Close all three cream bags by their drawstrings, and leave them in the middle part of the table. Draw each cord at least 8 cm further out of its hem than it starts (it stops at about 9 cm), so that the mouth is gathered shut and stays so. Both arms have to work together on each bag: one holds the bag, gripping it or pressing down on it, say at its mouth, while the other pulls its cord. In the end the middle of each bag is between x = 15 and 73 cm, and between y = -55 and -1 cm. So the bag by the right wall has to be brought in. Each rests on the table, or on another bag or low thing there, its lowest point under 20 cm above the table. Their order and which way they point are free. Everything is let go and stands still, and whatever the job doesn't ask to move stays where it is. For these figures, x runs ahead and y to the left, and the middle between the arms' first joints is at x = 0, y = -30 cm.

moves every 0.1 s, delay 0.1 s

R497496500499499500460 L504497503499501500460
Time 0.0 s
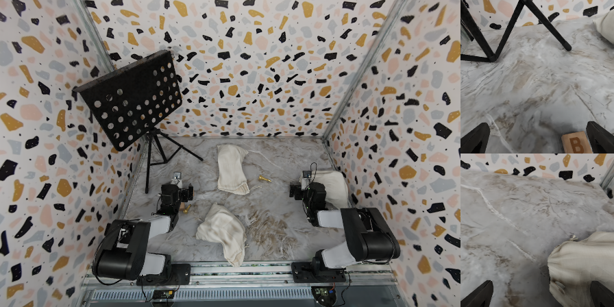C551 R591709374505545589599489500093 L443706370496544590599510499094

R495491500499498499460 L508494505497502500460
R489483502497494498460 L517485512494504500460
R484474505497490496473 L526474519492507501460
R485476506498491496484 L522476515494506501460
R482485502495489496500 L523480512491505501476
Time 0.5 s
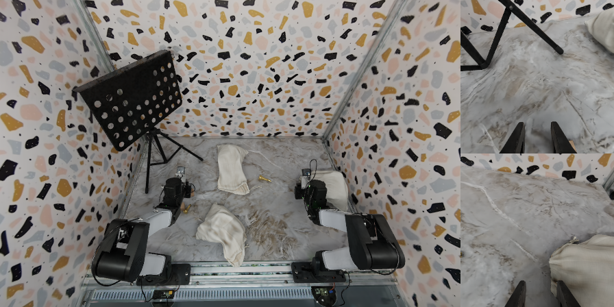C551 R590705374503548588599487504029 L448701374500548588599511494016

R481494499492487495500 L525488509487506501494
R479492500492485495500 L530484514486507501500
R477489502493484494500 L532486518486507501500
R476490501493483494500 L533496516484508501500
R476493500492483494500 L533502512483508501500
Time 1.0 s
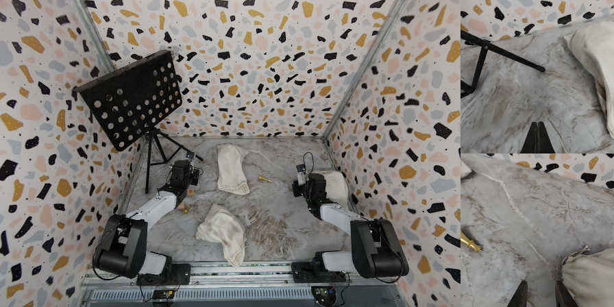C551 R584703375494556583596482519028 L459691383507556583598511485000

R478496499492483494500 L534505513483508501500
R477498499492482494500 L537505514484508501500
R477502499491482494500 L538505516484508501500
R477505499490482494500 L538506515484508501500
R477507499490482494500 L537506515484507501500
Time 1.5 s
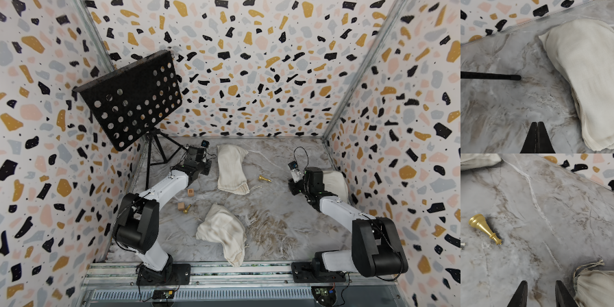C551 R577702376483564575589478539028 L473691393514569571595510472000

R477506498491482494500 L536507514485507501500
R477506498491482494500 L537509513484508501500
R477506498491482494500 L537510513484508501500
R478506498491482495500 L537510513484508501500
R476506497489480494500 L537512511483509502500
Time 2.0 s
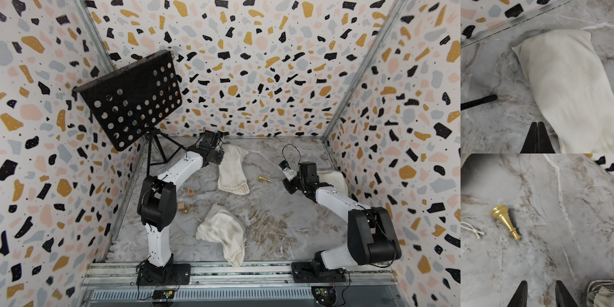C551 R570704376476574563578476558028 L488691404520578560592506462000

R474508497488479493500 L537514509483509502500
R478506496490483495500 L525514501485507502500
R477506494489482495500 L516515494486506503500
R477507492488480494500 L511514490487505503500
R472505495487477493500 L508509493491504503500
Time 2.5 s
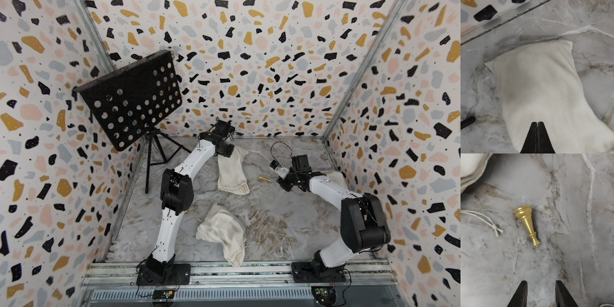C551 R563707377471582548563478575028 L500693411524584548589500455000

R470504493486476492500 L506509490493503502500
R471504490484476492500 L503510488494503502500
R474505488484476492500 L503507491496503502500
R483506485486482494500 L503506493496502501500
R488509483486483494500 L502506493497502501500
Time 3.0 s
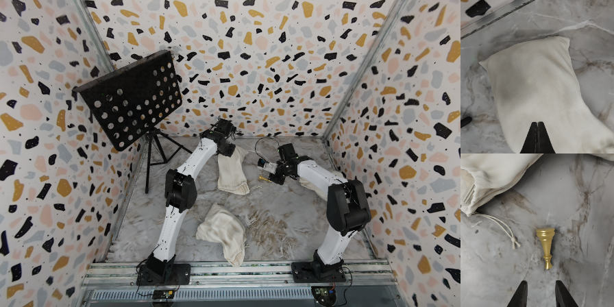C551 R552707380469590529538483591028 L501694411524586544588499453000

R489511483486484494500 L503505495498502501500
R488510488488484495500 L502504497
R490510488489486496500 L501503498
R494510486490488497500 L500503499
R495510488490489497500 L499503500
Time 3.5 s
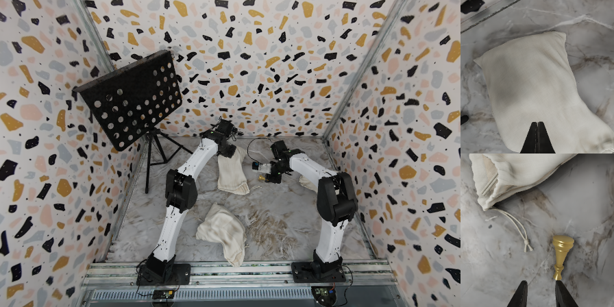C551 R549710378472595515522491597028 L502694409524587542588499452000

R494509489491489497500 L499503500
R494508490492490498500 L500502500
R495507489492491498500 L500502500
R496505489493493499500
R496504491494495499500
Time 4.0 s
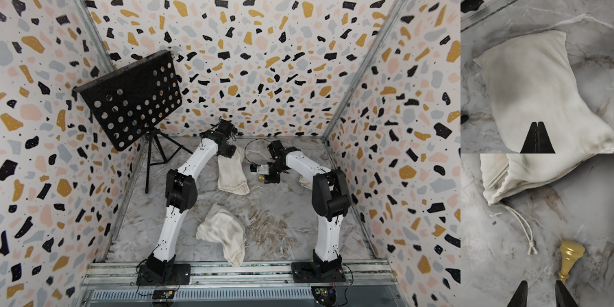C551 R548713378475596507512496599028 L502695409524588542587499452000

R496502491495497500500
R496501492495498500500
R497501492496498500500
R497501493496498500500
R497502493496498500500
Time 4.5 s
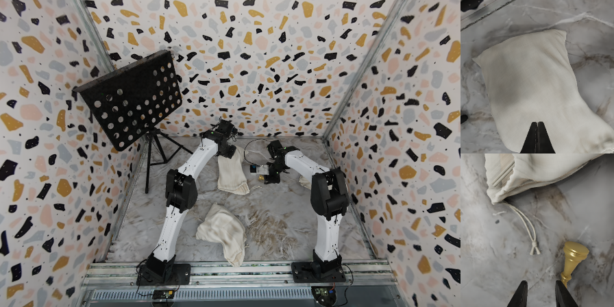C551 R548713377475597505510498599028 L502695409524588542587499452000

R497501495497499501500
R498501497
R499500498
hold
hold
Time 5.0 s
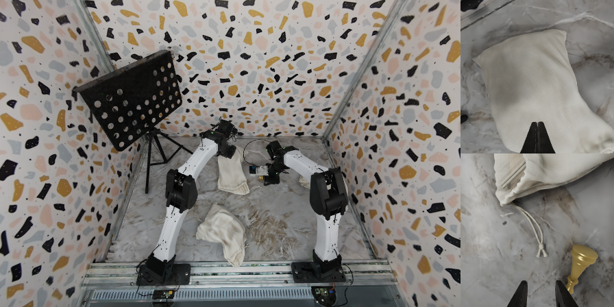C551 R547714376475597501509501600028 L502695409524588542587499452000

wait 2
R499504501 L501502502
R497509501 L502504504
R494516501 L504510507501500499500
R492522501 L506512510
R492526500 L508511513503500498500
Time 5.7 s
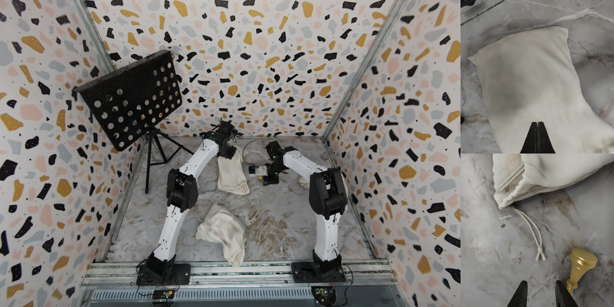C551 R546715376474597502508500600028 L502698410523588541587499452000

R494526500 L509512513503500498500
R495523501 L508509512503500498500
R496520501 L508505511503500498500
R497515501 L506500509503500498500
R499513500 L505503508503500498500
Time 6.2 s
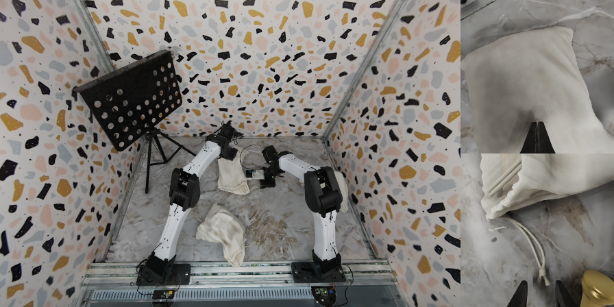C551 R544723376474597501506501600028 L504704413524588542587499451000

R500512500 L504506506
R500511499 L503508504
R501511499 L501511502
R501511498 L500513499
R501510498 L499513497
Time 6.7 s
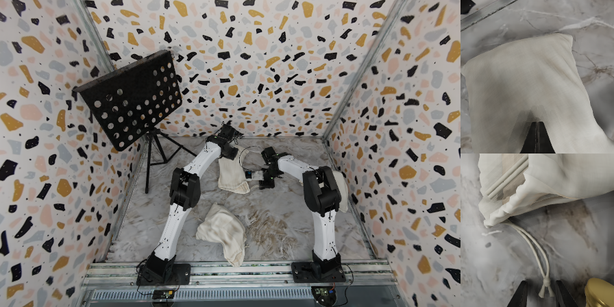C551 R543725376474597502506500600028 L505705415526585545587500451000

R501509498 L498514495497500501500
R501508497 L497514494496500502500
R501508497 L497514493495500502500
R501508497 L497514492495500502500
R501508497 L496514492495500502500
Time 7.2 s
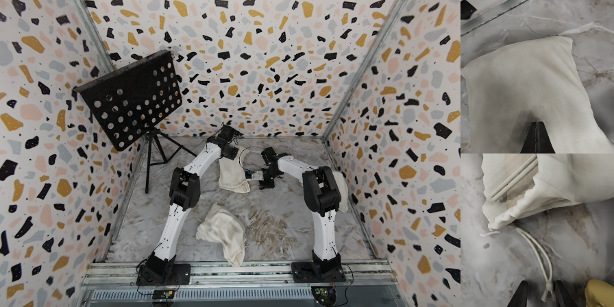C551 R543725376474597502507500600028 L506705416527584547587500451000

R501508497 L496515492495500502500
R501508497 L496515492495500502500
R501508497 L496514492495500502500
R501508497 L496514492495500502500
R501508497 L496514492495500502500
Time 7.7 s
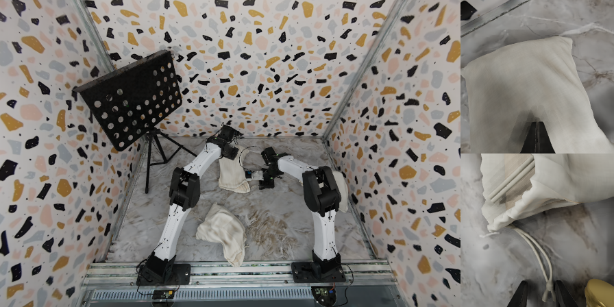C551 R543725376474597502508500600028 L506705416527584548587500451000

R502508497 L496514492494500502500
R502508497 L496514492494500502500
R502508497 L496514492494500502500
R501508497 L496514491494500502500
R501508497 L496514492494500502500
R501502499 L496514492494500502500
R500496500 L496514492494500502500
R503496502 L496514492494500502500
R506496504 L496513492495500502500
R507496505 L497512493495500502500
R506498504 L497512493495500502500
R505500504 L497512493495500502500
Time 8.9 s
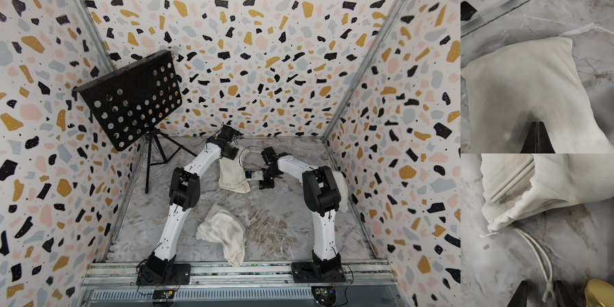C551 R543725376474597501508501600028 L506705417527584548587500451000

R506503503 L497512493495500502500
R506506502 L497512493496500502500
R507506502 L497511493496500502500
R507506501 L497512493496500502500
R507507501 L497511493496500502500
R507507501 L497512493496500502500
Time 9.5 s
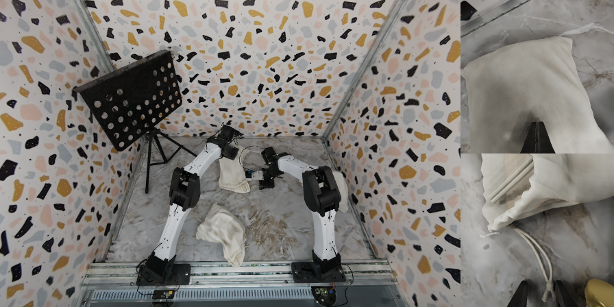C551 R543725376473596501508501600028 L506705417527584548587500451000

R507507501 L497511493496500502500
R507506501 L497512493496500502500
R507506501 L497511493496500502500
R506506501 L497511493496500502500
R506506500500500497500 L497511493496500502500
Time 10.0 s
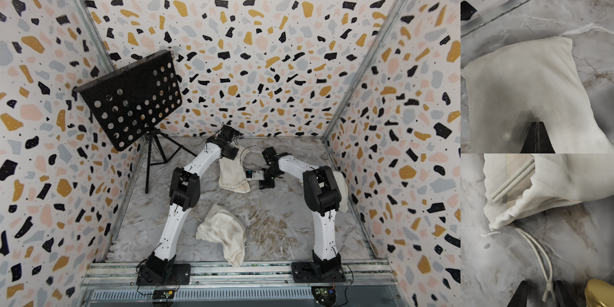C551 R543725376472596501508502600028 L506705416527584548587500451000

R506506500500500497500 L497512493496500502500
R506506501500501497500 L497512493496500502500
R506506500500501497500 L497512493496500502500
R505506500500501497500 L497512493496500502500
R506506500500501497500 L497511493496500502500
R506506500500501497500 L497511493496500502500
R505506500500501497500 L497511493496500502500
R506499500500501497500 L497511493496500502500
R506492500500501497500 L497512493496500502500
R506489500500501497500 L497512493496500502500
R505486501500501497500 L497511493496500502500
R505486502501501497500 L497512493496500502500
R505487502 L497512493496500502500
R503489503 L497511493496500502500
R502491503 L497511493496500502500
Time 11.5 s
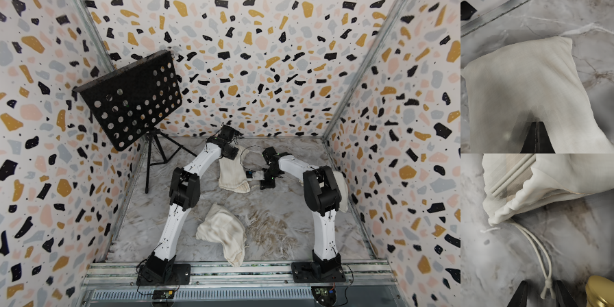C551 R544725376473596500507502600028 L506705416527584548587500451000

R502494503 L497511493496500502500
R503497503 L497511494496500502500
R502497503 L497511493496500502500
R503500502 L497511493496500502500
R503503501 L497511493496500502500
R503505501 L497512493496500502500
R503507501 L497511493496500502500
R503507501 L497511493496500502500
R503507501 L497511493496500502500
R503507501 L497512493496500502500
R503507501 L497511493496500502500
R503507501 L497512493496500502500
R503507501 L497511493496500502500
R503507501 L497511493496500502500
R503507501 L497512493496500502500
R503507501 L497511493496500502500
R503507501 L497511493496500502500
R503507501 L497512493496500502500
R503507501 L497512493496500502500
R503507501 L497512493496500502500
R504499502 L497511494496500502500
R506491502 L497511494496500502500
R508488504 L497511493496500502500
R511486506 L497511493496500502500
R510486506 L497512493496500502500
R506487505 L497511493496500502500
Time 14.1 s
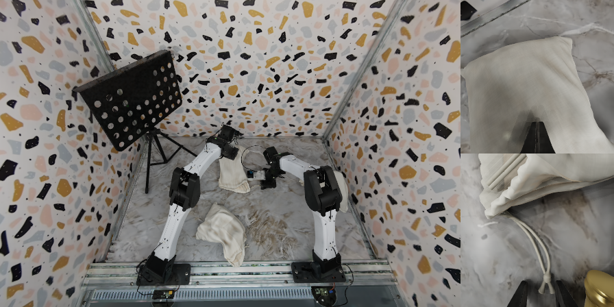C551 R546725377474597501508502600028 L506705416527584548587500451000

R500490504 L497511494496500502500
R498492504 L497511493496500502500
R497495504 L497511493496500502500
R498497504 L497511493496500502500
R497500504 L497512493496500502500
R498504503 L497511493496500502500
R498503503 L497512493496500502500
R498505503 L497511493496500502500
R498507503 L497511493496500502500
R498507503 L497511493496500502500
R498507502 L497512493496500502500
R498507502501499500472 L497512493496500502500
R498507502501499500472 L497511493496500502500
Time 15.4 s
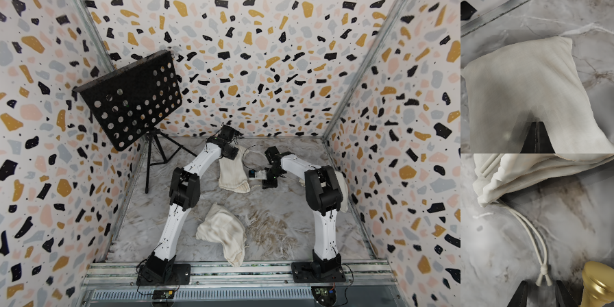C551 R547725378475597502509501600019 L506705416527584548587500451000

R499507499499499499490 L497512493496500502500
R499507498 L497511494496500502500
R499507498 L497511493496500502500
R500507498 L497511493496500502500
R500507499 L497512493496500502500
R500507499 L497511493496500502500
R500507499 L497511493496500502500
R500507499 L497511493496500502500
R500507499 L497511493496500502500
R500507499 L497511494496500502500
R500507499 L497511493496500502500
R500507499 L497511493496500502500
R500507499 L497511493496500502500
R500506499 L497511493496500502500
R500507499 L497511493496500502500
R500507499 L497511493496500502500
R500507499 L497512493496500502500
R500498499 L497512493496500502500
R500490499 L497511493496500502500
R497487499499500499525 L497511493496500502500
R493483501500500499525 L497511493496500502500
R491484500500500499517 L497511493496500502500
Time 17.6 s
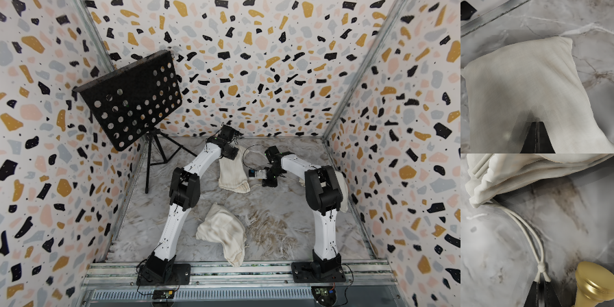C551 R548725378475597502509500600015 L506705416527584548587500451000

R488484501 L497511493496500502500
R490486502 L497512493496500502500
R493488503 L497511493496500502500
R494490503 L497511493496500502500
R495492503 L497511493496500502500
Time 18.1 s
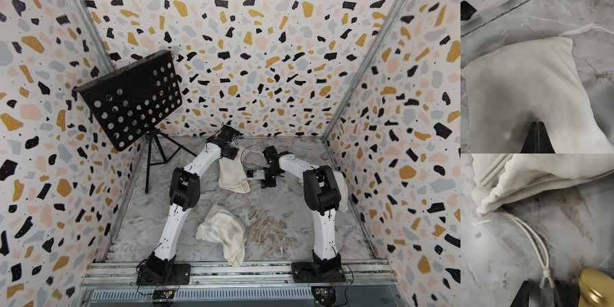C551 R546725378476597501508501600024 L506705416527584548587500451000

R495495503 L497511493496500502500
R495497503 L497511494496500502500
R495497502 L497511494496500502500
R495500501 L497511493496500502500
R495503501 L497511493496500502500
R495505501 L497511493496500502500
R495507501 L497511493496500502500
R495507501 L497511493496500502500
R495507501 L497511493496500502500
R495507501 L497511493496500502500
R495507501 L497511493496500502500
R495507501 L497511493496500502500
R495507501 L497511493496500502500
R495507501 L497511493496500502500
R495507501 L497511493496500502500
R495507501 L497511493496500502500
R495507501 L497511493496500502500
R495507501 L497511493496500502500
R495507501 L497511493496500502500
R495507501 L497511493496500502500
R496507501500501501475 L497511493496500502500
R496507501500501501475 L497511493496500502500
R496507498498500500489 L497511493496500502500
R497508497 L497511493496500502500
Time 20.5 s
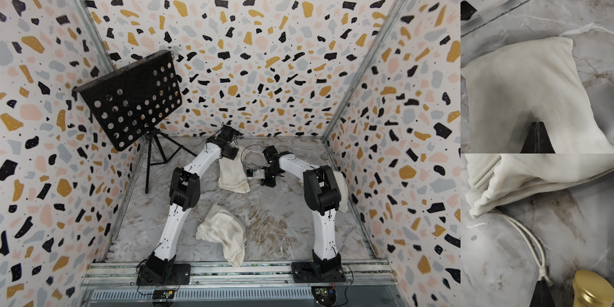C551 R545725379475597503508499600000 L506705417527584548587500451000

R497508497 L497511493496500502500
R497508497 L497511493496500502500
R497508497 L497511493496500502500
R497508497 L497511493496500502500
R497508497 L497511493496500502500
R497508497 L497511493496500502500
R497508497 L497511493496500502500
R497508497 L497511493496500502500
R497508497 L497511493496500502500
R497508497 L497511493496500502500
R497508497 L497512493496500502500
R497508497 L497511493496500502500
R497508497 L497511493496500502500
R497508497 L497511493496500502500
R497508497 L497511493496500502500
R499499499 L497511493496500502500
R500491500 L497511493496500502500
R498488500498500500524 L497511493496500502500
R495486501499500500524 L497511493496500502500
R494487500499500500516 L497512493496500502500
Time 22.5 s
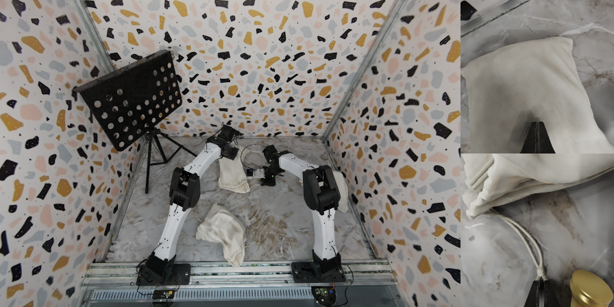C551 R545725379475597502508500600015 L506705416527584548587500451000

R492486501 L497511493496500502500
R493486501 L497511493496500502500
R494486501 L497511493496500502500
R495486501 L497511493496500502500
R496487501 L497511493496500502500
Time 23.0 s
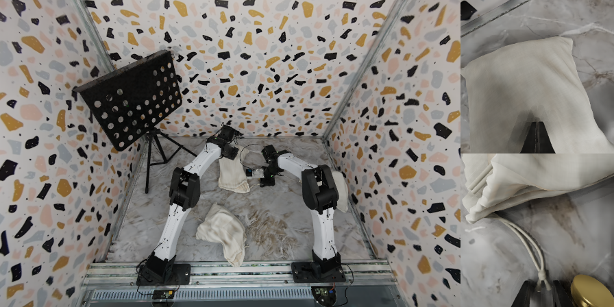C551 R545725379476597501507501600023 L506705416527584548587500451000

R495487501 L497511493496500502500
R496487501 L497511493496500502500
R498488502 L497511493496500502500
R499491501 L497511493496500502500
R500492501 L497511493496500502500
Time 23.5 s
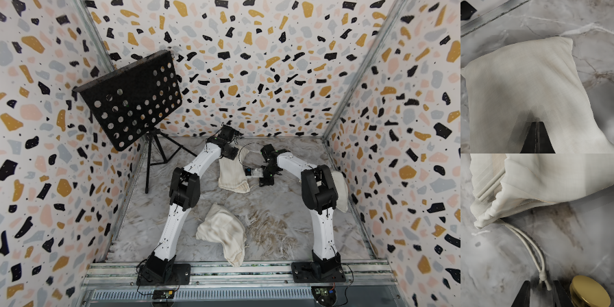C551 R544724379476597500508502600023 L506705416527584548587500451000

R500493502 L497511493496500502500
R499493503 L497512493496500502500
R499493503 L497511493496500502500
R499493503 L497511493496500502500
R499494502 L497511493496500502500
R499494502 L497511493496500502500
R499496502 L497511493496500502500
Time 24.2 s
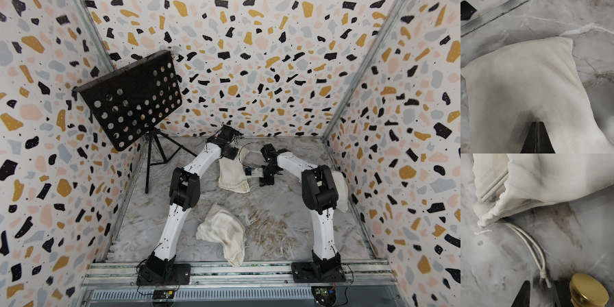C551 R544723379476597500508502600023 L506705416527584548587500451000

L497511494496500502500
L497511493496500502500
L497511493496500502500
L497511493496500502500
R500502501 L497511493496500502500
R501504502 L497511493496500502500
R501506502 L497511493496500502500
R500509501 L497511493496500502500
R500511500 L497511493496500502500
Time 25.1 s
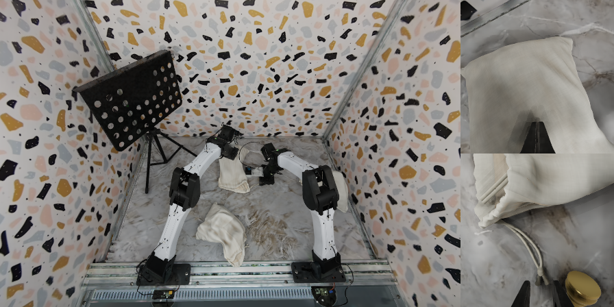C551 R543722380475597502508500600023 L506705416527584548587500451000

R500514499 L497511493496500502500
R501517497 L497511493496500502500
R501519496 L497511493496500502500
R502520494497500499500 L497511493496500502500
R503521492496500499500 L497512493496500502500
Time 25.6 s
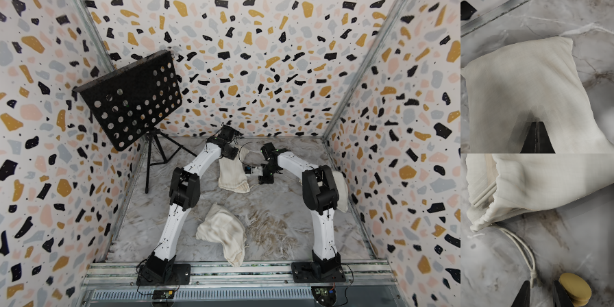C551 R543722381474596504508498600023 L506705416527584548587500451000

R503521491496500499500 L497511493496500502500
R503519492496500499500 L497511493496500502500
R503518492496500499500 L497512493496500502500
R503517492496500499500 L497511493496500502500
R503517492495500498500 L497511493496500502500
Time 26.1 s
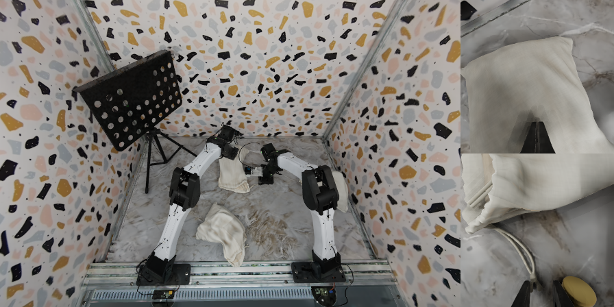C551 R543723381474596505508497600023 L506705416527584548587500451000

R503515493496500498500 L497511493496500502500
R502512495496500499500 L497511493496500502500
R502509496 L497512493496500502500
R502507497 L497512493496500502500
R501507497 L497511493496500502500
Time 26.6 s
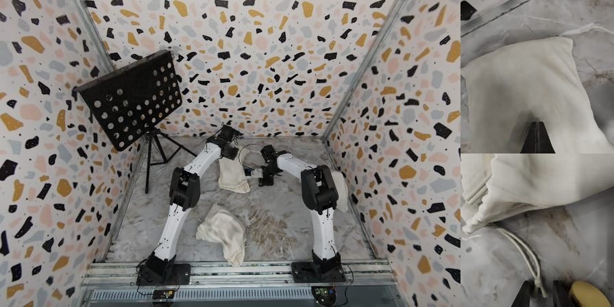C551 R543725380474597503508499600023 L506705416527584548587500451000

R501506498 L497511493496500502500
R501506498 L497511494496500502500
R501506498 L497511493496500502500
R501506498 L497511493496500502500
R501506498 L497511493496500502500
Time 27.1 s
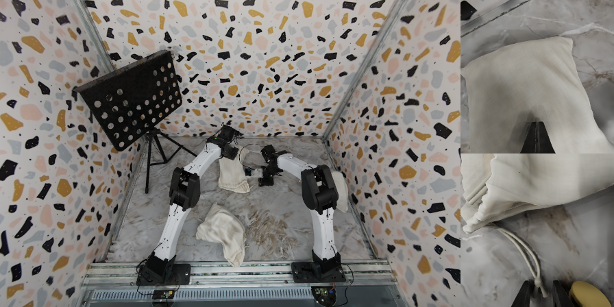C551 R543725380473596503508500600023 L506705416527584548587500451000

R501506498 L497511493496500502500
R502506498 L497511493496500502500
R502506499 L497511493496500502500
R502506499 L497511493496500502500
R501506498499500498476 L497511494496500502500
R501506498499500498476 L497511493496500502500
R502506498499500498488 L497511493496500502500
R503506499499500498488 L497511493496500502500
R503506498499500498488 L497511493496500502500
R503506498 L497511493496500502500
R503506498 L497511493496500502500
R503506498 L497511493496500502500
R503506498 L497511494496500502500
R503506498 L497511494496500502500
R503506498 L497511493496500502500
R503506498 L497511493496500502500
R503506498 L497511493496500502500
R503506498 L497511493496500502500
R502506498 L497511493496500502500
R502506498 L497511493496500502500
R503506498 L497511494496500502500
R503506499 L497511493496500502500
R503504499 L497511493496500502500
R502502499 L497511493496500502500
R502498498 L497511493496500502500
R501493498499501498490 L497511493496500502500
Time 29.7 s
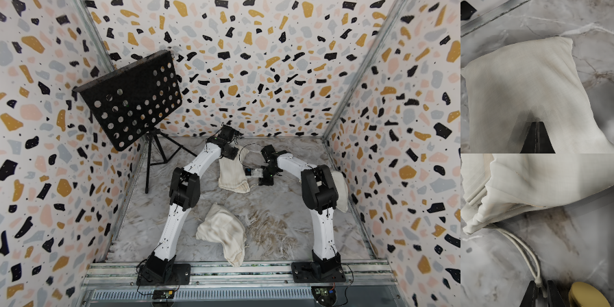C551 R543725380473596502508500600012 L506705416527584548587499451000

R503489496499505497490 L497511493496500502500
R504486493499508496490 L497511493496500502500
R506485486499516494490 L497511493496500502500
R509484480498522492490 L497511493496500502500
R510483476498526492490 L497512493496500502500
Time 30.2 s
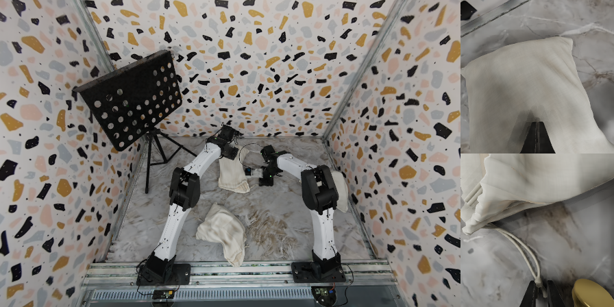C551 R544725379476597503516501599012 L506705417527584548587499451000

R509482474498526492490 L497511493496500502500
R507483472498526492490 L497511493496500502500
R506483470498526492490 L497511493496500502500
R504483468497526493490 L497511493496500502500
R502482468497527494490 L497511493496500502500
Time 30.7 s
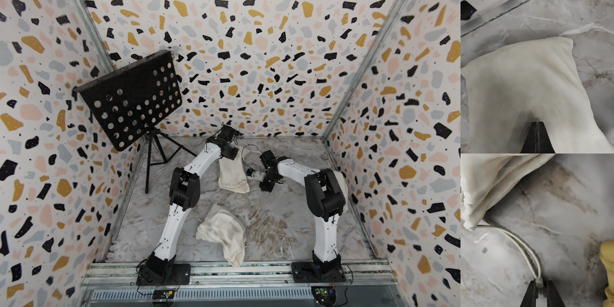C551 R546725372486599506548501588012 L506705416527584547587499451000

R500481468497527495490 L497511494496500502500
R498481468497527495490 L497511494496500502500
R496482467497526496490 L497511494496500502500
R494482466496526497490 L497511494496500502500
R492482466496526498490 L497511494496500502500
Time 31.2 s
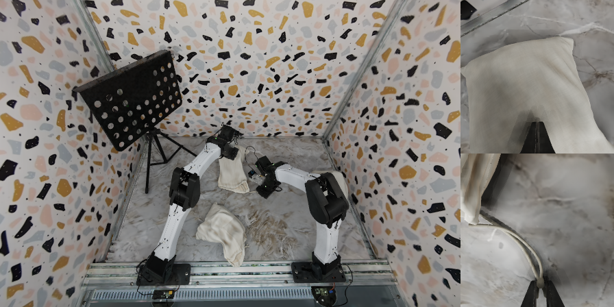C551 R546725363495600507575499567011 L506705416527584547587499451000

R491482466496526498490 L498511494496500502500
R490482466496526498490 L498511494496500502500
R488482466495526499490 L498511494496500502500
R488482466495527499490 L498511495497500502500
R488482465494527499490 L498511495497500502500
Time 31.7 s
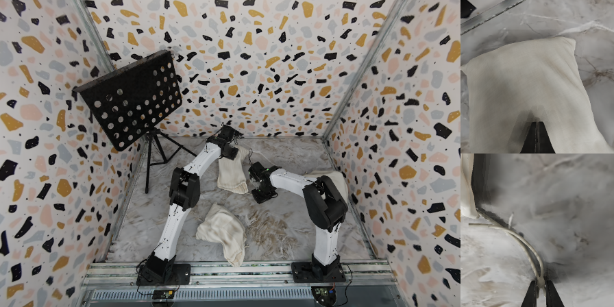C551 R541724356500600504592498538010 L505705416527584547587499451000

R487482463494527499490 L498511496497500501500
R487483462493526500490 L498511496497500501500
R489483458493524500490 L498511496497500501500
R492483455492521501490 L498511496497500502500
R498483451491516501490 L498511496497500502500
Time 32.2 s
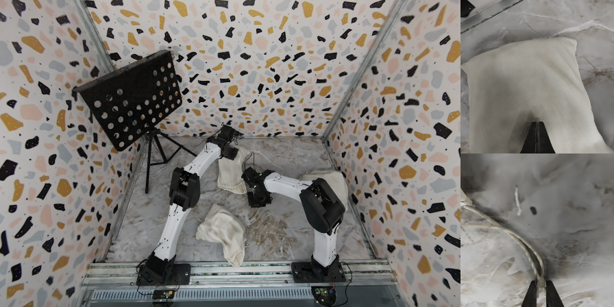C551 R535724348502600501600498506010 L506705416527585546587499451000

R504484449490513501490 L498510497
R509484447490509500490 L497510498
R512485446490507500490 L497509499
R514485445491505499490 L496508501
R516486446490504499490 L495508502500498502500
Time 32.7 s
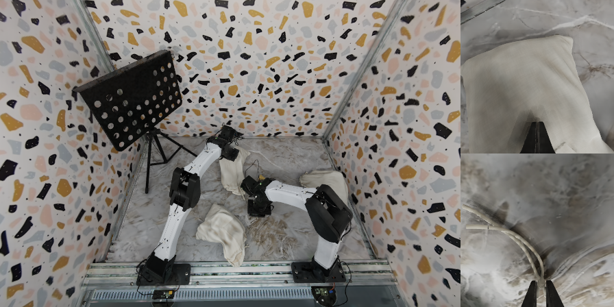C551 R534724335498600495600501492010 L507706414529586543586497449000

R515487456491503498490 L495507504501498502500
R515488458491502498490 L494507505501498503500
R515490457490501497490 L493507505501497503500
R516490454489500497490 L493507506502497503500
R515490458488499496490 L492507506502497503500
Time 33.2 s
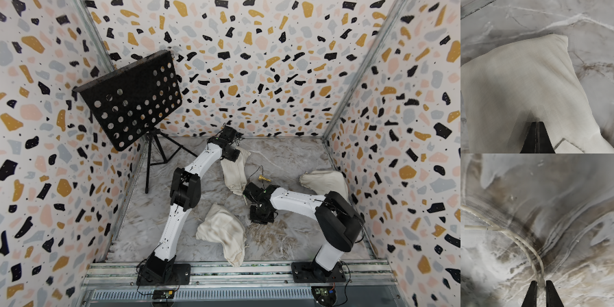C551 R536723328496600496599503486010 L509706413530586542585495448000

R515490459488499497491 L490508507502496504500
R515491458488499497491 L489508507502496504500
R516491457488498497491 L489507507502496504500
R515491461488498496491 L488508508502496504500
R514492465487498496491 L487508508502496505500
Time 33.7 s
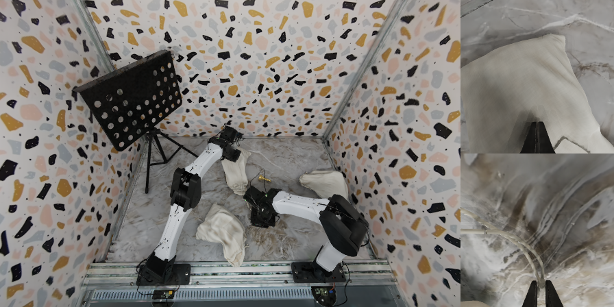C551 R536722324496600496599504484009 L509706412531586541585494447000

R512492469487497496491 L487508509502495505500
R512492472488497496491 L487508508502495505500
R511492474488497496491 L487508509502495505500
R510492476488497496491 L487508509502496505500
R510492476488497497491 L487508509502496505500
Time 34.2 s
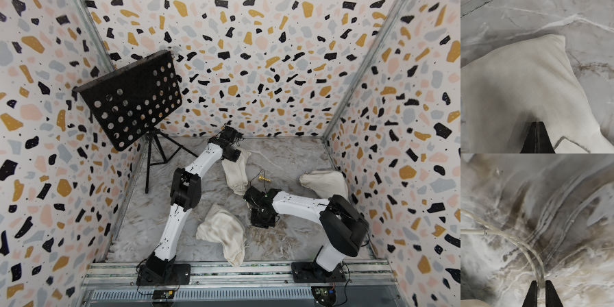C551 R536722324496600495599503484009 L510706412531586541585494447000

R510492476489497497491 L487508509502495505500
R511492476489497497491 L487508509502495505500
R511492476490496497491 L487508509502496505500
R511492476490496497491 L487508509502496505500
R511492476490496497491 L487508509502496505500
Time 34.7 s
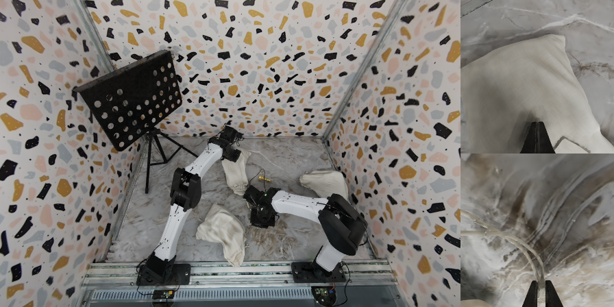C551 R536722324496600493599503484009 L510706412531586541585494447000

R511492476490497497491 L487508509502495505500
R512493478491497496491 L487508509502495505500
R512493481493498496491 L486508510503495505500
R511494483494499496491 L485508511503495505500
R511494484494499496491 L485508511503495505500
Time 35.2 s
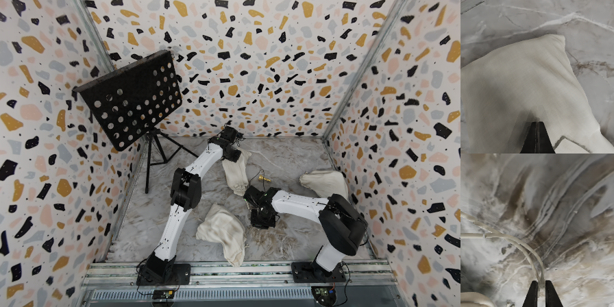C551 R536722322496599490599503486009 L510706411532586540585494447000

R511494484494499496491 L485508512503495505500
R511495484494499496491 L485508512503495505500
R511495484494499496491 L485508512503495505500
R511494484494499496491 L485508512503495505500
R511494484494500496491 L485507512503495505500
R511495484494500496491 L485507512503495505500
R511495484494500496491 L485507512504495505500
R510495485495500496491 L485507512504495505500
R510495486495500496491 L485507513504495505500
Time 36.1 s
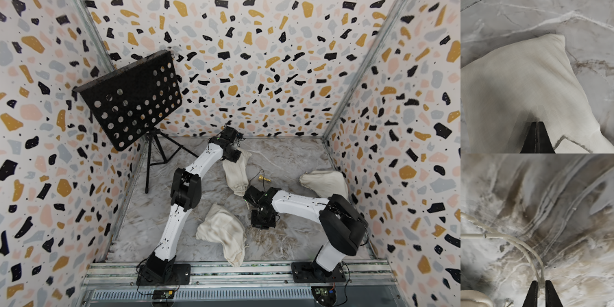C551 R536721322496599489599503486009 L510706411532586539584493447000

R509496487495500496491 L485506514504495505500
R508497488496500497491 L484506515505494505500
R507497490496500497491 L484505516505494505500
R507498491497500497491 L484505517506494505500
R507498491497500497491 L483505517506494505500
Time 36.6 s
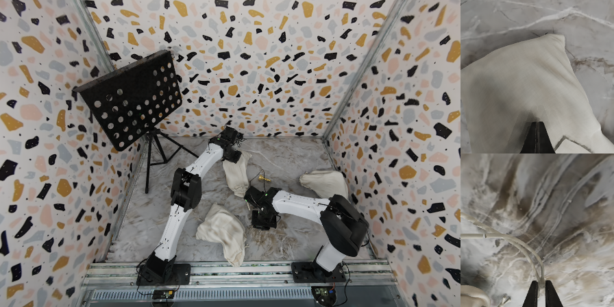C551 R537721320497599487599502487009 L510707410532587538584492446000

R507498491497500497491 L483505517506494505500
R507498491497500497491 L483505516505494505500
R507498492497500497491 L483505516505494505500
R506498492497500497491 L483505516505494505500
R506498492497500497491 L483504517506494505500
R506498492497500497491 L483504517506494505500
R506498492497500497491 L483505517506494505500
R506498492497500497491 L483505517506494505500
R506498492497500497491 L483505517505494505500
R505499497499498499491 L492497508503497502500
R503501502501496500491 L500489500502500499500
R507502506502490499491 L500474501505500497500
R510503510503485498491 L499460502508499496500
R512505514505482498491 L497446503511499496500
R512506520508481499491 L496432506514498495500
R510507523510484499491 L497426509516497494500
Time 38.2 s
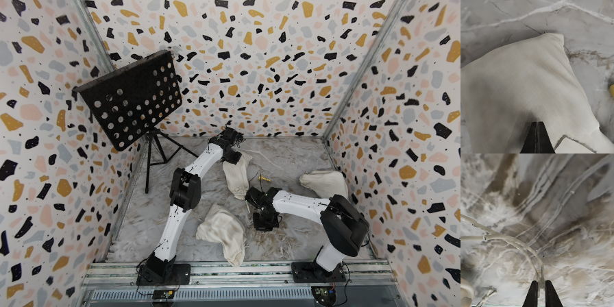C551 R540721318500599483600500502009 L510707406533588533583489445000

R506506525511490500492 L498428513518497494500
R502504527512495500492 L500431516519497493500
R503506533515492501492 L499423507518495492500
R501505534515494502492 L500424509518496492500
R500505534515497502492 L502424512519496492500
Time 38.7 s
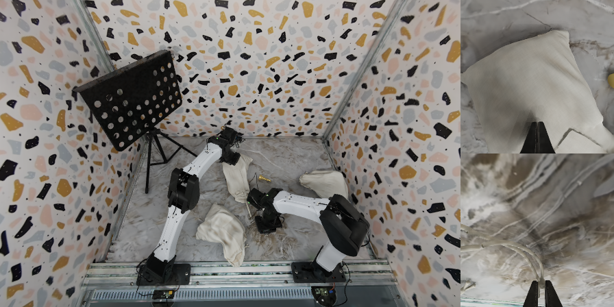C551 R543722316503598480598501518008 L508705402531590531584490447000

R497503534515499502492 L503427518520497492500
R500505538517494502492 L501424508519495492500
R499505538518495502492 L500425509519495492500
R499505537517497502492 L502425511519496492500
R497503536517499501492 L505428516521497491500
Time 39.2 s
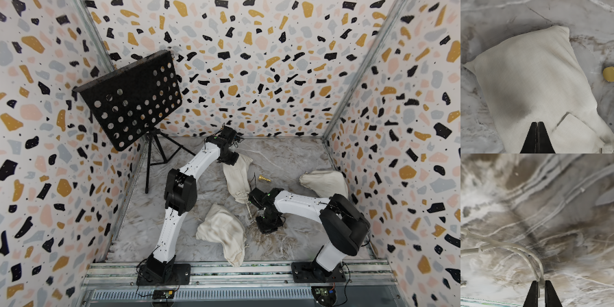C551 R544723317503598480597502525008 L506700400529590532586490450000

R497503535517501501492 L506435517520498492500
R499504537518498502492 L503435502516496493500
R501506540519494503492 L500432489514493494500
R502506541520492503492 L497436479511492495500
R501505540519493502492 L496444473508491496500
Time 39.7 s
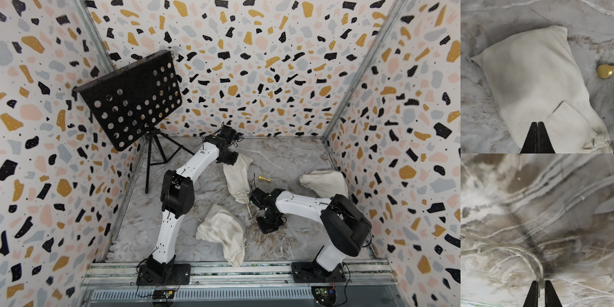C551 R545724318502598482595504531008 L505695395528590533588490453000

R500504539519494501492 L494455471505490497500
R499503538518496501492 L491463468503489498500
R498502536517498501492 L494464480505491497500
R498501535517500501518 L494463480506491497500
R497501534516501500518 L494463478506490497500
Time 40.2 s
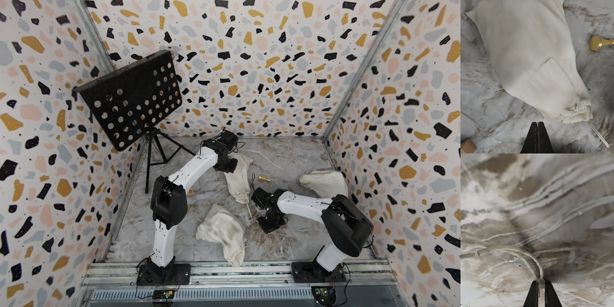C551 R546725319501599486592505539009 L502691380521594527592490462000

R496501533516502501514 L491465469503489498500
R494500533515502502500 L495464480506492497500
R493497530514502502500 L494465479505491497500
R493494525512502502500 L492468476504490497500
R492491519509501502500 L490471467502489498500
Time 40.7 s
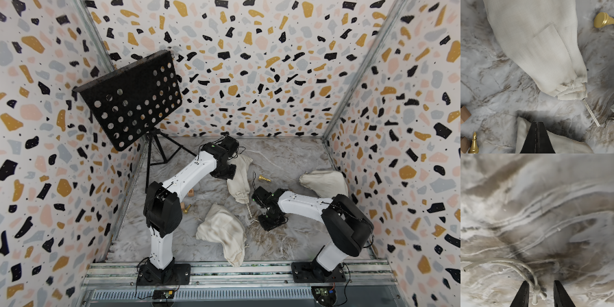C551 R547725323503600492592500539024 L499689368515596522595492471000

R492491517508501503500 L494470477504492497500
R491486515507500504500 L494472477504491497500
R491481513507500504500 L493476475503490498500
R491477512507499504500 L491480468501489498500
R490477510507496505500 L491485465500489499500
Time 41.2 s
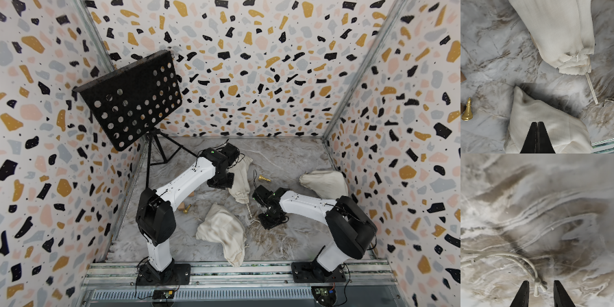C551 R547722324502600495592500539024 L495689353509599513598494481000

R490478506507493506500 L491490466500488498500
R490480504507492507500 L492494469500488498500
R488481501509488510500 L494500471500489498500
R486484496509484512500 L496504473500489497500
R487490495508485510500 L499500482502491495500
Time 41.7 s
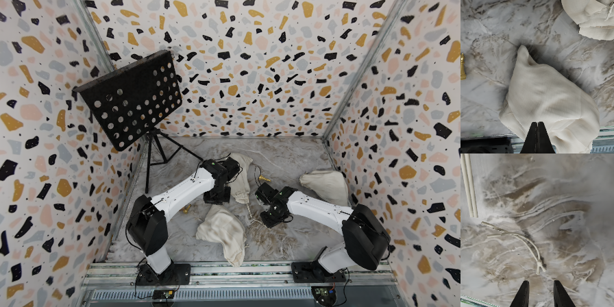C551 R547714324496600502589503546024 L490694336500600501600500493000

R484492494508482512500 L503496490504492494500
R481492494509480514500 L506492497506493493500
R479492491511477517500 L508489502508495492500
R477492490512476519500 L509487505509497492500
R475494490512476519500 L509484509510498491500
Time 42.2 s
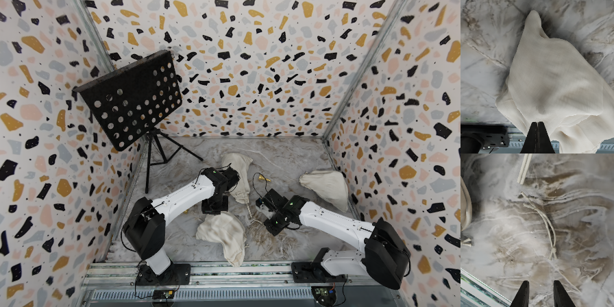C551 R546712317484598506575509565024 L487698329496600494600504501000

R474495490512476519500 L510484510510499491500
R472494490512476519500 L509484510509499492500
R472493490513475520500 L509484510509499492500
R471492490513475521500 L507486508508500493500
R472492489512475521500 L506490506506500495500
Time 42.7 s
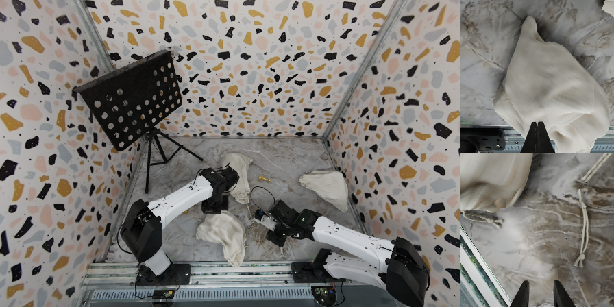C551 R543712310465593508552512585024 L489696330501600499600499502000

R471492489512475521500 L503495504503500498500
R470492490512475521500 L502500502
R469494493512475521500
R470495496512477521500
R472493499511481519500
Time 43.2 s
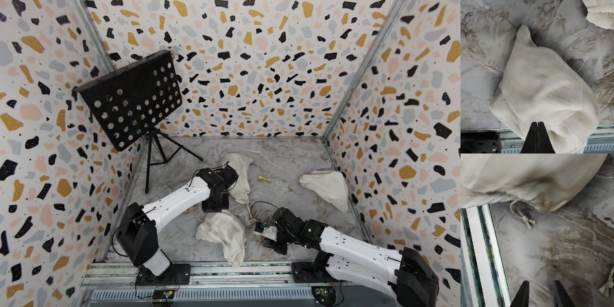C551 R539714303448586503524511596024 L490694331504600503600496502000

R473491503510484517500
R473490505509486516500
R475493506508487515500
R479495505507489514500
R480494505507490513500
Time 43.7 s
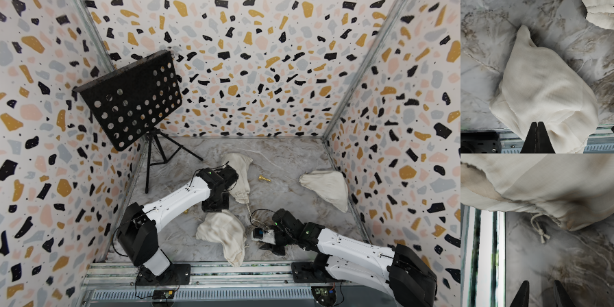C551 R535716301439579498506507600024 L490694331504600503600496502000

R480493506507491513500
R482492506506493511500
R485492506505495509500
R487490505504497508500
R488491505503498507500
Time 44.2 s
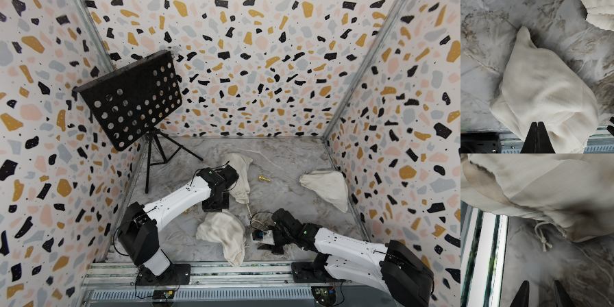C551 R532717301435576496498503600024 L490694331504600503600496502000

R489492505503499507500
R489492505503499507500
R490493505502499506500
R493495504501499504500
R495497503
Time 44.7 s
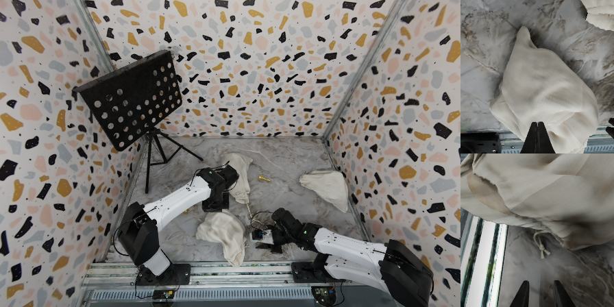C551 R531716302431573496496502600024 L490694331504600503600496502000

R497497502
R498497501
R499498501
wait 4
R496502500
R492505500 L500501500
R485510501 L499502500
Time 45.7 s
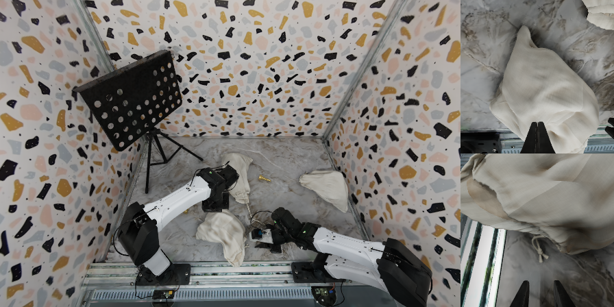C551 R529716302430572496496501600024 L490694331504600503600496502000

R480514501 L499503499
R478515503502503501500 L499504499
R479513505503504502500 L499505499
R481510507503504502500 L499506499
R483510507502504502500 L499507499
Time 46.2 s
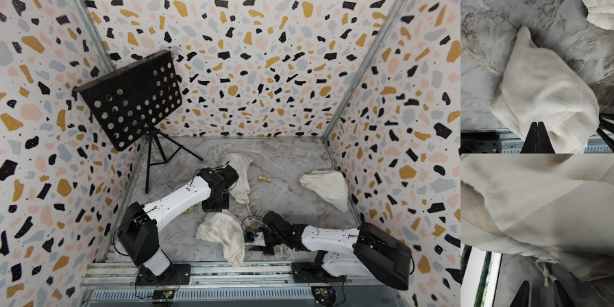C551 R523722301432573493493502600024 L490694331504600503600496502000

R487509506502504502500 L499508498
R488507505502504502500 L499509498
R492505504502503501500 L499509498
R496505503501503501500 L499508498
R499505503501503500500 L498508498
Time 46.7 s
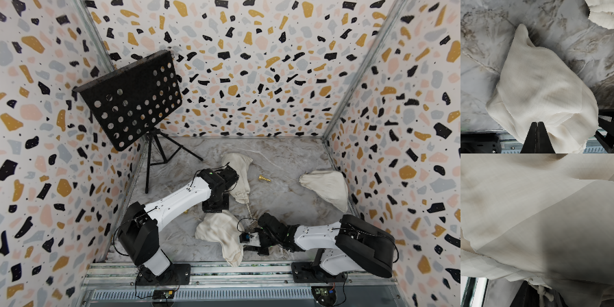C551 R519725302430571495493501600024 L490696331504600503600496502000

R501505502500503499500 L499508498
R502505501500503498475 L499508498
R502505501500503498475 L499508498
R503506501500504497490 L498508498
R506508500499503496492 L498507498
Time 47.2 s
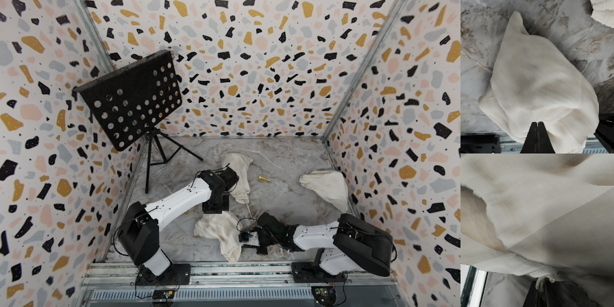C551 R517724303428569496493500600008 L490697330503600502600497502000

R506508500499503497492 L499506498
R506507500499503497492 L499506498
R506507499499502497492 L499508498
R506507499499502497492 L499509498
R506507499500501497492 L499511499
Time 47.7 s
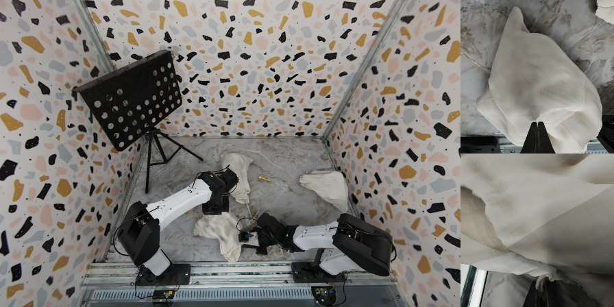C551 R517724303428569496495500600008 L489699330503600502600497502000

R506507499500501497492 L500513500
R506507499500501496492 L500515500
R506506499499501496492 L500515500
R506506499499501496492 L500513500
R506506499499501496492 L500514500
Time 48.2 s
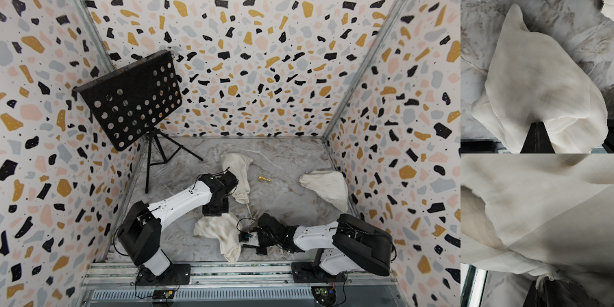C551 R517724303428569497495500600008 L489702330503600502600497502000

R505506499499501497492 L500517500
R505506499499500497492 L499518499
R505506499499500497492 L499519499
R506506499499500496492 L500520499
R506506498499500496492 L500519499
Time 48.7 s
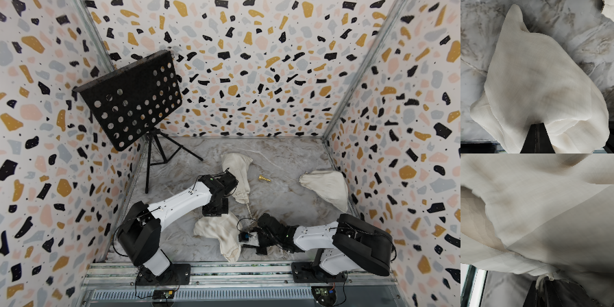C551 R517724303428569497495500600008 L489703330504600503600496502000

R505506498499500496492 L499519499
R505505499500500497492 L500519499
R505505499500500497492 L499519499
R505505499500500497492 L500519499
R505505499500500497492 L500519499
R505505499500500497492 L499519499
R505505499500500497492 L499519499
R505505499500500497492 L499519499
R505505499500500497492 L499519499
R505505499500500497492 L499519499
R505505499500500497492 L499519499
R505505499500500497492 L499519499
R506504501500500497492 L499519499
R508502503500500496492 L499519499
R512498508500498495492 L499519499
R516495512500497494492 L499519499
R521491519500496494492 L499518498
R521488522501495494492 L498518497
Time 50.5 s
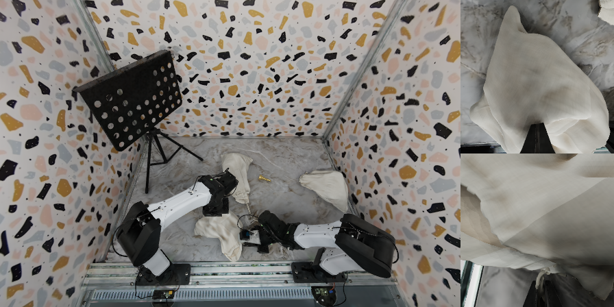C551 R520724305431572496496502600008 L490703331505600505600495502000

R520486524502493496492 L497517496
R518485524503491497492 L497515496
R517484524503490499492 L497512496
R517486522503489499492 L497508496
R520488516502488499492 L495508494497500503500
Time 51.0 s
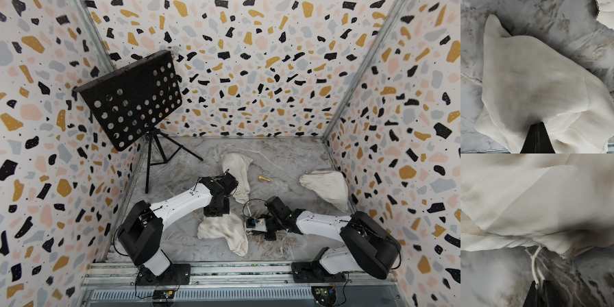C551 R529722316438579495494501600008 L491706331507600506600493502000

R522488511501488499492 L492508493496500504500
R527489501501489499492 L489508492496500505500
R530490494500489499492 L486508491496500506500
R532490490500490498492 L484508490495500508500
R533489491502490498492 L483508490495500508500
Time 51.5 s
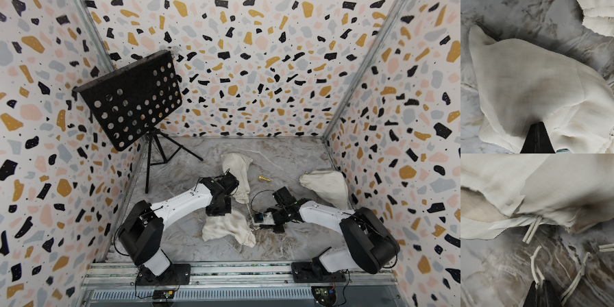C551 R539721320442581490486502599008 L494706332511599507599489501000

R524489494503492499492 L482507490495500508500
R522490495503492499492 L482507491496500508500
R520491496503493499492 L482507491496500509500
R520490497504494499492 L482507490496500509500
R514491500504495499492 L482507491496500509500
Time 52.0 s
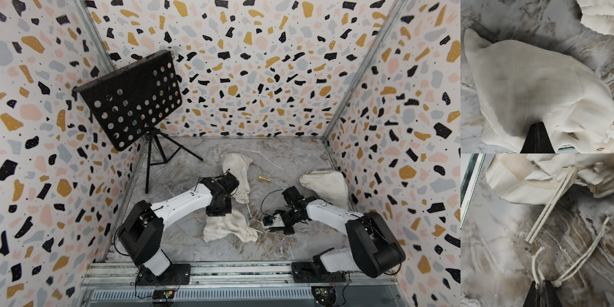C551 R549720317445582485480504598008 L494706332512599506599488501000

R513491501505495499492 L481507491496500509500
R512492502505496499492 L481507491496500509500
R512492503505496499492 L481507491496500509500
R507492504505497499492 L481507491496500509500
R504493505505497499492 L481507491496500509500
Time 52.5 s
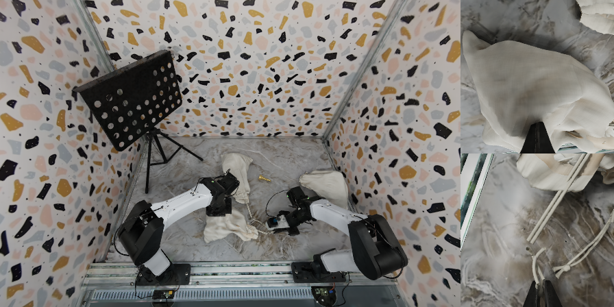C551 R553720316446583484477504597008 L495706332512599506599488501000

R500493507505498499492 L482507491496500509500
R496492508505498499492 L481507491496500509500
R495492508505498499492 L481507491496500509500
R494492509505499500492 L481507491496500509500
R494491510504500502492 L482507491496500509500
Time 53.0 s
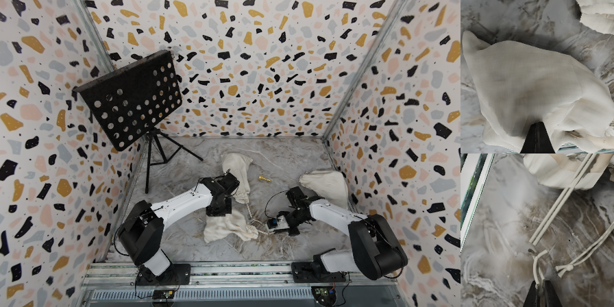C551 R553720315449584483475505597008 L495706332512599506599488501000

R494491511504500503492 L482507491496500509500
R494491511505500503492 L481507491496500509500
R494491511505500503492 L481507491496500509500
R494491511505500503492 L481507491496500509500
R494491511505500503492 L482507491496500509500
R494491511505500503492 L481507491496500509500
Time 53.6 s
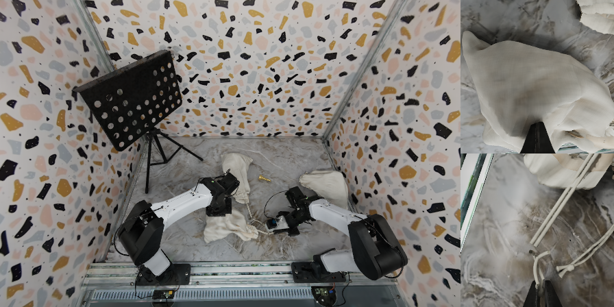C551 R553720315450585483475505597008 L495706332512599506599488501000

R494492509504500503492 L481507492496500509500
R494493508504500504492 L481507492496500509500
R494494506503500504492 L482507491496500509500
R494494505502500504492 L482507491496500508500
R495495503502500504492 L482507491496500508500
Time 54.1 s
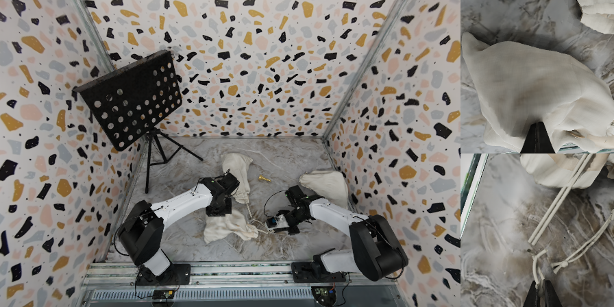C551 R553719317451586485475503597008 L494706332511599506599489501000

R495495503501500504492 L482507491496500508500
R495496502501500504492 L483507491496500508500
R495497501500500503492 L483507491496500508500
R495497500500500503492 L483507491496500508500
R496497500 L484507491496500508500
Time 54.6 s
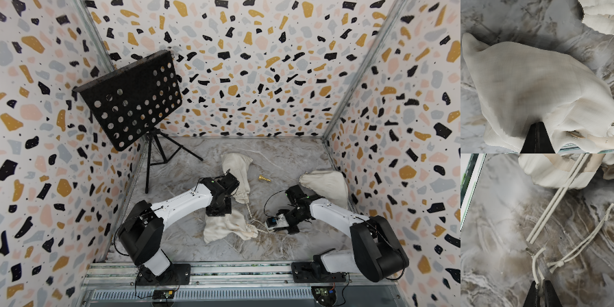C551 R553719318450586486476502597008 L494706332511599507599489501000

R496498500 L484507491496500507500
R497498499 L484507491495500507500
R498499499 L485507491495500507500
L486507490495500506500
R500500498 L486507490495500506500
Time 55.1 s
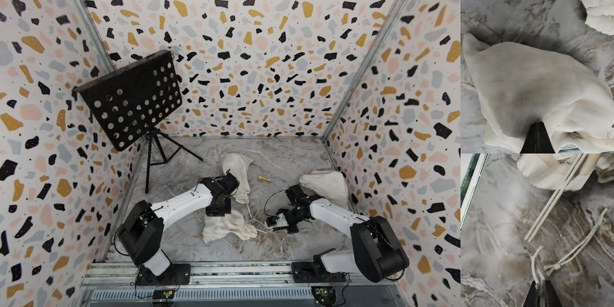C551 R552718318448584487476500597008 L493706332509599507600491501000

R501501498 L487507490495500506500
R501501498 L487507490495500506500
R501501498 L487507490495500506500
R502501498 L487507490495500506500
R502501498 L487507490495500506500
R501501498 L487506490495500506500
L487507491495500506500
L487507491495500506500
L487506491495500506500
R503498500500500499514 L494500495498500503500
R505495500500500499514 L500494500500500500500
R511488502499501499512 L500487500
R518484503498502497500 L499479501
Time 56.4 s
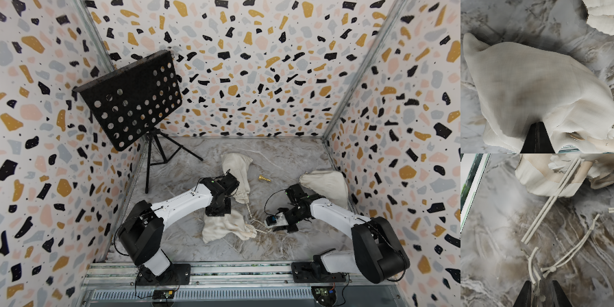C551 R551716319446583488476499597021 L493706332509599507600491501000

R523483506497506496500 L500471506501501500500
R525484507496509494500 L502464512502502500500
R526489509494515493500 L506465526505505499500
R525492511493519492500 L508470535506509499500
R522498507493516492500 L503479530505508500500
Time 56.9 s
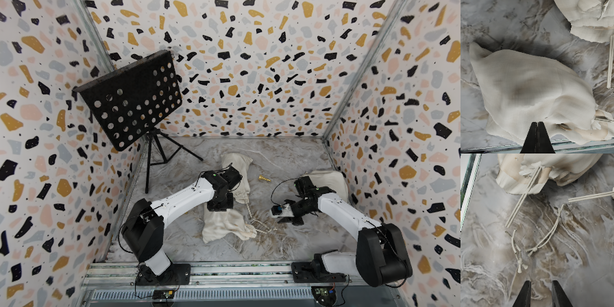C551 R556707326444583495488499599021 L496699336509599508600491499000

R521500508493516492500 L503483533506510500500
R521501510493517491500 L505484536507512499500
R522501513494518491500 L509484544509512498500
R523501514494519490500 L510484548510513498500
R524502514493520490500 L512484549511514498500
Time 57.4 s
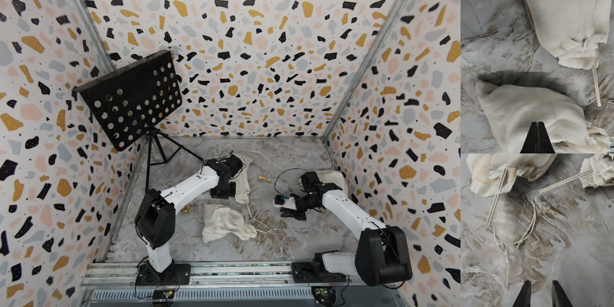C551 R559704331445584502509503600021 L498698349509599510599492489000

R524502514493520490500 L513483550511514498500
R524503515492520490500 L513483551512514497500
R524504515492521490500 L512483551512514497500
R524504515492521491500 L511483549511514497500
R525505515492521491500 L512484550511514498500
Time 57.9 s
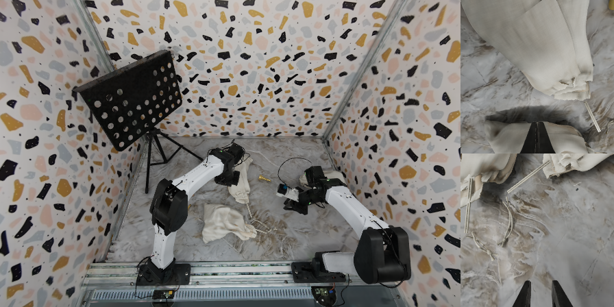C551 R564700338450586510531507595021 L503699366512598516596492474000

R526506516492521490500 L512485550511514498500
R525507516492521490500 L511486547510513498500
R527509519492523490500 L510487546510513498500
R530509523492526490500 L509487546510514498500
R526510517493521490500 L506486531508511498500
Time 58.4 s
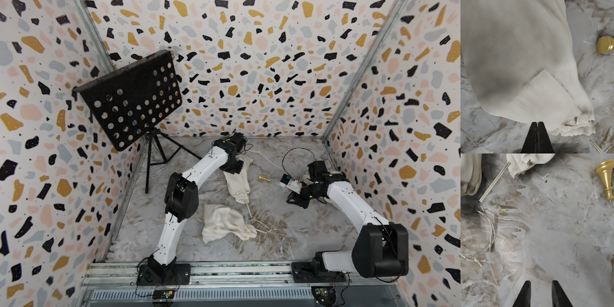C551 R568698345456588516553511584021 L508700385516596523592495460000

R527510520493522490500 L504486522506509498500
R529511523493524490500 L503485516505507498500
R532511529493528489500 L504483515505506497500
R534511530493530489500 L502484510504504497500
R534510530494531488500 L499485505503503497500
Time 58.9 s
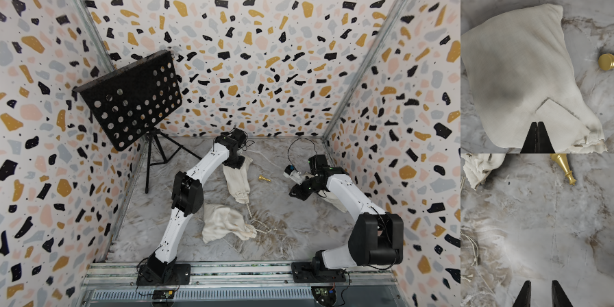C551 R573698354465592520574514565021 L510701392517595526588497453000

R535510530494532488500 L500484505503502497500
R536510530493532488500 L500484506503502497500
R537510530493532488500 L500483506503502497500
R538511530493532488500 L500485505503501497500
R538511527492532488500 L500491503
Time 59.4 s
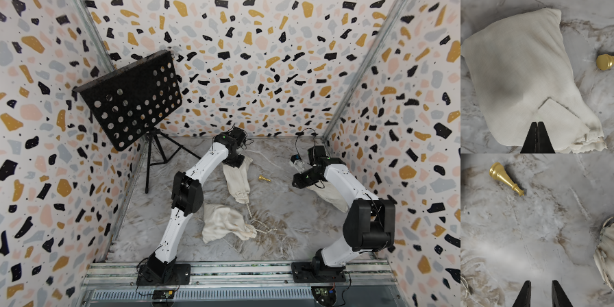C551 R580698367478595524593512535021 L510698393519594527587496451000

R538512525492532488500 L501496500
R538512524491532488500 L501496500
R538513522491532488500 L501496500
R538515521491532488500 L501496500
R539517520491533488500 L501496500
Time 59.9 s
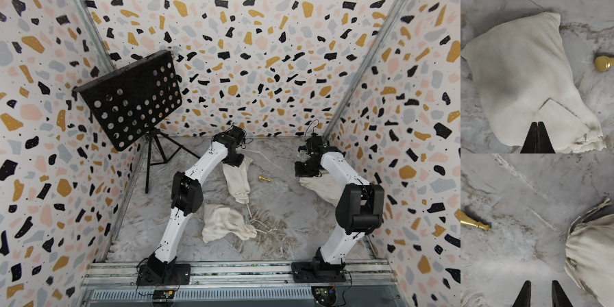C551 R587699380492597523600509500021 L510698394520594527587496451000

R539519519490533488500 L501496500
R540520519490533488500 L500496500
R540520518490532488500 L500496500
R539520516490532488500 L500496500
R539520514489531487500 L501497500
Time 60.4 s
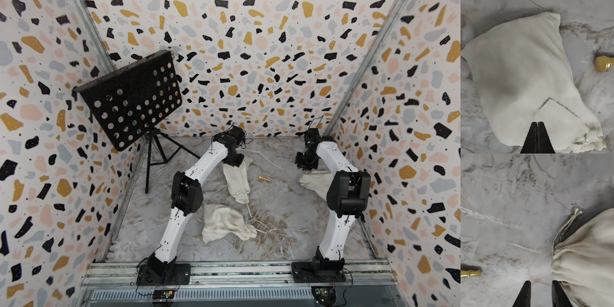C551 R594702392503598517593504464021 L510698394520594527587496451000

R533518505490524488500 L500497500
R532520500490522488500 L500497500
R531521496489521489500 L500497500
R531521499490520489500 L500497500
R530523497491518489500
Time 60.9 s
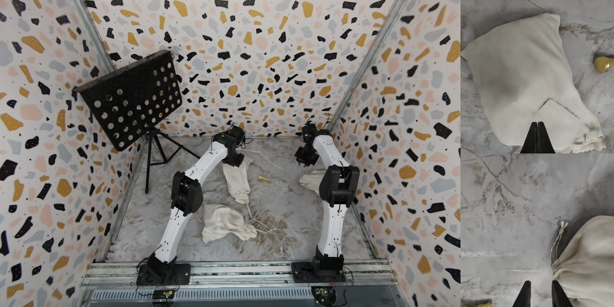C551 R599705399510599511580498440021 L510697394520594527587496451000

R528523492490516489500
R527522490491514489500
R526521492492512489500
R525519491492510490500
R525519492493509490500
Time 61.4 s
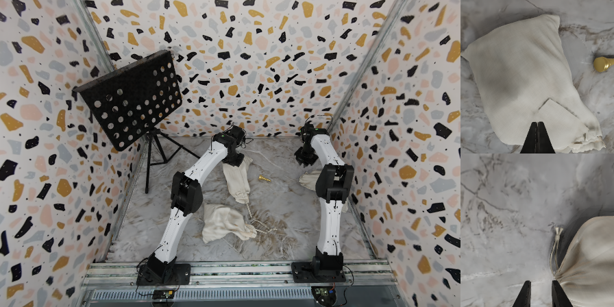C551 R601709400513599505569494428021 L510697394520594528587496451000

R525520492493509490500
R524518491493507490500
R523517492493505490500
R523515492493503490500
R523513493494502490500
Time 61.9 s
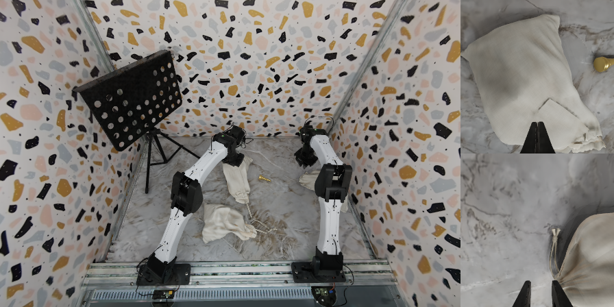C551 R602711400514599502563493423021 L510697394520594528587496451000

R522513493494501490500
R522513492494501491500
R520512493494501492500
R515508494495500493500
R510503496497499495500
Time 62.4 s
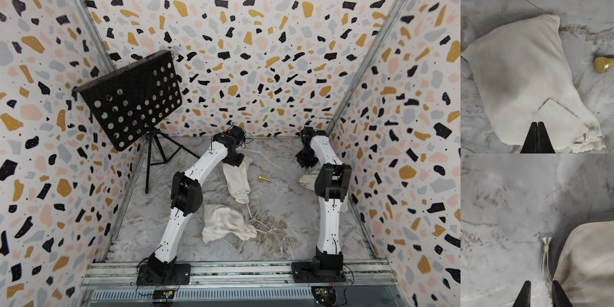C551 R606714399519598498561487422021 L510697394520594528587496451000

R504498499499499497500
R501496501
R499497501
R498498501
hold
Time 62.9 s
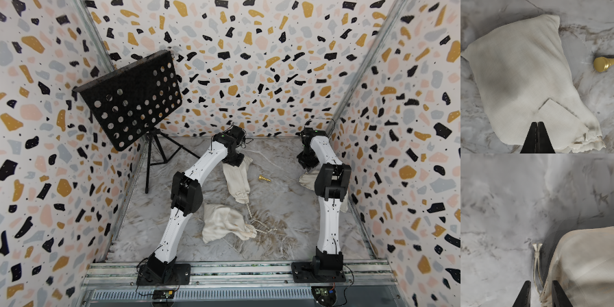C551 R608714398523597496560483422021 L510697394520594528587496451000

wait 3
R502503504 L501503502
R504507508 L501506504501500500500
R506514509 L503513509503500499500
R508521506 L505519514504500498500
R509524501 L506524517504500497500
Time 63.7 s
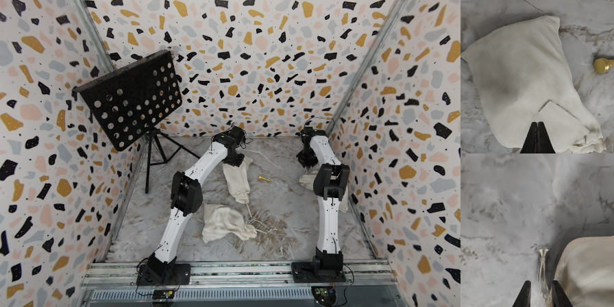C551 R608715400523597497561483423021 L510699394521594528587495451000

R509524502 L507524520506500497500
R507523501 L505525519505500497500
R505523501 L504526516503500498500
R503519501 L503522513
R502516501 L502522511
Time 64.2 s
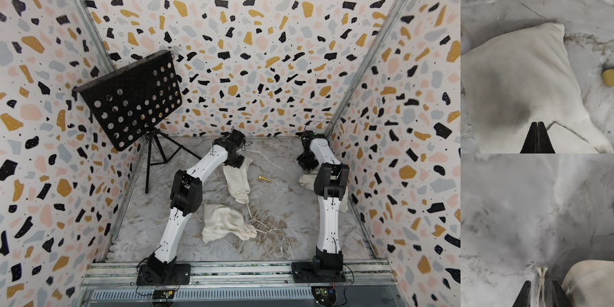C551 R611722401523597496561483423021 L512704399523591533587495451000

R502513500 L500524510501501500500
R502510500 L498524511
R502509498 L495522517502501501500
R502509498 L494520523503500500500
R502509497 L493521528504500500500
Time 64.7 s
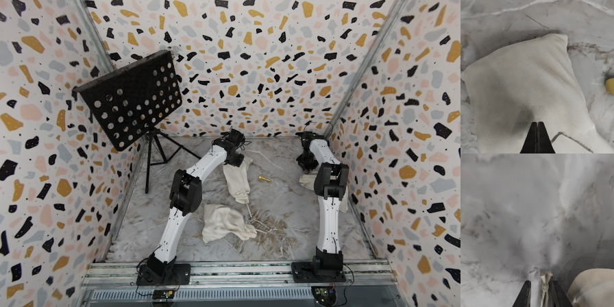C551 R611723401523597497561483423021 L511704402525590537587496451000

R502509497 L493522531505500500500
R502508497 L494522531505501500500
R501505499 L494521531505501500500
R499503500 L494519532506501500500
R499502500 L494519531506501500500
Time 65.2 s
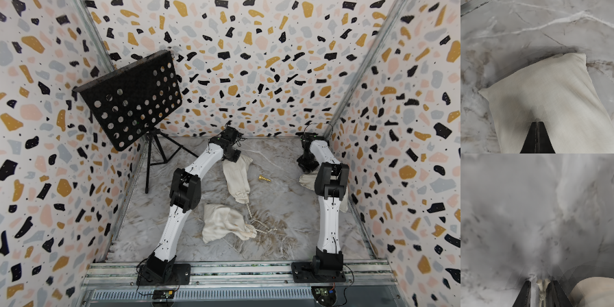C551 R612725401523597496561483423021 L508704411526586544588498452000

R498501500 L494520531506501500500
L494521531506501499500
L494521532506501499500
L494521531506501499500
L495520532506501499500
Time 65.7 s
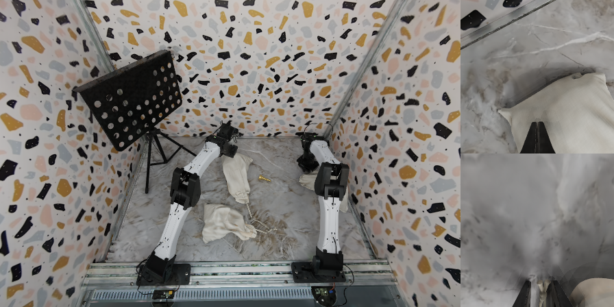C551 R612725401523597496561483423021 L504704421527582551588501453000

L495520531506501499500
L496521529505501499500
L495522527505501499500
L497523520503502500500
L499523514
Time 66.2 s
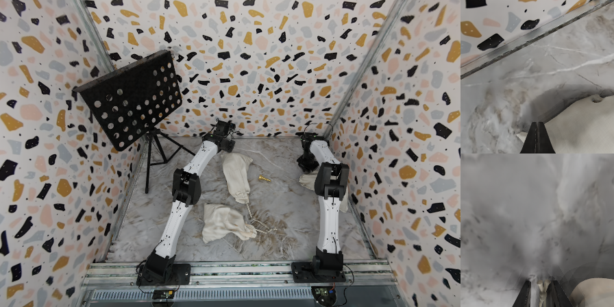C551 R612725401523597496561483423021 L502704431527576559589503454000

L502517507501502500500
L504514501
L503501497501502499500
L503476498505502498500
L503469501507501497500
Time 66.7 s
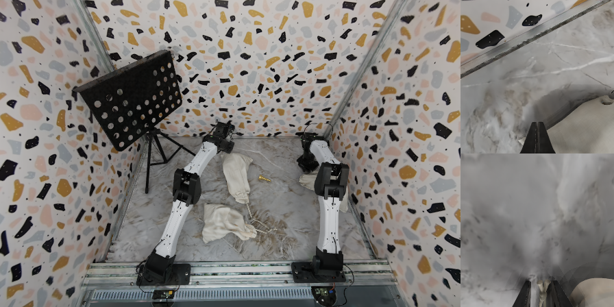C551 R612725401523597496561483423021 L501707432527577558589504454000

L504454505510501495500
L504453505510501495500
L503461504508501496500
L506463495506501496500
L509462486504501497500
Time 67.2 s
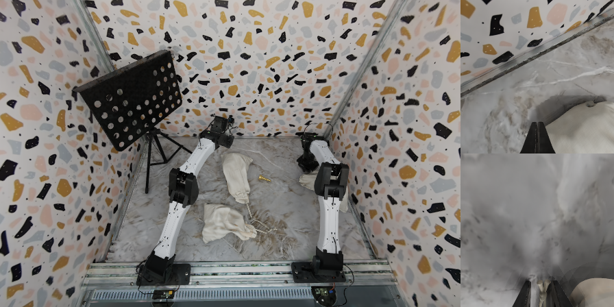C551 R612725401523597496561483423021 L501692432530571564589505454000

L512470472499500498500
L517481463495499499500
L520497459491498501500
L519509457488498502500
L515515458486497503500
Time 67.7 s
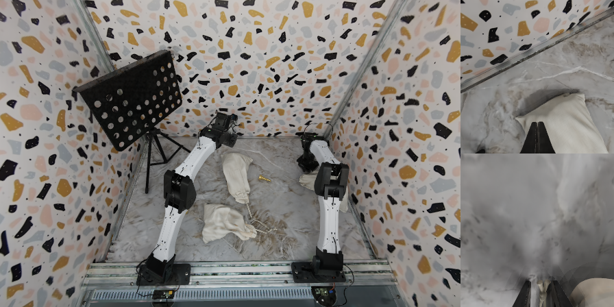C551 R612725401523597496561483423021 L506680420532571563588502453000

L511516456486496503500
L507511469490496502500
L507508468490496502500
L509506467490495502500
L511509459488495503500
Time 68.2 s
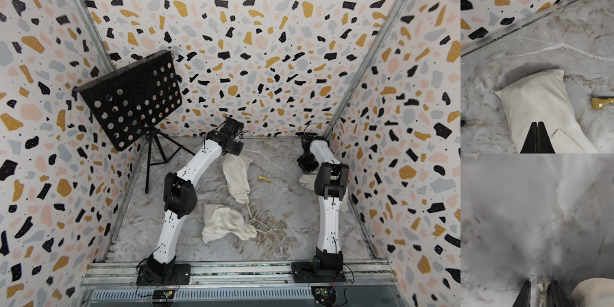C551 R612725401523597496561483423021 L511682406528580553589498454000

L509509467490496503500
L509510465490496503500
L508512464489496504500
L509513458487495504500
L507510468490496503500
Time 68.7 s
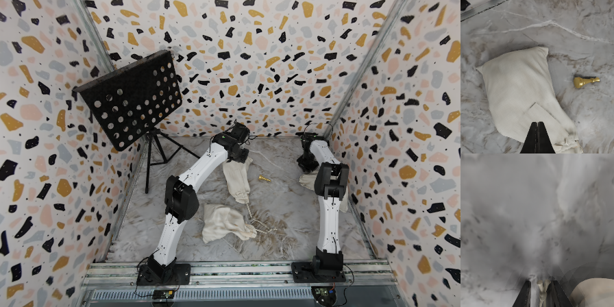C551 R612725401523597496561483423021 L516683392525587543590496457000

L507513466490496503500
L506516464489496504500
L508520459487496505500
L507516469490497504500
L508518467490497504500
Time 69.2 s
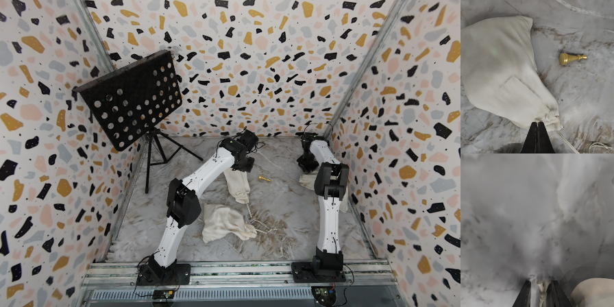C551 R612725401523597496561483423021 L520685378521592533591493459000

L507520465489496504500
L508522459487495504500
L507517468490496503500
L507516469490497502500
L505514472491496502500
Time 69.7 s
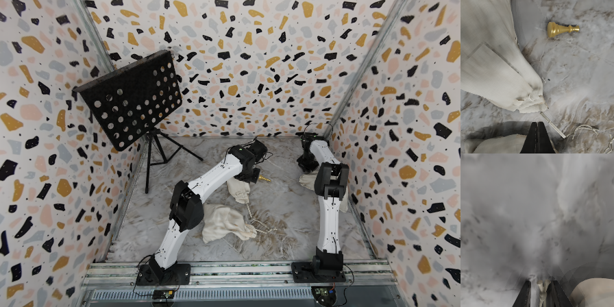C551 R612725401523597496561483423021 L524691365517596523592493462000

L505514472491497502500
L506514473492497502500
L505513476492498502500
L503511482493498502500
L502510485494498502500
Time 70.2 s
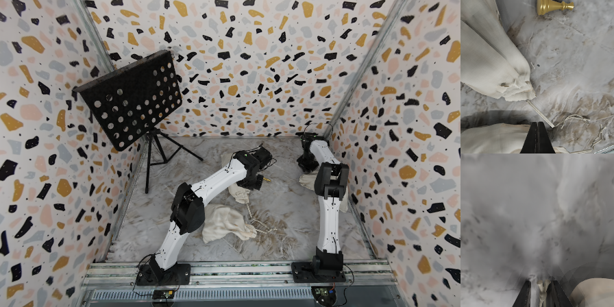C551 R612725401523597496561483423021 L527693357516597516593490464000

L501511486495498503500
L502511486495498503500
L501512485494499503500
L501513485494499503500
L500513487495499503500
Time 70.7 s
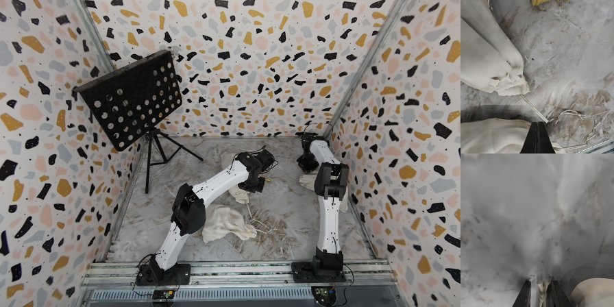C551 R612725401523597496561483423021 L529694354516598514593489466000

L499513489495499503500
L498511492496499503500
L498509494497499503500
L498509494497499503500
L498509494497499503500
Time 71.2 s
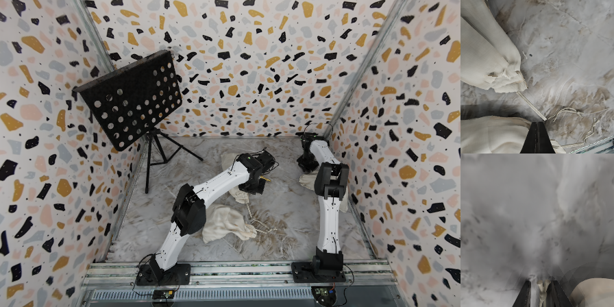C551 R612725401523597496561483423021 L529695353516598512594489467000

L498509495497500503500
L499508496498500502500
L499508498
L500507499
L501504500
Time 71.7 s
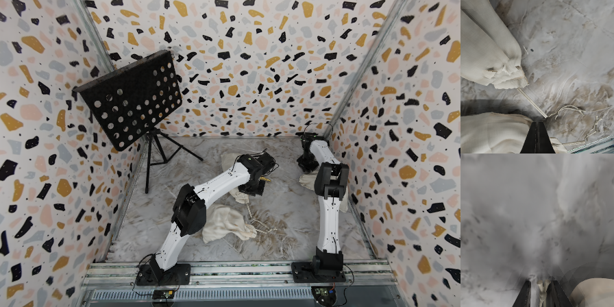C551 R612725401523597496561483423021 L528696351514599510594490467000

L501503501
L501503501
L501503501
L501503501
L501503501
L501503501
L500503501
L500502500
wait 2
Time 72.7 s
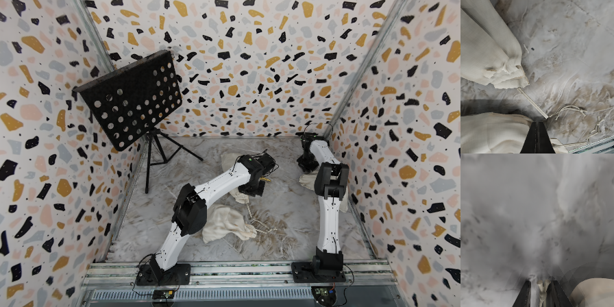C551 R612725401523597496561483423021 L528697351513599509594491467000

hold
R501501499 L498499507
R501502500 L496499514502501500500
R500503500 L492498528504503499500
R500503500 L489494540507504497500
R500503500 L488490543508504497500
R500503500 L488489545510505497500
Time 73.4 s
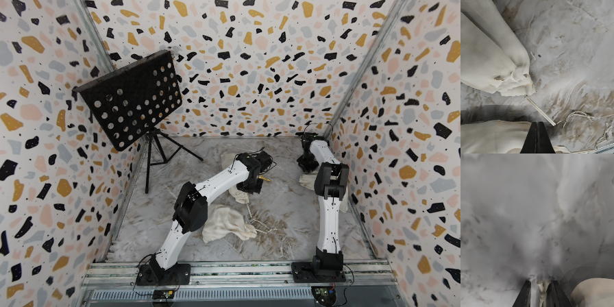C551 R612725401523597496561483423021 L525699357513599510594491466000

R500503500 L490490545510507497500
R500503500 L490491544510507497500
R500503500 L487493547511507498500
R500503500 L485494549511507498500
R500503500 L487494545511507498500
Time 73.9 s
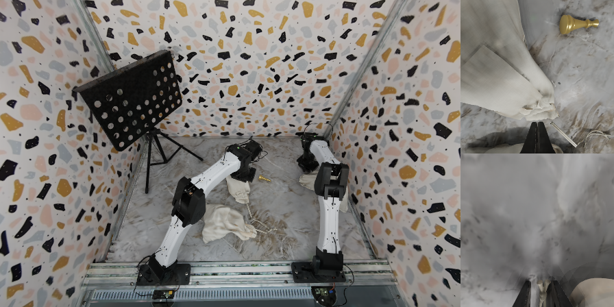C551 R612725401523597496561483423021 L520698372516597517592491461000

R500503500 L486496546511507497500
R500503500 L485499546511507497500
R500503500 L487499544511507497500
R500503500 L489502543511506497500
R500503500 L493502539510506497500
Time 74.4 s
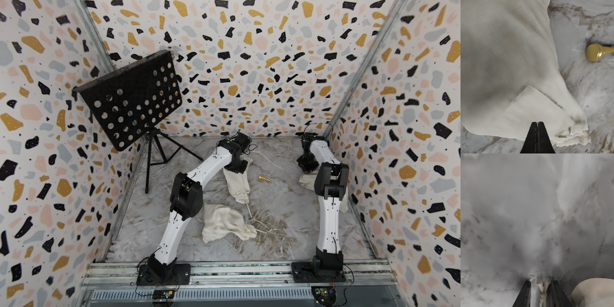C551 R612725401523597496561483423021 L513702387518595524590494456000

R500503500 L497499531509506497500
R500503500 L502501525508505497500
R500503500 L504502520507504497500
R500503500 L505501516506503497500
R500503500 L504505513504502498500
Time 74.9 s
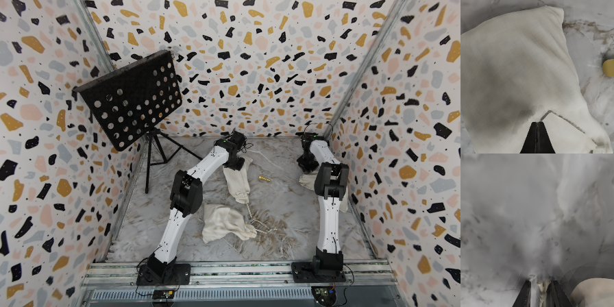C551 R612725401523597496561483423021 L511705395521593529588496452000

R500504500 L502507510502501499500
R500504500 L501509509
R500503500 L500507508
R500503500 L500508507
R500503500 L500511507
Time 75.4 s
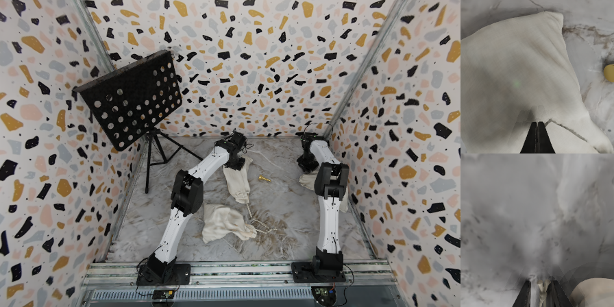C551 R612725401523597496561483423021 L512707396521593530587496452000

R500503500 L500513507
R500503500 L499513506
R500503500 L499514505
R500503500 L498514503
R499504500 L497514502
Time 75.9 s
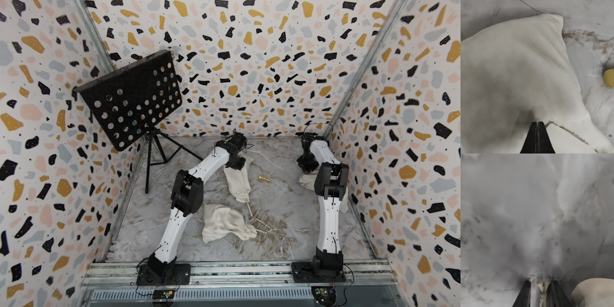C551 R612725401523597496561483423021 L513707397523592532587495451000

R500503500 L496514501
R500503500 L496514501
R500503500 L496514500
R500503500 L496514500
R500503500 L495514500
R500503500 L495514500
R500503500 L495514500
R500503500 L495514500
R500503500 L495514500
R500503500 L495514500
R500503500 L495514500
R500503500 L495514501499501501500
R500503500 L494514503
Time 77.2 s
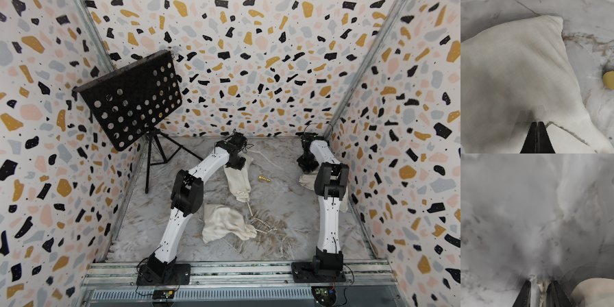C551 R612725401523597496561483423021 L513707398523591533587495451000

R500503500 L493514507500501501500
R500503500 L491514511501501501500
R500503500 L490514515
R500503500 L489514518502500501500
R500503500 L488514521503499501500
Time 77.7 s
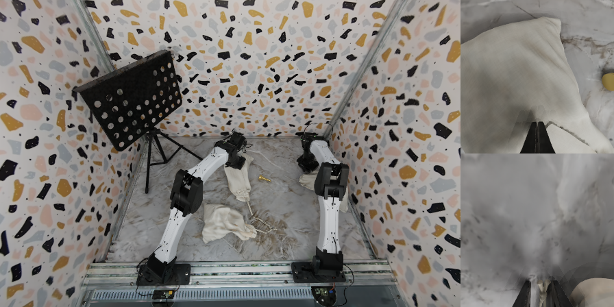C551 R612725401523597496561483423021 L514707399526591534586494450000

R500503500 L486514523504499501500
R500503500 L485514524504499502500
R500503500 L484514524504499502500
R500503500 L484514524504498503500
R500503500 L484514523504498503500
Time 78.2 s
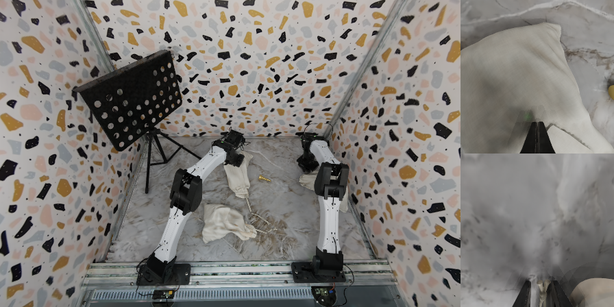C551 R612725401523597496561483423021 L512707404528588538586494450000

R500503500 L483514523504498503500
R500503500 L483514523504498503500
R500503500 L482514524504498503500
R500503500 L482514524504498503500
R500503500 L482514523503498503500
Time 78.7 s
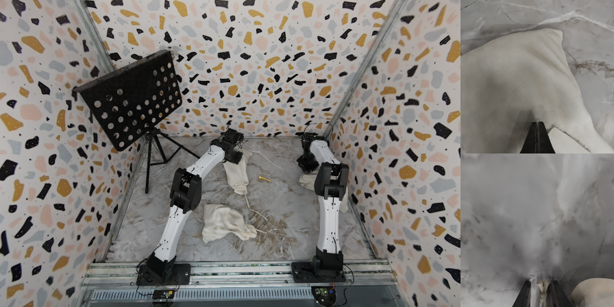C551 R612725401523597496561483423021 L511707410530585543586495450000

R500503500 L482514523503498504500
R500503500 L481515522503498504500
R500503500 L481515521503498504500
R500503500 L481515521503498504500
R500503500 L481515522503498503500
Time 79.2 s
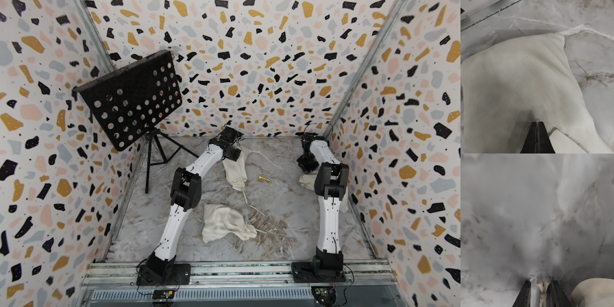C551 R612725401523597496561483423021 L510707416530583547587497450000

R500503500 L480515522503498503500
R500503500 L480515522503498503500
R500503500 L481515521503498503500
R500503500 L482515519503498503500
R500503500 L483515516502498504500
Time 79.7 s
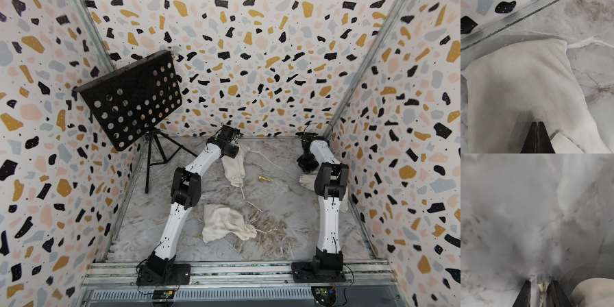C551 R612725401523597496561483423021 L508706422531580552587498450000

R500503500 L483515515501498504500
R500503500 L483515515501498504500
R500503500 L482515515501498504500
R500503499 L483515513501498504500
R500503500 L483515512500498504500
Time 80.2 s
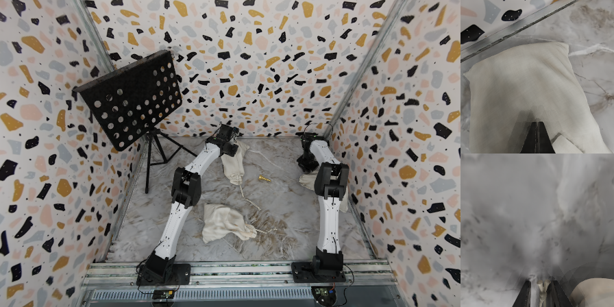C551 R612725401523597496561483423021 L507707426531578554587500451000

R500503500 L484515510500498504500
R500503499 L484515508499498504500
R500503500 L485515506499498504500
R500503499 L485515505499498504500
R500503500 L485515505499498504500
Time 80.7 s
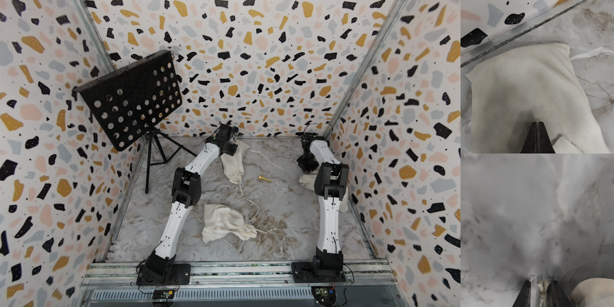C551 R612725401523597496561483423021 L506707427532577556587500451000

R500503500 L485515505499498504500
R500503499 L486515504498498504500
R500503500 L488515502498498503500
R500503500 L490514500497498503500
R500503499 L492514498496499503500
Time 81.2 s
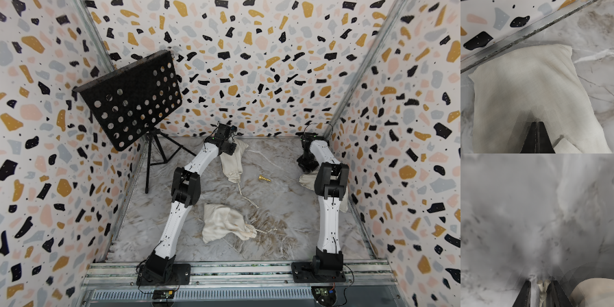C551 R612725401523597496561483423021 L504707429531576557587501451000

R500503500 L494514496496499503500
R500503500 L495512496496499503500
R500503500 L495512495496499503500
R500503500 L495512495496499503500
R500503500 L496512495496499503500
R500503500 L496512495496499503500
R500503500 L495512495496499503500
R500503500 L495512495496499503500
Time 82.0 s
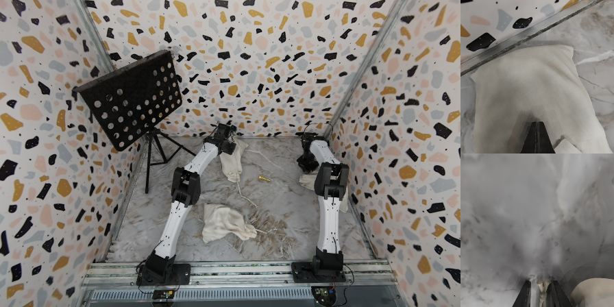C551 R612725401523597496561483423021 L504707430531575558587502451000

R500503500 L496512495496499503500
R500503500 L496512495496499502500
R500503500 L496512495496499502500
R500503500 L498499497499500501500
R500503500 L500486499502500499500
R500503500 L500471499504500498500
R500503500 L500457499507500497500
R500503500 L499452498507500496500
R500503500 L500438496509500496500
R500503500 L502423495511501494500
R500503499 L505425495511501494500
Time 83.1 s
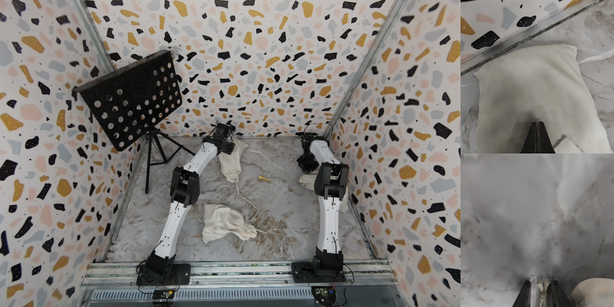C551 R612725401523597496561483423021 L502706430529576558588503453000

R500503500 L510428496511502493500
R500504500 L514430499513503492500
R500503500 L518430500513504491500
R500503500 L519429501514504490500
R500503500 L520428502514504490500
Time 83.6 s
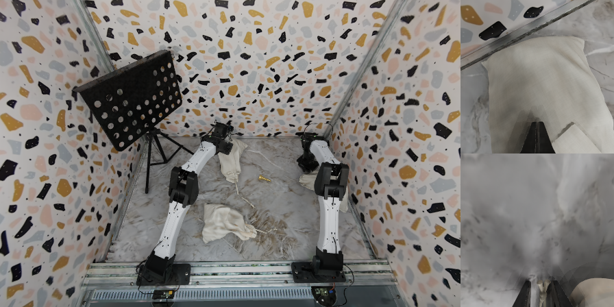C551 R612725401523597496561483423021 L498706428525578557589505454000

R500503500 L518430502514504490500
R500503500 L514432502514503491500
R500503500 L516441488509503493500
R500503500 L517456474503502497500
R500503500 L515478473
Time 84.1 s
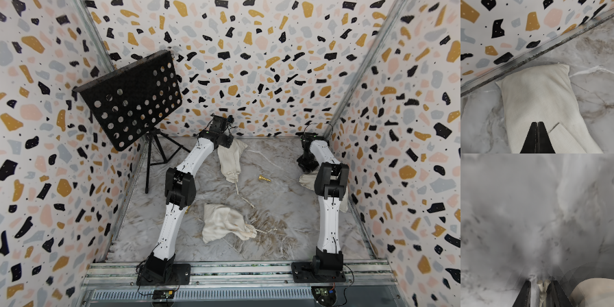C551 R612725401523597496561483423021 L501687428531570565588504453000

R500503500 L514496466493501501500
R500503500 L511509461489500503500
R500503500 L509513453486499505500
R500503500 L506507464489499504500
R500503500 L506502463490499504500
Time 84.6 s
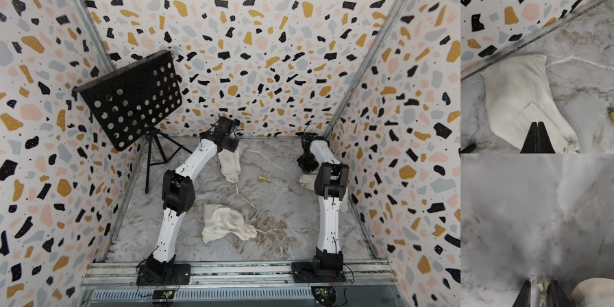C551 R612725401523597496561483423021 L508684415533574558586502449000

R500503500 L505503461490498504500
R500503500 L504506453488498506500
R500503500 L504505462490498505500
R500503500 L505506461490498505500
R500503500 L503509460489497505500
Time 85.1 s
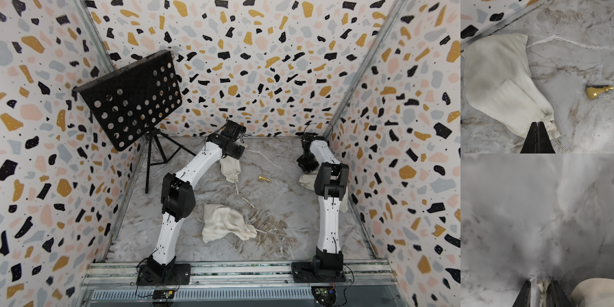C551 R612725401523597496561483423021 L512683401531581550585500447000

R500503500 L503512453487497507500
R500503500 L503508463490498505500
R500503500 L503511462489498505500
R500503500 L501515461489498506500
R500503500 L502520455487498507500
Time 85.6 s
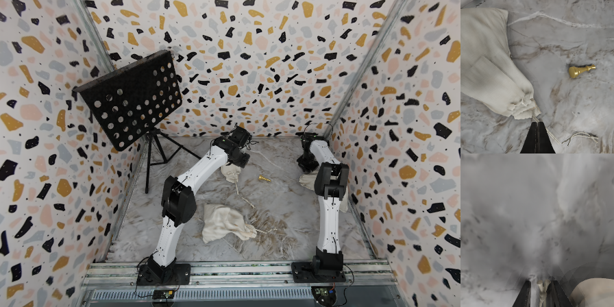C551 R612725401523597496561483423021 L516685388527587540585498447000

R500503500 L501515464490498506500
R500503500 L502516464490498506500
R500503500 L500517463489497506500
R500503500 L500520457488497507500
R500503500 L500516465490498506500
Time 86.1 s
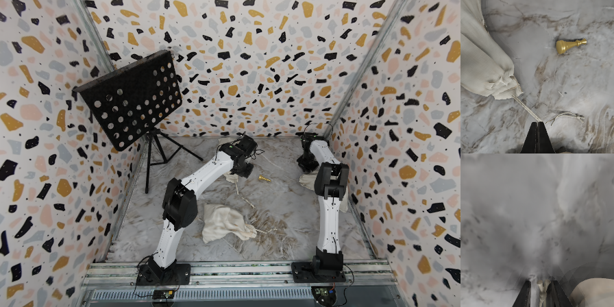C551 R612725401523597496561483423021 L520691375523593530585496447000

R500503500 L501516464490498506500
R500503500 L501517462490498506500
R500503500 L501522456487498507500
R500503500 L500517464490498506500
R500503500 L500521467490498505500
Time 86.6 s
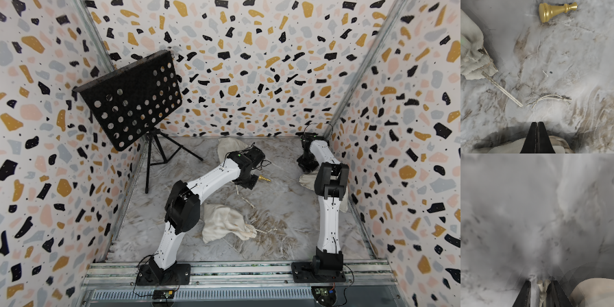C551 R612725401523597496561483423021 L523697362518596520584495446000

R500503500 L498528468490498505500
R500503500 L497526472491498505500
R500503500 L499531480494498503500
R500503500 L500535489497498501500
R500503500 L498531493498498501500
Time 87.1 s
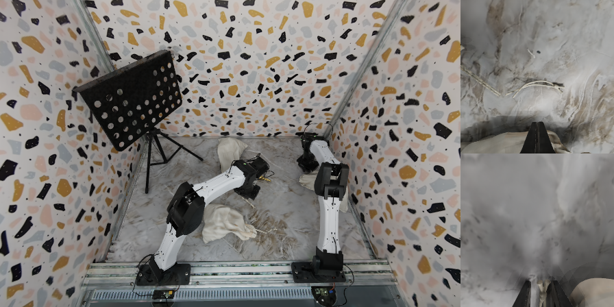C551 R612725401523597496561483423021 L524707353513598511585494447000

R500503500 L499531496
R500503500 L501533499
R500503500 L499536497
R500503500 L498535496498499502500
R500503500 L499531497498499502500
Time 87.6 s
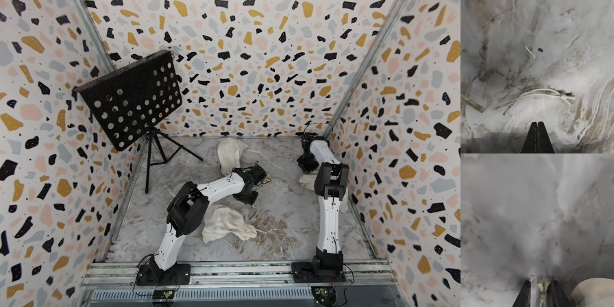C551 R612725401523597496561483423021 L523716352515598512585494447000

R500503500 L498530497497499503500
R500503500 L498529497496499504500
R500503500 L498527498495499505500
R500503500 L501523500495499505500
R500503500 L504517504496499504500
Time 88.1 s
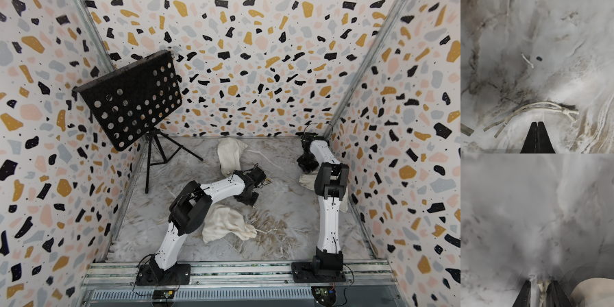C551 R612725401523597496561483423021 L525721354516598513585493447000

R500503500 L506512507497499504500
R500503500 L504512506496499504500
R500503500 L502514506495499505500
R500503500 L499517506494499506500
R500503499 L497518507494499507500
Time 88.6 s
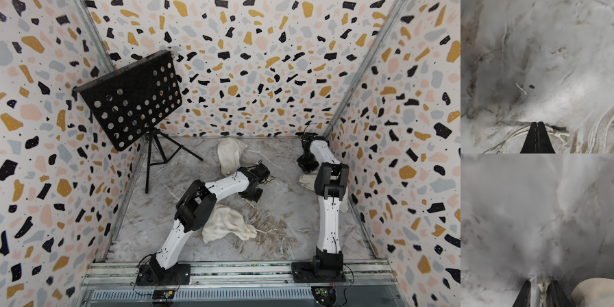C551 R612725401523597496561483423021 L531720359519597515585492447000

R500503500 L495517508494499507500
R500503500 L492517510494500507500
R500503499 L489517511495500506500
R500503500 L487518511495500506500
R500503500 L485518511494501506500
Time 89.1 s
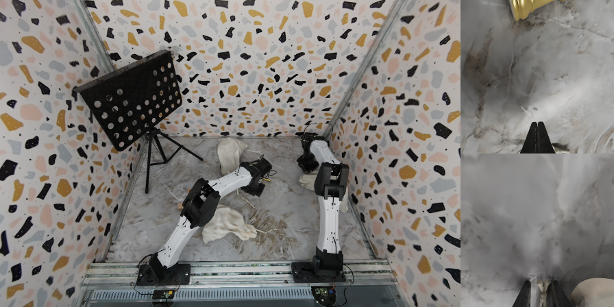C551 R612725401523597496561483423021 L533720366518597515585492448000

R500503500 L485518513494501506500
R500503500 L483518512494501506500
R500503500 L483514506494501506500
R500503500 L485510501494501506500
R500503499500500500478 L490497494494502506500
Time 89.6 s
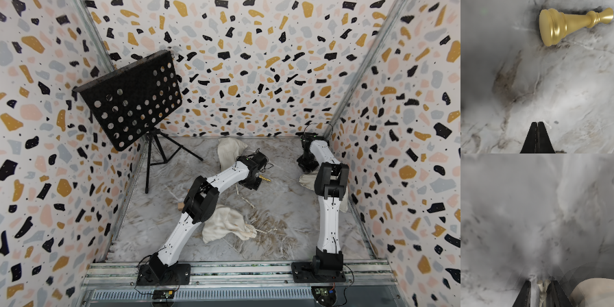C551 R612725401523597496561483423021 L531719373518597515586492449000

R500503500500500500478 L494487490494502506500
R501502498500500499493 L490480486494498506526
R500503498500500499494 L485480483493495506526
R501503498500500499494 L473484480492487507517
R501503497 L466477480494481506500
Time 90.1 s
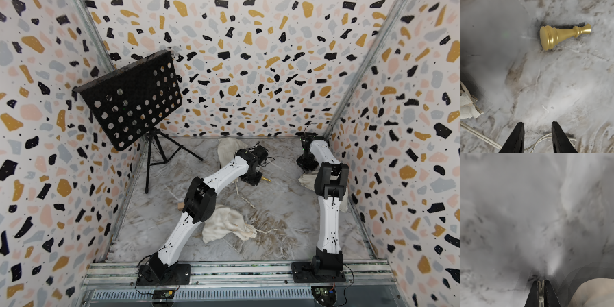C551 R611725401522597497561484422006 L530710373517597515586492450026

R501503497 L461468482496476504500
R501503497 L459464484498473504500
R501503496 L467477490498478504500
R501503497 L466487491497478505500
R500503497 L466495489496479506500
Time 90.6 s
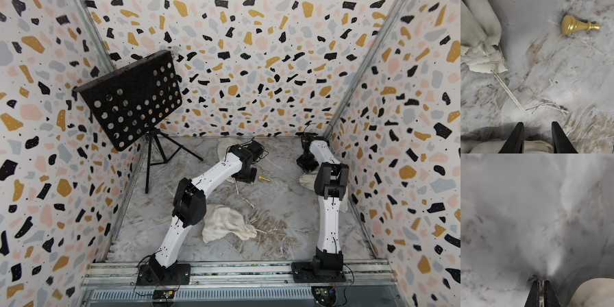C551 R611725401522597497561484423006 L521697369514597517596491472026

R500503497 L465496488496480506500
R501503497 L473494491498485505500
R501503497 L475494493499487504500
R501503497 L476499492498488504500
R500503497 L475502492498488504500
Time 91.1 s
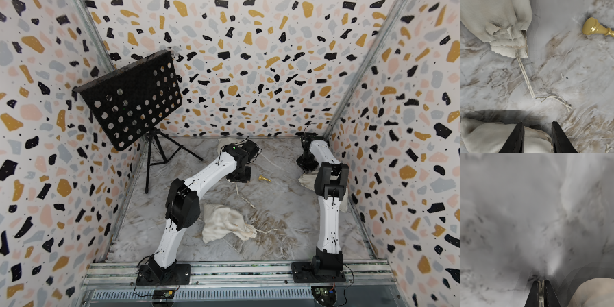C551 R611725401522597497561484423006 L514694366510598518599492489026

R500503497 L477502494498489504500
R500503497 L480500496499490504500
R501503497 L482500496499491503500
R501503497 L482501495499491504500
R501503497 L481501495499491504500
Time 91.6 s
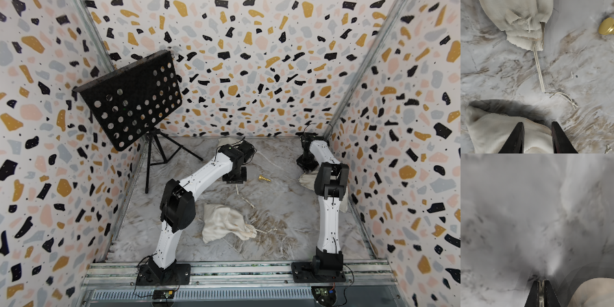C551 R611725401522597497561484423006 L509694365508598517600492499026

R500503497 L484501496499493504500
R500503497 L486502497499495504500
R501503497 L488502497499496504500
R501503497 L489503497499497504500
R501503497 L489503497499497504500
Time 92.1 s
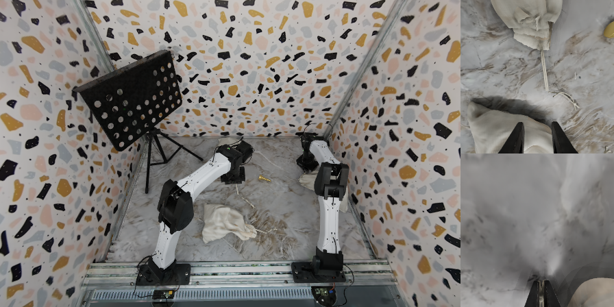C551 R611725401522597497561484423006 L507693364507598517600493503026

R500503497 L489502497499497504500
R500503497 L491501498499497503500
R500503497 L493501498499498502500
R501503497 L495501497
R501503497 L497501497
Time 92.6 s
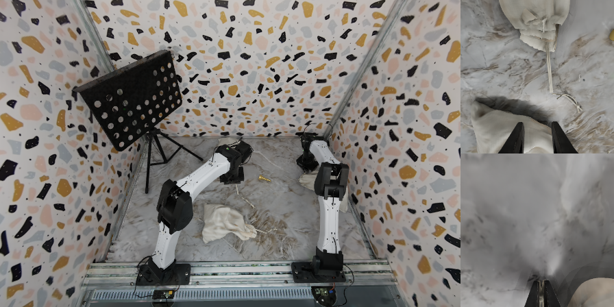C551 R611725401522597497561484423006 L505693364505598518600494506026

R500503497 L499501498
R500503497
R500503497
R501503497
R500501498499498500494 L486500495500492500500
R499499498499497500494 L471499491500484500500
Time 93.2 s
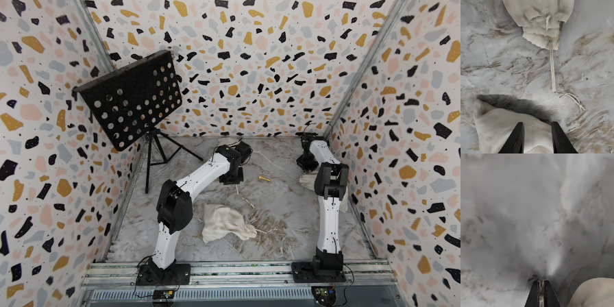C551 R611725401522597497561484423006 L504694363503599517600496507026

R498499499 L475498494501485500500
R496495502500493500494 L473495499504482499500
R494491504501489500494 L472497498504479499500
R495491504501490500494 L478502497502483500500
R489488507501485500495 L474499498503481499500
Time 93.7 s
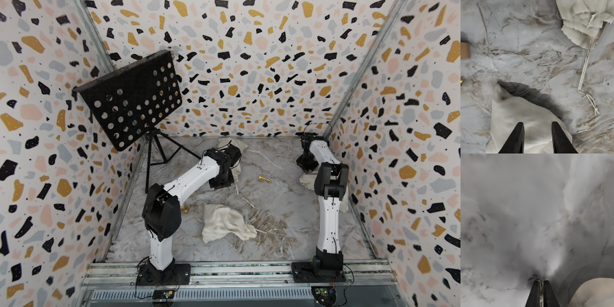C551 R611725401523597497564483425004 L491693359498599516596497528026

R485485509501481500500 L471499497503479499500
R486486509502484500500 L476501497502483499500
R483485510502481500500 L474499498503481499500
R480484512503478500500 L471500497503479500500
R483484511503482500500 L477502497501483500500
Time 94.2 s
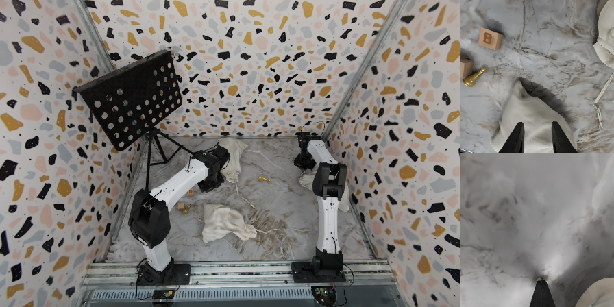C551 R607725402523597499577481439000 L480693356494598517587496549026

R481483512504480500500 L473500497502481500500
R479483512504477500500 L469500495502479500500
R482483511504481500500 L475502494501483501500
R478482510505479501500 L472500495501482501500
R474482511505476502500 L471501494501481501500
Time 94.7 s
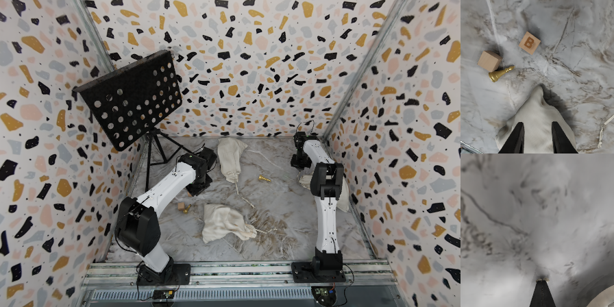C551 R603725403523597501588479458000 L468692353490598517572495569026

R471481510505472503500 L472503492500482501500
R467481509505470503500 L475502494500485501500
R466480507506469504500 L488501498500491501500
R465480506506469504500 L494503499499495501500
R465480504506469505500 L498503499
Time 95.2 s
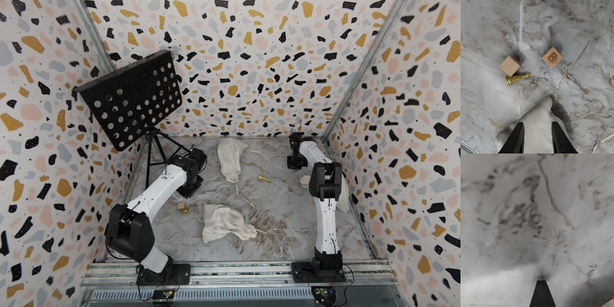C551 R596725404522597507597479487000 L459691351487598517558494582026

R465480503505469505500 L499503499
R466480500505469505500 L499503499
R466479499505468505500 L499503499
R466479496505468505500 L499503499
R467479495505468505500 L499503500
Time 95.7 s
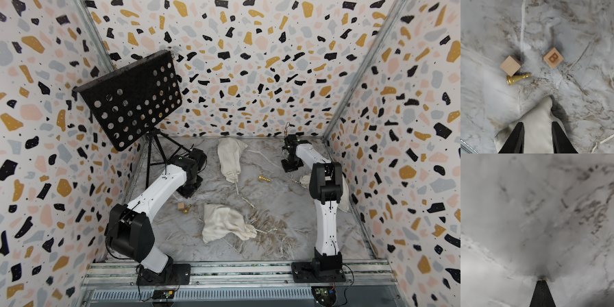C551 R587725401517598513596481521000 L459691351487598516556494582026

R468479493505468505500 L500503500
R469478492505468505500 L500503500
R471478490505468505500 L500503501
R472478488505469505500 L500503501
R474478487505469505500 L500502501
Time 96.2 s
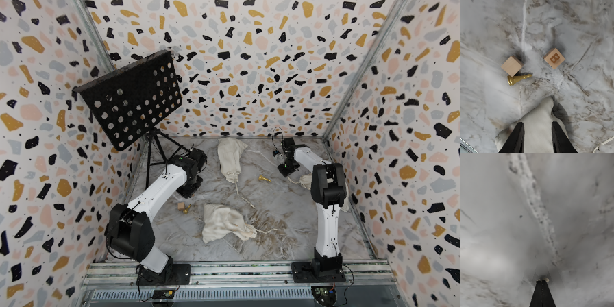C551 R580725396509598516583483554000 L459692351486598516556495583026

R475478486505469505500
R477478485505468505500
R478477484505468505500
R480477483505468505500
R482477483505468504500
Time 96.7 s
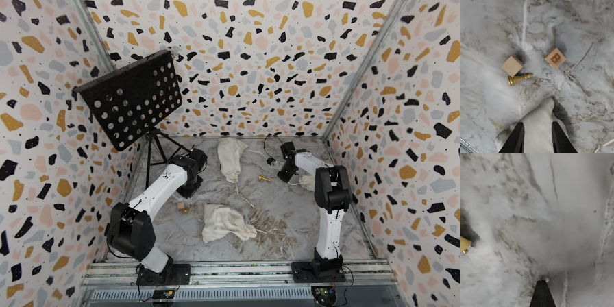C551 R575724389500599517559486579000 L459692351486598515556496583026

R484477482505468504500
R486477481505468504500
R488477480506468504500
R490477480506468504500
R492477480506468504500
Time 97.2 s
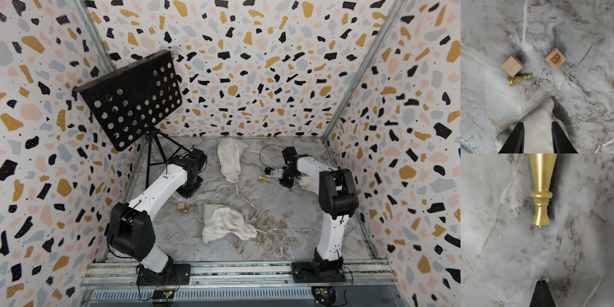C551 R572724379492599513528489595000 L459692351486598515556496583026

R494477480506468504500
R496477478506468504500
R498478477506468504500
R501478474506469504500
R502478471506469504500
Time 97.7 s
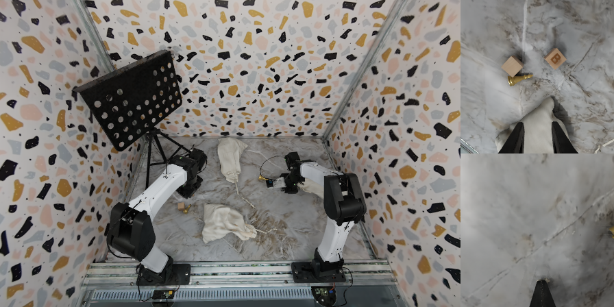C551 R572724369485599508491491599000 L459692351486598515556496583026

R502478465506472503500
R502478461506475503500
R498479458506482503500
R495479459506489503500
R494480472506494502500
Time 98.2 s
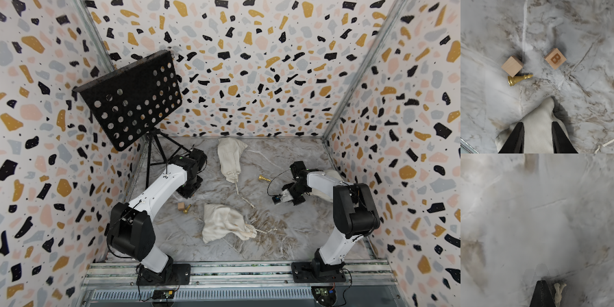C551 R573723352481598502464491593000 L459692351486598515556496583026

R487481476507501502500
R482482479507505502500
R481484477506508502500
R483483486506511502500
R485484493506512501500
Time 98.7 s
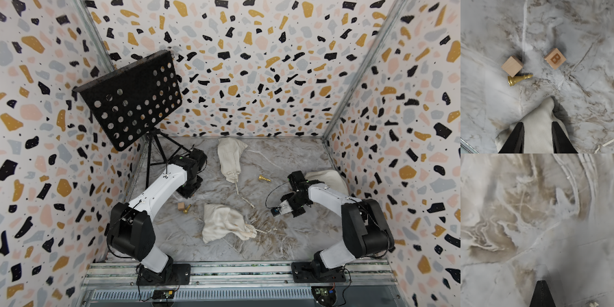C551 R568722339481598503463490592000 L459692351486598515556495583026

R487485496506511501500
R490486497506510501500
R492486499506509501500
R494486501507508501500
R493486501507507501500
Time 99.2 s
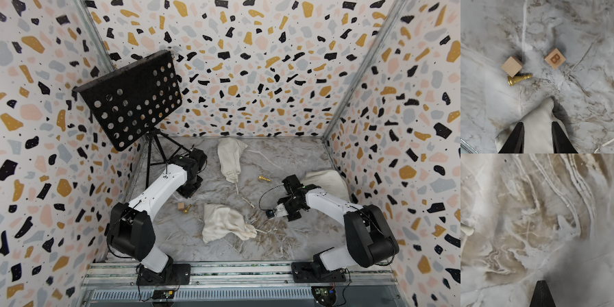C551 R563721335481598504471490595000 L459692351486598515556495583026

R493486501507506501500
R492485501507506501500
R494486503506505501500
R497486504506504501500
R499486506506503501500
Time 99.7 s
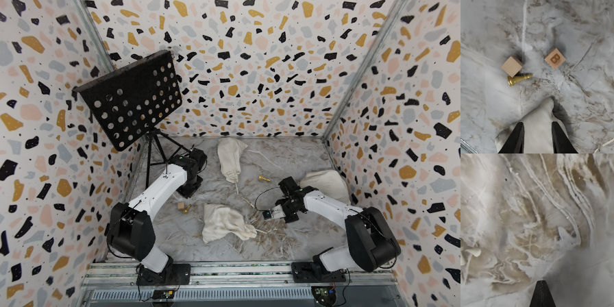C551 R561721333482598505475490596000 L459692351486598515556495583026

R499486506507502502500
R499486505507502502500
R498486505506502502500
R499488505506502501500
R499494503503501501500
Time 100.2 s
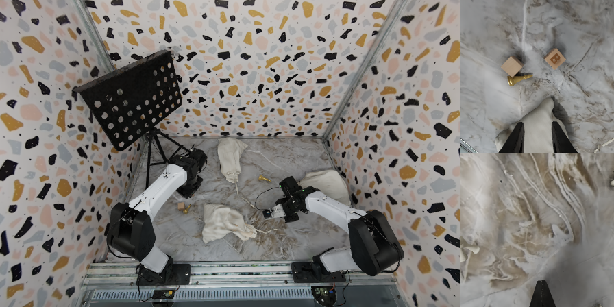C551 R561719334482598509477487596000 L459692351486598515556495583026

R500497502
hold
hold
R504497507499501501528
R508495514498502502528
R515492525495503503518
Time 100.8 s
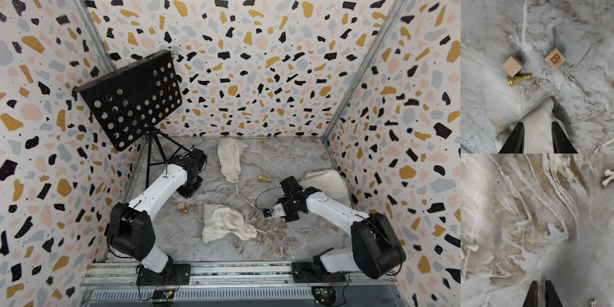C551 R561718335482598511479485597018 L459692351486598515556495583026

R518491533493503505500
R518493533491502506500
R516496527491500506500
R512498520491498506500
R510500516491498506500
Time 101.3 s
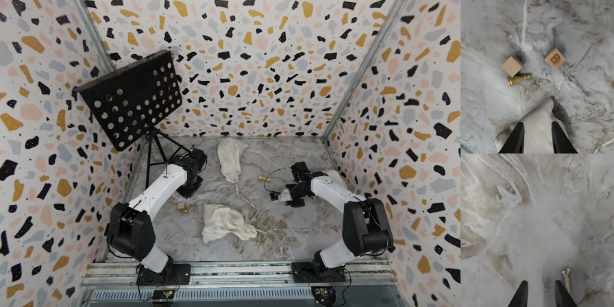C551 R570714350479597508489490599027 L459692351486598515556495583026

R508501512492498506500
R506501509492498505500
R504501505493498505500
R502501504494498504500
R502502503495499504500
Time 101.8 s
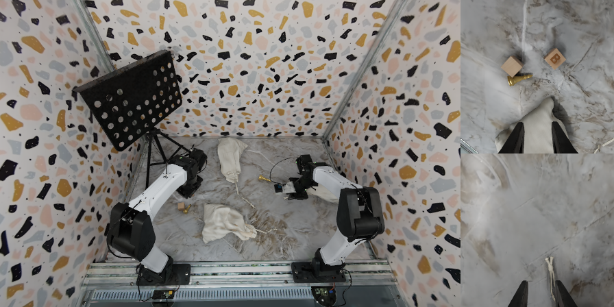C551 R574713356475597503491495599027 L459692351486598515556495583026

R502502504495499504500
R503503505495499504500
R503503506495499504500
R502503504495499504500
R500503501496498503500
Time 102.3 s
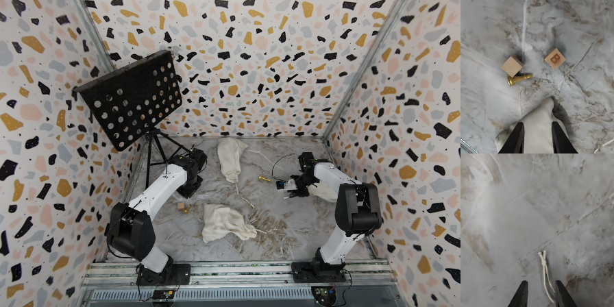C551 R576713359474597501493497600027 L459692351486598515556495583026

R498503499496498503500
R498503498496498503500
R498503498497498503500
R498503498497498503500
R498503498498499502500
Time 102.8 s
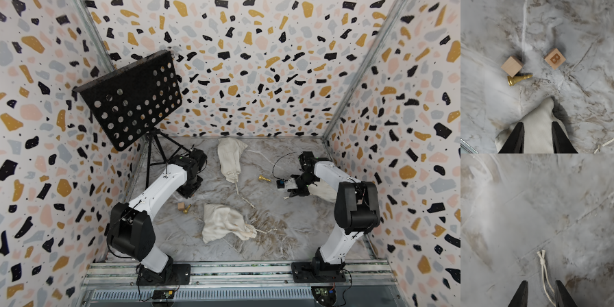C551 R576713359473596499492499600027 L459692351486598515556495583026

hold
hold
hold
hold
hold
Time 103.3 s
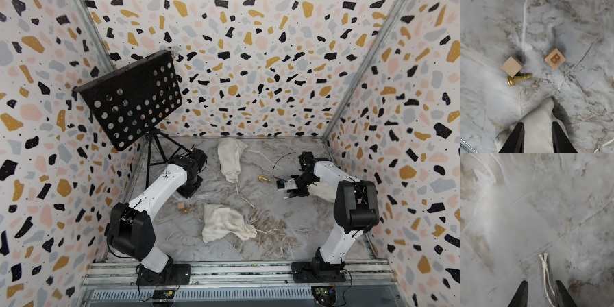C551 R576714359471596497491500600027 L459692351486598515556495583026

R501504501500497498500
R502508502500493496500
R502514504501489493500
R503519505502485489500
R502520504503487490500
R500519504503490492500
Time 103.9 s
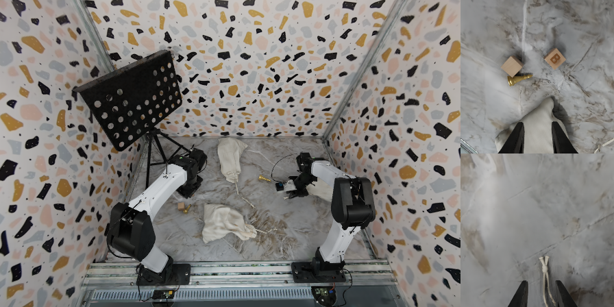C551 R576718359476597493482502598027 L459692351486598515556495583026

R501518504503494494500
R500520501502497495500
R500521498501498496500
R500520497501498497500
R501516498501499497500
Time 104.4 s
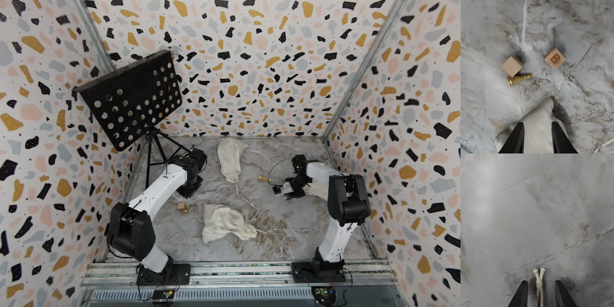C551 R575724360479598494476501597027 L459692351486598515556495583026

R501513498501499497500
R501510498501499497500
R501508497500499497500
R501508497500499497472
R501508497500499497472
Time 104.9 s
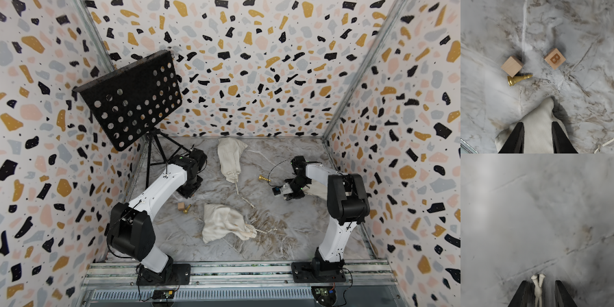C551 R575725361479598495476500597018 L459692351486598515556495583026

R501508496500499497491
R501508496500499497494
R501508496500499497494
R501508496500499497494
R501506496500499498494
R501503496499499500494
R501499497499499502494
R501494496498499505494
R500490496497499508494
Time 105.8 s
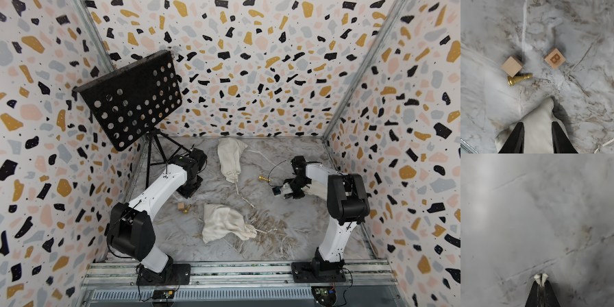C551 R575725361479598495476500597006 L459692351486598515556495583026

R499486497497499509494
R499486499497499508494
R498488498498499506494
R498492498498499505494
R498495498499499503494
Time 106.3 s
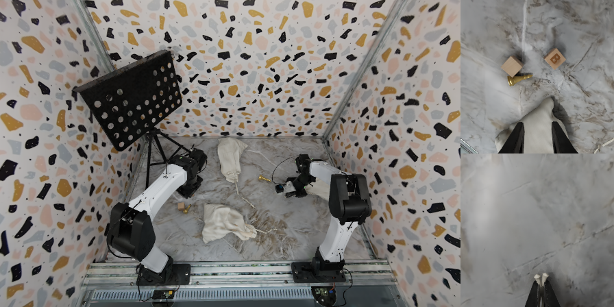C551 R576722360471595492476500597006 L459692351486598515556495583026

R498496498
R498496499
R498496499
R498496499
R498496499
R499497500
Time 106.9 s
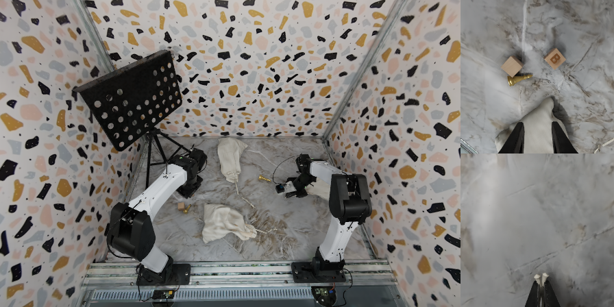C551 R576722360470595491475501597006 L459692351486598515556495583026

R499498500
R499498501
hold
hold
hold
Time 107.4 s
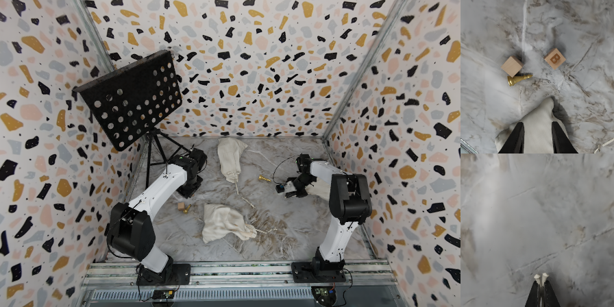C551 R575721360469595491475501597006 L459692351486598515556495583026

hold
R500499501500500500514
R500499501500500500511
R500499501500500500508
hold
R501501498
R501501498
R500504498
R499506498
R498509498
R498511498
R499511497
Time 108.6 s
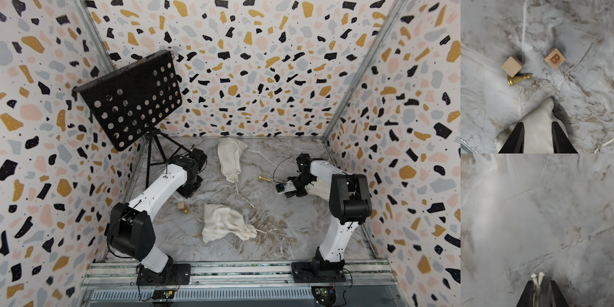C551 R575721360468594492475500597016 L459692351486598515556495583026

R499510496
R499509497499501499483
R499508497499501499483
R499508497499500499495
R499507498499500499495
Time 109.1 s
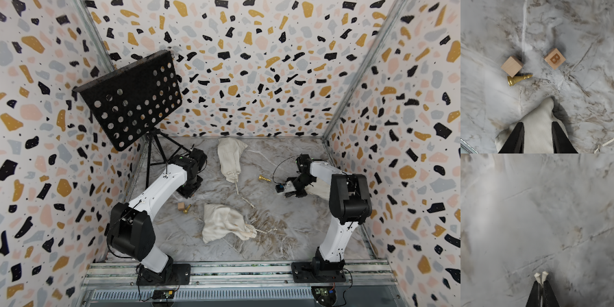C551 R575722360468595492475500597005 L459692351486598515556495583026

R499505498499500499495
R500503498
hold
hold
hold
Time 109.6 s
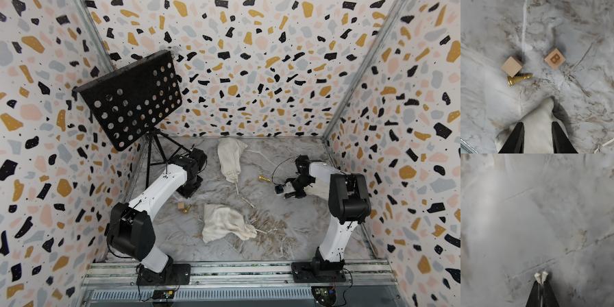C551 R575723360469595492475500597005 L459692351486598515556495583026

R500500500500500500518
R500500499500500500518
R501500500500500500513
R501500500
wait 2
R499502500
R498505500
R497507499
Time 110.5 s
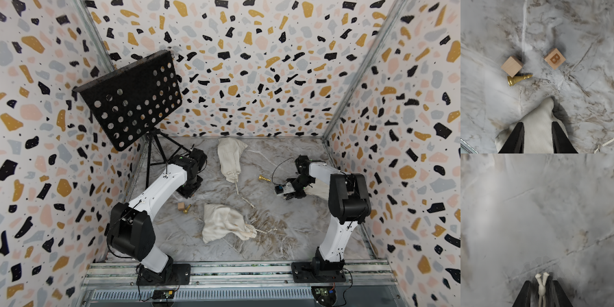C551 R574723360469595492475500597021 L459692351486598515556495583026

R496509499
R497507500
R497505501
R498504501
R498504501
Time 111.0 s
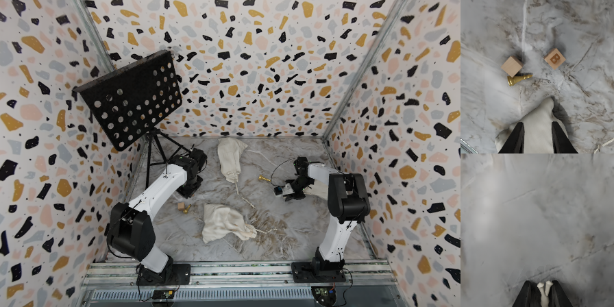C551 R574725359469595491475501597021 L459692351486598515556495583026

R498504501
R498504502
R498504501
R498504501
R498504501
R498504501
R498504501
R498504502
R498504502
R498504501
R498504501
R499503501
R500502500
R500502500500500500478
R500502500500500500478
R500502499500500500493
R500502499500500500492
R500502499500500500492
R500501499
R500500499
R500497498
R500494496
R499492491500499500492
R498489486
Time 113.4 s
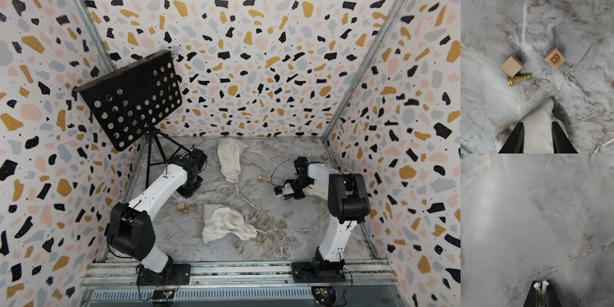C551 R574725359469595492475500597008 L459692351486598515556495583026

R497488478
R495486475
R493485474501500500492
R490484476502502500492
R487483479503505501492
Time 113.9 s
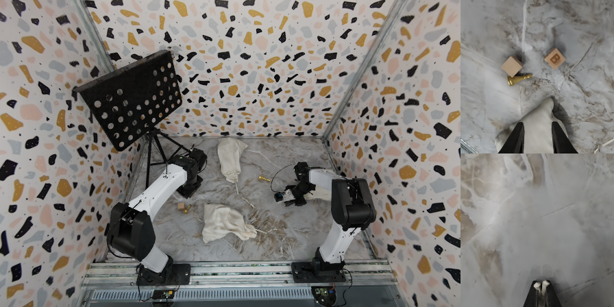C551 R573725349470595488475504597008 L459692351486598515556495583026

R484484481504507501492
R479485482504507501492
R475485484504506502492
R471485489505506502492
R468485492505506503492
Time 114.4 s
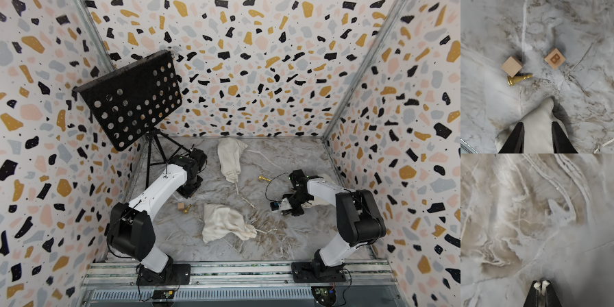C551 R566723337471595488479505598008 L459692351486598515556495583026

R465485495505507503492
R463485499505508503492
R461485504505510503493
R460485508505511503493
R460485513505513503493
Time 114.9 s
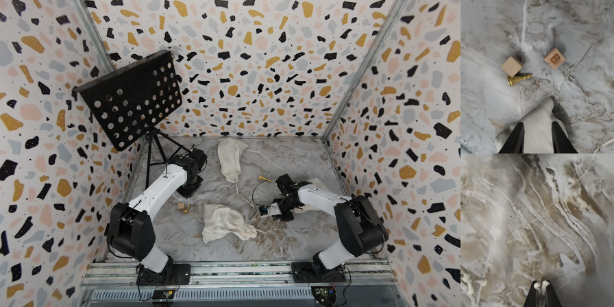C551 R553722331471595490483506598008 L459692351486598515556495583026

R459484519506514503493
R458483526507516504493
R457484529506516504493
R457485531506516504493
R457484532506516504493
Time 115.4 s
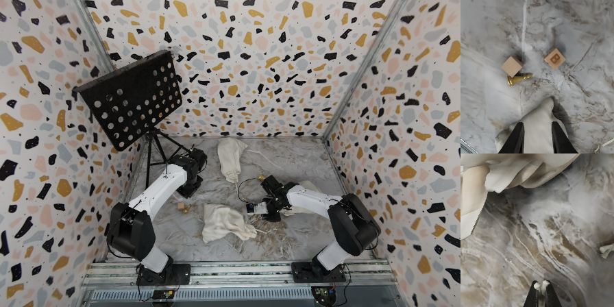C551 R540721332472596494497506600008 L459692351486598515556495583026

R458484532506516504493
R458484533506515504493
R459485534506515504493
R459485534506514504493
R459485534506513504493
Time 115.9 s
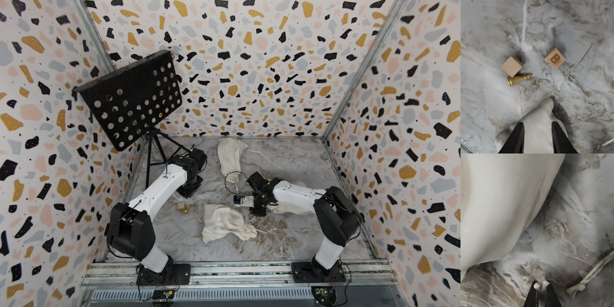C551 R527721340473596499513505599007 L459692351486598515556495583026

R459485534506513504493
R460485532506512504493
R464486529505511504493
R471487524505508504493
R475487522505507504493
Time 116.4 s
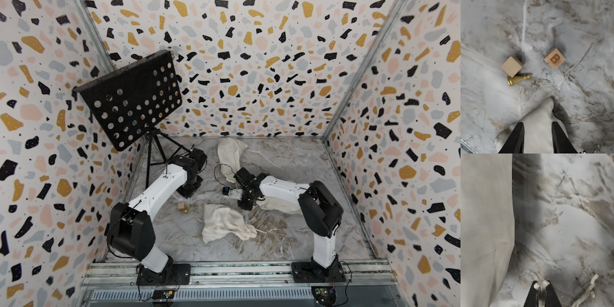C551 R514721348473596504526503596007 L459692351486598515556495583026

R478487520504506503493
R478487519505505503493
R480486517505503504493
R483488515505502504493
R484489515505502504493
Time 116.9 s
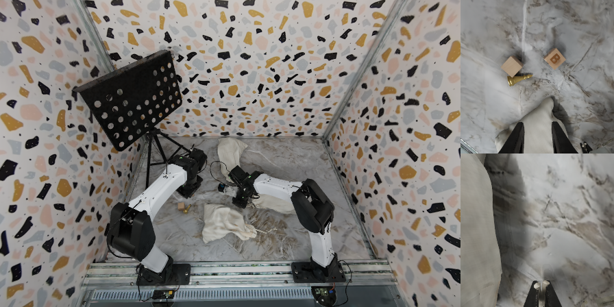C551 R510722351474596506532503595007 L459692351486598515556495583026

R487492515505502504493
R488493513505501504493
R489491513506500504493
R489491513505500504493
R490493512505500504493
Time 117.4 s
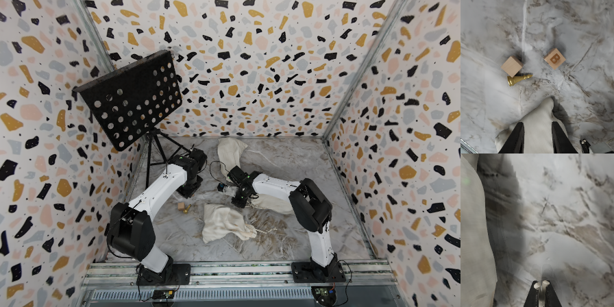C551 R509723352474596506533503594007 L459692351486598515556495583026

R490493512505500504493
R490492511505500504493
R491492511505500504493
R491492511505500504493
R491492510505500504493
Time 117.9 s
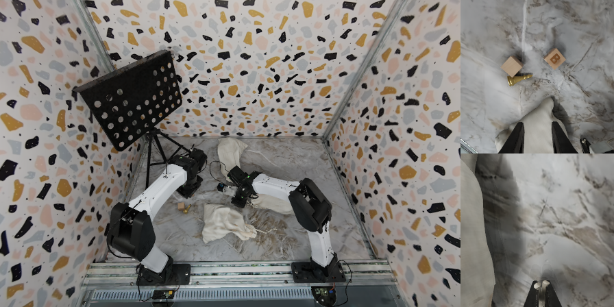C551 R509723352474596506533503594007 L459692351486598515556495583026

R491492510504500504493
R492492508504500503493
R494493507503500503493
R495493506502500502493
R496494505
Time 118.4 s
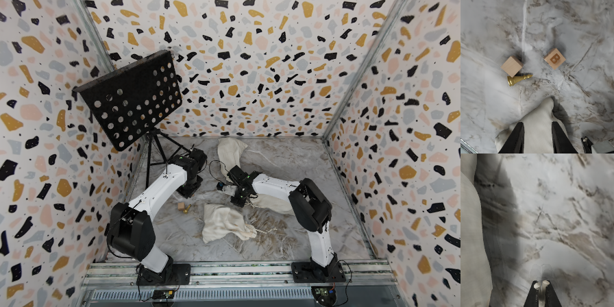C551 R508723354472596509533501594007 L459692351486598515556495583026

R497494504
R498496503
R499498501
hold
hold
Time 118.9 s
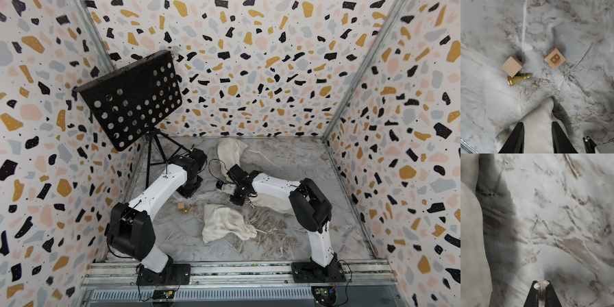C551 R506721355471595510533500594007 L459692351486598515556495583026

hold
hold
R501500499500500500517
R501500499500500500517
R501501499500500500513
hold
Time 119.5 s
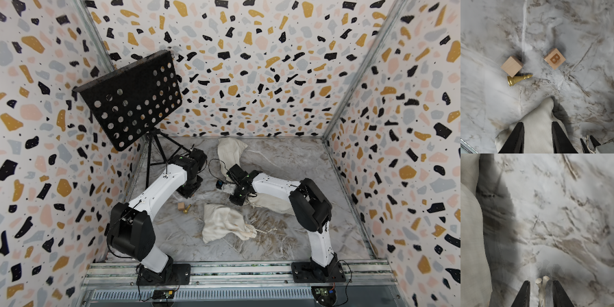C551 R506721355471595510533500594023 L459692351486598515556495583026

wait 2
R502495499
R502490499
R503477498499501499500
R504463499499502500500
R509453500499507500540
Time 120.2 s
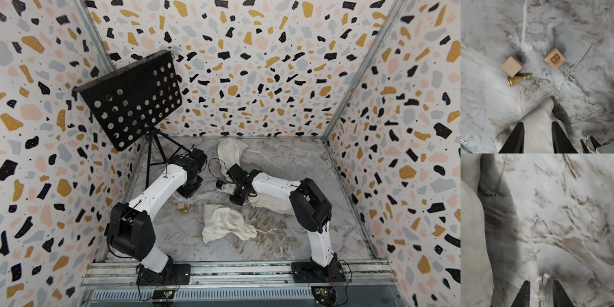C551 R506720355471595509533501594023 L459692351486598515556495583026

R516448498498512499540
R526451497497519498532
R534457498495524497512
R540464497494527496506 L507502500
R540466498493529496500 L514504500499499501500
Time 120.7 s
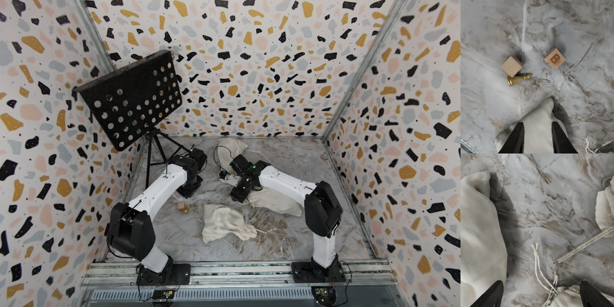C551 R512704356474596513548502588074 L459692351486598515556495583026

R539470497494528496500 L527508502498498501500
R537472497494527496500 L538511503497496502500
R532477496495522497500 L534509502498495502500
R531479496496521497500 L533509500497493503500
R532480496496521497500 L532508499497492504500
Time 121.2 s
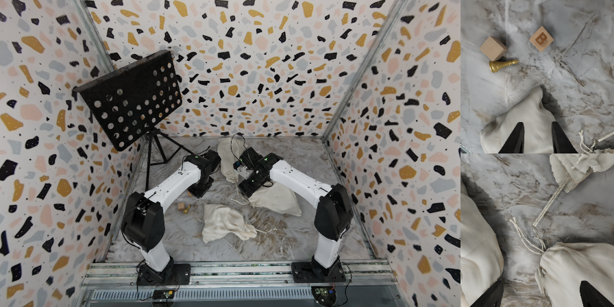C551 R524695356482597513573505569074 L471696352485598512556498583026

R531480497497520498500 L532508500497492504500
R533480497497521498500 L533510498497492504500
R534480497497521498500 L533510497496492505500
R531481497497520498500 L531509497496493505500
R532483497497520497500 L532513496496493505500
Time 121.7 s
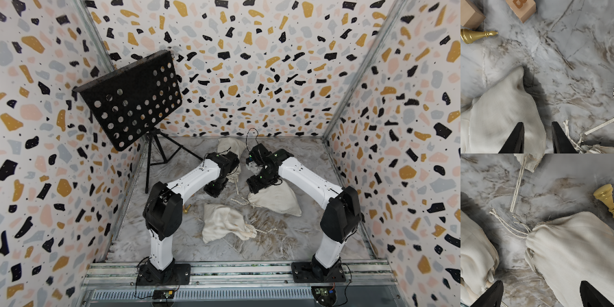C551 R534691356487598512587505549074 L486700354483598508551502586026

R534484496497521497500 L530516494495492505500
R532486496497519497500 L527515494495493505500
R535488496497520497500 L527519494494493505500
R536491495497521497500 L528522492494493505500
R532492495497519497500 L523521492494493505500
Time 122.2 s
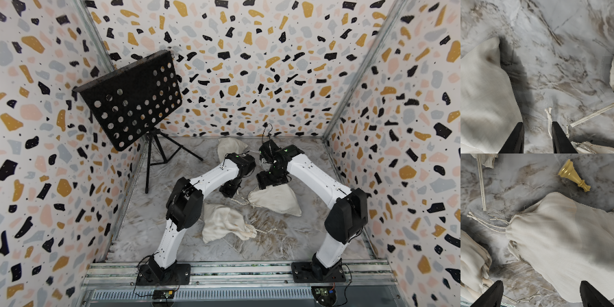C551 R545688357493599510596504527074 L501707356480598505546505589026

R534495494496520497500 L516518490494495505500
R534498492495519497500 L509512489494495504500
R534499492495519497500 L506508490495496504500
R531499491496517496500 L502505491496497503500
R525499490496514497500 L500504490496498503500
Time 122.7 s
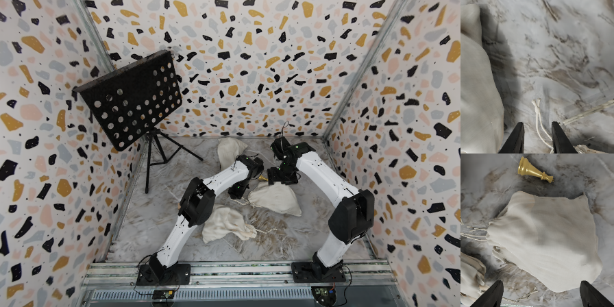C551 R556687359496600509600504503074 L508713357478597501541508591026

R521499490497511497500 L498503489496499504500
R519499490497509497500 L497502490496499504500
R518498490497508497500 L497503490496499503500
R515498491498507497500 L497503491496499503500
R515498491498507497500 L498503492497500503500
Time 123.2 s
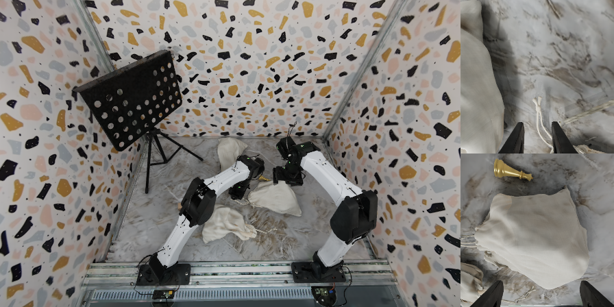C551 R562687359498600507600502491074 L508713356477597500540510591026

R515498491497507497500 L498503494498500502500
R515498491497507498500 L499501496
R513498491498505498500
R509498491498503498500
R507498491498502498500
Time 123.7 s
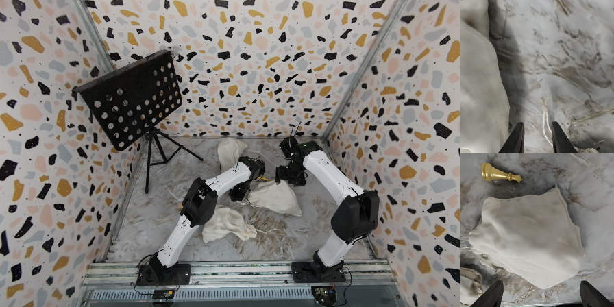C551 R565687359499600506599501485074 L508714354475597498540512591026

R507498491498502498500
R507498491498502498500
R506498492 L500498501
R504499494 L501497502
R503500497 L501497502
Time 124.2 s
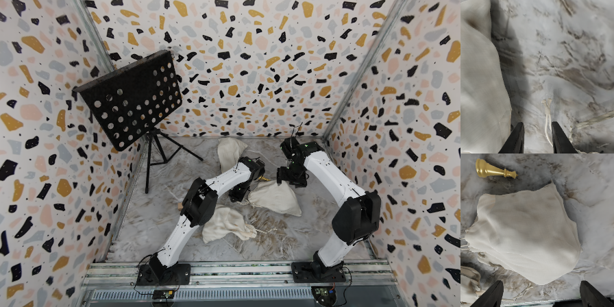C551 R566687357501600505599500484074 L507714354474597497540513591026

L501497502
L501497502
L501497502
L501497501
L501497501
R500504501500497500500 L501500502500500499496
R501507502500494500500 L502503503
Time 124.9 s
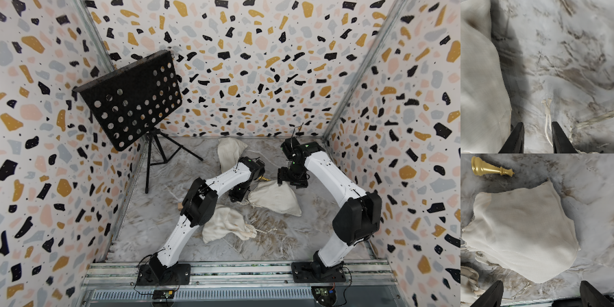C551 R567687356501600504599499483074 L507714354474597497540513591025

R502514504501488500500 L502509505
R503519507502483501500 L503515506
R501515508502485501500 L504515506
R499509510503486502500 L502518505
R498507510504487502500 L501520504
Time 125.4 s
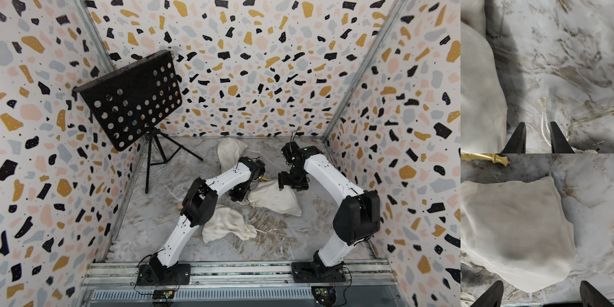C551 R569693355502600501600498494074 L509715354476597498540511591023

R498506508502490502500 L498524502
R497504506502493502500 L496527501
R496500506502495502500 L495526500498500503500
R496500504501496502500 L497523502
R496500504501497502500 L497523502
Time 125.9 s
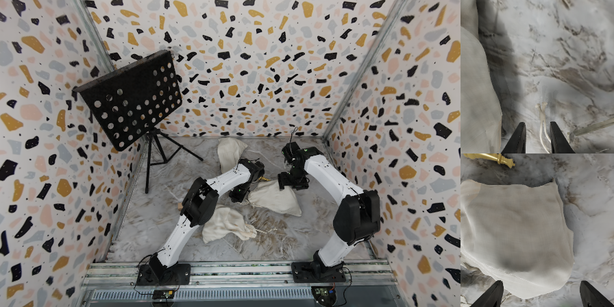C551 R569694357502600503600498501074 L508718355476597499540511591023

R496500503501497502500 L495524502
R497501503 L495523501
R498501503 L495522502
R498501502 L495522502
L495520502
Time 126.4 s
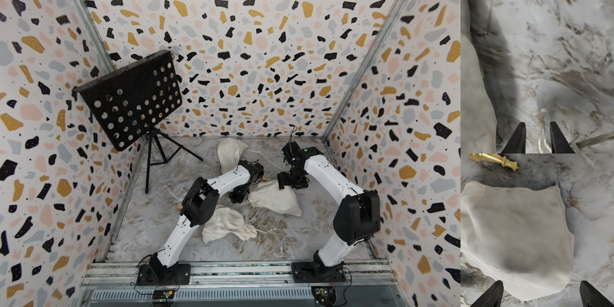C551 R569694357501600504600499504074 L508721355477597499540511591023

L496517502
L496515502
L496515501498501502500
L496515501498501502500
L496515501498501502500
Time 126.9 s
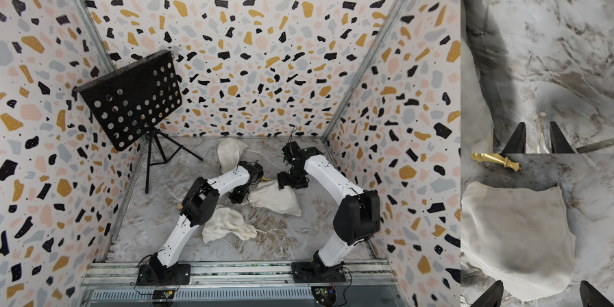C551 R568694358500600504600500504074 L508722355477597499539510591023

L496514500498501502500
L497510499
L499505500
L500500501
hold
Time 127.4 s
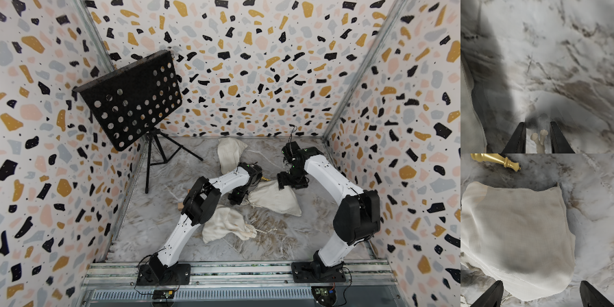C551 R568694358500600504600500504074 L507726355475597497540513591023

hold
L501497501
L501495501
L501495501
L501496501
L501496501501500500478
L501495501501500500478
L501496500501500500493
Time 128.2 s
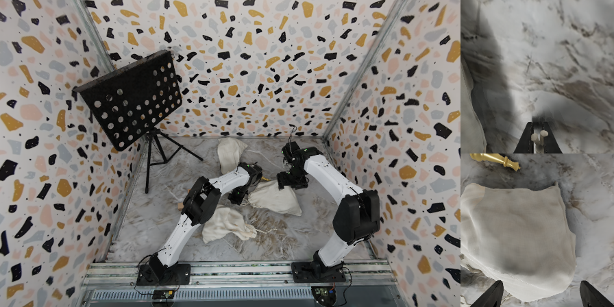C551 R568695358500600504600499504074 L507726355475597497540513591008

L501496501501500500493
L501496500500500500493
L501496500
L500498499
R500501500
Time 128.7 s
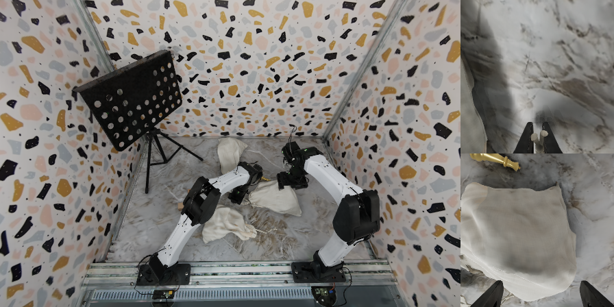C551 R568695358500600504600499504074 L507725355475597498540512591008

R500502500
R500506500
R500510500
R500515499
R501517499
R501517499
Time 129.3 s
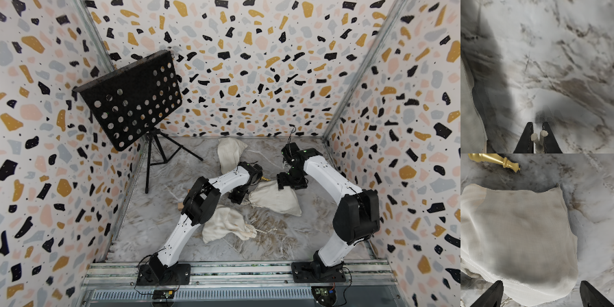C551 R568697358500600504600500504074 L507725355475597498540512591008

R500516500
R501515500
R502516500
R503517500
R503518500
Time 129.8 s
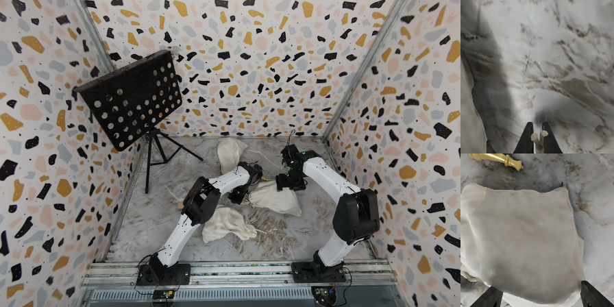C551 R567699358498600504600502504074 L507725355475597498540512591008

R504518500499501497500
R504519500499501497500
R504517500499500497500
R504517500499500497500
R504516500499500497500
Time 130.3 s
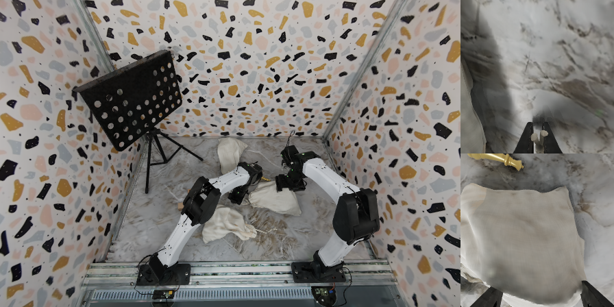C551 R567700358497600505600502504074 L507725355475597498540512591008

R504516500499501497500
R504516500499501497500
R504516500499500497500
R504516500499500497500
R504515500499501497500
R504515500499501496500
R504515500499500496500
R504515500499501496500
R505515500499501496500
R505515500499501496500
R504515499499501496500 L500498500
R504515499499501496500 L500497500
R504515498499503496500 L499495502
R504514497499504496500 L498493503
R504514495499507496500 L497491504500502501493
R505513494499509496500 L496491505
R505513492499512496500 L494491507500503500493
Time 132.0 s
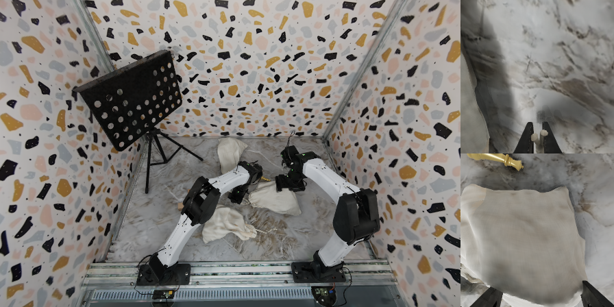C551 R567701358497600505600503503074 L507724355475597497540513591008

R505512491498513496500 L492492508500504500493
R505512489498513496500 L490493509501505500493
R506511488497514495500 L488492509501505500493
R506511487497513495500 L485491508501505501493
R507511486497513495500 L483491508501505501493
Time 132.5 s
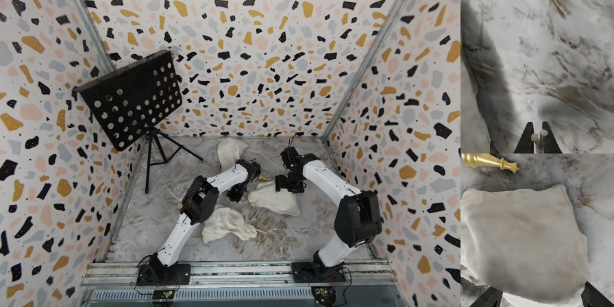C551 R566701357496600507600504492074 L505723357475597497542514590008

R508510486497512495500 L478491506502504501493
R508510487497511495500 L475491505502504500493
R508510487496509494500 L470492504503504500493
R508510487496508494500 L468494505503504500493
R509510487496506494500 L466496504503504500493
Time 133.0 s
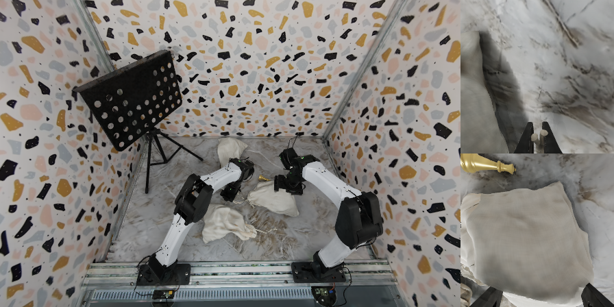C551 R565701356496600508598505483075 L497721356475597495544515589008

R509510487496505494500 L466497505504503501493
R510510487496504494500 L475499506504503501493
R510510487496504494500 L476500507504502501493
R510510487495503494500 L476502507504502502493
R511510487495503494500 L474502506504502502493
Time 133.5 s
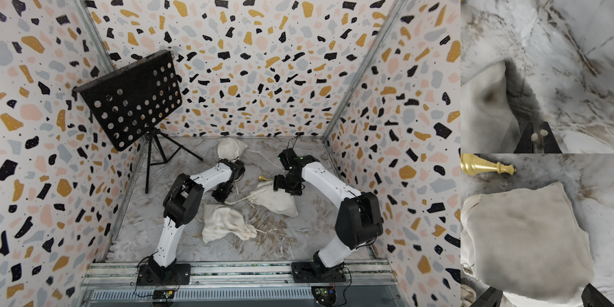C551 R564701356496600508598506480075 L489720355477597496546514588008

R511510487495502493500 L475502505503501503493
R511509487495502493500 L477503506503501503493
R511508488495501493500 L480503507503501503493
R511508488495501494500 L484504507503501503493
R511507488495501494500 L487504507503501503493
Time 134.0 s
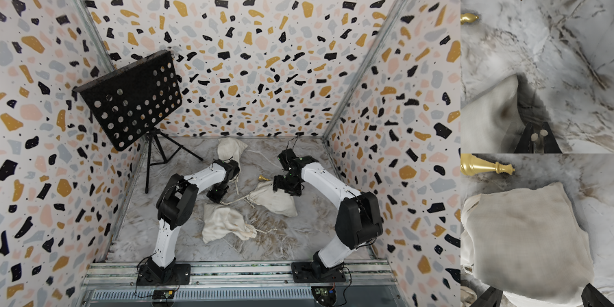C551 R564701356496600509598506479075 L484719354478598496546514588008

R511507488495501494500 L492504508504500503493
R511506488495501494500 L494503508503500504493
R511506488495501494500 L496503508503500504493
R511506488495501494500 L498503508503500504493
R511506488495501494500 L498503508504500503493
R511506488495501494500 L498504508504500503493
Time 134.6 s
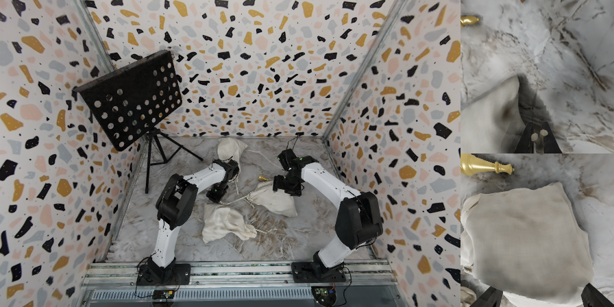C551 R564702356496600508598506479075 L484719354478597496547514587008

R511506488495501494500 L497504509504500503493
R511506488495501494500 L497504509504500503493
R511506488495501494500 L497504509504500503493
R511506488495501494500 L497504509504500503493
R511506488495501494500 L498504509503500503493
R511506489495501494500 L498504508503500502493
R511506488495500494500 L498504507503500502493
R511506489495500494500 L498504505
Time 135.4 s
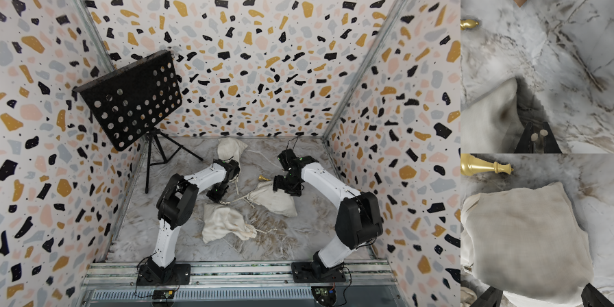C551 R564702356496600508597506478075 L484719355476597498547513587008

R511506489496500494500 L499504504
R510506489496500494500 L499503502
R510505490496500494500 L499503500
R509504490496500495500 L499501499
R509503490496500495500 L499501498
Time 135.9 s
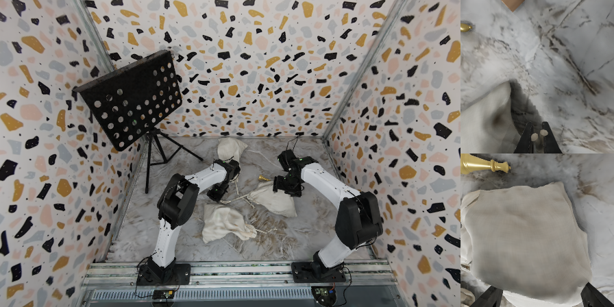C551 R564702356497600508597505478075 L484720356476597500547512587008

R509503490496500495500 L498501498
R509503491496500495500 L499501498
R509503491496500495500 L499501498
R509503491496500495500 L499501498
R509503491496500495500 L499501498
R509503491496500495500 L499501498
R509503491496500495500 L499501498
R509503491496500495500 L499501498
R509503491496500495500 L499500498
R508503491496500496500 L499500498
R508503491496500496500 L499500498
R508503491496500496500 L499500498498500500514
R508503491496500496500 L499500498498500500514
R508503491496500496500 L499500498499500500512
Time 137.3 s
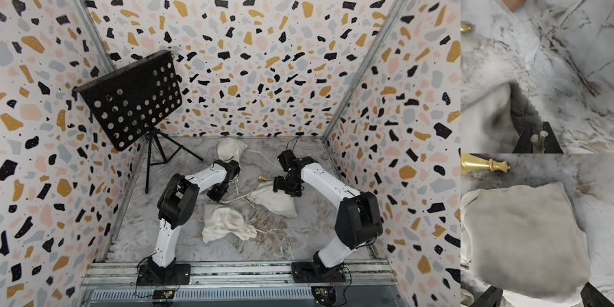C551 R564702355498600508597504478075 L483720356474597500547513588015

R508503492496500496500 L505499500500500497500
R507503492497500496500 L509499502501500496500
R507503492497500496500 L509498502501500495500
R503497497500500499500 L511495503502500495500
R498492501503500502500 L512492505503500496500
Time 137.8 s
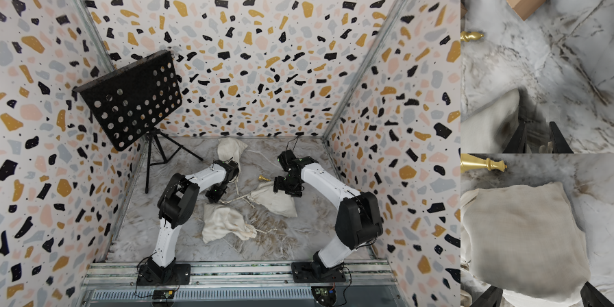C551 R565702355499600508597503478075 L481721355472596498546515587021

R498481501508500503500 L512483505503500496500
R497470501512500504500 L513475506503500496500
R496456500517500506500 L513466503502500497500
R492444503522499509500 L512460498
R491439498522499511500 L506453491501500498529
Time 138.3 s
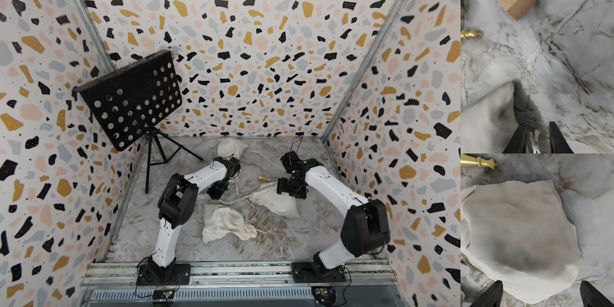C551 R569697352502599512597500477075 L484715357474596500546513588021

R490439491520498511500 L499447484500499499529
R490449485515498510500 L493443480501499498515
R489457484511498510500 L490441479
R489463486509498509500 L490446478
R488470494508498509500 L493460483
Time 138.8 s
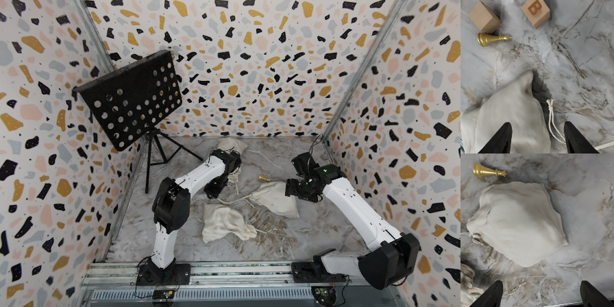C551 R572682343501597524597505477075 L482699353474596500547513588050

R486472500509498510500 L495468485
R484473505510498510500 L496472487
R483472507511498511500 L497471488
R483472509512498511500 L498470490502500497500
R483472510512498511500 L498472490502500497500
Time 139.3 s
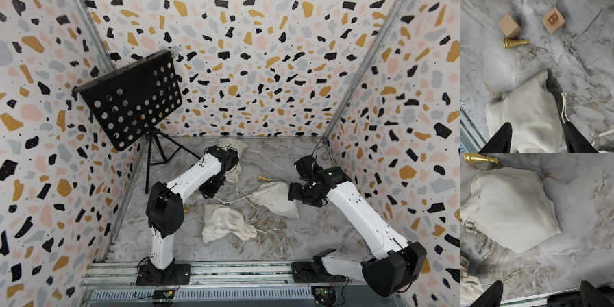C551 R573681337503598521597502477075 L479691349473596499546514588050

R482472511512498511500 L498476489
R482473513512498511500 L496478487
R481474514513497511500 L495478485
R481475515513497512500 L494477484
R481475515513497512500 L492476482
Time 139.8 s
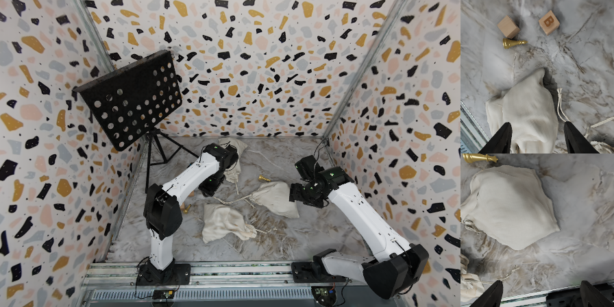C551 R573680336503598521597502477075 L480687349475597502547510588050

R481476515512497511500 L493479483
R482479514511497510500 L493482483497500501500
R485486511508498508500 L493486484496500502500
R491494507504499505500 L494487484496500502500
R495498504502500503500 L494487484496500502500
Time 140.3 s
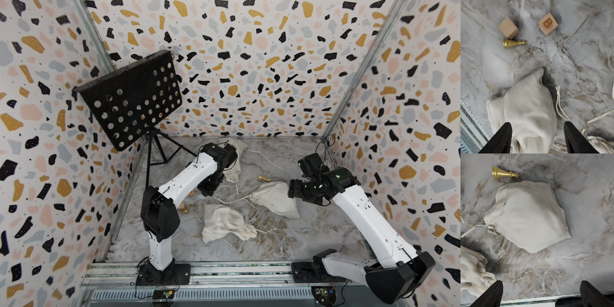C551 R570674339494595530597512479075 L479685349477597504547507588050

R498499503 L494487484496500502500
L493488485495499502500
L492490486495499503500
L492494487494499504500
L491497488493499505500
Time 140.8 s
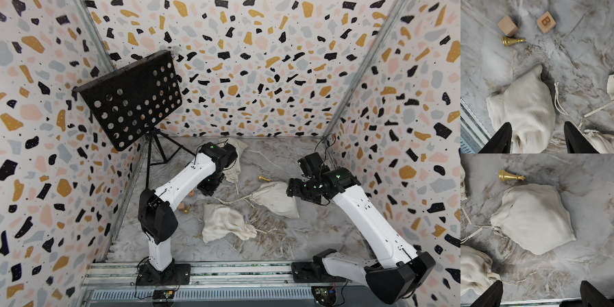C551 R568674340492594532597515480075 L480682348479598507547504588050

L491498487493500505500
L490498487493500506500
L490498488493500506500
L490498488493500506500
L490498488493500506500
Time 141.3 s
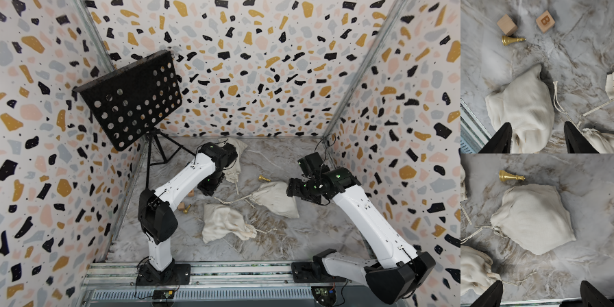C551 R568673340492594532597515480075 L480682348480598507547503588050

L490499487492500506500
L490499487492500506500
L490499487492500506500
L489499488494500505500
L489499488494500505500
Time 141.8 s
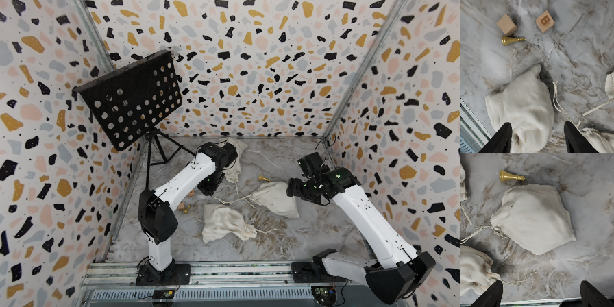C551 R568673340492594532597515480075 L480682348480598507547503588050

L489499487494500505500
L489499487494500505500
L489500488494500505500
L489499488494500505500
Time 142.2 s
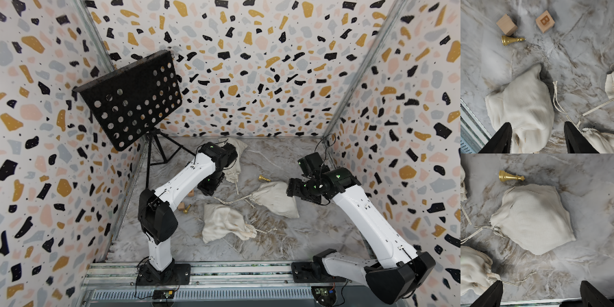C551 R568673340492594532597515480075 L480682348480598507547503588050

L490500487494500505500
L490499487494500505500
L489499488494500505500
L489499488494500505500
done
